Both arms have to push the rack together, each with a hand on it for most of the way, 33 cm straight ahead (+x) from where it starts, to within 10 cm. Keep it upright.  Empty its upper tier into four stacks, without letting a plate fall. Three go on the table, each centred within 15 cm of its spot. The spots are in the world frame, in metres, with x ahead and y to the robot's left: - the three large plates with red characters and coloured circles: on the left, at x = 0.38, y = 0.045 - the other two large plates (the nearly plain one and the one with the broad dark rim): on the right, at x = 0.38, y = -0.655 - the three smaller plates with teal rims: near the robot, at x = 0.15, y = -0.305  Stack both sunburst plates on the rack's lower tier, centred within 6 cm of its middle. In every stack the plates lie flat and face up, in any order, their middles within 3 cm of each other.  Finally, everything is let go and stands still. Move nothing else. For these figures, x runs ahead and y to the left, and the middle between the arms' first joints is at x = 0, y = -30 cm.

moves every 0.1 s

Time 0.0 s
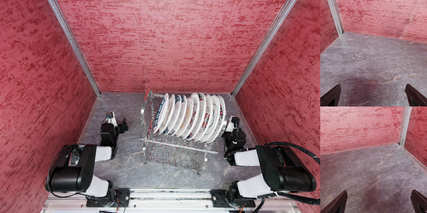C551 R601673360515521597598508484096 L432674363490530595599490514095

R498497497500497500460 L506497499501504500460
R495495495500495500460 L512495498501507500460
R489488487501488499470 L527487495503517500470
R485480481502482498490 L541478493505525500490
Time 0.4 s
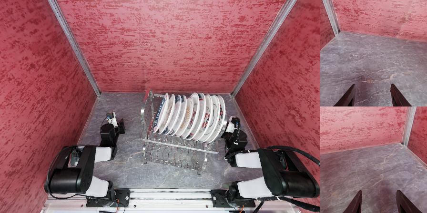C551 R600671358509521597599508489050 L435673362496530595599490507049

R480476476502477498495 L554471490508533501495
R474476474502473497500 L563470488508538501500
R469482471500470497500 L567472484507541501500
R467488469499469497500 L568473482507543502500
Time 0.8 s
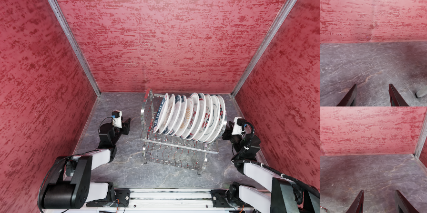C551 R595659351488513598599506512047 L450665360528523593596490474047

R465490466498468497500 L568469481508543501500
R463490464498468497500 L568464482510543501500
R464488463499469497500 L565462481511542501500
R465486464500470498500 L560463479511540501500
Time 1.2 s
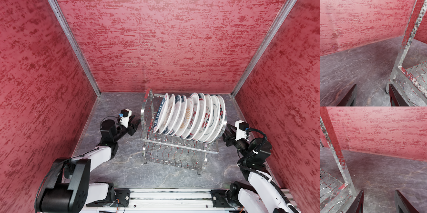C551 R587654340462511592593502538047 L468657356562517577579493439047

R472487471500475499500 L547470481509533501500
R478487478500480499500 L536478484507526500500
R485491486500486499500 L523487489504517500500
R491494492500492499500 L514493493502511500500
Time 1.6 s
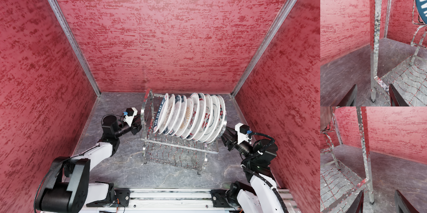C551 R581651334447511584584502553047 L478651352577513562563496423047

R495495496501495499500 L509495496501507501500
R497494498 L507494498502505501500
R499493499 L506493500502504500500
R500493499 L505493500502503500500
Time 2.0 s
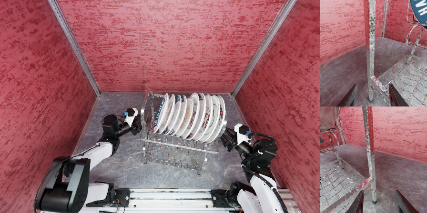C551 R580651333444511582583502556047 L479651352579513560561496421047

R500493500 L504494500502503500500
R500494500 L503497500
R500497500
hold
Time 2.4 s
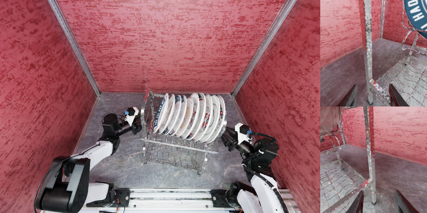C551 R580650333444511582582501557047 L480650352580512558559498419047

hold
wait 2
R494500504 L501501506
R487500509 L504502512500498500500
R479501520 L511503519
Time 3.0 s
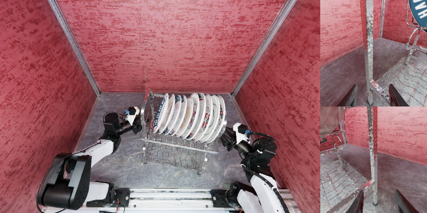C551 R577650334442511581581500559047 L481651353581513557558496419047

R476501531500502501500 L518503524
R478502542500504501500 L522500527503497500500
R481498547502506501500 L523498528503496499500
R486492542506507500500 L519496524503495499500
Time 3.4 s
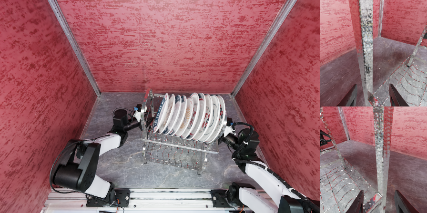C551 R567656345439518577579505561047 L490654360582515555556497417047

R489488534508507501500 L514495521503495499500
R495484523508507501495 L506495515503495499495
R498486515507505501495 L501495511502495498495
R501489509505504501494 L498495508502495498494
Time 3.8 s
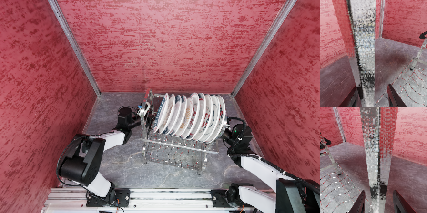C551 R565654351442515580581501559042 L493654363582514556557498418042

R500493506503503502494 L497495506501496498494
R499496504502502502494 L497496505501496499494
R499496503502502502494 L498496505501497499494
R499496503502502502494 L498496505501497499494
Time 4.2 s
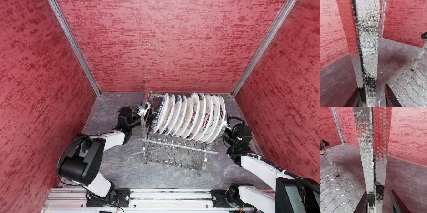C551 R565653352443513581582501558033 L493653364581514557558498419033

R499497502501501502494 L498496504501498499494
R499498502501501501494 L499497502501498499494
R500499501500501501494 L499499501501499499494
R500499501500501500494 L500500500500499500494
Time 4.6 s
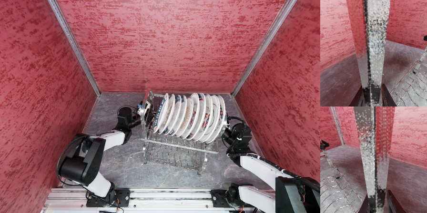C551 R564653352443512581582501557024 L493652365580512559560498420024

R501500501500501500494 L500501500500500500494
R502500501500501500494 L500502499499500500494
R503500501500501500494 L500502499499500500494
R502500501500501500494 L500502499499500500494
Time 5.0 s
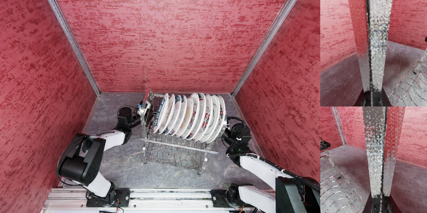C551 R564653352442512581581501558018 L493652365579512559560498420016

R503500501500501500494 L500502499500501500494
R503500501500501500495 L500502499500501500495
R503500501500501500495 L500502499500500500495
R503500501500501500507 L499502499500500500507
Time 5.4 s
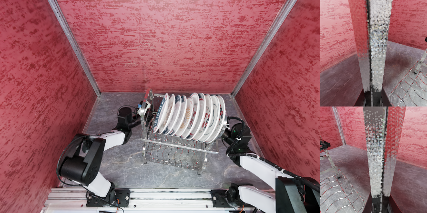C551 R564653352442512581581501558018 L493652365579512559560498420016

R502500505 L499502502
R502500508 L499502505
R501500517 L498502513499499500500
R501499525499500500500 L498502520
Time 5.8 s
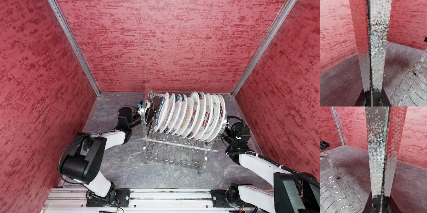C551 R564653355442511581581500558017 L493652367579511560561498420016

R500499536499499500500 L497501530499498501500
R498499541499498501500 L497501535
R498499530 L497502526
R497499530499497502500 L496502527498498501500
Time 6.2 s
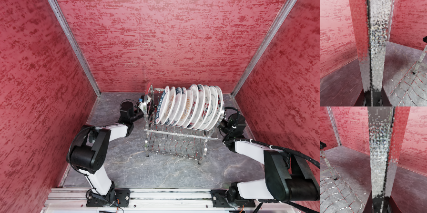C551 R564653367442511581581499558017 L493652376578511561562499422016

R495499532498496501500 L495501529498498501500
R495499531498496501500 L494502528498498501500
R495499534498496501500 L494502532498497501500
R494499534498495502500 L493502533498497501500
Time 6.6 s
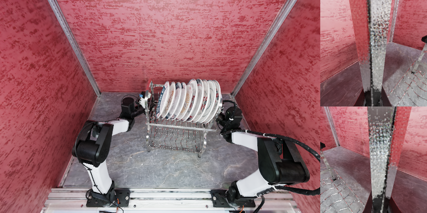C551 R564653378441511580580499560017 L492652385577511563563498423016

R494499531498495502500 L493502530498497501500
R494499533498495502500 L493501532498497501500
R493500534498495501500 L492502534498497501500
R493499530498495501500 L492502531498497501500
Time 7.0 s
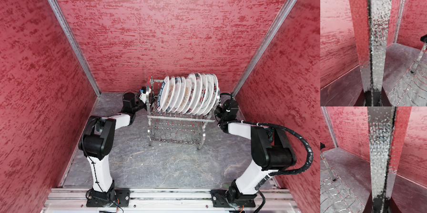C551 R563652390438511578578499562017 L492652395576511564565498424016

R493500533498495501500 L492501533498496501500
R492500534497495501500 L491501534498496501500
R492500529497495501500 L492502530498496501500
R492500531497495501500 L492501532498496501500
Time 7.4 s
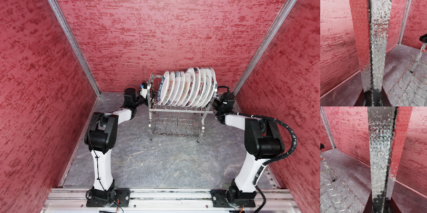C551 R563652402437511577577499564017 L491652404575511566566498425016

R492501532497495501500 L491502533498496501500
R492501527497495501500 L491502529498496501500
R491501529497495501500 L491502531498496501500
R491501530497495501500 L490502533498496501500
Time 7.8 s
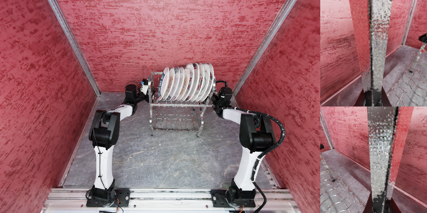C551 R562652412435511575576499565017 L491652412574511567567498426016

R490501536497495501500 L490501538498495501500
R491502534497495501500 L489502536498495501500
R491503522497495501500 L490502526498495502500
R491503517497495501500 L490502522498496502500
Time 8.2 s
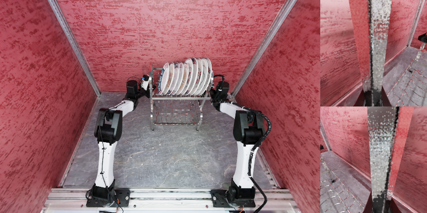C551 R562652423434511574574499567017 L491652422572511568569498427016

R491503514497495501500 L490502520498496501500
R491503515497495501500 L490502520498496501500
R491503511497496501500 L490502517499496501500
R491503508497496501500 L490502515499496501500
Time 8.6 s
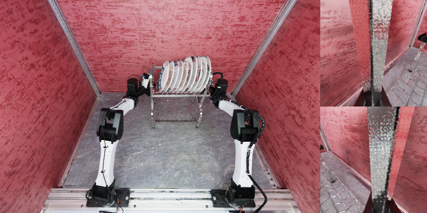C551 R561652429433511573574499568017 L490652426572511569570498428016

R491503506497496501500 L490502514499496501500
R491503507497496501500 L490502514499496501500
R491504507497496501500 L489502514498496501500
R491503503497496501500 L489502511498496501500
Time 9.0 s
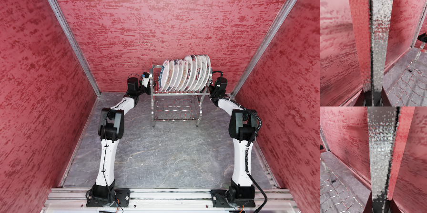C551 R561652432432511573573499568017 L490652428571511569570498429016

R491504502497496501500 L490503510499497501500
R491503502497496501500 L489502510499497501500
R491503502497496501500 L490502510499497501500
R491503500497497501500 L490502509499497501500
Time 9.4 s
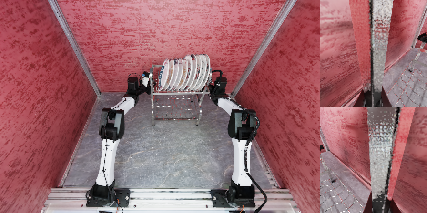C551 R561652433432511572573499569017 L490652430571511570570498429016

R491504498497497501500 L490503507499497501500
R491504497497497501500 L490502506499497501500
R491504497497497501500 L490503506499497501500
R491504497497497501500 L490503506499497501500
R492503497497497501500 L490502506499497501500
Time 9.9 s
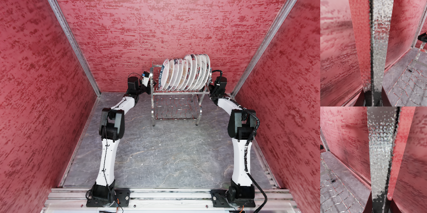C551 R561652433432511573573499568017 L490652430571512569570498429016

R493503498497497501500 L490502505499497501500
R495504498497498501500 L490502505499497501500
R496503498497498501500 L491502504499497500500
R496503498498498501500 L491502504499497500500
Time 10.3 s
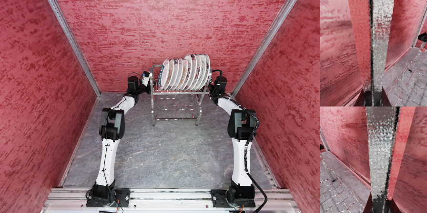C551 R561652433432512572573499569017 L490652430571512569570498429016

R496503498498498501500 L492502504500497500500
R496503498 L492502504
R496503498 L492502503
R497503498 L493502503
R497503498 L493502503
R497503498 L493502503
R497503498 L493502503
R497503498 L494502503
R497503498 L494502503
R497503498 L494502503
R497503498 L494502503
R497503498 L494502503
R498502498 L495502502
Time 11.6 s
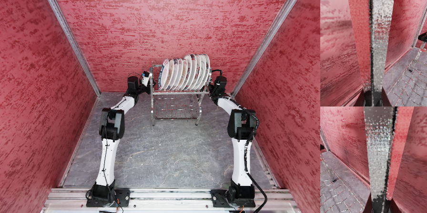C551 R561652433432512572572500569017 L490652430571512569570498429016

R498502499 L495502502
R499503499 L496502502
R499502499 L497502502
R500502499 L497502502
R500502499 L498502501
R500502499 L498502501
R500502499 L498502501
R500502499 L498502501
R500502499 L498502501
R500502499 L498502501
R500502499 L498502501
R500502499 L498502501
R500502500 L498502501
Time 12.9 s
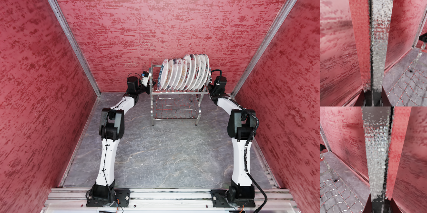C551 R560652433431512571572501569017 L489652430571512570571498429016

R500502500 L498502501
R501502500 L499502501
R501502500
R501502501
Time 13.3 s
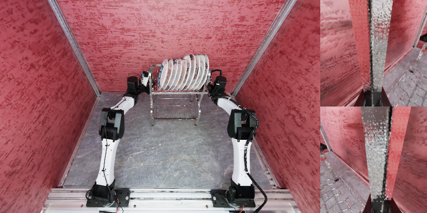C551 R560652433430511571571501570017 L489652431570512570571498430016

R501502501
R501502501
R502502501500501500504 L500502500499500501504
R502502501 L499502500
R504502499500501500540 L498501498499500500540
R506501496500501500540 L496501496499500500540
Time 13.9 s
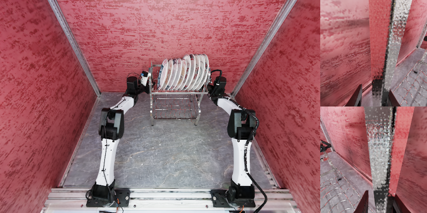C551 R559654431428513568569506572044 L485652432566512574575498434044

R516497490502503499529 L493499484499503500530
R527485487507505497507 L499495470499507500507
R538469477510507495496 L492487455498508501496
R548465469511509494493 L489468447501509501492
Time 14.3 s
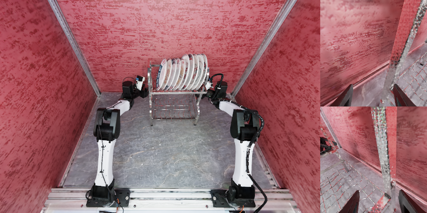C551 R562661423426518565567518572058 L472662428558521579581494442057

R556457461510514492487 L494440438502508502465
R558449457510517490491 L518412429505511502469
R557440454510522488496 L545393421506513503484
R556436453509525486500 L559390418506514504500
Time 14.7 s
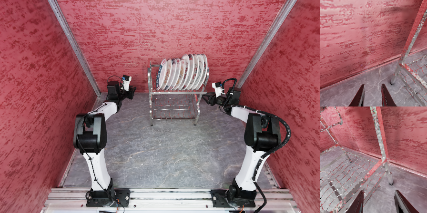C551 R576658405433526570575524562047 L455646413542527587590498457025

R557441452508528485500 L561402418504512504500
R559451451505530484500 L561418418500511504500
R560460449504532484500 L569434418498511504500
R561465448502533484500 L575441418497511504500
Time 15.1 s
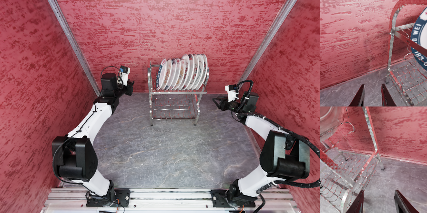C551 R588648386452533581587523543047 L459620394530527591594507466025

R561467446503533484500 L588450419497512504500
R562467444503534484500 L596454421497513504500
R561469442503535485500 L598461435498513504500
R561470440503535485500 L596464447500512503500
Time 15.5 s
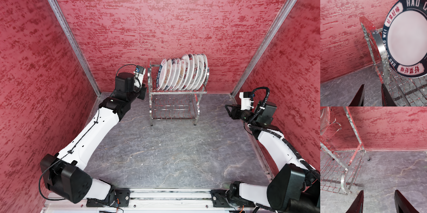C551 R601643367476540589597519518047 L478611378524533591594517469025

R560472438503536485500 L579473467501512500500
R560474436503537485500 L568484483500513498500
R559475434503538485500 L555493490499515496500
R558476432503539485500 L551492487499517494500
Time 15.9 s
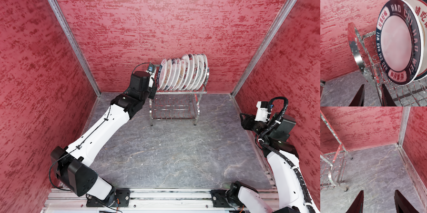C551 R614638347505541591598514488047 L486611379515536592594523475025

R558476430503540485500 L549483480501519492500
R556477427503541485500 L550475476503521490500
R554478428502540485500 L551473475503521490500
R550478428502540485500 L552474475503522490500
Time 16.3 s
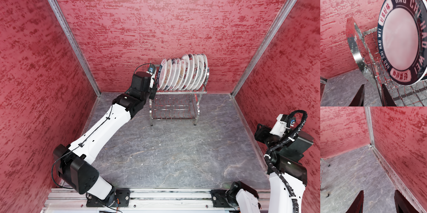C551 R626635327537538585590510457047 L485613380513537592594524477025

R541480441501533486500 L553474475503522490500
R533482453501527486500 L552474475503522490500
R525484469500519487500 L550477476502522490500
R519483479500514487500 L541483479501519492500
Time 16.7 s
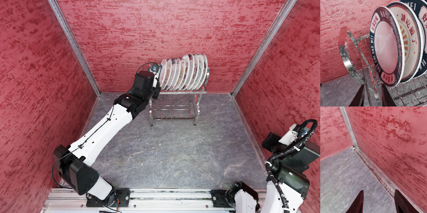C551 R632635317553539576580507441047 L492609378520535592593521471025

R516479484501511487500 L529488484500516493500
R515477486502510487500 L520491488500512495500
R514476487502510487500 L514493491500510496500
R514476487503509486500 L511495493500508497500
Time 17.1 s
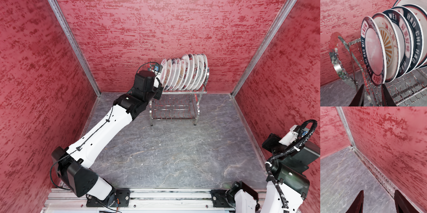C551 R633635315555539574578506438047 L496606375529533590592517464025

R513476489503508487500 L509499496500506498500
R511479492503506489500 L506501498500504499500
R510486495501505492500 L504502500
R506491497501503495500 L502502501
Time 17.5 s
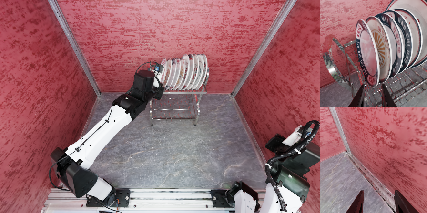C551 R636631313562532571575501434047 L498606374534533588590516460025

R503494499501502498500 L500502501
R501497500 L500503501
L499503501
L499504501
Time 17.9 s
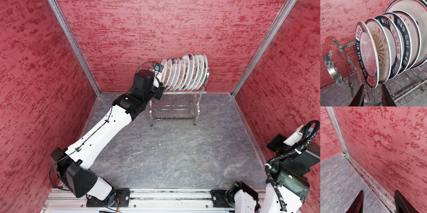C551 R637630313564531570574499433047 L498605374534532588590516460025

L499504501
L499504501
L499504501
L499504500
L499504500
L500503500
hold
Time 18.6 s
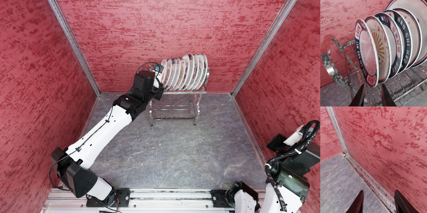C551 R637629313564531570574499433047 L498606374534533588590516460025

hold
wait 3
L501500500500499499500
L503500499500498497500
L503501503500498497500
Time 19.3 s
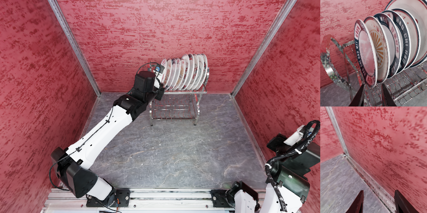C551 R637629313564530570574500433047 L499606374534532588590515460025

L503502507
L504504515
L507507523
L508510529
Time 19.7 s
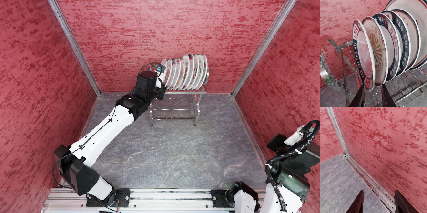C551 R637629313564530570574500433047 L501608376534532588590515460025

L508508530
L505503524
L502498520
L500495513
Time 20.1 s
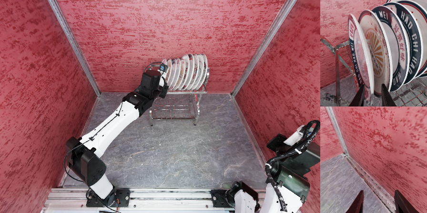C551 R637629313564531570574500433047 L503611381533533588591515460025

L501495510
L502497507501500498487
L503498507500500499487
L503499507500500499482
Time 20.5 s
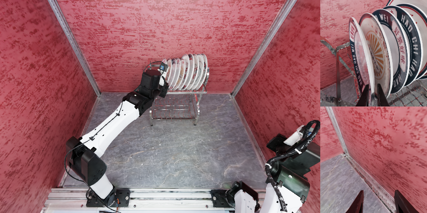C551 R637629313564531570574500433047 L503610382533532589591515461008

L502499506500500499488
L501501506
L501501506
L501501506
L502501506
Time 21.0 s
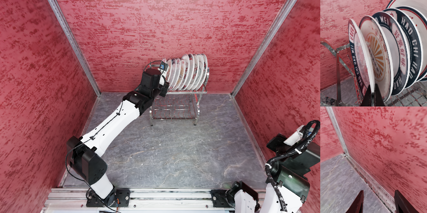C551 R637629313564531570574500433047 L504609383533532589591515461004

L502502504
L501502502
L500503501
L499502501
L499502501
L500502501
L500502501
L500503501
L500502501
L500502501
L500502501
L499498501501499498497
L498494501502499497497
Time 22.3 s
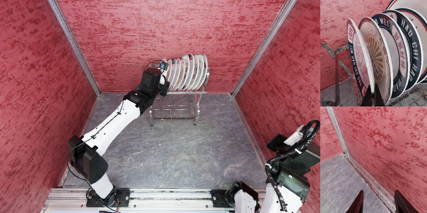C551 R637629313564531570574500433047 L504609383534531589591513461004

L497480502506499494497
L495467501510499491497
L494446496517501492497
L495427490524503492497
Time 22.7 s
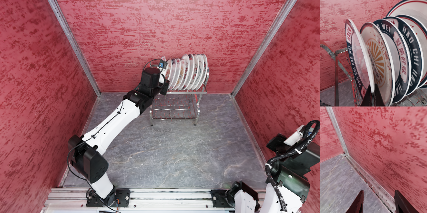C551 R637629313564531570574500433047 L504607384535528589591510461004

L496418471530505498497
L496413452536506504497
L492423427539506510497
L492433412542506513497
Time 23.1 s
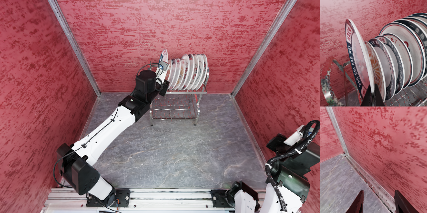C551 R637629313564531570574500433047 L504598374541512591587525458004

L489453407541505516497
L485468411540503517497
L484488420537502519497
L485500425535502521497
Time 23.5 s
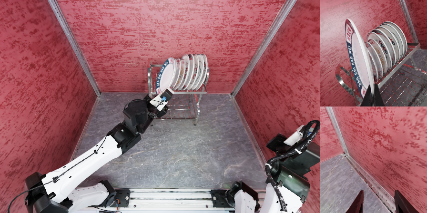C551 R637629313564531570574500433047 L504601347550497587574554460004

L489513434531504522497
L493521440528506523497
L498530449525508523497
L502537455522510524497
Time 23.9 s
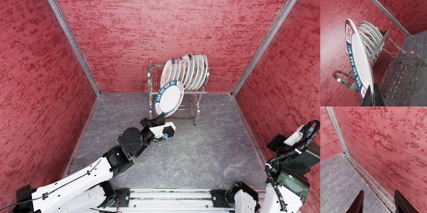C551 R637629313564531570574500433047 L505618330560498580550579464004

L506543461519512524497
L510546463516515524497
L513547465514517524497
L514548467512519523497
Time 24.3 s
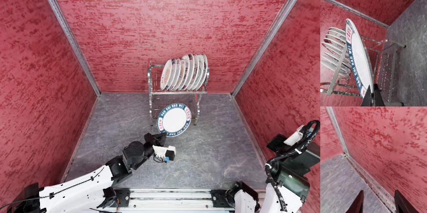C551 R637629313564531570574500433047 L508642320569515571517592465004

L513552469510519523497
L513558471508520525497
L512562471507521526497
L511562472506522525497
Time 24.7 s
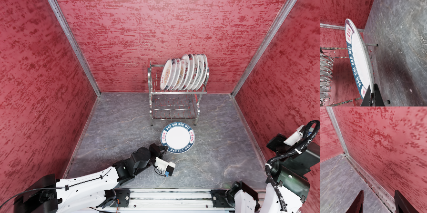C551 R637629313564531570574500433047 L510666312572538558481591464004

L509560475505521522497
L508557477505520519497
L509543484506515510497
L511531489507512502497
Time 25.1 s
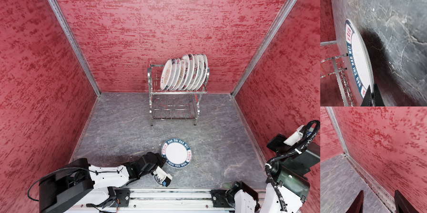C551 R637629313564531570574500433047 L509692306567560544451580465004

L512513495508508495497
L512502498508506492497
L507499495506505494497
L504498494504505496497
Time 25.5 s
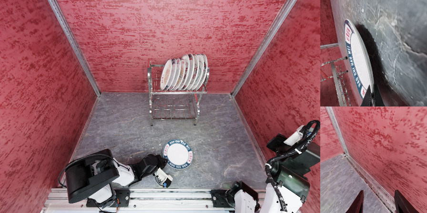C551 R637629313564531570574500433047 L512696307570555545454583470004

L503496493503505497497
L502495492503504498497
L502495492502504498497
L502495493502504498497
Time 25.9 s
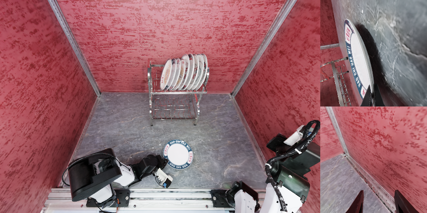C551 R637629313564531570574500433047 L512696307571554545454584471004

L502495493502504499497
L502495494502504499497
L502495495502503499497
L501495498
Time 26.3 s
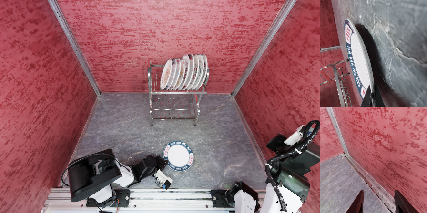C551 R637629313564531570574500433047 L512696305572554544453584473004

L501495500
L502495502
L501496502
L501498502
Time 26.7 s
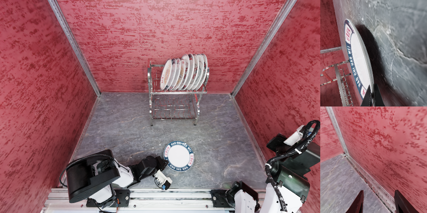C551 R637629313564531570574500433047 L512696305573553543453585474004

L501499502
hold
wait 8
L500499501500499499514
hold
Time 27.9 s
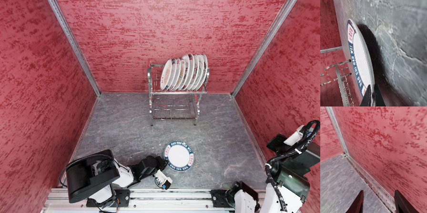C551 R637629313564531570574500433047 L512695305573552544454585474011

L498500500497499504513
L496503498494500509500
L492504496489500517500
L486509492485500525500
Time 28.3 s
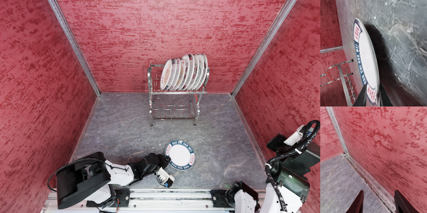C551 R637629313564531570574500433047 L515690307571555543452583473018

L476515486483500529500
L465521479482500531500
L457514478483497524506
L456501481484493517506
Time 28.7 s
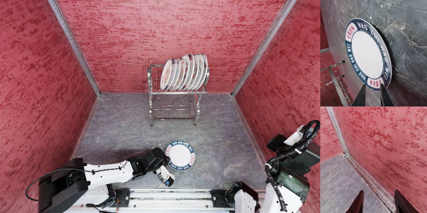C551 R637629313564531570574500433047 L512687305561570537440571464022

L463479497485484505500
L471465510485477496500
L477457525484469490500
L482454532484466486500
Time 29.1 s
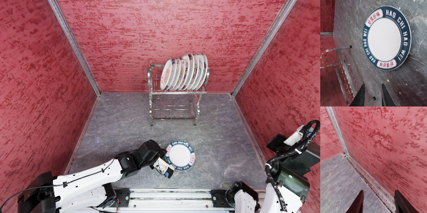C551 R637629313564531570574500433047 L507669311560566545459574447024

L485452538483464483500
L487450541483464480500
L487448544484464477500
L489450545484465476500
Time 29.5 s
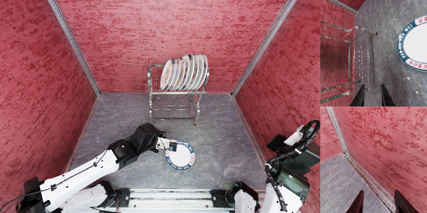C551 R637629313564531570574500433047 L506646327559554560501574433024

L490452546483466475500
L490452548483466474500
L490450549485467472500
L490451550486467470500
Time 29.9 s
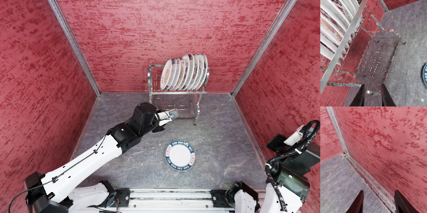C551 R637629313564531570574500433047 L506624344552542574545560434024

L490455551486468469500
L491458552487468468500
L493469554487471470500
L495479554488473472500
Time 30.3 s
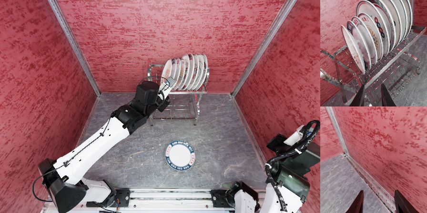C551 R637629313564531570574500433047 L506605361542531585579533449024

L497497548489480481500
L499511541490486488500
L498519527492491495500
L497519517493495499500
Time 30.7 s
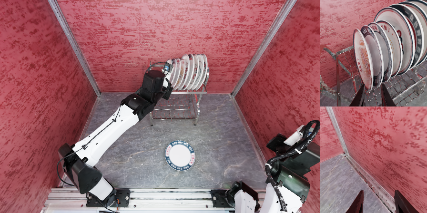C551 R637629313564531570574500433047 L508603373535529589589517459024

L496515508495497501500
L495510505496498502500
L495511504497498503500
L495512504496498503500
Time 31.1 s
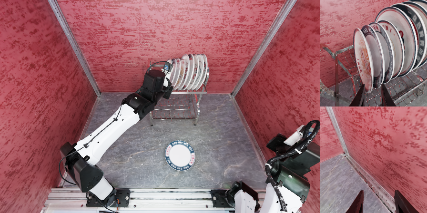C551 R637629313564531570574500433047 L508603374535529589590516459024

L495514504496498503500
L495514504496498504500
L496513503497499504500
L497511502497499503500
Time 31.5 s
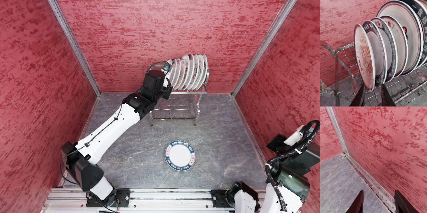C551 R637629313564531570574500433047 L507605375533532589590516460024

L498506501
L499503500
hold
hold
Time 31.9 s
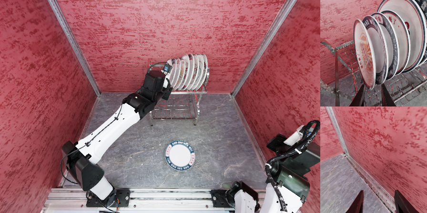C551 R637629313564531570574500433047 L506607375533534588590517460024

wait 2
L501500503501500499500
L501502506501499497500
L504504514
L507506520
L510506523
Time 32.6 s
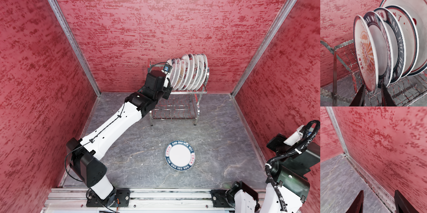C551 R637629313564531570574500433047 L507610379531535589591517462024

L510502522501501497500
L509496516502501497500
L507492511503502496500
L507492505503502496500
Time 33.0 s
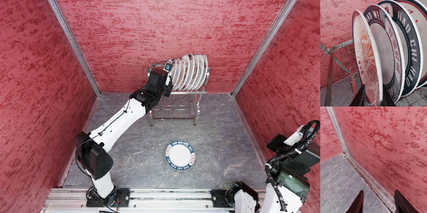C551 R637629313564531570574500433047 L508612384529535589591517463024

L507493501502502497500
L508493500502502497487
L508493499502502497487
L508495498502502497482
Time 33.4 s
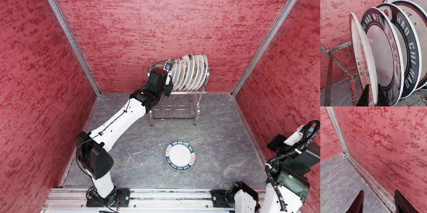C551 R637629313564531570574500433047 L508611385531534589591516462008

L507495498502502497488
L506495499502501498500
L505495499502501498500
L505495500502501498500
L505495500502501498496
L504495500502501498496
L504495500502501498496
L504495500
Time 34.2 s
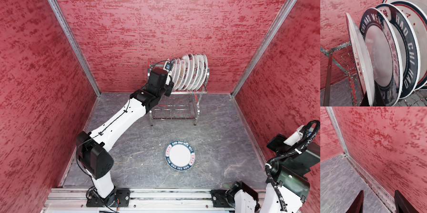C551 R637629313564531570574500433047 L509611385531534589591516462005

L504495500
L503496499
L502496499
L502497499
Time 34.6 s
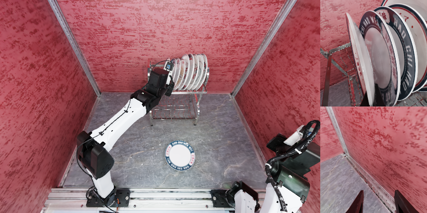C551 R637629313564531570574500433047 L509611385531533589591516462005

L501498499
hold
hold
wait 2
L498496499501500498496
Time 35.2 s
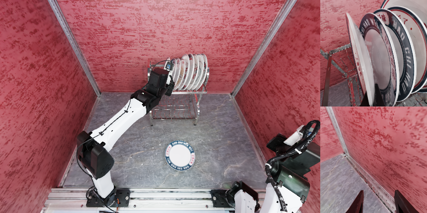C551 R637629313564531570574500433047 L510611385532532589591515462005

L498491500502500497496
L496477500506500493496
L495463499510500490496
L495443493516502491496
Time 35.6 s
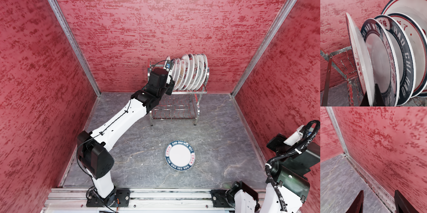C551 R637629313564531570574500433047 L510608386533528590592513463005

L496426486522504493496
L494423466527506502496
L493425448530506510496
L491449428529505520496
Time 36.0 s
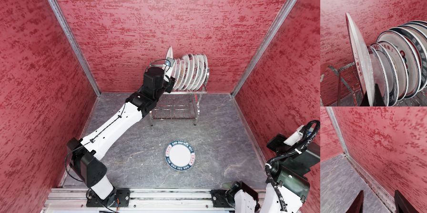C551 R637629313564531570574500433047 L511594377539511592589523460005

L489470419528503526496
L483494420526500530496
L480507425524498532496
L481519431521500533496
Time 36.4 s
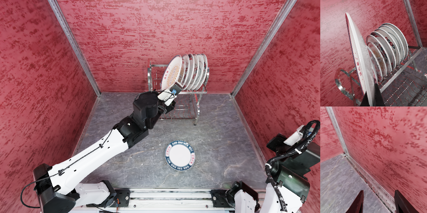C551 R637629313564531570574500433047 L510596348545503589574556461005

L484526435519502534496
L488536442517506535496
L492546449515508536496
L497558462511509538496
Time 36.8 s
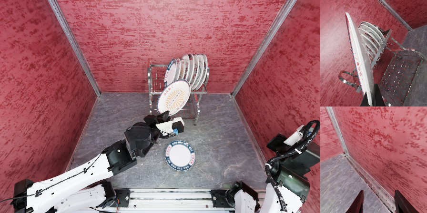C551 R637629313564531570574500433047 L509610328554507584545582464005

L501567471507509539496
L503575488503506540496
L502582500499503541496
L499581520497495539496
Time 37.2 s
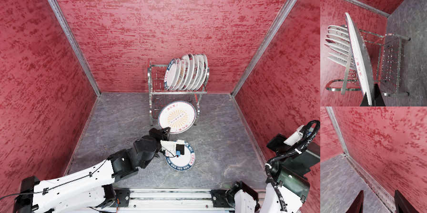C551 R637629313564531570574500433047 L511633323555526579509593464005

L496581534496490537496
L493571551498485531496
L489558564500482525496
L495536574503485515496
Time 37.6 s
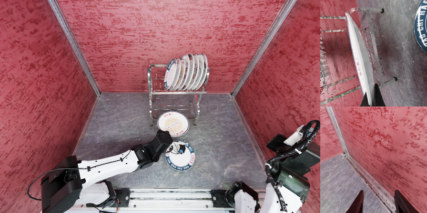C551 R637629313564531570574500433047 L511662336532549581480587455005

L504515580506489506496
L511499582506494500496
L515496579504498499496
L516499571500501500496
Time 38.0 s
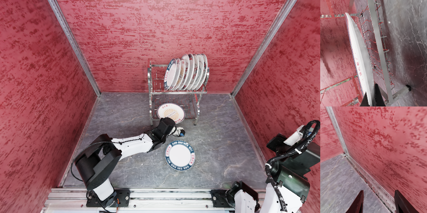C551 R637629313564531570574500433047 L512669361522549584480587455005

L515505563497503501496
L511513551494503503496
L507521541492503505496
L503525527492502506496
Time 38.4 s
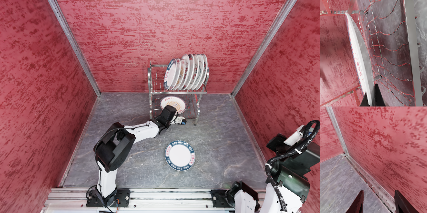C551 R637629313564531570574500433047 L517671379523551583479586453005

L501526517492502505496
L499520508494501504496
L498513505496501503496
L497505505497500502496
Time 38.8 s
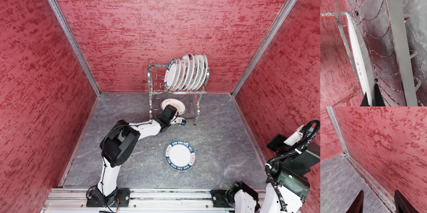C551 R637629313564531570574500433047 L517677381523555580476583449005

L497501505
L496501506
L496502505
L495502505
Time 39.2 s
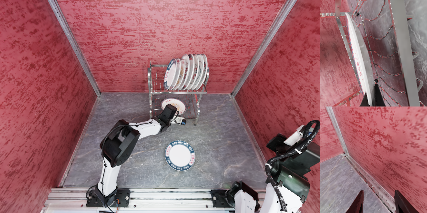C551 R637629313564531570574500433047 L517677381523556580476583449005

L495502504
L497503502
L499503500
L501502499
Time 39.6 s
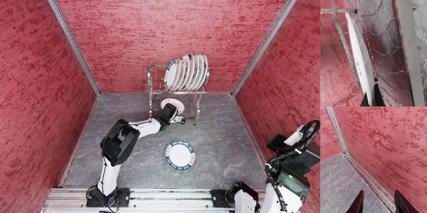C551 R637629313564531570574500433047 L516678382521557579475582448005

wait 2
L501498500
L501498500
hold
L501498500
L501498500
hold
L500498501501500500514
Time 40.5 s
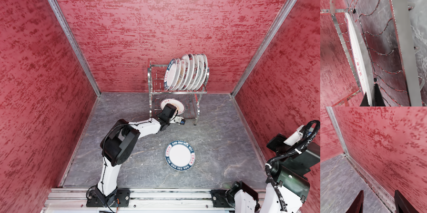C551 R637629313564531570574500433047 L516678382521558579475581447006

hold
L499498498498500501512
L497501495494500503500
L494501488489500505500
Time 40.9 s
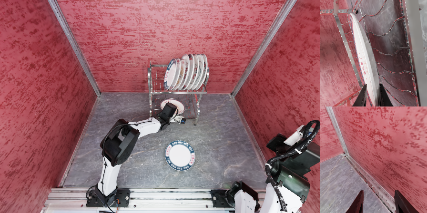C551 R637629313564531570574500433047 L517676383521558579475581447018

L490503481484500507500
L486500471484500507505
L482495464487500506505
L477482455492499503500
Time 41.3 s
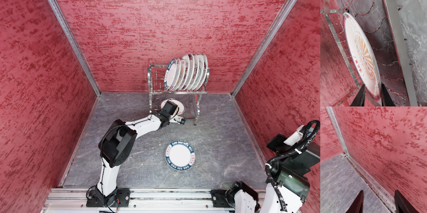C551 R637629313564531570574500433047 L514675378518566573471575440023

L475473448496499501500
L471472437499500500500
L469474432501500500500
L467477433501496497500
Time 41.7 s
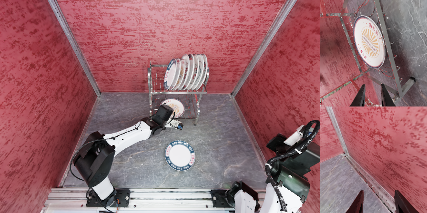C551 R637629313564531570574500433047 L508661361523562575473578443023

L468476439501493493500
L476471459498487484500
L482469475495483477500
L490465494492479470500
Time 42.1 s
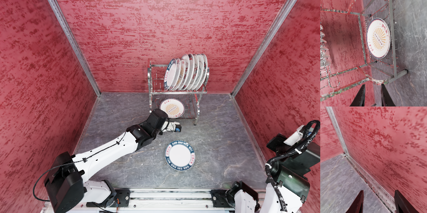C551 R637629313564531570574500433047 L504647350528554579494583445023

L497460503490478466500
L501450509490477461500
L503449511490478459500
L502456514488479459500
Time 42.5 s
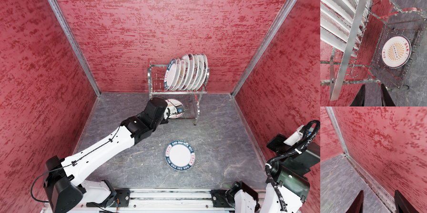C551 R637629313564531570574500433047 L506624354532542585539575447023

L502464517487480460500
L504471521486482459500
L505472524486483459500
L507480529486485461500
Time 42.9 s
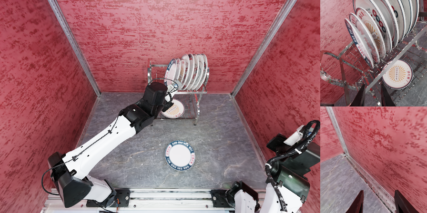C551 R637629313564531570574500433047 L508607362534532588575547454023

L509486533487486464500
L510503533488490474500
L510515531489493483500
L507520522491496491500
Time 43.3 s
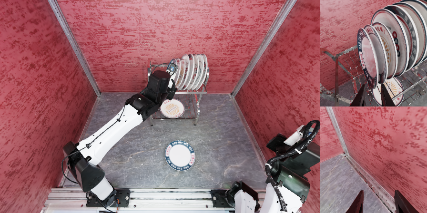C551 R637629313564531570574500433047 L511603373533529590589521461023

L505518514493498495500
L502513506495499498500
L500509502496500499500
L499510502497500500500
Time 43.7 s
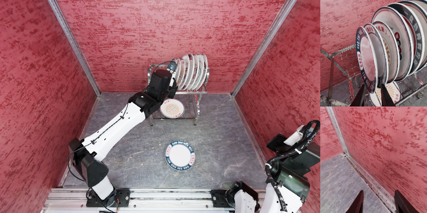C551 R637629313564531570574500433047 L512604375533530590590517461023

L499512502496500501500
L499512502496500501500
L499512502496500502500
L499512501497500502500
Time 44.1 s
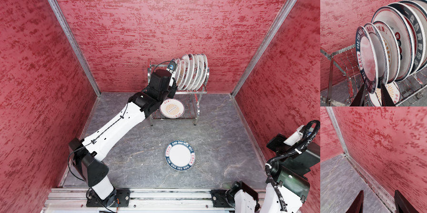C551 R637629313564531570574500433047 L512604376533530589590516461023

L499511500497500502500
L499508500
L499508500
L499506500
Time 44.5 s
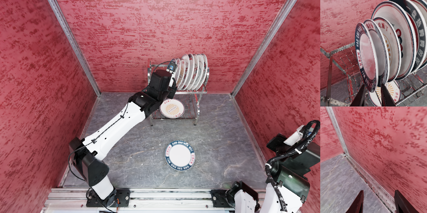C551 R637629313564531570574500433047 L512606376533532589590516460023

L500505500
L500504500
L500503500
L500503500
L500503500
L500502500
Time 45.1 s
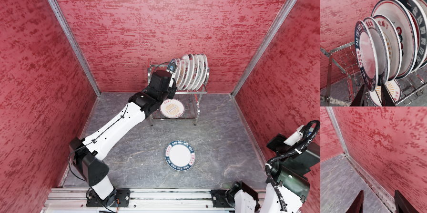C551 R637629313564531570574500433047 L512606376533533589590517460023

hold
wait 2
L503502502
L505503505
L507505511
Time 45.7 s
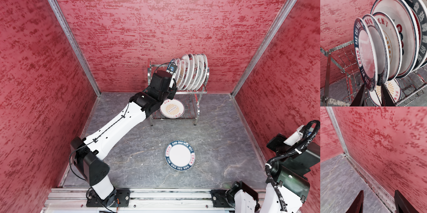C551 R637629313564531570574500433047 L512609376533534588590517460023

L508504516
L507498518
L506489519504500497500
L504482515505500496500
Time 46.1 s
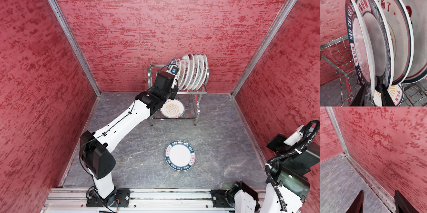C551 R637629313564531570574500433047 L514615382531538587590518460023

L504480511506501496500
L504481505505501496500
L504482503505501497500
L505481501505500497488
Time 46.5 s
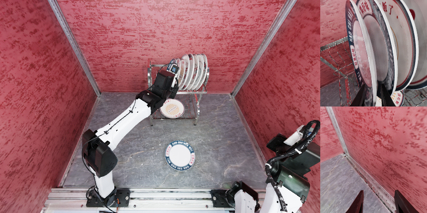C551 R637629313564531570574500433047 L515615383532537587590517460021

L505481501505500497488
L505482500505500497482
L504482501505500497488
L504483500504500497500
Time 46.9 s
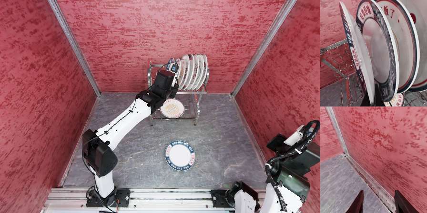C551 R637629313564531570574500433047 L515614384531536588590517460004

L504485500503500497500
L504485500503500497500
L504485500503500497497
L504485500503500497497
L503486499504501498497
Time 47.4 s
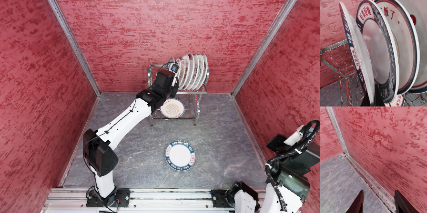C551 R637629313564531570574500433047 L515614384531536588590517461004

L503487499504501498497
L502487498503501498497
L502487499503501498497
L501488499503500498497
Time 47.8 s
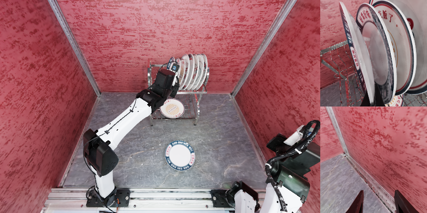C551 R637629313564531570574500433047 L515612384532535588590517460004

L501490499503500499497
L500494500
L499495500
L499495500
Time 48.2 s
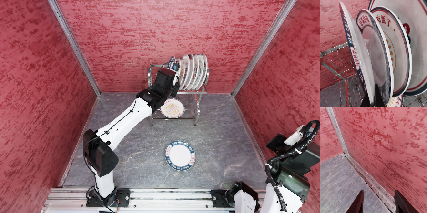C551 R637629313564531570574500433047 L516611384533534588590516460004

L499496500
L499498500
L498498500
L498499499
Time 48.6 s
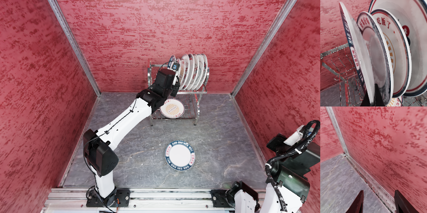C551 R637629313564531570574500433047 L516611384533533588590516460004

L499499499
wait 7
L498495499501500498497
L497491500502500496497
L496477500506500493497
L494464501510500489497
L496448495515502490497
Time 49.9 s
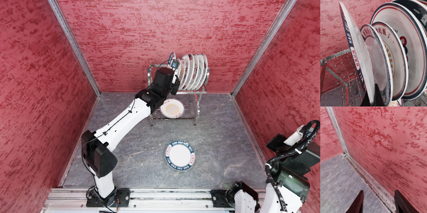C551 R637629313564531570574500433047 L516605384534527590591515461004

L499436489520504492497
L499439472523505501497
L499447458526505510497
L497473439525503519497
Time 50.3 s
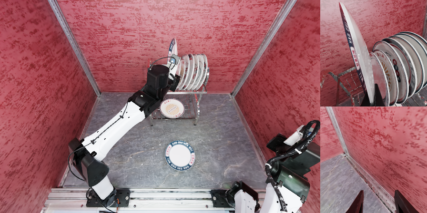C551 R637629313564531570574500433047 L515589374539507592589524461004

L495493429525500525497
L489514429523498529497
L486525433522497530497
L486535440520498530497
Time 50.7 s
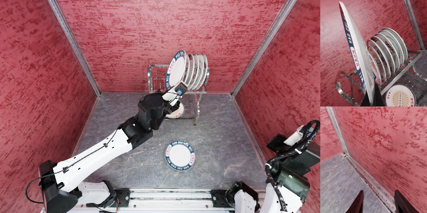C551 R637629313564531570574500433047 L513594348543499590575556465004

L487542443519499530497
L492550449517502530497
L495557453515504531497
L500564460513507531497
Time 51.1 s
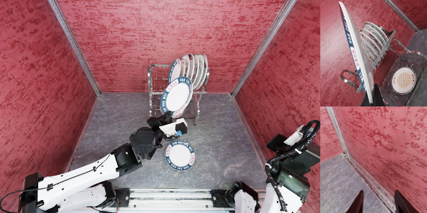C551 R637629313564531570574500433047 L511612328549499587551581472004

L504569464511508531497
L508574470508510530497
L510577473506511530497
L509580477504511530497
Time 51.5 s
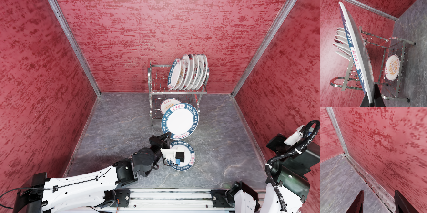C551 R637629313564531570574500433047 L512636317557511581519595474004

L509581478503512530497
L509585480501512530497
L508590481500513531497
L505588483499513529497
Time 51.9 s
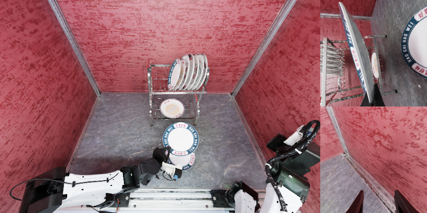C551 R637629313564531570574500433047 L513663311560530575484595475004

L504583484499513526497
L503570488499510517497
L504559491499507510497
L504541495499504503497
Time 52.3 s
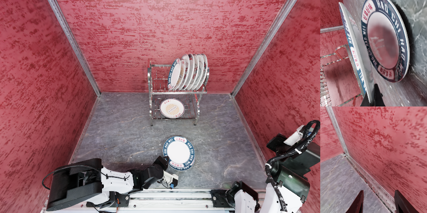C551 R637629313564531570574500433047 L512687307557545568459588476004

L505527497500503498497
L506512498500502495497
L504507498500501495497
L502505498499501497497
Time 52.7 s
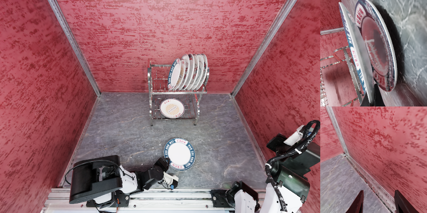C551 R637629313564531570574500433047 L514690307560542568462590478004

L500507498
L497511497
L496514497497500503497
L495515497497500503497
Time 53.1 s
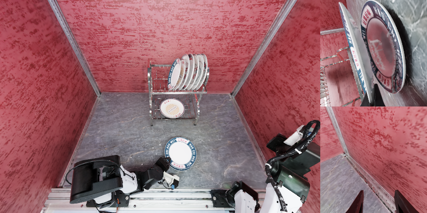C551 R637629313564531570574500433047 L515688308561540568464591479004

L495515497497500504497
L495513497497500503497
L497508498
L499505498
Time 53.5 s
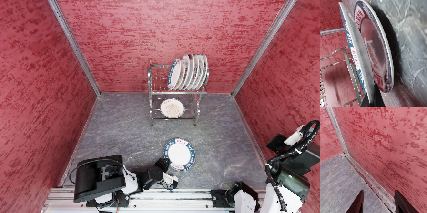C551 R637629313564531570574500433047 L514691307560543568462590477004

L499503499
hold
hold
hold
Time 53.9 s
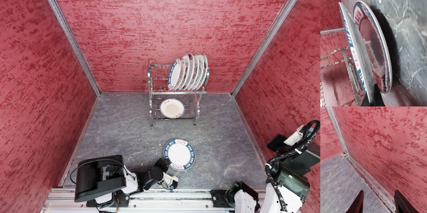C551 R637629313564531570574500433047 L514692307560543567462589476004

L499501500500500501514
hold
L498501499498500504509
L497501499497500507500
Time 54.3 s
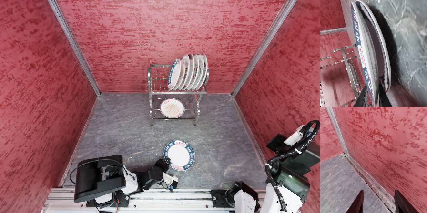C551 R637629313564531570574500433047 L513692307559544567461589476016

L495500498492500515504
L495499497488500522500
L491502495485500528507
L483510492482500533500
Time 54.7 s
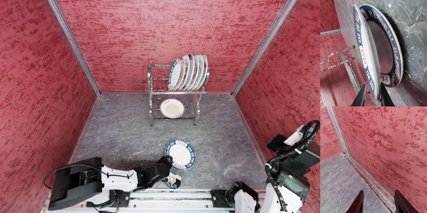C551 R637629313564531570574500433047 L516686307554556563451582469023

L472514489483500532500
L464511487486500528500
L463492493489495515500
L469474500491490504500
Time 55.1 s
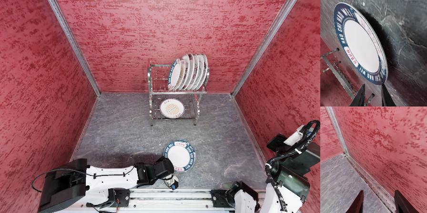C551 R637629313564531570574500433047 L510685304541572556438567460024

L480456515491481491500
L488448525491475483500
L493445534490472479500
L496444538489471476500
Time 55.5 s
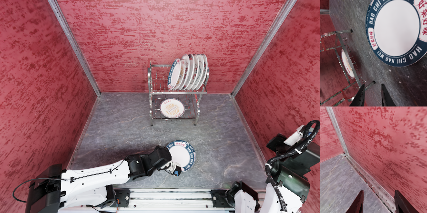C551 R637629313564531570574500433047 L509667313542566562466575444024

L498443542489471473500
L500441543490471471500
L502442544489472470500
L504444546489473470500
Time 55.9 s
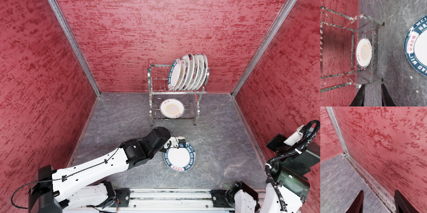C551 R637629313564531570574500433047 L510645329542556571510575435024

L503445547489474469500
L503445547490474468500
L503445547490475466500
L503445548491476465500
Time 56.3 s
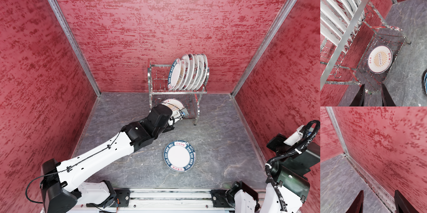C551 R637629313564531570574500433047 L513625345541545580552560440024

L502447550492477464500
L502450551492478464500
L504461552492480466500
L506470553493482469500
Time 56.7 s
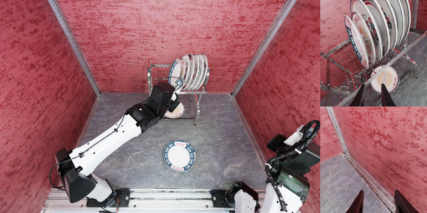C551 R637629313564531570574500433047 L515608362537533587582531453024

L506488546493487478500
L506499540495491486500
L503504527496495493500
L501503517498498497500
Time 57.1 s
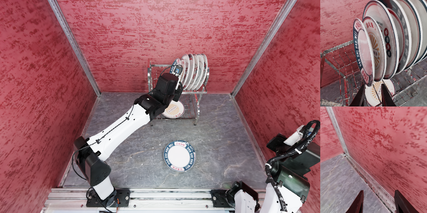C551 R637629313564531570574500433047 L518607374534532589590516460024

L499499509
L498497506
L498496506
L498497506
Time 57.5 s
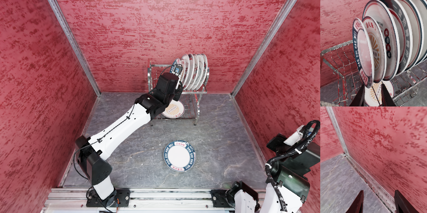C551 R637629313564531570574500433047 L518607374534532588590514460024

L498498506
L497499506
L497501505
L498501502
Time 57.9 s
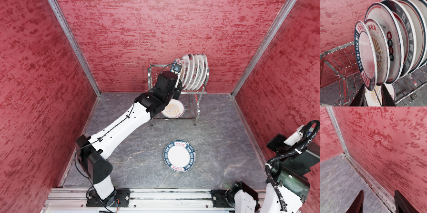C551 R637629313564531570574500433047 L518606375534531589591514461024

hold
hold
L500503499
L500503499
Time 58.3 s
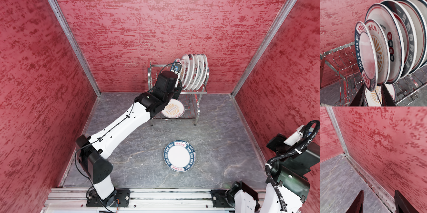C551 R637629313564531570574500433047 L518606376534531589591514460024

L500503499
L500502499
hold
hold
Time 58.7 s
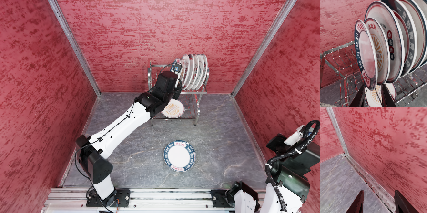C551 R637629313564531570574500433047 L517607375534532589591515460024

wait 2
L502501503
L504503506
L507504512
L508505517
L507504520
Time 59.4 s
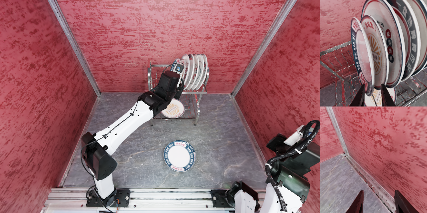C551 R637629313564531570574500433047 L520609379534533588590515460024

L504503521
L502500517
L501497513
L501495506
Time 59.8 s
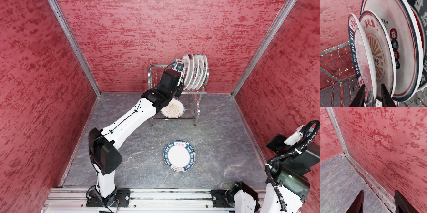C551 R637629313564531570574500433047 L521611384533533588590515460024

L501494503
L502495501501499498487
L503496500501499498487
L502496500501499499482
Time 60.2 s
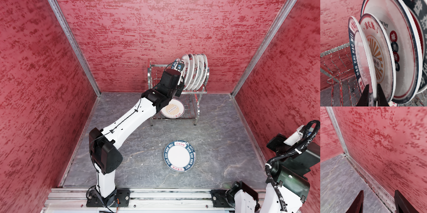C551 R637629313564531570574500433047 L521611384534533588590515460008

L501497501501499499489
L501498501
L501498501
L501498501
L501498501
L501498501
L501498501
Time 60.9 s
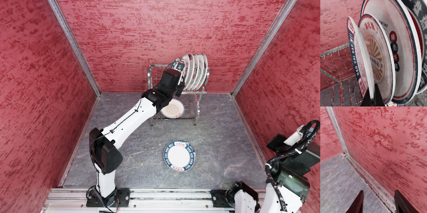C551 R637629313564531570574500433047 L521611384533533588590515460004

L500498501
L500498501
L500498501
L500498501
hold
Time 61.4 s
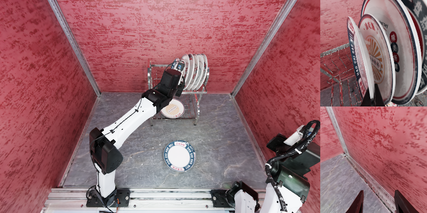C551 R637629313564531570574500433047 L522610384533533589591515461004

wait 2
L499494500501500498497
L499491500502500497497
L497477501506500493497
L495464501510500489497
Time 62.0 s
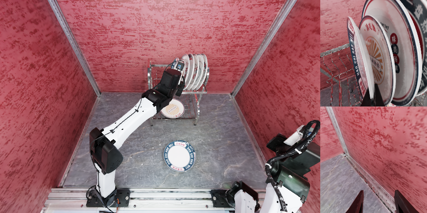C551 R637629313564531570574500433047 L522610384533531589591513461004

L496445496516502490497
L497429489521504491497
L495424474526506499497
L493419459531507505497
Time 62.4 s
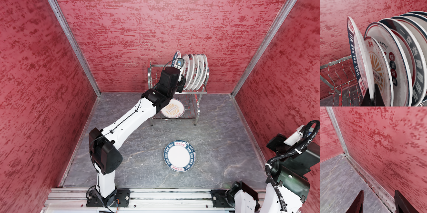C551 R637629313564531570574500433047 L523601384536519591591515461004

L486430440534507513497
L483443428536506518497
L479464423536505522497
L476478425536504525497
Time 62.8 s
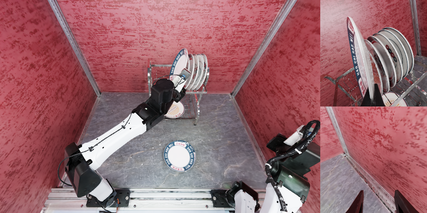C551 R637629313564531570574500433047 L521595364544503590581543459004

L475494428535504527497
L476503429534505528497
L480513433532507527497
L484519436530509526497
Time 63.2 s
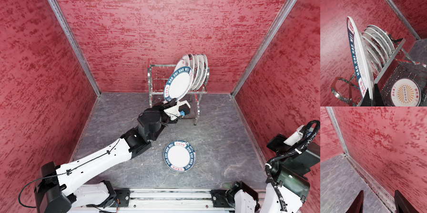C551 R637629313564531570574500433047 L516606342552497585558575467004

L489529443526512525497
L494537447523514525497
L498544452519516524497
L501549454516517524497
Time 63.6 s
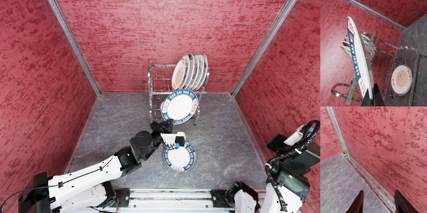C551 R637629313564531570574500433047 L514625328563503577529592473004

L502553458512518522497
L502556461510518521497
L501559464507518520497
L501560466506518520497
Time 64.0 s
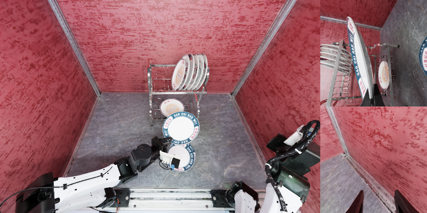C551 R637629313564531570574500433047 L514649317572520566498596473004

L500561469504518520497
L500564471503518521497
L499565474502516519497
L499563476501515517497
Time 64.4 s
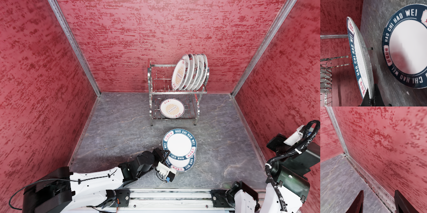C551 R637629313564531570574500433047 L512674310573541555469591472004

L500551482502512510497
L503539488503509503497
L505520492505507497497
L507506495505506493497
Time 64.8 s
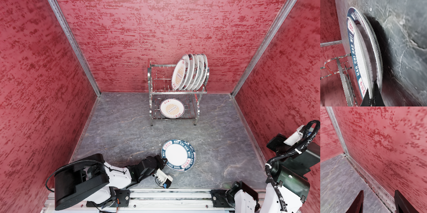C551 R637629313564531570574500433047 L511692307570552550456586472004

L508492496506505491497
L505494495504504493497
L502493495503504495497
L501493494502504496497
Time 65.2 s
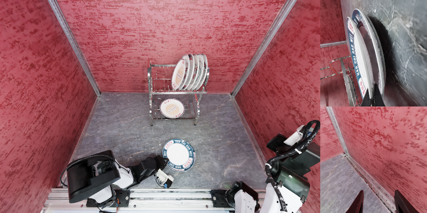C551 R637629313564531570574500433047 L513692307572547551460588475004

L500493494502504497497
L500494494501503497497
L500495494501503497497
L499495494501503498497
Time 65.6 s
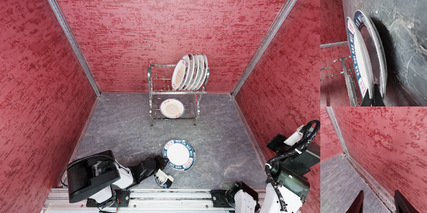C551 R637629313564531570574500433047 L512692307573546550460589476004

L500495495501503498497
L501495496501502498497
L502494498
L502495499
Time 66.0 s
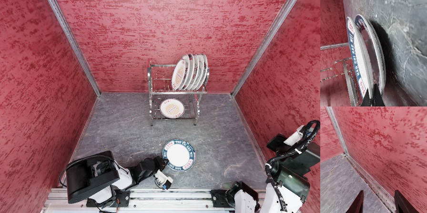C551 R637629313564531570574500433047 L512691306575545549461589477004

L501497500
hold
hold
hold
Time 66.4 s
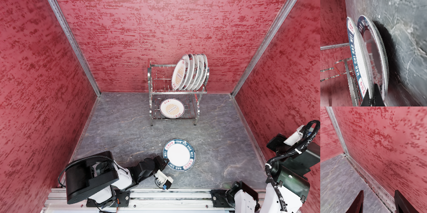C551 R637629313564531570574500433047 L513690306575544549462590477004

hold
L499501500500500501514
hold
L498501499498500504509
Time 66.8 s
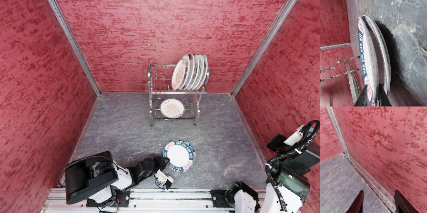C551 R637629313564531570574500433047 L513689306576543549463590478016

L496503499496500507500
L494505498491500516504
L493509497486500524500
L489513494482500531507
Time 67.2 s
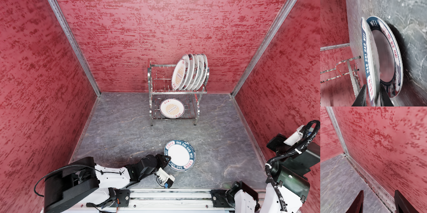C551 R637629313564531570574500433047 L515683306573549548458587475021

L481522490479500537500
L470527485479499536500
L462524481481499532500
L461506485485494520500
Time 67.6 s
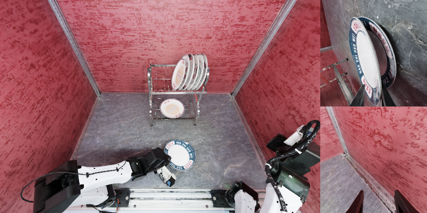C551 R637629313564531570574500433047 L512683305559570540439571465024

L467487492487490509500
L479468508488481496500
L487458522487473489500
L493456533486468484500
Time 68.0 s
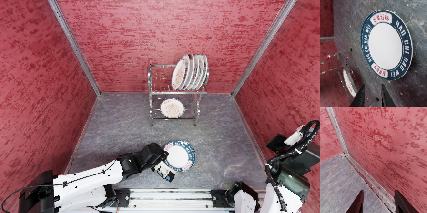C551 R637629313564531570574500433047 L510670308560567544453574452024

L497455539486466481500
L499453544486465478500
L500452548486465476500
L502452552486465474500
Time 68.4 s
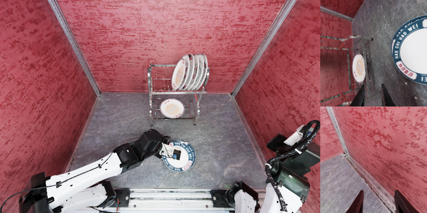C551 R637629313564531570574500433047 L512651322561554557492577436024

L504452553486466472500
L505449555487466470500
L505447556488467468500
L504447557489468467500
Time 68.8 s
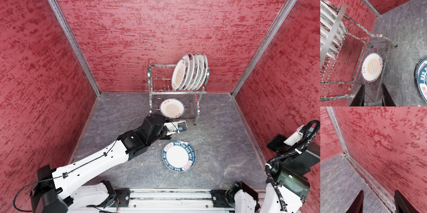C551 R637629313564531570574500433047 L516632338558541571535566434024

L503448557490468466500
L503451558490469465500
L503454559491470464500
L503464560491472466500
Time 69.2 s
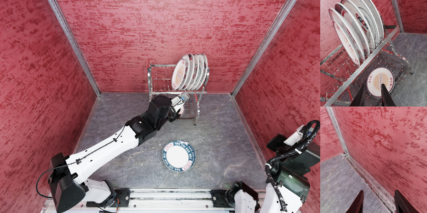C551 R637629313564531570574500433047 L520613354550525583571543444024

L503473561492475469500
L503489554493481478500
L502501547494486485500
L499509533495490493500
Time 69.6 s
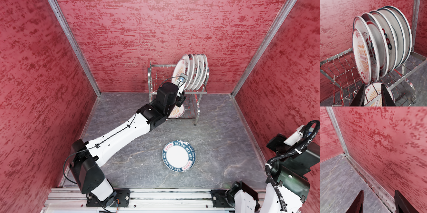C551 R637629313564531570574500433047 L524607369541517589587522456024

L498510523495493497500
L496509515496495499500
L495508512497495500500
L495510511497495502500
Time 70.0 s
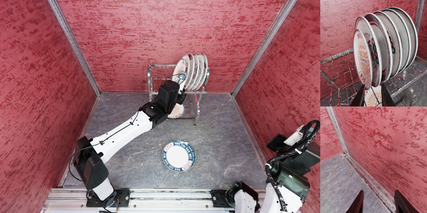C551 R637629313564531570574500433047 L524606371540517590588518457024

L495511510497496502500
L495512510497496503500
L495512510496496503500
L495511509497496503500
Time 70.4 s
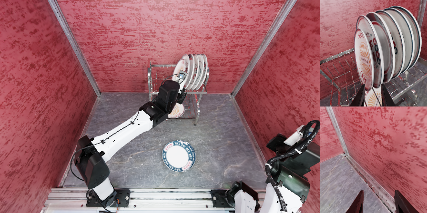C551 R637629313564531570574500433047 L524607373539517591589518458024

L496510506497497502500
L497508502497499502500
L499505500
L500502500
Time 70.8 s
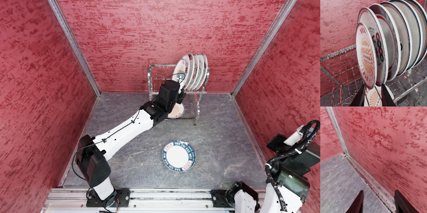C551 R637629313564531570574500433047 L523609374537520591590519460024

hold
hold
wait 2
L502501503
L503501506
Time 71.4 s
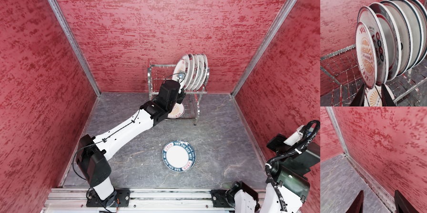C551 R637629313564531570574500433047 L523609374536521591590519460024

L506502513
L509503519
L510504522
L510505521
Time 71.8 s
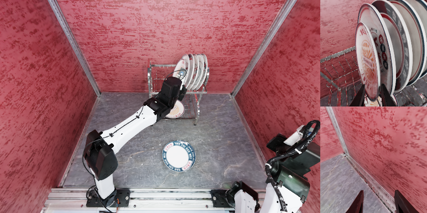C551 R637629313564531570574500433047 L524610381535520592590519462024

L508504515
L507502510
L506500503
L505499500
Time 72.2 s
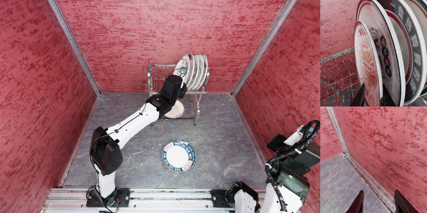C551 R637629313564531570574500433047 L526611385535521591590518461024

L506500497501502500487
L507500497501502500487
L506501497501502500482
L505501497501501500489
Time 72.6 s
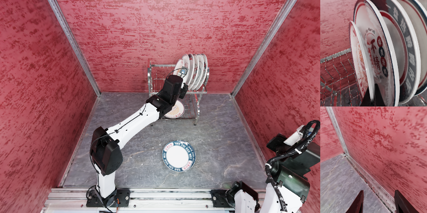C551 R637629313564531570574500433047 L527611384537521591590518460005

L504501498
L503500498
L502500499
L502500499
L502500499
hold
L501496500502500499497
L500492500503500497497
L498477499507500493497
L496464499510499489497
L496443493517501489497
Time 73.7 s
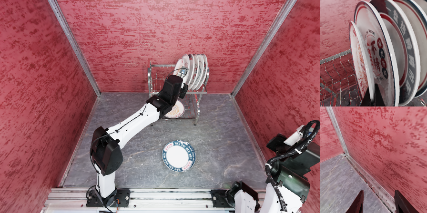C551 R637629313564531570574500433047 L527610385537518591590517460005

L497424487523503490497
L496421468526503499497
L496421450527502508497
L490438426524499518497
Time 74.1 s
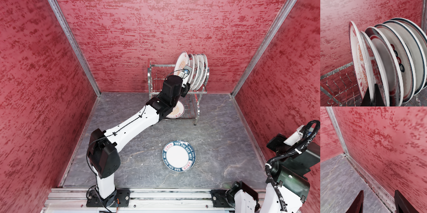C551 R637629313564531570574500433047 L528601379538507592588528462005

L483453413521495523497
L478476410518494527497
L477492414515494529497
L475509425512495531497
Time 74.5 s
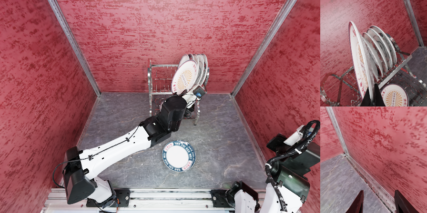C551 R637629313564531570574500433047 L527600349538506592574558466005

L475520431509497532497
L477531438508501533497
L479539441506505533497
L480550453503507534497
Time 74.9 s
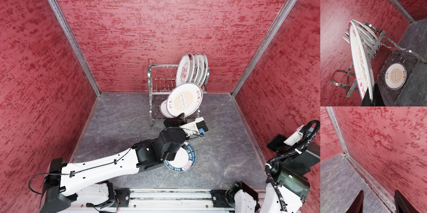C551 R637629313564531570574500433047 L524614328540515591546582466005

L482559463501508534497
L483566482498506533497
L483571496496504532497
L483567517494498528497
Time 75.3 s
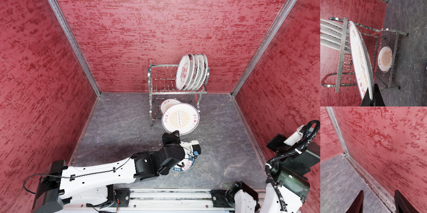C551 R637629313564531570574500433047 L520637321537532587512591462005

L485565533493494526497
L487558553495490521497
L490548562497490517497
L500531570500493509497
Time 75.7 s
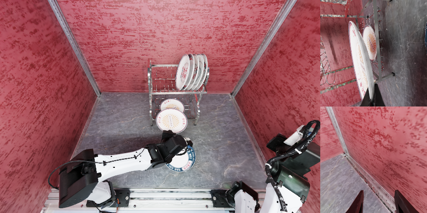C551 R637629313564531570574500433047 L514661338515548587490588453005

L512513575503497501497
L521499576504500494497
L524494574505503492497
L524494568504504493497
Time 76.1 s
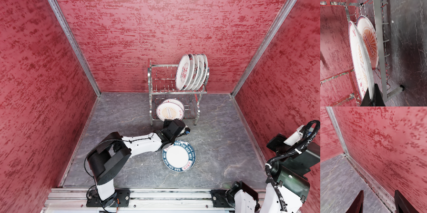C551 R637629313564531570574500433047 L516670362509549587490587451005

L523497563503505494497
L520501552502505495497
L518503544502504495497
L514503531502504496497
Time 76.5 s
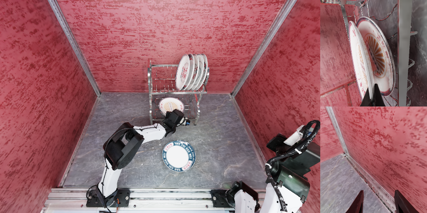C551 R637629313564531570574500433047 L520677378510551586489586450004

L512501523502503496497
L510495514503503495497
L509490511504502495497
L507489507503502495497
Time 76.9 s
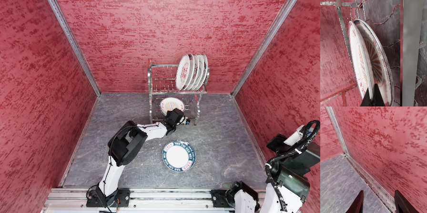C551 R637629313564531570574500433047 L521679381511551585489586450004

L506489507503502496497
L505489506502501496497
L505489506502501496497
L505489506502501496497
L505489506502501496497
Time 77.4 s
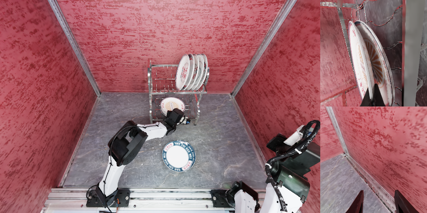C551 R637629313564531570574500433047 L522679381512550585489586451004

L504490506502501496497
L502491504502500497497
L501494503
L501495501
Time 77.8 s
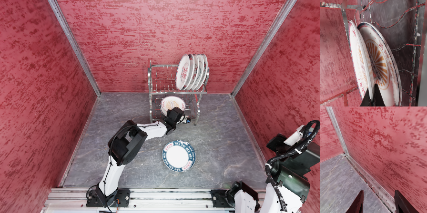C551 R637629313564531570574500433047 L522678382514549586491587451004

L501496501
L501497501
L501497500
hold
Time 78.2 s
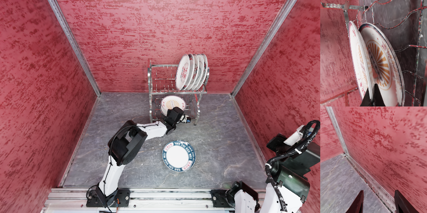C551 R637629313564531570574500433047 L522677382514549586491587452004

hold
hold
L500500499500500500509
L500499499
L500499499497500500514
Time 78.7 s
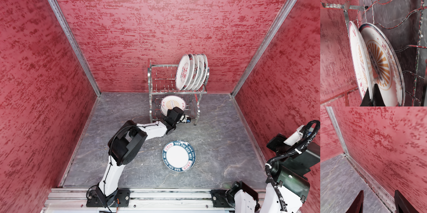C551 R637629313564531570574500433047 L522677383514549586492587452007

L499499499494500501511
L499500497485500502511
L497505494475501505505
L493511489471501506506
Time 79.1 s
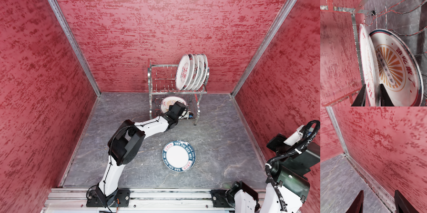C551 R637629313564531570574500433047 L525668385516553583495585447021

L489523482468501508500
L484537470470501511500
L483544461474501512500
L483534454480501511500
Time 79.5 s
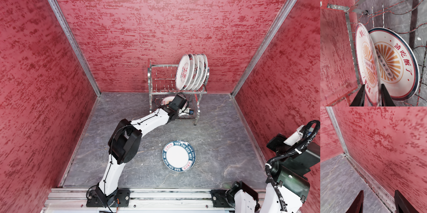C551 R637629313564531570574500433047 L524668383514567573494574433023

L484518452486501508500
L486498442493502506500
L488478437500502503500
L486468431507501501500
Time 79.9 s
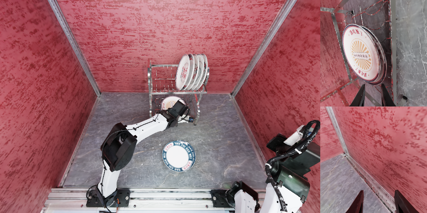C551 R637629313564531570574500433047 L522667368514570570491571431023

L484469430512499501500
L483473437512497497500
L484474446511494493500
L487467471506490483500
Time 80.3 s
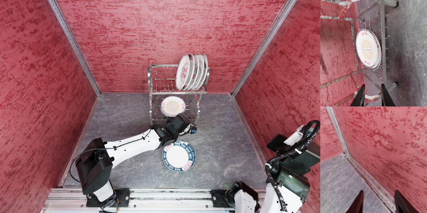C551 R637629313564531570574500433047 L521654348520558579497581441023

L489462489501488475500
L493457504497487468500
L495455512494488464500
L499449517493490461500
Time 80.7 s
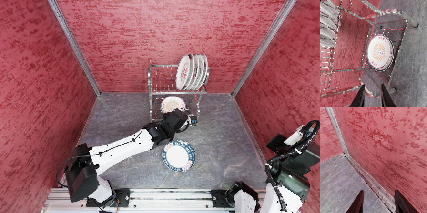C551 R637629313564531570574500433047 L520639350527549583531577444023

L502446517493492459500
L504446515492494458500
L505448514492495458500
L506450516491496458500
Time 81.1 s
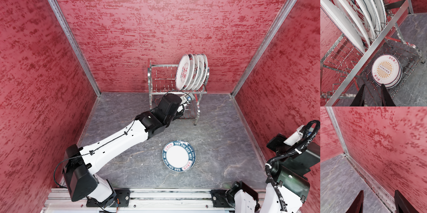C551 R637629313564531570574500433047 L520619358538536585567554448023

L507452519491497458500
L511464524490498462500
L517480528489500466500
L521503529489502478500
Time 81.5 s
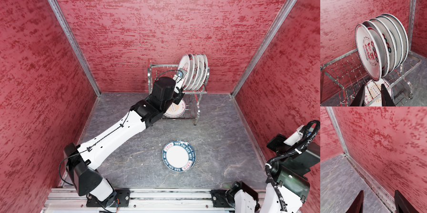C551 R637629313564531570574500433047 L522600367545519587585519451023

L522517527490503487500
L517521518492503495500
L512519511494503499500
L507515504496503501500
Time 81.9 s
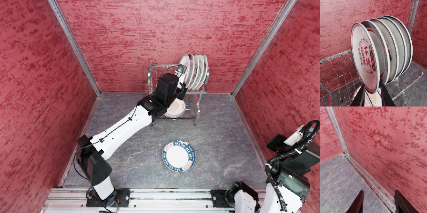C551 R637629313564531570574500433047 L526602373548519586586508450023

L504512502497502502500
L503514502497502503500
L503516502496502504500
L503516501496502504500
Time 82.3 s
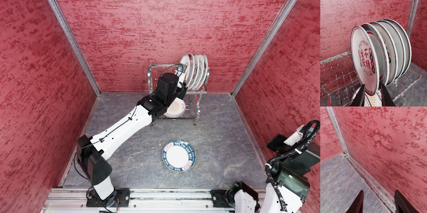C551 R637629313564531570574500433047 L527601373548518586586507450023

L503517501496502504500
L502518501496501505500
L501517501496501504500
L500513500497501504500
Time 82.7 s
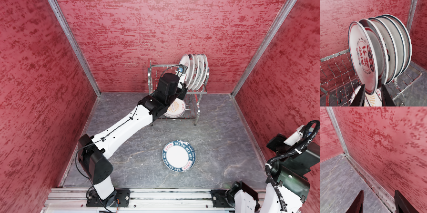C551 R637629313564531570574500433047 L527603373549521585585508449023

L499508500498500503500
L500505500
L500503499
hold
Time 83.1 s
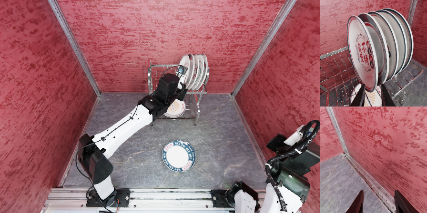C551 R637629313564531570574500433047 L527605373549523584585508448023

hold
hold
L503501502501502500500
L505502505500503499500
L508504511500503499500
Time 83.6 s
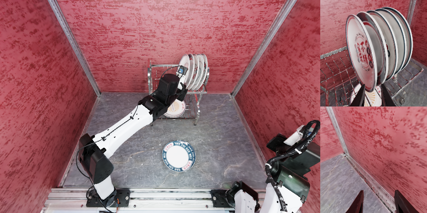C551 R637629313564531570574500433047 L528606374550524584585509447023

L511503516
L511498519502502498500
L511493518503501497500
L507490513503501497500
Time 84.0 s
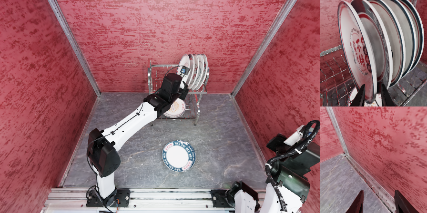C551 R637629313564531570574500433047 L531611379550526583584509446023

L505488510503501497500
L503488505503501497500
L502488502503501497500
L503489500502501498488
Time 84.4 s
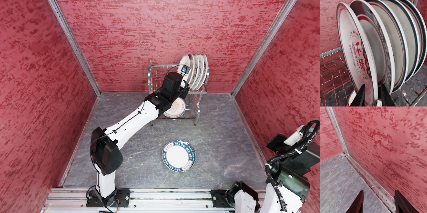C551 R637629313564531570574500433047 L532610381550525583584509446021

L503489499502501498488
L503489499502501498482
L503492499502501498488
L502493500
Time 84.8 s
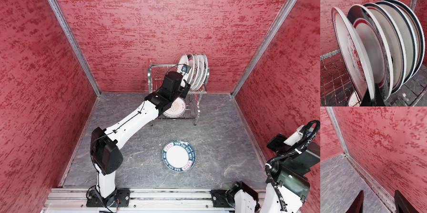C551 R637629313564531570574500433047 L532609381551524583584509446005

L501494500
L501494500
L501494500
L501494500
L500494500
L500494501
L500494501
L500494500
L500495500
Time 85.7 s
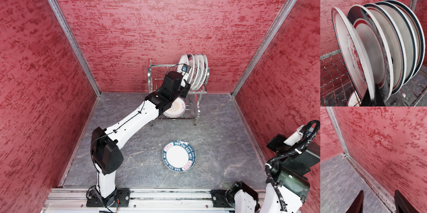C551 R637629313564531570574500433047 L532609381551524583584509446005

L500495500
L500495500
L500495500
L500495500
L500496500
L500496500
L500496500
L500496500
L500496500
L500496500
L499492500502500498496
L499488499503500496496
L496475499506500493496
L494463498510500490496
L493445492516501491496
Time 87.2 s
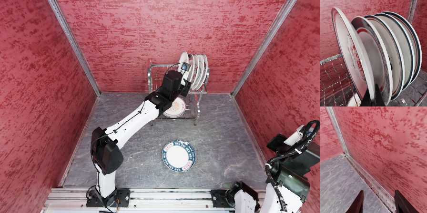C551 R637629313564531570574500433047 L533605382552517584584506446005

L491430486522503493496
L485425475528503502496
L478420464533503511496
L463428454536500520496
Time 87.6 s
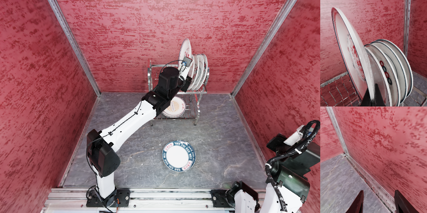C551 R637629313564531570574500433047 L530590378554501584582520447005

L451443450536497527496
L440468450532493532496
L435486453529490535496
L428507462523487535496
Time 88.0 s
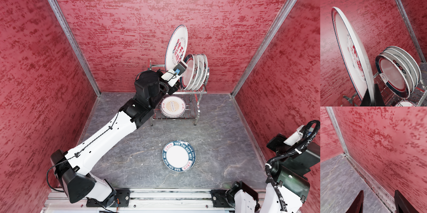C551 R637629313564531570574500433047 L513579362552490585573556462005

L425520468518486534496
L428533475512485531496
L431543479507486529496
L437554484502486526496
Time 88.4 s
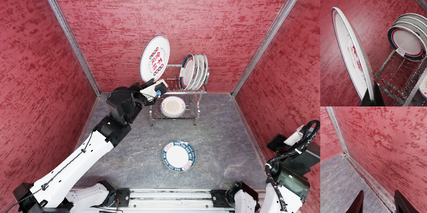C551 R637629313564531570574500433047 L490587354541493591558579480005

L440562489497486524496
L445570492493487521496
L447574494490487520496
L449579494487487519496
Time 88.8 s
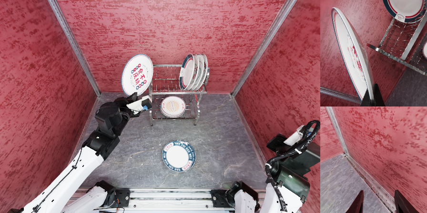C551 R637629313564531570574500433047 L471606352526504596545588484005

L451580494486488518496
L453581494485488517496
L453582493483489517496
L455583492482490517496
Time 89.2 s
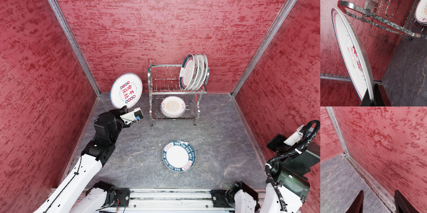C551 R637629313564531570574500433047 L455629351510521597533591477005

L456583490481490516496
L459583488480492516496
L460583487478493517496
L461585487476495518496
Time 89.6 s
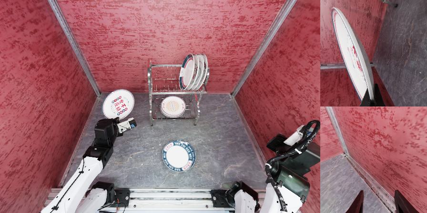C551 R637629313564531570574500433047 L440652349494540592523590463005

L463589486474497518496
L469587485475499516496
L475581486478501514496
L486567489485502510496
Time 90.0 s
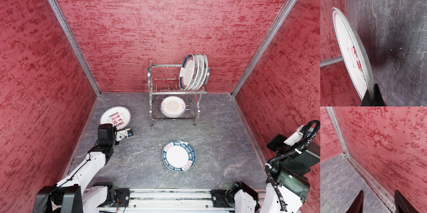C551 R637629313564531570574500433047 L430679346484562577512579439005

L492556492492502507496
L496539495498502504496
L497527497501501503496
L497513498503500502496
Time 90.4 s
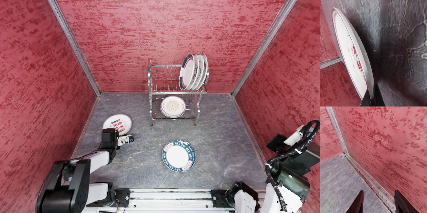C551 R637629313564531570574500433047 L429693345483566573507575434005

L498507498503500501496
L498506495
L498508492
L498511489497500501496
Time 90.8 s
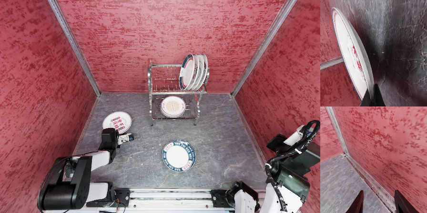C551 R637629313564531570574500433047 L429691348483561577507579439005

L498513487496500501496
L499514486495499500496
L499513488495499500496
L499508493497499500496
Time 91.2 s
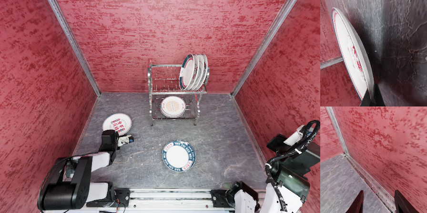C551 R637629313564531570574500433047 L429693345483563576506578437005

L499505496
L500504496
L500503497
L500502498
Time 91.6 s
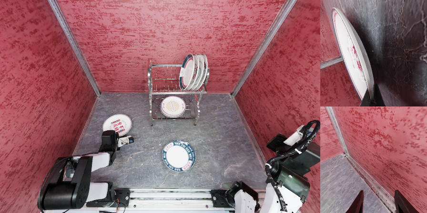C551 R637629313564531570574500433047 L429694345483564575506577436005

hold
hold
hold
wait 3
L500499500500500500514
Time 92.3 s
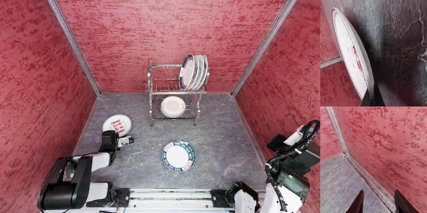C551 R637629313564531570574500433047 L429694344482564575507577436006

hold
L500500498496500499512
L501500496491501499500
L502499490485501498500
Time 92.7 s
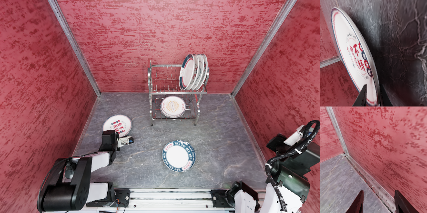C551 R637629313564531570574500433047 L429694344482566572507574434018

L502498485481501498500
L504494476482500497505
L506494468483500497505
L517482468488500493500
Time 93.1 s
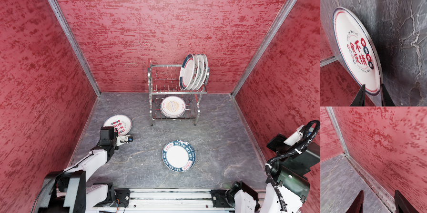C551 R637629313564531570574500433047 L429689341482573566509568427023

L526469475493499489500
L543458487497499482500
L553455494499498477500
L561457499498498473500
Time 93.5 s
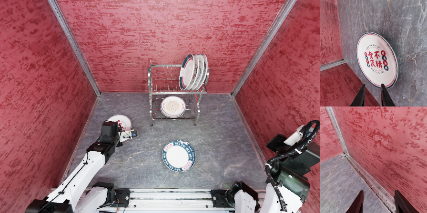C551 R637629313564531570574500433047 L442671341494570572519571432023

L564458501498499471500
L564456504498498471500
L565456507498498471500
L565457509497498471500
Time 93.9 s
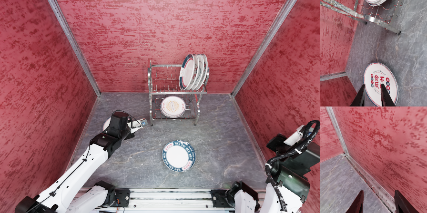C551 R637629313564531570574500433047 L463654346514564576538567437023

L565456510497498471500
L564454511497497471500
L565452512498497471500
L565451512498497471500
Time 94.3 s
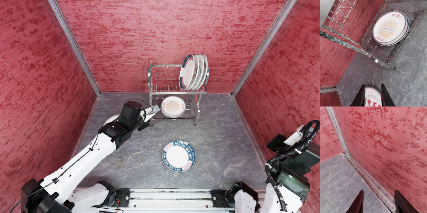C551 R637629313564531570574500433047 L484637351531555578557555439023

L564450514499497472500
L564447517500496471500
L563445519501496470500
L564446522502495470500
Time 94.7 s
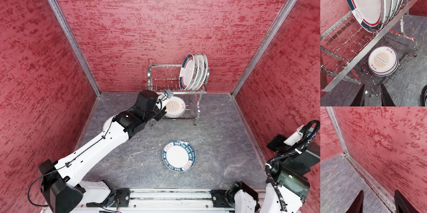C551 R637629313564531570574500433047 L506620357544543579571537441023

L564447524502495469500
L562455529501495471500
L558462533501495472500
L545476534500495479500
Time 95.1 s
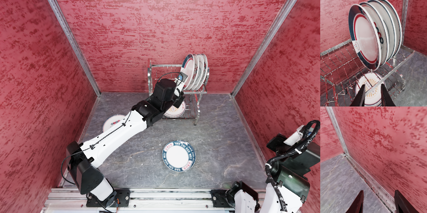C551 R637629313564531570574500433047 L526607366551527582582516444023

L535488532500496486500
L521495522500498493500
L513498513500499497500
L506499506
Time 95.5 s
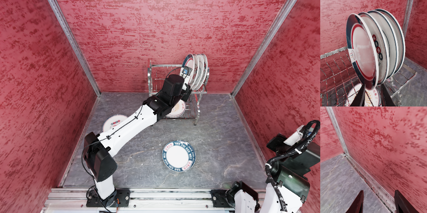C551 R637629313564531570574500433047 L532605373551522583584508447023

L504498503
L503500503
L503502502
L503502502
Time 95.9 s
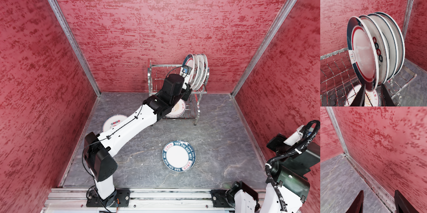C551 R637629313564531570574500433047 L532605373551521583584507447023

L503502502
L503503502
L502504501
L501504500
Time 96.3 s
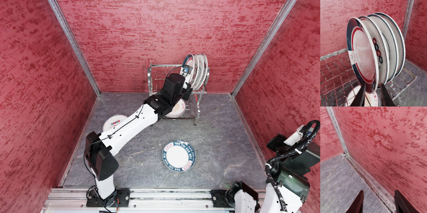C551 R637629313564531570574500433047 L533605374551521584585507447023

L501503500
L500502499
L500502499
L500503499
L500502499
hold
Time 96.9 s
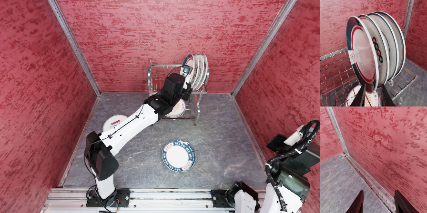C551 R637629313564531570574500433047 L533605374551522584584508447023

hold
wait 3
L503501502
L506502504500501499500
L510503511
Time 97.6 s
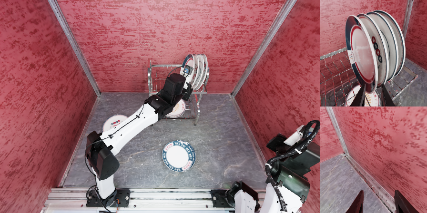C551 R637629313564531570574500433047 L534606375551522583584508447023

L512503515
L512503518
L510503518
L506502515
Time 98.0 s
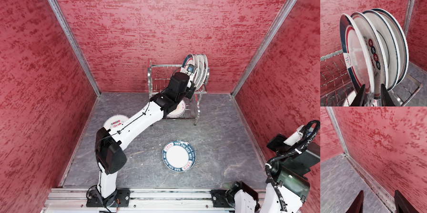C551 R637629313564531570574500433047 L538607379551522584584508447023

L504501512
L502501507
L502502503
L502502501499501500488
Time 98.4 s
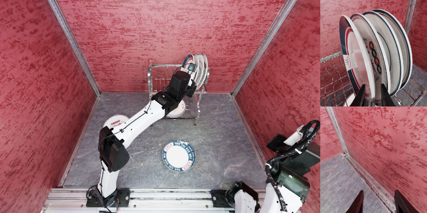C551 R637629313564531570574500433047 L539607381550521584585508447020

L502502501499501500488
L501502501499501499482
L501501502499501499489
L501502502
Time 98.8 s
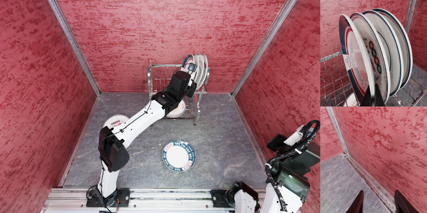C551 R637629313564531570574500433047 L539607381550522584585508447005

L500501502
L500501502
L501502502
L502501501
L502501500
L502501500
L502501500
L502502500
L502501500
L502501500
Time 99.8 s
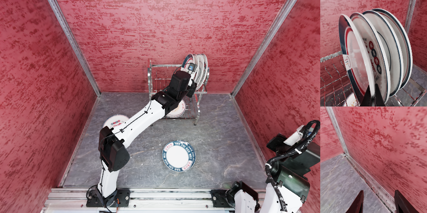C551 R637629313564531570574500433047 L539607381550522584585508447005

L502501500
L502501500
L501497500501501498496
L500493499502501497496
L498479499506501493496
L495465498509500489496
L495446493517502489496
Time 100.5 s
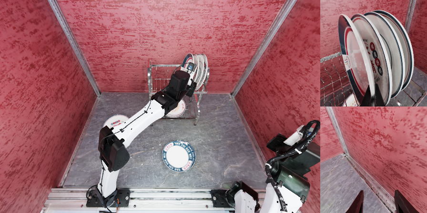C551 R637629313564531570574500433047 L539606382551520584585506447005

L494426486524503491496
L493418468532501498496
L491412452540498505496
L486425430542492512496
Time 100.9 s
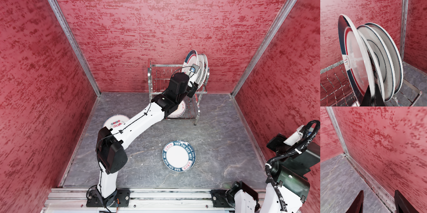C551 R637629313564531570574500433047 L540603378553511584582520446005

L481433417544486516496
L483447407544487519496
L484459403543488524496
L489474406539493529496
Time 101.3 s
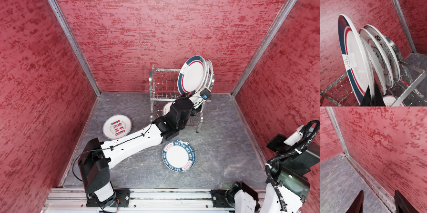C551 R637629313564531570574500433047 L541605353547499588573556461005

L493485417535497528496
L494503438530499530496
L498521452526501533496
L510533462521507535496
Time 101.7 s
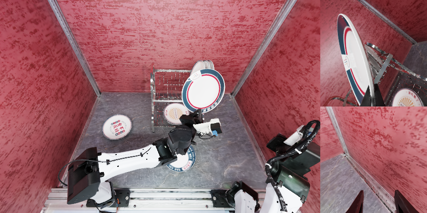C551 R637629313564531570574500433047 L544612333554492584549584477005

L522544465518513537496
L533558472512519539496
L541574476508523541496
L547591484502526543496
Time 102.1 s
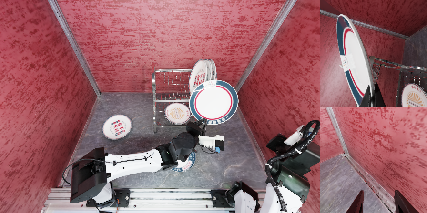C551 R637629313564531570574500433047 L553623327567499574518597485005

L547603489496526544496
L539600501492522540496
L528600513488516537496
L520585523489513531496
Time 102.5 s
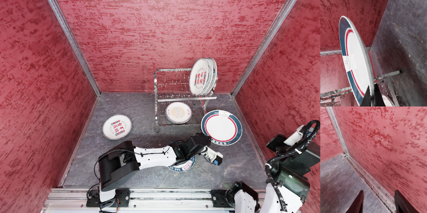C551 R637629313564531570574500433047 L567662326575541552468591474005

L521559524491513523496
L523540520493513514496
L520538518493512511496
L509542514496508509496
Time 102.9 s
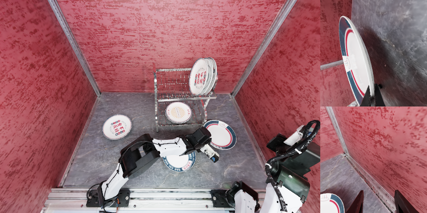C551 R637629313564531570574500433047 L574684332571561535448579468005

L504539508499506506496
L502522505502503502496
L504505507505501498496
L501502506504500499496
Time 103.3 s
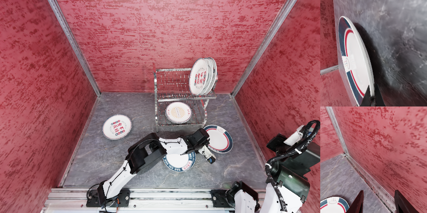C551 R637629313564531570574500433047 L575694332571564530444576468005

L500502505504499500496
L498501504503499501496
L497500504503498501496
L496500504503498501496
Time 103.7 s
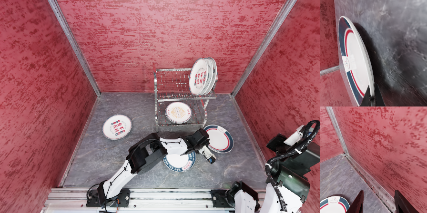C551 R637629313564531570574500433047 L575695333572563530445577469005

L496500504503498501496
L496500504503498501496
L496500504503498502496
L496500503503498501496
L496500503502498501496
L497500502
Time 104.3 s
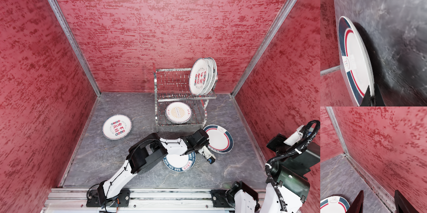C551 R637629313564531570574500433047 L575695333572563530445578470005

L497499502
L497499502
L498499501
L498499500
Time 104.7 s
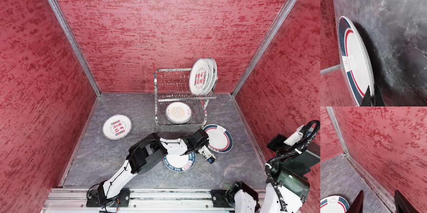C551 R637629313564531570574500433047 L575695333571563532445578471005

L498499500
hold
hold
hold
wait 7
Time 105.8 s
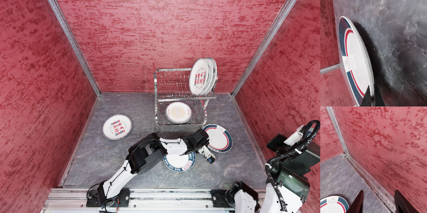C551 R637629313564531570574500433047 L575695333571563532444578470005

hold
hold
L500500499500500500514
hold
L499500498498501503512
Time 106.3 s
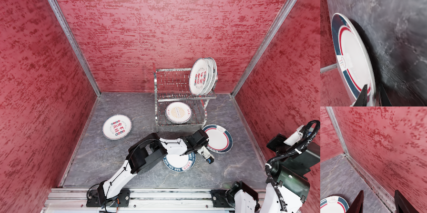C551 R637629313564531570574500433047 L573697333568566532442575469017

L502494498497501504500
L499491497494501509500
L496489495492501513500
L490485492492501512505
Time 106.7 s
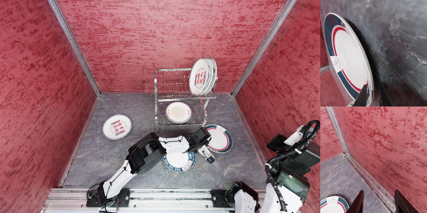C551 R637629313564531570574500433047 L571695333561574528434567465019

L483484488493500510505
L478472489493495503500
L480455493494490496500
L483438501493481486500
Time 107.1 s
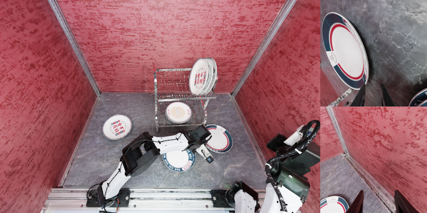C551 R637629313564531570574500433047 L564687329554580526433560456023

L487428509492473478500
L490427515491468473500
L493427519490466470500
L496426521491465467500
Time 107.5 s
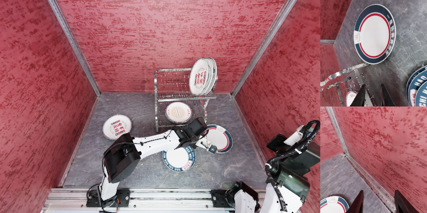C551 R637629313564531570574500433047 L558666332560570538463567435023

L495425522491466464500
L494424523492466462500
L494422524492467461500
L493421525493468459500
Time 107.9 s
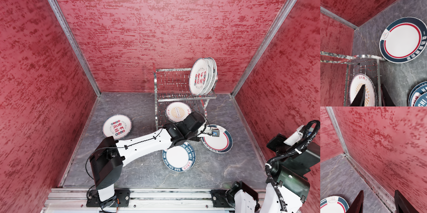C551 R637629313564531570574500433047 L554646337564555554508565425023

L492421525493469458500
L490421527494469457500
L489419528495470455500
L490418531497471454500
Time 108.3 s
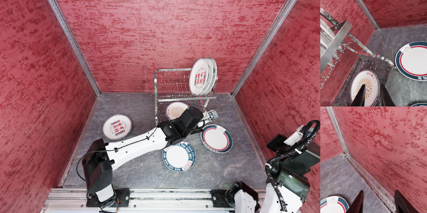C551 R637629313564531570574500433047 L549630344560540570550550429023

L489417533498471452500
L493423537499474454500
L496433539500477456500
L505453540501483466500
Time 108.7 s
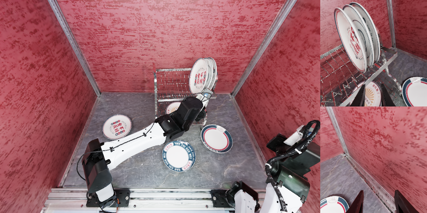C551 R637629313564531570574500433047 L546610353551519584581523445023

L513477539500489476500
L516493530500494486500
L514497520501497491500
L510493511502499493500
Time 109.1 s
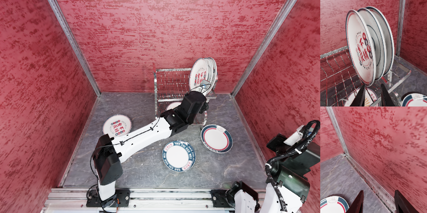C551 R637629313564531570574500433047 L548610361547516587587512451023

L509488507503500494500
L508489506504500494500
L508491506503500495500
L508494506503500496500
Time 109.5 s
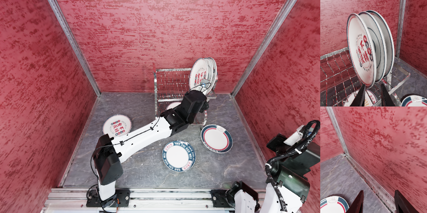C551 R637629313564531570574500433047 L548608361547515587587510452023

L508494506503500496500
L507495505503500496500
L505495503503500497500
L502495502
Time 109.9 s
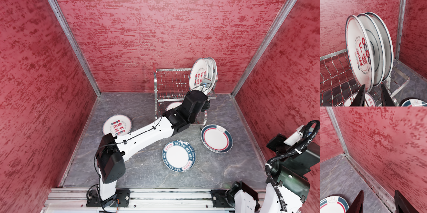C551 R637629313564531570574500433047 L550608362547512587587509452023

L501495501
L500497500
hold
hold
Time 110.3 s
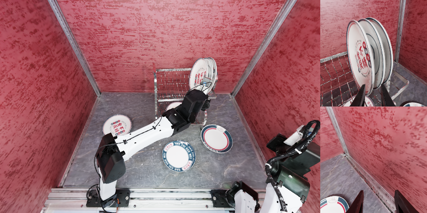C551 R637629313564531570574500433047 L550606363547510588587508452023

L500503500
L500502500
L500502500
L500502500
L500502500
L500502500
L500502500
L500502500
L498503501499501501500
L496503502499503500500
L498503504
L501504506
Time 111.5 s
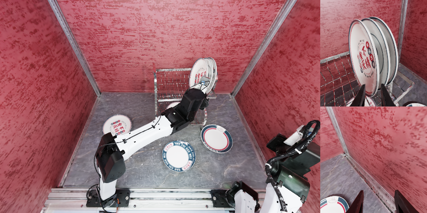C551 R637629313564531570574500433047 L548606365546510588588508453023

L508504508499503500500
L514505512499503500500
L516504516499503500500
L514505517499503501500
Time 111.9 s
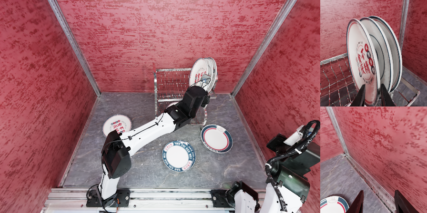C551 R637629313564531570574500433047 L551607370546510588588508453023

L510504512499503501500
L507502507499503500500
L506502501499503500500
L505501499499503500500
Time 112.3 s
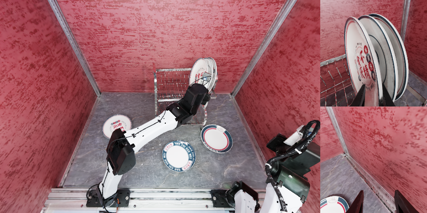C551 R637629313564531570574500433047 L552608373546511588588508453023

L506501497500503500488
L506502496500503500488
L505502497500503500482
L504502498500501500489
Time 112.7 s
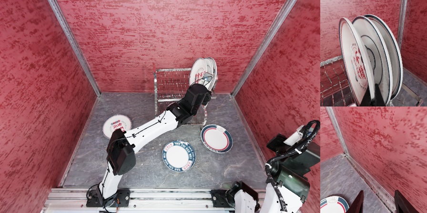C551 R637629313564531570574500433047 L554608372549511587586508450006

L502502499
L502502499
L502502499
L502502499
L502502499
L502502500
L501502500
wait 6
L500497500500501498496
L499493499501501497496
L496479498504501492496
L493465497508501488496
L492445492515502489496
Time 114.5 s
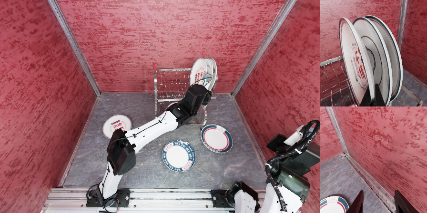C551 R637629313564531570574500433047 L554608372548508587587507451006

L489425488521503491496
L482409478529504500496
L474399470535504508496
L454398460537503517496
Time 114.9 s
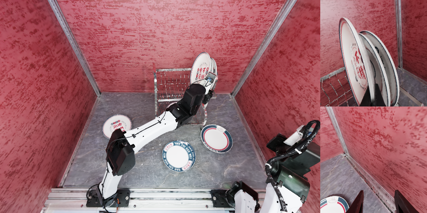C551 R637629313564531570574500433047 L554601370551500586583524450006

L436399453538501523496
L418409453536498526496
L409420456535496527496
L406445462530494528496
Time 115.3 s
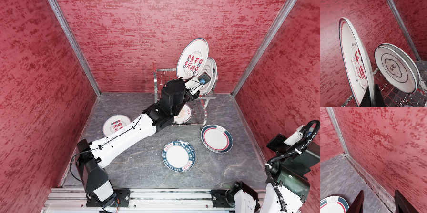C551 R637629313564531570574500433047 L532585360551493586571559462006

L408467466525493528496
L414489471518493526496
L418502473513493524496
L423512476509494520496
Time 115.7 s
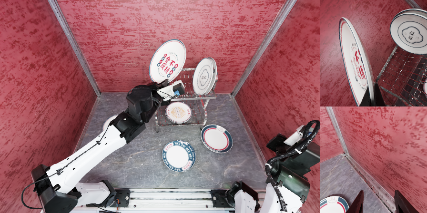C551 R637629313564531570574500433047 L504588354544497590553581477006

L425518477506494517496
L430523479503494514496
L435528481501494511496
L440532483500494510496
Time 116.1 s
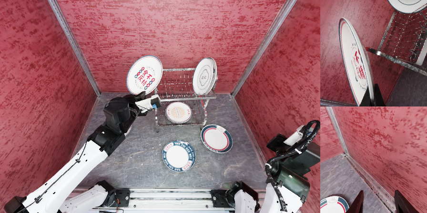C551 R637629313564531570574500433047 L479604352532509594540589478006

L444537485498494509496
L448539487497494509496
L450540489496495510496
L453542490496496511496
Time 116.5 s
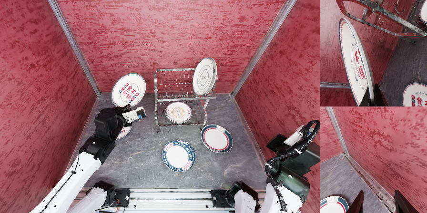C551 R637629313564531570574500433047 L459626351518524595532590471006

L455543491495497512496
L459544492494498513496
L461544493493500514496
L463545494493502515496
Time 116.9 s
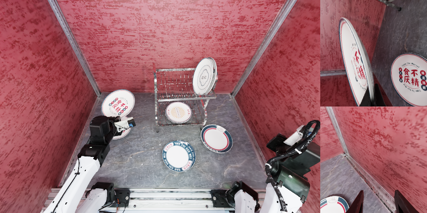C551 R637629313564531570574500433047 L442648348505542591523588458006

L464548496491503516496
L470552497491505514496
L475550499493507513496
L486544503499508509496
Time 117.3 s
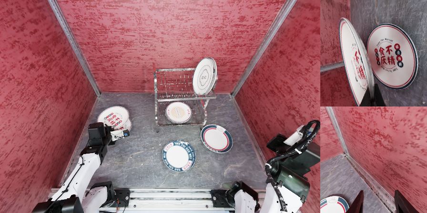C551 R637629313564531570574500433047 L430674344497563578513578438006

L493538507504508507496
L501526512510507504496
L502515516514506503496
L502498521517505502496
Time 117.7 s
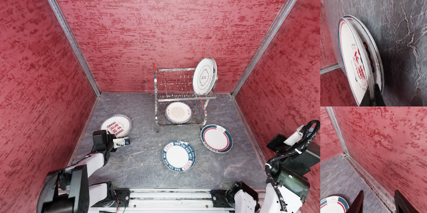C551 R637629313564531570574500433047 L428693342497567575508575434006

L502494518515504501496
L503491513512503500496
L503490509510503499496
L503488507508503499496
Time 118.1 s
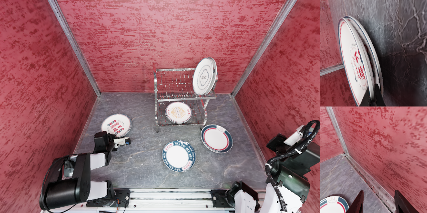C551 R637629313564531570574500433047 L428694345497562579506579439006

L503488506506503499496
L504488505506502499496
L504488505506502499496
L503488505506502499496
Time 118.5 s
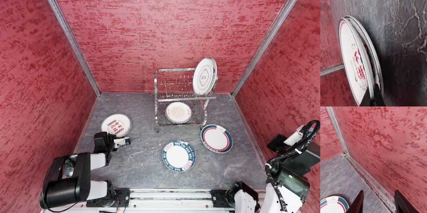C551 R637629313564531570574500433047 L428694345497561579506579439006

L503488505505502499496
L503488505505502499496
L503489505505502499496
L502489505505501499496
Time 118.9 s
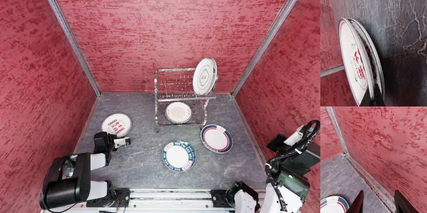C551 R637629313564531570574500433047 L429693345499560580506580440006

L501491504504501499496
L500494503
L499497501
hold
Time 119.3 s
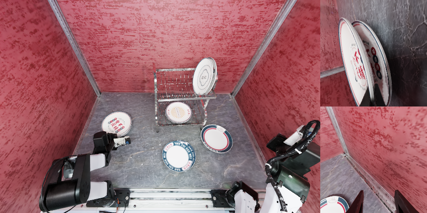C551 R637629313564531570574500433047 L429692346500557582506582443006

hold
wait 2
L500500500499500500508
L500500500
L500501498496500500514
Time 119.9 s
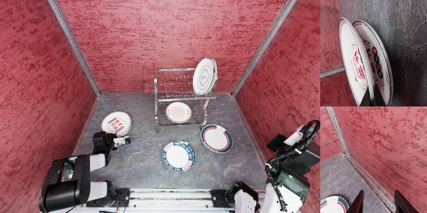C551 R637629313564531570574500433047 L429691346500557582506582444008

L500502497492500499510
L501504494481500498510
L501506491472500497500
L502509485466500497507
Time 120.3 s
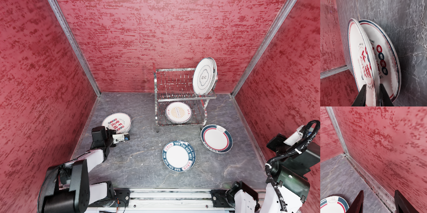C551 R637629313564531570574500433047 L428686349501563577507577437021

L503516474462500497500
L506518461465499497500
L508514453470499498500
L520499454479499496500
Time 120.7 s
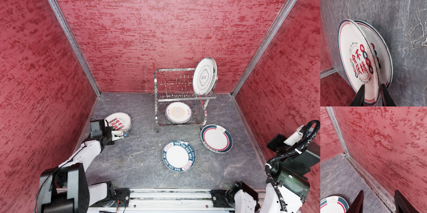C551 R637629313564531570574500433047 L429684345503578563510562422024

L530481461487498493500
L547469472494497488500
L556467477495495484500
L563470482495495481500
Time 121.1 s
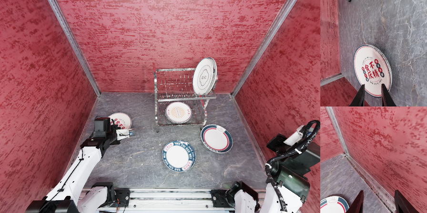C551 R637629313564531570574500433047 L446668341515572568515566426024

L562471487495494480500
L561472491496493480500
L560471494497493480500
L560468497498493479500
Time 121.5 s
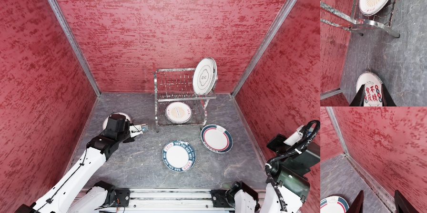C551 R637629313564531570574500433047 L470654340533564570528564428024

L559464502500492479500
L560462506501492479500
L561463508501491479500
L562462509502490478500
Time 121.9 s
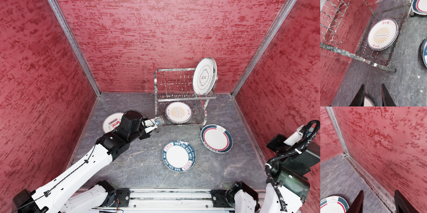C551 R637629313564531570574500433047 L492640339547551572543558431024

L562461511502490477500
L562459513503489476500
L563458515503489475500
L564459518503488474500
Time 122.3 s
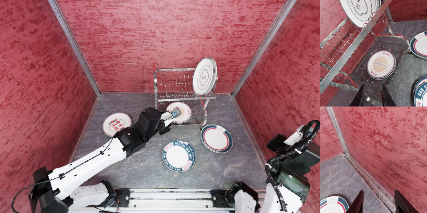C551 R637629313564531570574500433047 L515625341556534575559547435024

L566460521503488473500
L566464527503487471500
L566468532503486470500
L561475539502487471500
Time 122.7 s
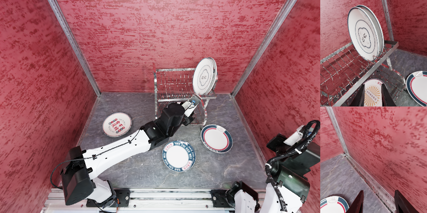C551 R637629313564531570574500433047 L538612349558513580575529441024

L556481543502487473500
L541490542501489480500
L530498537500491487500
L517505525499494494500
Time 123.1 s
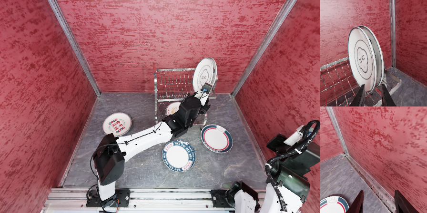C551 R637629313564531570574500433047 L552606360554497584584512447024

L510510518498495499500
L504515513497495503500
L503519511497495504500
L503524510496496506500
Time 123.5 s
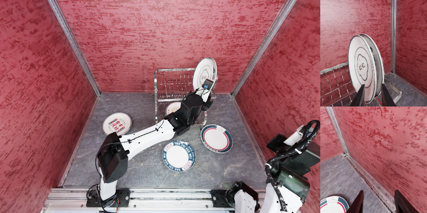C551 R637629313564531570574500433047 L553602361553493585585509448024

L504526509496496506500
L504527509496496507500
L504527509496496507500
L504525508496497506500
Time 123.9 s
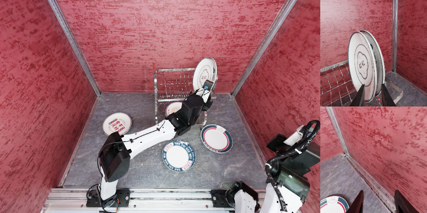C551 R637629313564531570574500433047 L554606363552495586586509449024

L502518505497498505500
L500507502499499503500
hold
L499497500
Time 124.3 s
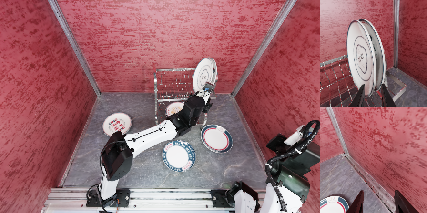C551 R637629313564531570574500433047 L555609364550499586586511450024

L499497499
L499497499
L499498499
L499498499
L499498499
L499498499
L499498499
L499498499
L501497502
L502497506500501498500
L506496512
L511497517
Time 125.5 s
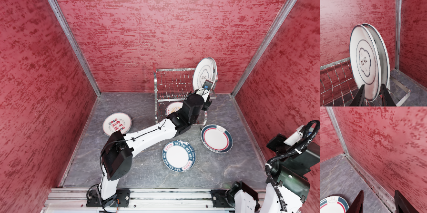C551 R637629313564531570574500433047 L554606366549496587587510452024

L516503519
L519513519497503502500
L517518515496503504500
L514521513496503504500
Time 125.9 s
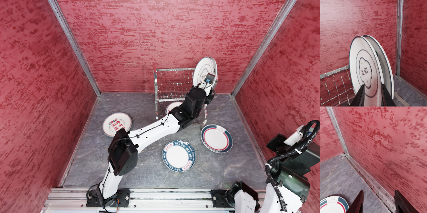C551 R637629313564531570574500433047 L556602371549493587587509452024

L512525509496503505500
L511527506495502505500
L512527504495502505487
L513527504495502505487
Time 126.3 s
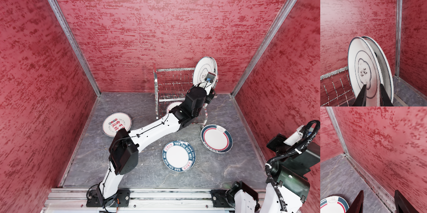C551 R637629313564531570574500433047 L557602371550493586587509451016

L512527504495501505481
L511523502496501504488
L509517500497502502500
L508512500
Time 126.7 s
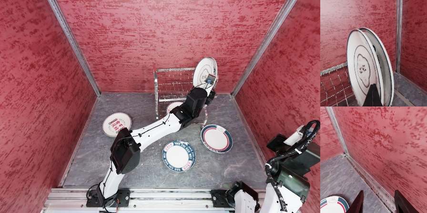C551 R637629313564531570574500433047 L558605372550496587586511451000

L508512500
L508512499
L507511500
L505509500
L504505500
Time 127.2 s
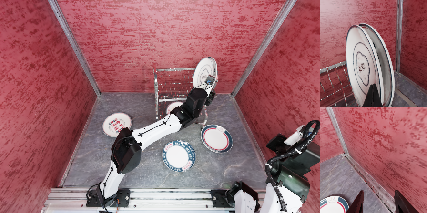C551 R637629313564531570574500433047 L558607373550497587587510451000

L504504499
L504504499
L504504499
L503503499
L503503498
L503503498
L503502498
L503502498
L503502498
L503502498
L503502498
L503502499
L503502498
L502502498
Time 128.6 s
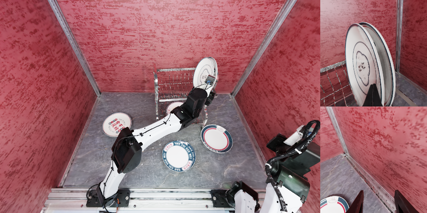C551 R637629313564531570574500433047 L559608373550497587586510451000

L501502498
L501501499
L501501498
L501501499
L501501499
L501501499
L501501499
L501501499
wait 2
R497501505499497500500 L498501496
R495502511499494500500 L496502492
R489504526499486502500 L488502482500500501514
R483506540499479502500 L479498472500500501506
R478507552499474503500 L463497465498500502540
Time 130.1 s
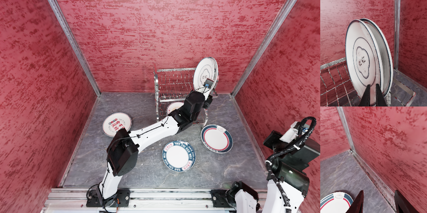C551 R634633320554535577582502442047 L557611367553500585584511447015

R474504557500471502500 L452493463497501501538
R472501558502470501500 L427478475498499498525
R471496558504470500500 L408465489498497494500
R470491558506470499500 L398456499499496491500
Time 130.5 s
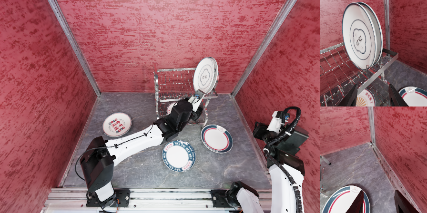C551 R626640337527542587594506467047 L542615355561510579578512439046

R469488558507470499500 L398454502500496489500
R468489558508470499500 L402462504501496489500
R467489557508470499500 L406473505501496490500
R467489556510470499500 L409484512500495491500
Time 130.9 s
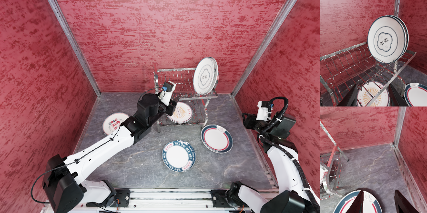C551 R618643355500542591599510495047 L514608356561508579579504439046

R467490556510470500500 L412489517500495491500
R466492555511470500500 L419496525501496492500
R465493554511470500500 L426503531501497493500
R464494553512471500500 L441512538502499495500
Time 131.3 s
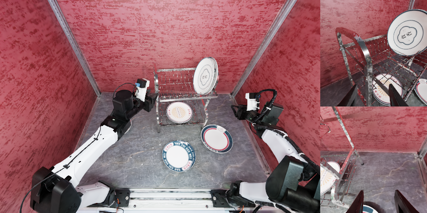C551 R609646373474537589597514522047 L489614366559511580581495441046

R464495552513471500500 L453518544504501497500
R463497551514472501500 L469529548504503499500
R463499550514472501500 L477534549505504501500
R463500549515472501500 L486532548508505502500
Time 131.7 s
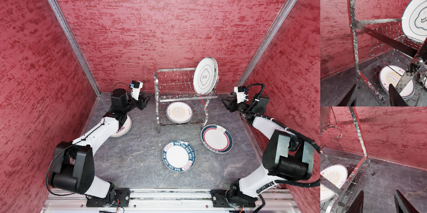C551 R599649390451528582587513547047 L482635380565519574576487436046

R463500549515472501500 L490527550511505502500
R465501545516474501500 L492517550516504502500
R466503541515475501500 L492512550518503502500
R472503529513480501500 L489500541519500502500
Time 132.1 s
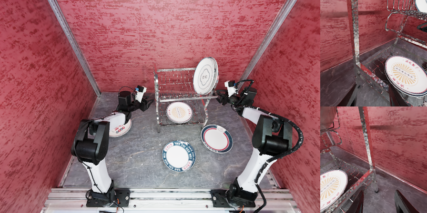C551 R590651406432517572573507568047 L485655393573522565568486428046

R478502520510484501500 L487489535518498502500
R485500508506490500500 L484475525518496501500
R491498503504493500500 L482466520517494501500
R494500501502496500500 L480467517515493501500
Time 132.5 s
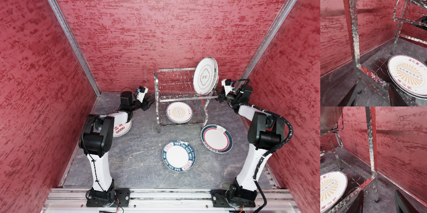C551 R586651409426512566567503574047 L487658396576519563565489425046

R495502501501497500500 L480470516513492501500
R496504501 L479472516512491501500
R496504501 L479472516512491501500
R496505501 L481475514510492501500
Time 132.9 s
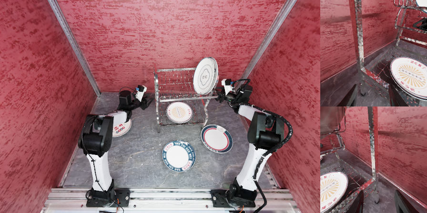C551 R586650409425511565566502575047 L484655398574516565567493426046

R497505501 L487480510508493501500
R499504500 L494486505505496500500
R500501500 L498491501503498500500
L500493499
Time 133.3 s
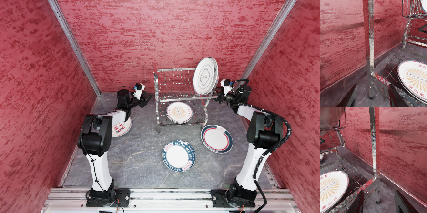C551 R585652409424511565565502576047 L481652401571513569570497429046

L500494498
L501495498
L501498498
L501501499
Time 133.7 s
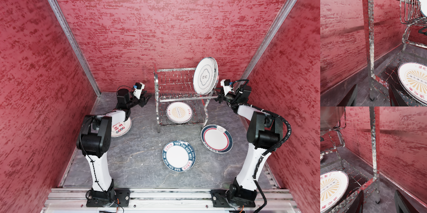C551 R585652409424511565565502576047 L481650400571512570570499429046

L501503499
L501503499
L501503499
L500503500
L500503500
L500503500
L500503500
L500503500
R495500504 L503504506
R490500508 L506505511
R479502516 L514506522
R471507524 L522512530
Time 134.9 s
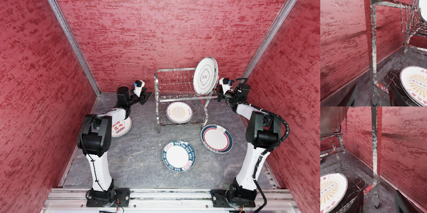C551 R581650412424510564564499577047 L482646404571509570570501429046

R466512530498502501500 L531522534495501500500
R465514532496503502500 L535529533493501501500
R473513528496504502500 L529528528493500501500
R481510524496504502500 L522525523493499501500
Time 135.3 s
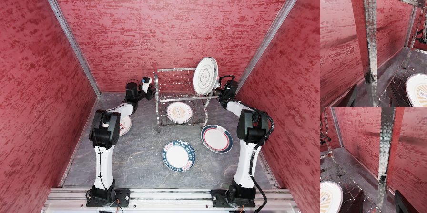C551 R569652420423510562563498578047 L493648413572509569569502427046

R492509516496504502495 L513523515494499500495
R497509511495504501495 L508521511494499500495
R501510506495503501494 L505522507494499500494
R501510504495503501494 L504521505495499500494
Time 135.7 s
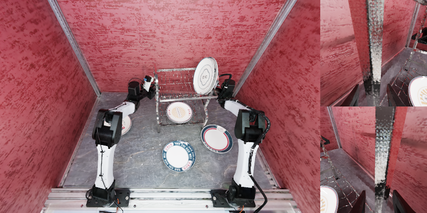C551 R567651423424509564564498577040 L494649416571510569570501428039

R500511503495502501494 L505520504495500500494
R500511503495502501494 L505520503495500500494
R500511503495502501494 L505520503495500500494
R500510503496502501494 L504518502496500500494
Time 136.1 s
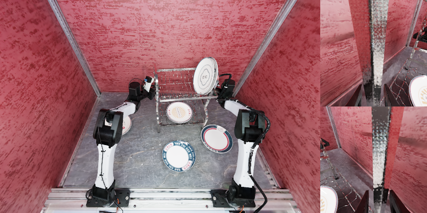C551 R568652423424510564565499576031 L495652416571512569570499428030

R499509502496501501494 L503512502497500500494
R499506501497501501494 L501503501499500500494
R499503500498500501494 L500497501501500500494
R499500500500500501494 L499495500501500500494
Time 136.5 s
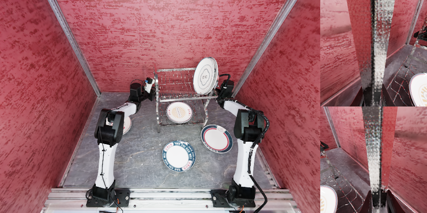C551 R568654424425512565565502576022 L495655417571514569570497428022

R500499500500500500494 L499497500501500500494
R500499500501500500494 L499497500501500500494
R500499500501500500494 L499497500501500500494
R500499500501500500495 L500498500501500500494
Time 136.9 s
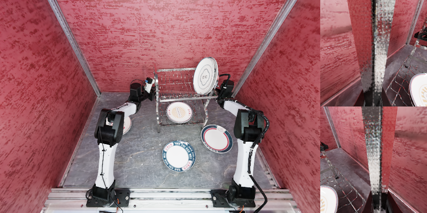C551 R567654424425512565565502576018 L495654417571513569570498428016

R500499500501500500495 L500497500501500500495
R500499500501500500507 L500498500501500500495
L500498500501500500507
L500498500
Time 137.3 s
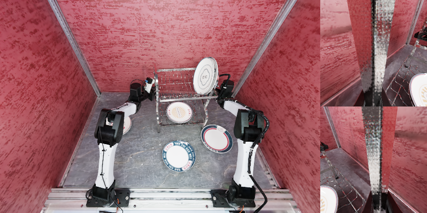C551 R567654424425512565565502576018 L495654417571513569570498428016

R499499501 L498498502
R498499502 L497498504
R495499506501502500500 L494498510501502500500
R492499509 L491498515
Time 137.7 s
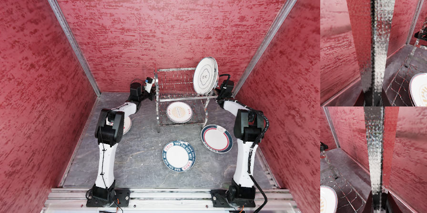C551 R568654424425511566566501575018 L495654418572514569569498428016

R488499513499503500500 L489497521501504500500
R484499513499503500500 L485497522501504500500
R485499510498502501500 L486498517500504500500
R485500508497502501500 L486498514500503500500
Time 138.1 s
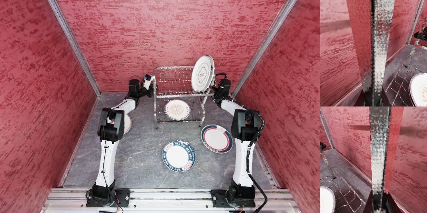C551 R565654429428511569569499572017 L493654424574514566567498426016

R486499506497501501500 L487498512
R487500506497501501500 L488498513501503499500
R487500505497501501500 L488498511
R488500504497501501500 L489498510
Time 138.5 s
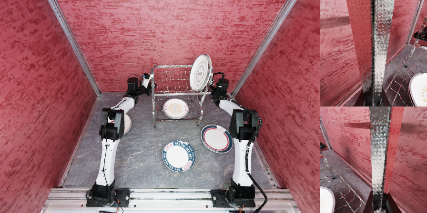C551 R564654431430511571571499570017 L491654428575513564565498424016

R488500504497500501500 L489498509
R488500504497500501500 L489498509500502500500
R488500503497499501500 L490498508
R489500501497499501500 L490498506
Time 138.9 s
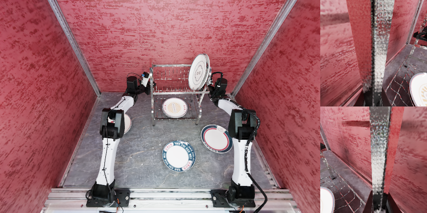C551 R562654432431511572572499569017 L490654430576514563564498423016

R490500501497499501500 L491498505
R490500500497499501500 L492498504
R491500500497499501500 L492498503
R491500499497499501500 L492498502
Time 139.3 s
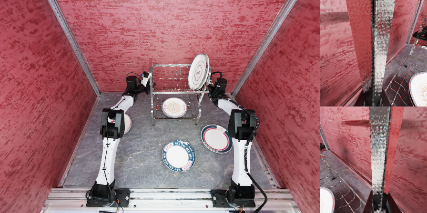C551 R562654433431511572572499569017 L490654431577514563564498423016

R491500498497498501500 L492498502
R491500498497498501500 L493498502
R491500498497498501500 L493498502
R493500499497499501500 L495498502
R495500498497499501500 L497498501
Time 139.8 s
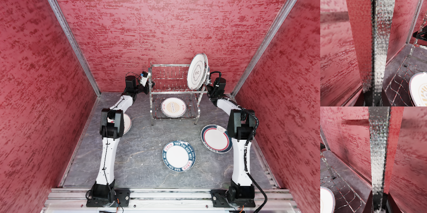C551 R560654433432511572572499569018 L488654431577514562563498423016

R497500498 L499498501
R499500498 L501498501
R499500498 L501498501
L501498501
hold
L501498501
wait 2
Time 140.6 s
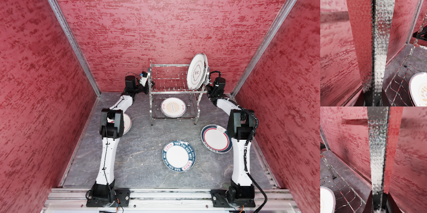C551 R560654433432512572572500569018 L488654431577514562563498422016

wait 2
L501498500
R499500498499499501490 L501498500500500499504
L500498499
R502500496499499501540 L498498498500500499540
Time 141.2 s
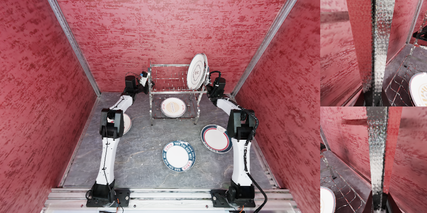C551 R560655433431512571572502569024 L488654431577513562563497423024

R503500494499499501540 L496498496500500499540
R513497487502500499532 L487499488500500500530
R525490483507502496507 L479502479499501502508
R539478473510505495496 L469497466498500503496
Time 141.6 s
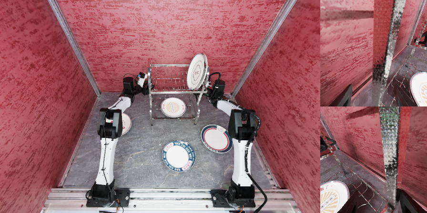C551 R559660426427517566568515571061 L483656430575513565566494425060

R549472467512506493493 L464482457500501503492
R558466459511511492487 L469458447502500502466
R561458456510515490491 L475442441503500502470
R559456452508520488496 L486433436503498502484
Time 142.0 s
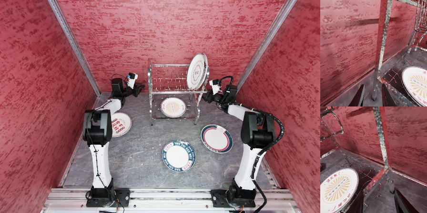C551 R573656410432522570573522564047 L469644417571513569570494429025

R557459451506523486500 L493432435502497502500
R557468450504526485500 L502441434500496502500
R560477449501528485500 L506451435497495502500
R562484448500529485500 L518465436496495501500
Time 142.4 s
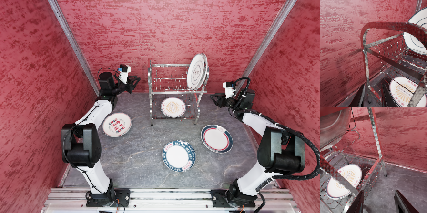C551 R585646391448529580585522547047 L468616397567505574574500432025

R562486447499530484500 L530473437496495501500
R561486445499531484500 L547485442496496501500
R560487444499532485500 L556493448497497502500
R561488442499532485500 L565506459497497503500
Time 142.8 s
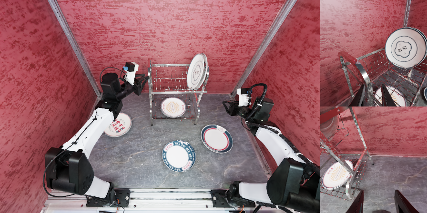C551 R598640371471535589595519523047 L485600379567498574574502433025

R561490441499533486500 L569517468496496504500
R561492440499534486500 L572527478496494505500
R560493438499534486500 L572530483497493507500
R559493436499535486500 L572533491498490508500
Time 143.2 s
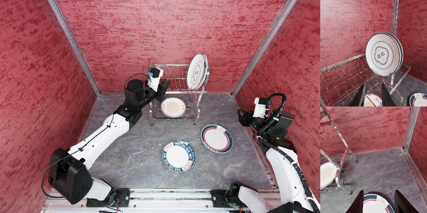C551 R611635351500537593599516494047 L512600368568497573573502432025

R558493435499536486500 L574534497500489509500
R556493433498537486500 L569528504502487508500
R556494431498538486500 L563521509505486507500
R554495432497538486500 L545515517505487506500
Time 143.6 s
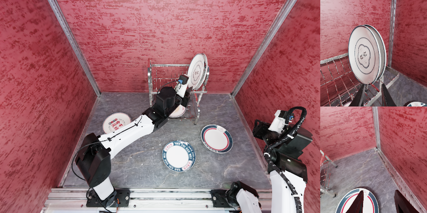C551 R623631331532535588592511463047 L537606369563498578578503437025

R551496433496537487500 L532512522504489506500
R542496447496531488500 L516511518502493507500
R535497459495525489500 L507511512502495507500
R526498475495517489500 L503514504500498508500
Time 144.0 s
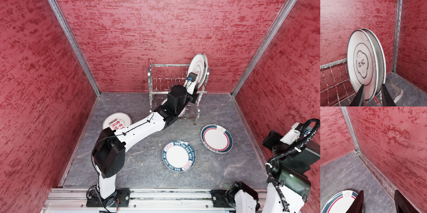C551 R631630316554534577580509440047 L543605374557494582582504443025

R521497483496512489500 L503517500500499509500
R518495489497509489500 L504519500499500509500
R517493491497507489500 L504521499499500510500
R517492492497507489500 L505521499499500510500
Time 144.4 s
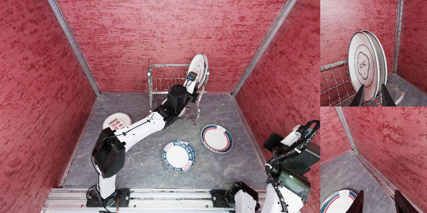C551 R633632315556535575577509437047 L543604374557493582582504444025

R517491492498507488500 L505521499499500510500
R514491495498505489500 L504520500498500509500
R511491497499503490500 L503519500498500507500
R507489499500502492500 L502515500498500505500
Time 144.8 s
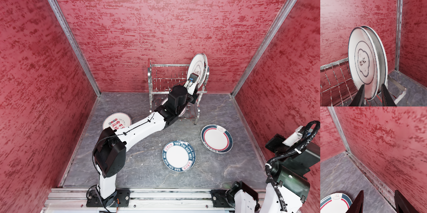C551 R636631313562533571575503433047 L544607375556496582582509444025

R504492500500501494500 L501511499498501503500
R501496500 L501508499
L501506499
R498501501 L501502499
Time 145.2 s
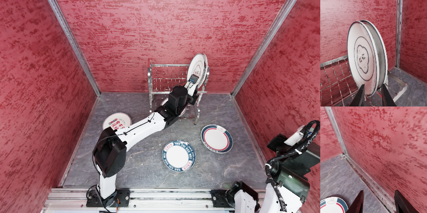C551 R637629312565530570574499432047 L544609375556499583582510444025

R498502501
R498502501
R498501501
R498501501
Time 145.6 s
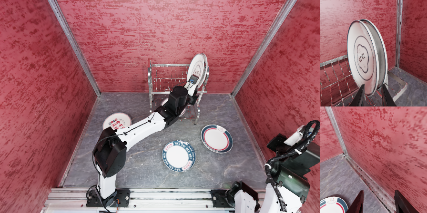C551 R637629313565530570574499432047 L544609375556499583582511444025

hold
hold
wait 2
L503498501500499499500
L506497503
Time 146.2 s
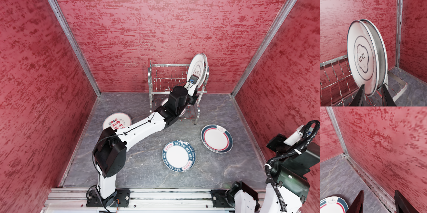C551 R637629313564530570574499433047 L544610375556499583582511444025

L507496505
L508495506
L506492504
L503490501
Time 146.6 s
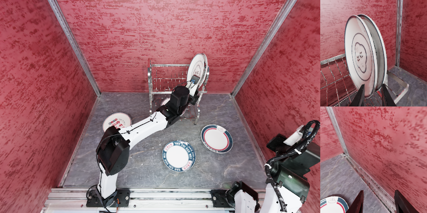C551 R637629313564531570574499433047 L545611376556501583582511444025

L502489500
L501489500
L502489500
L502489500
L501491500
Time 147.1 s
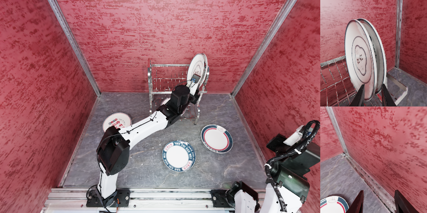C551 R637630313564531570574499433047 L546609376557499582582510444025

L500496500
hold
hold
hold
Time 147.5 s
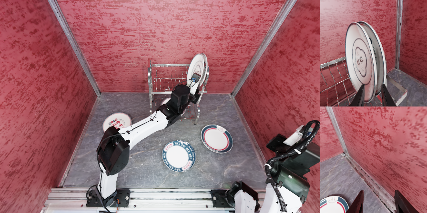C551 R637630313564531570574499433047 L546608376556499583582510444025

hold
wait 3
L500500502
L499500504501499500500
L501499507
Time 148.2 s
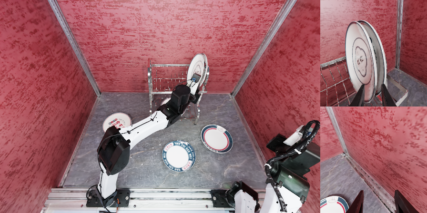C551 R637630313564531570574499433047 L546609377556499583583510444025

L503499509
L504497512
L504498513
L504499514
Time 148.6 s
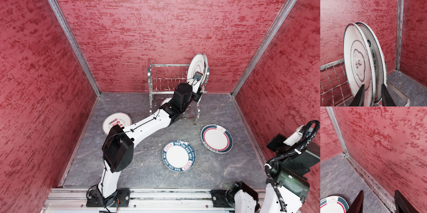C551 R637630313564531570574499433047 L549608379556498583583510445025

L504501513
L503502511
L502503510
L501504507
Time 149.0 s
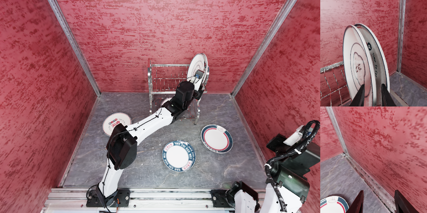C551 R637630313564531570574499433047 L550607382555497584584509446024

L500504504
L501504501499501501487
L502504500499501501487
L502504500499501501482
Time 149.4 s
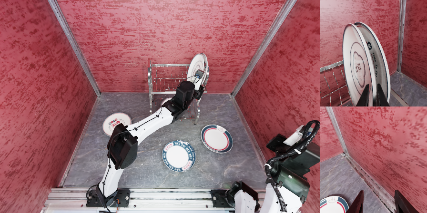C551 R637630313564531570574499433047 L551608383555498584584510446009

L501503501500500501488
hold
L500503501
L501503501
L501503501
L501503501
L501503500
L500502501
L500502501
L500502501
L500502501
L500502501
L500502501
L500502501
L499499500500500499496
L498496500501500498496
L496486499503500494496
L494477498505500491496
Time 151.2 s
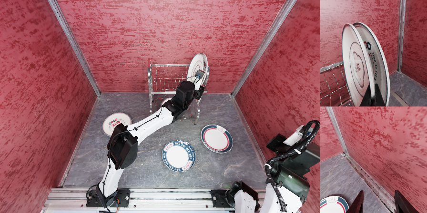C551 R637630313564531570574499433047 L551608383555498584584510446005

L492462495509501489496
L490448493513501487496
L492432489520503489496
L492417485526504491496
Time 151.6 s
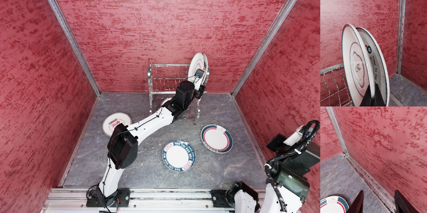C551 R637630313564531570574499433047 L551605382555494583583509445005

L492415484528504493496
L491416483527504494496
L490428484523503494496
L493439484519503494496
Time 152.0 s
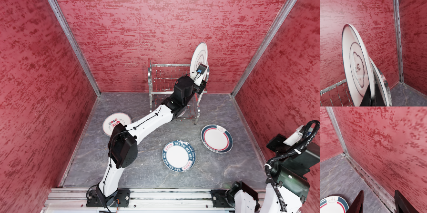C551 R637630313564531570574499433047 L551595382558483580582517445005

L492449485515502493496
L492456487513502493496
L491457488512501493496
L491457488512501493496
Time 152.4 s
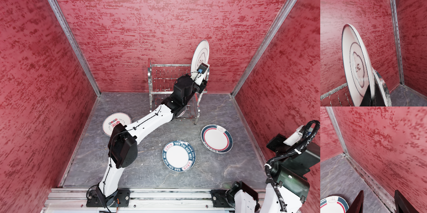C551 R637630313564531570574499433047 L552593381559481579581520445005

L491459488511501493496
L491463489509501493496
L492471491506501494496
L493479493504500496496
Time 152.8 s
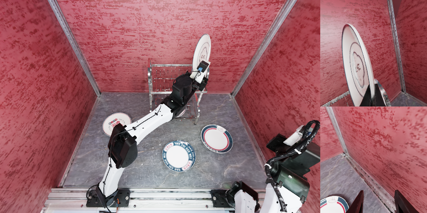C551 R637630313564531570574499433047 L551587380558473576581520445005

L493485494502500497496
L494488496
L495491496
L497495498
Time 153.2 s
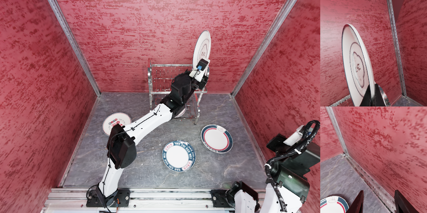C551 R637629313564531570574499433047 L550583378558470576582519445005

hold
L501504502
L501507502
L501507502
L502507502
L501506502
L501506502
L501506502
L501506502
L501507497502498504496
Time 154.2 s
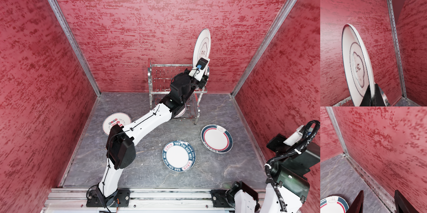C551 R637629313564531570574499433047 L549582378558469576582519446005

L500509492505496507496
L498512477513492513496
L494507464522489517496
L493500448530487520496
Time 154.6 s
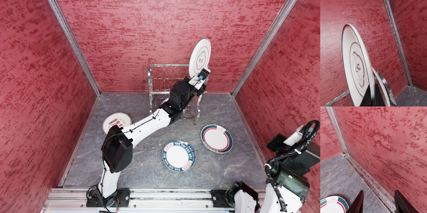C551 R637629313564531570574499433047 L549592373558474577580536452005

L492492440536487522496
L491491438540487523496
L491495440540487524496
L496505445539490527496
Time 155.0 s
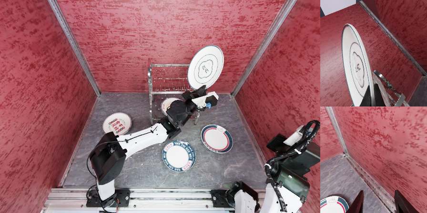C551 R637629313564531570574499433047 L549596354562466571567569474005

L503515449536493530496
L513527454532498533496
L522537457529503535496
L531549462523510537496
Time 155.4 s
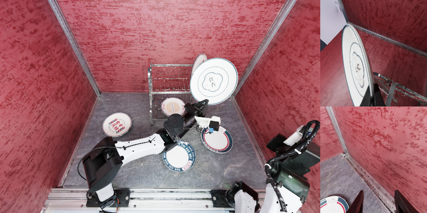C551 R637629313564531570574499433047 L552606341572470562540592497005

L537560466517514539496
L540572474508517540496
L542583479501519540496
L542594487493519540496
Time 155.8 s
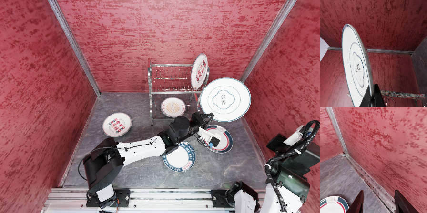C551 R637629313564531570574499433047 L561622334587494548506600502005

L542600493487518539496
L537606497481516538496
L531609499477514537496
L523608500476511533496
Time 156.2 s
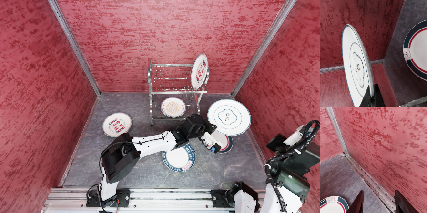C551 R637629313564531570574499433047 L573648334589531533471595488005

L516606500477509530496
L507600499482507523496
L502593498487505516496
L499578496492504509496
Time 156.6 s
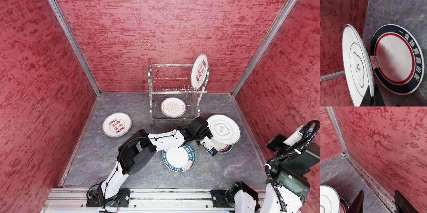C551 R637629313564531570574499433047 L576674335581554522451583474005

L500564496495503505496
L501550496497503502496
L503540498498503500496
L503530498499503499496
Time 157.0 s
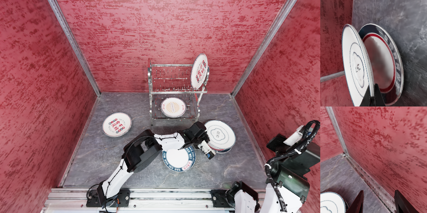C551 R637629313564531570574499433047 L576685334580557520449581473005

L502525498
L501523498
L500523497498502501496
L499524497498502502496
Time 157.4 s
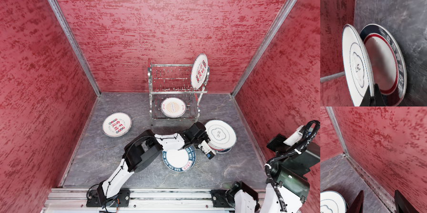C551 R637629313564531570574499433047 L576685334581555521450583474005

L498525497497502502496
L498526496497502503496
L498526496497502503496
L498524496497502503496
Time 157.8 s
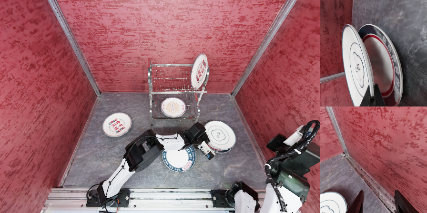C551 R637629313564531570574499433047 L576688334581556519449582473005

L498516497498501502496
L499505499
L501496501
L502493501
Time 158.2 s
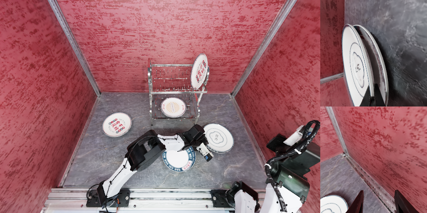C551 R637629313564531570574499433047 L575692333580558518448581472005

L502494501
L501495501
L501496500
L501496501
L501496501
L501496500
L501496500
L501496500
L501496501500500499509
L501497500
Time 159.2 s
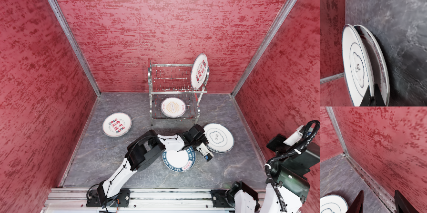C551 R637629313564531570574499433047 L576692333580558518448581472005

L500497500499500503514
L499496500497500506510
L497497498493500514512
L493502496488500522505
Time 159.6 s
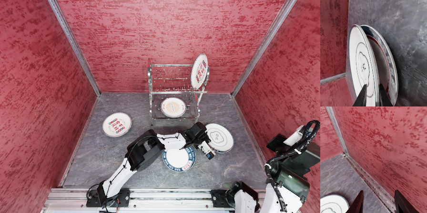C551 R637629313564531570574499433047 L578687335579559517446580472020

L485508492486500526506
L476521487485500528500
L464536480485499527500
L457541476486498525500
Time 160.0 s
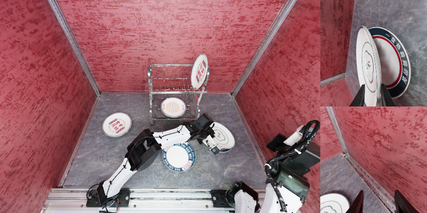C551 R637629313564531570574499433047 L578679335572568513438572468024

L456523481486493516500
L457495487487487507500
L462462500487478496500
L468443512486470488500
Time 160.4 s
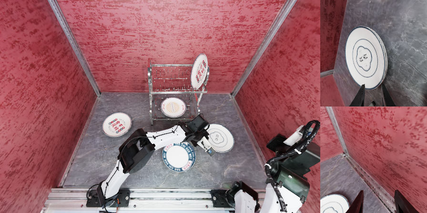C551 R637629313564531570574499433047 L568674332570570513441567455024

L474441521485465482500
L476449525483463480500
L477458526482464479500
L477460527481464478500
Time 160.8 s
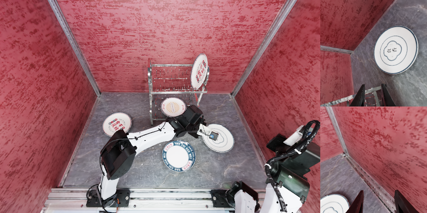C551 R637629313564531570574499433047 L563651339580552530478572435024

L477458528482465475500
L477454529482465473500
L477453530483466470500
L476455531483467469500
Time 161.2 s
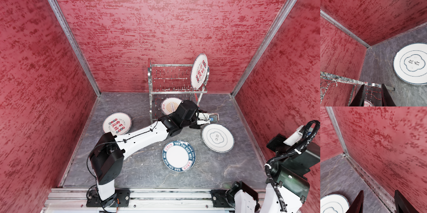C551 R637629313564531570574499433047 L558631347582531549520564426024

L475460533484468468500
L475463535484469467500
L475468539484470466500
L476471541484471465500
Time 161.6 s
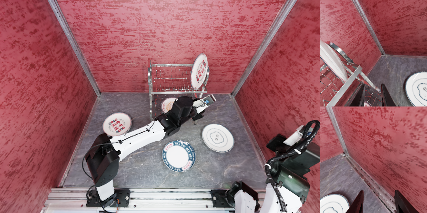C551 R637629313564531570574499433047 L553615355574510567558542430024

L482476545485474466500
L489481548487477468500
L500499547488482477500
L506518545488487487500
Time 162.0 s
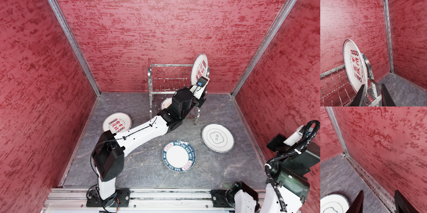C551 R637629313564531570574499433047 L551601366561490578579514440024

L508529534489491496500
L506531525491493501500
L503530516492495504500
L502529512493495505500
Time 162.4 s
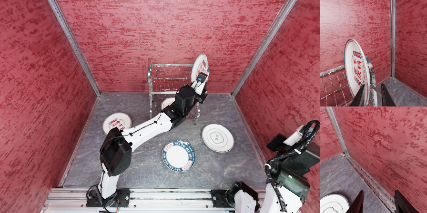C551 R637629313564531570574499433047 L552601371558489580581508442024

L502531512492496505500
L502533512492496506500
L502533511492496506500
L502534512492496506500
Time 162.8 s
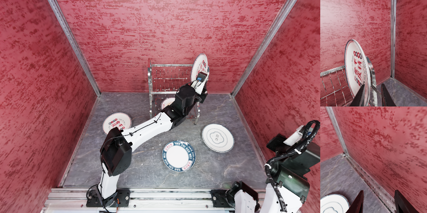C551 R637629313564531570574499433047 L552601372558489581582507443024

L502532510493496506500
L502525507494497505500
L500514504497498503500
L499503500
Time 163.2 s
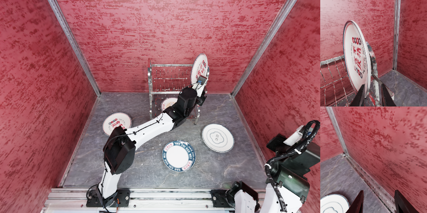C551 R637629313564531570574499433047 L552610374556497583583508445024

L499497499
L500496499
L500496499
L500496499
L500497498
L500497498
L500497499
L500497499
L500497499
L497496502
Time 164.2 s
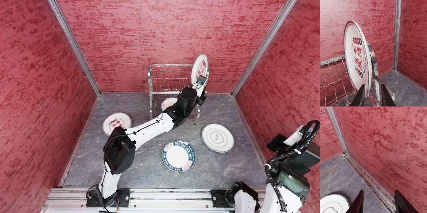C551 R637629313564531570574499433047 L552609374555497583583508445024

L494496506501500498500
L497497510
L501497512
L507497513
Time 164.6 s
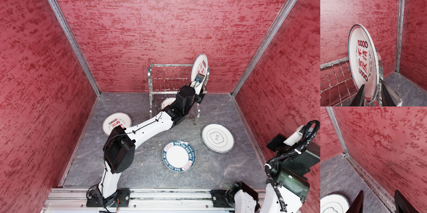C551 R637629313564531570574499433047 L551607377553494584584507447024

L513501514
L514508515498502502500
L513513515497502503500
L511515513496502504500
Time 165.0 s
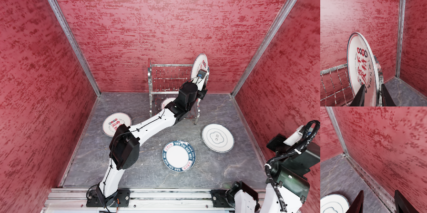C551 R637629313564531570574499433047 L553604381553492584585506447024

L510515511496502504500
L508514506496502503500
L507514503497502503500
L506514502497502503487
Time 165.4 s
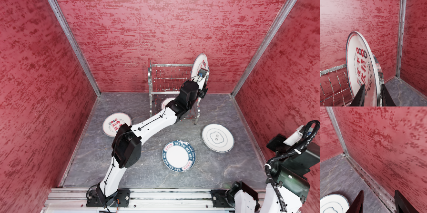C551 R637629313564531570574499433047 L554605383553492584585506447021

L506513502497502503487
L506514501497502503482
L505514502497501503488
L503513503497500503500
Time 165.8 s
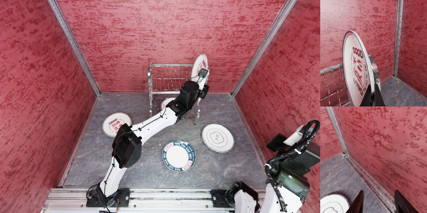C551 R637629313564531570574499433047 L556605382556493583583505445005

L502512503498499503500
L502512504498499503500
L502512504498499503496
L501511503498499503497
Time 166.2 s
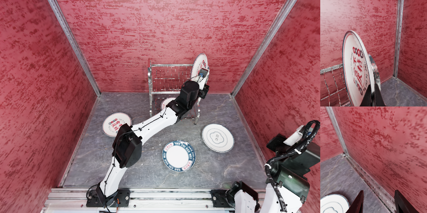C551 R637629313564531570574499433047 L556605382555493583583505445005

L501511502498500504496
L501511502498500504497
L501511502498500503497
L501511502499500503497
L501511502499500503497
L501511502499500503497
L501510502499500503497
L501510502499500503497
L501510502499500503497
L501510501499500503497
L501510501499500503497
L500509501498500503497
L500509501498500503497
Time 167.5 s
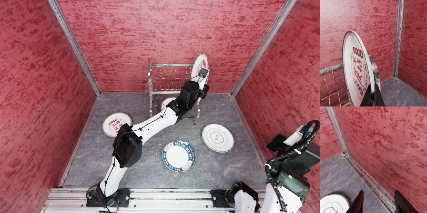C551 R637629313564531570574499433047 L556605382555493583583505445005

L500509501498500503497
L500507501
L500507501
L500507501
L500507501
L500507501
L500507501
L500507501
L500507501
L500506501
L500506501
L500506501
L500506501
L500506501
L500506501
L499503501499500500497
L498499500500500499497
L496490499502500496497
L493480498504500492497
L491465496508500490497
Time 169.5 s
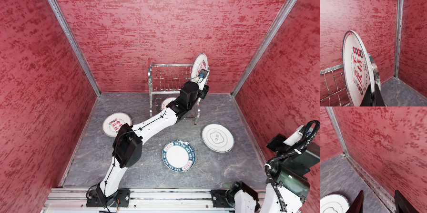C551 R637629313564531570574499433047 L556605382555492583583506445005

L488450494511500487497
L488434491517501489497
L487417487524502490497
L487413486527502492497
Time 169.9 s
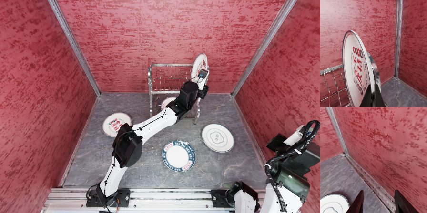C551 R637629313564531570574499433047 L556605383556492582583507445005

L488407484529503493496
L488407481529502492496
L488407479528502490496
L488407478527501488496
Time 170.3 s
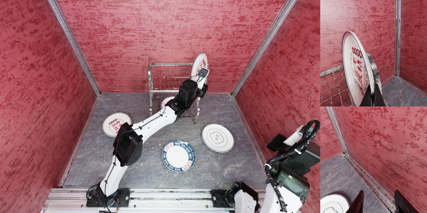C551 R637629313564531570574499433047 L556606384557492582582511443005

L488407477527501488496
L488407477527501488496
L487407477527501488496
L487408477527501488496
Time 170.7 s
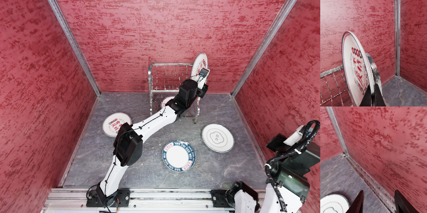C551 R637629313564531570574499433047 L556606384558493581581513443006

L487409477526501487496
L487410478526501485495
L487412478525501484495
L486415480524501483495
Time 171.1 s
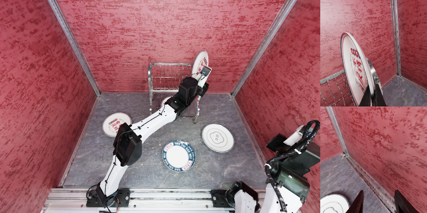C551 R637629313564531570574499433047 L556600384559490580580522444006

L485424482521500481494
L487444485511502477500
L490469492503502478500
L497491499498502482500
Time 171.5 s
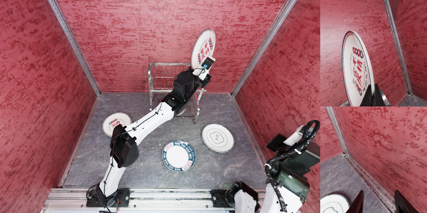C551 R637629313564531570574499433047 L552580379558470576581528449005

L501506503494503486496
L503512505492503489496
L504514505492503491496
L503512505493502492496
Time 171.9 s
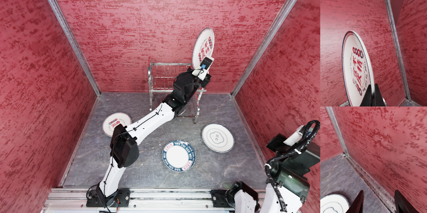C551 R637629313564531570574499433047 L552580378557467575582522448005

L503510505494502494496
L504510504495502496496
L504510504496501498496
L504509504
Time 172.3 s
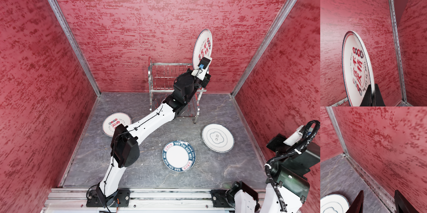C551 R637629313564531570574499433047 L552581379555467576583516447005

L503506502
L501502501
hold
L499498499
L499498499
L499498499
L499498499
L499498499
L500498499
L500498499
L500498499
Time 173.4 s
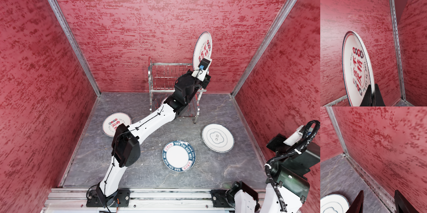C551 R637629313564531570574499433047 L553583380555468577583515446005

L499498499
L499497499
L499497499
L499497499
L492496497503499504497
L485494495505498508497
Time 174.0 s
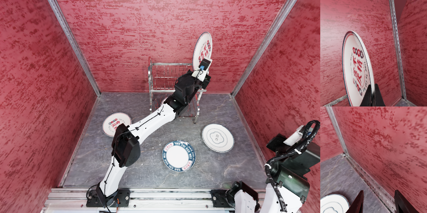C551 R637629313564531570574499433047 L553585380556470577583518447005

L466492490509495517497
L447483483514493524497
L425474476520491529497
L411465473524490530497
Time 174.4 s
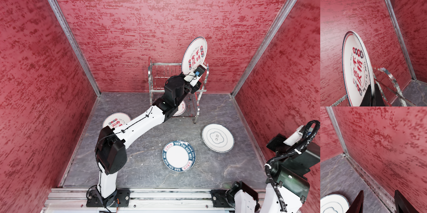C551 R637629313564531570574499433047 L539587376558479578577543454005

L409472471525490530497
L414485472522491531497
L421506475517491531497
L426522480512491530496
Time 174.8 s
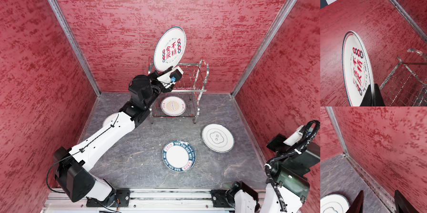C551 R637629313564531570574499433047 L509580367555478581565572475005

L428536483506491528497
L430542485502491526496
L432546486499492523497
L435549486497492521497
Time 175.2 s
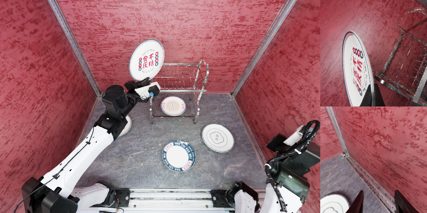C551 R637629313564531570574499433047 L484592362548490587548586484005

L438555487494493518497
L442561488492493517497
L445566489489494516497
L448568489487494515497
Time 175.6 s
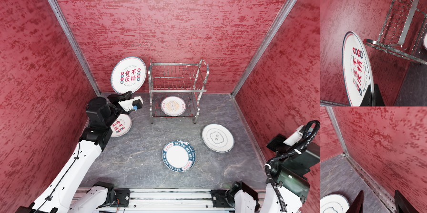C551 R637629313564531570574499433047 L462610358538506592534592481005

L451570489486495514497
L453572488485496513497
L456575488483498512497
L459576487482499512497
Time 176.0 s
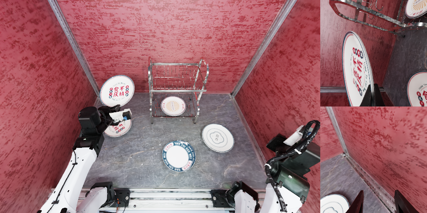C551 R637629313564531570574499433047 L445633355527526593523592468005

L463578487482502511497
L466581487481505511497
L472586488480507509497
L477587487481508508497
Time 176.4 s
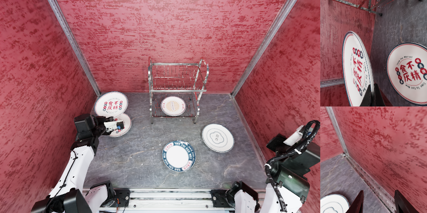C551 R637629313564531570574499433047 L431657352521547586513586450005

L489581488486509505496
L495575490491508503497
L501559495498507501497
L502545500503505500497
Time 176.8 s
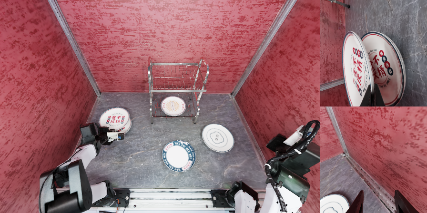C551 R637629313564531570574499433047 L429682348523561576507577436005

L502527504506504499497
L501516506507503499497
L501507505507502498497
L502504502505502498497
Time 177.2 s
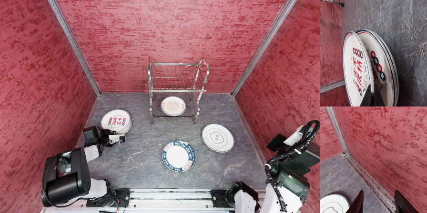C551 R637629313564531570574499433047 L428689350523558578505579439005

L503503499503502497497
L504503497501502496497
L504505496500502496497
L505506494499502495497
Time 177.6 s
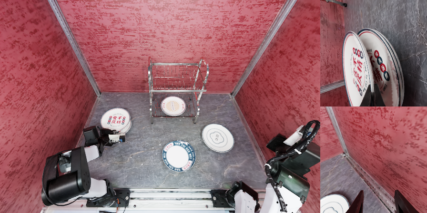C551 R637629313564531570574499433047 L428688351523556579503581442005

L505507494499501495497
L505506494499501496497
L504504496499501497497
hold
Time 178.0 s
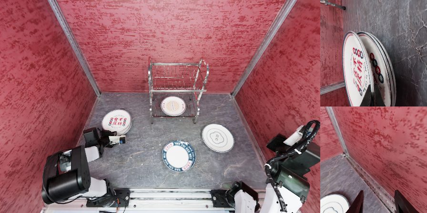C551 R637629313564531570574499433047 L429689349526556578505580441005

hold
hold
hold
hold
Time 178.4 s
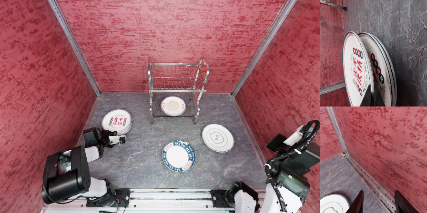C551 R637629313564531570574499433047 L430689349526556579506580441005

L499500497
L499500493
L499500492
L500499491
L501496495
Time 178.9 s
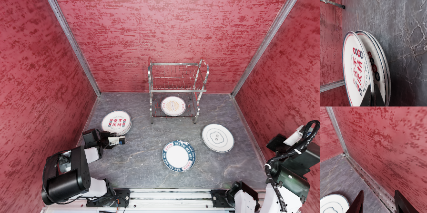C551 R637629313564531570574499433047 L429690347526556578507580440005

L501496497
L502497497
L502498497
L502498497
L502498497
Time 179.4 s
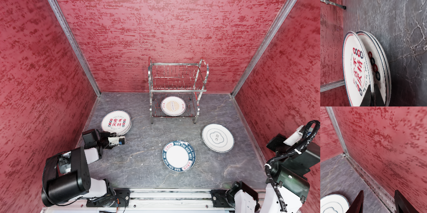C551 R637629313564531570574499433047 L429690347526556579507580441005

L501498498
L501499498
hold
hold
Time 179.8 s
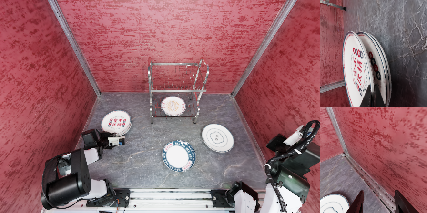C551 R637629313564531570574499433047 L429689347526556579506580441005

hold
hold
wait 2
L500500500500500500509
hold
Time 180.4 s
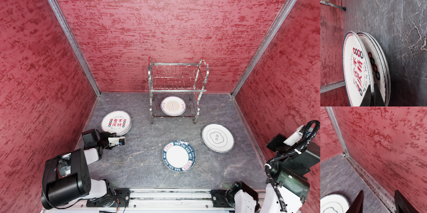C551 R637629313564531570574499433047 L429689347526556578506580441005

L500500499496500499514
L500500498493500499511
L500501495482499498511
L500502493473499497505
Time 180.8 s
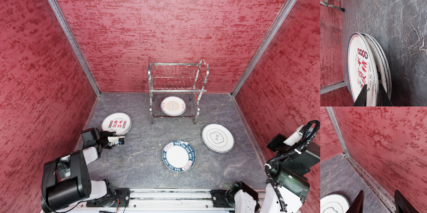C551 R637629313564531570574499433047 L429687347528560575506577436019

L500503487468498497506
L501508478466498497500
L507507466471499499500
L511504457476500500500
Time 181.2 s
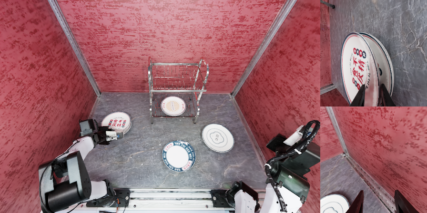C551 R637629313564531570574499433047 L429683345529573562508562422024

L528497451483505503500
L541491450489509507500
L559499446492516508476
L566511441491519509476
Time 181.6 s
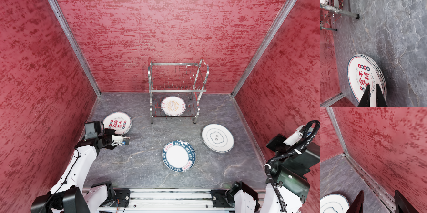C551 R637629313564531570574499433047 L445675334535573559490565425004

L567519440491520508492
L564520443493520509500
L560518445496520508500
L557516448499520508500
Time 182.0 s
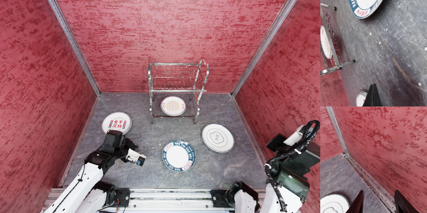C551 R637629313564531570574499433047 L473675316551573547462567437000

L554515450502520507500
L553514454505519506500
L547518463508515505500
L544520471510511504500
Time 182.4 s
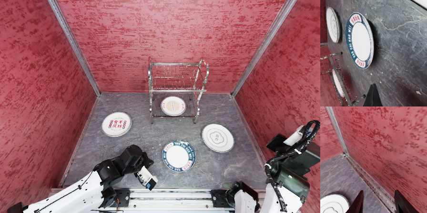C551 R637629313564531570574499433047 L494677297564570532443571459000

L531526489509503504500
L521531501507498504500
L510525513506493502500
L505518514505493501500
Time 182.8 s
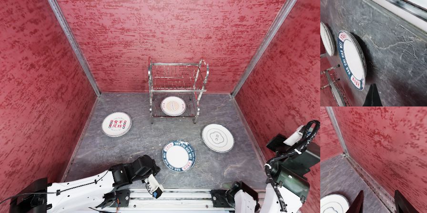C551 R637629313564531570574499433047 L501687294563572530437570465000

L503506511504494499500
L500504509503494500500
L496506506502494502500
L494510505501494504500
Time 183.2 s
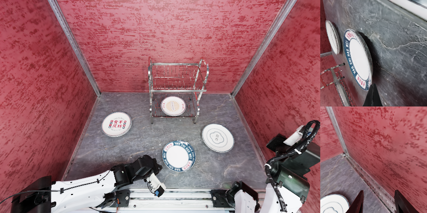C551 R637629313564531570574499433047 L503685295566568533441574467000

L493511504500495505500
L492511504500495505500
L493510503500496505500
L494508501500497504500
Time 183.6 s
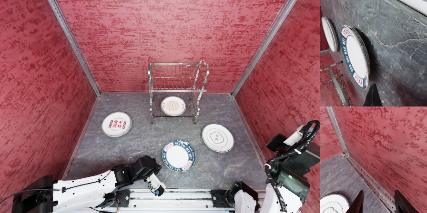C551 R637629313564531570574499433047 L502687296563569536440572466000

L496505500499498503500
L497503500
L498503499
L499502499
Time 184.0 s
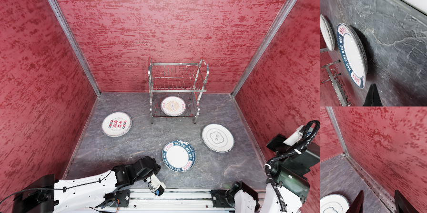C551 R637629313564531570574499433047 L501688296561571537439571464000

hold
hold
L501498500
L501498500
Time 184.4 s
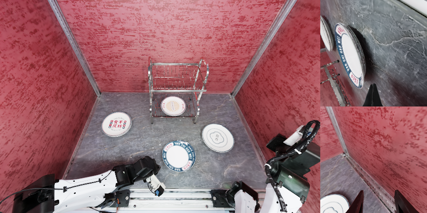C551 R637629313564531570574499433047 L501688296560571536439570464000

L502498500
L502497500
L502497501
L504498501
L507498502
L513499504
L520498506
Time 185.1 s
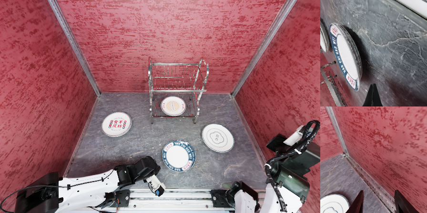C551 R637629313564531570574499433047 L501691296558574535436567463000

L524495509502501496500
L525493511503500495500
L523491512503500494500
L522491512503500495500
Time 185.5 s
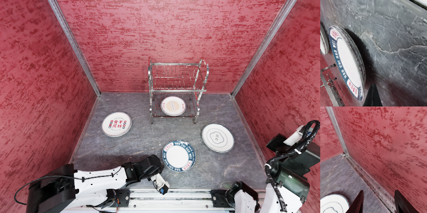C551 R637629313564531570574499433047 L506692298558574534436567463000

L519492511503500495500
L517494511502500496500
L514495510502500496500
L513495509502500496500
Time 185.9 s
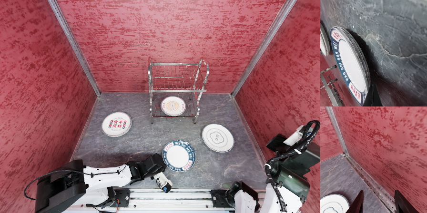C551 R637629313564531570574499433047 L510693300558574535436568463000

L510490506502500496500
L507486504502500496500
L503478501502500496500
L499472499502500496500
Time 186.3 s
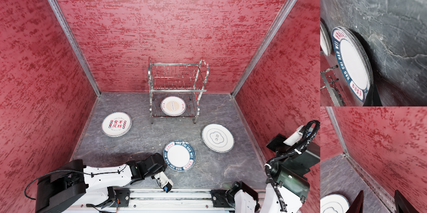C551 R637629313564531570574499433047 L510690300559572535437569464000

L497460498502500497521
L495454498501500499521
L495450498500500501535
L494449497499500503521
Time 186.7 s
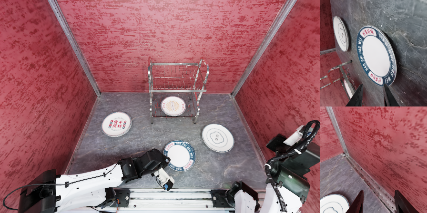C551 R637629313564531570574499433047 L511673300564567537442574466035

L492463497498500504515
L491476496498500505505
L491494495498500506500
L492501497498500505500
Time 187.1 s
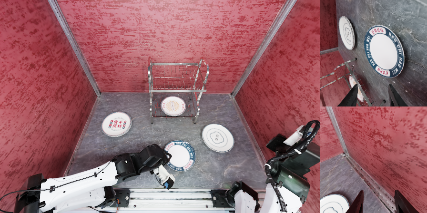C551 R637629313564531570574499433047 L510665300562570536440572465045

L495500498
L498497500
L500495500
L501494501
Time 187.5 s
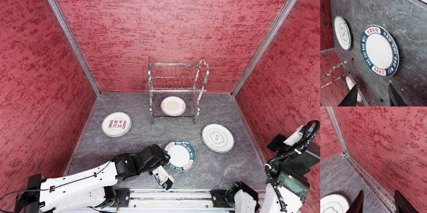C551 R637629313564531570574499433047 L509666299560572535438570464045

L502494501
L501495501
L501496501
L500498500
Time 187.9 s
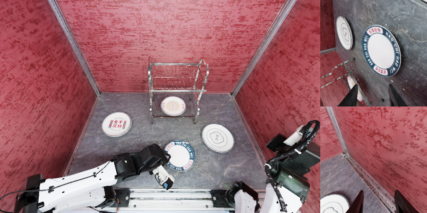C551 R637629313564531570574499433047 L509665299561571536439570464045

hold
hold
hold
hold
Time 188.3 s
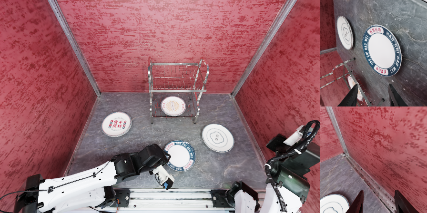C551 R637629313564531570574499433047 L509665300561571536439571464045

hold
hold
hold
hold
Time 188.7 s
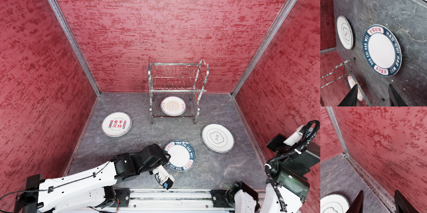C551 R637629313564531570574499433047 L509665300561571536439571464045

hold
hold
hold
hold
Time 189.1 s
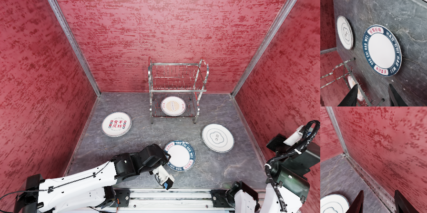C551 R637629313564531570574499433047 L509665300561571536439571464045

done
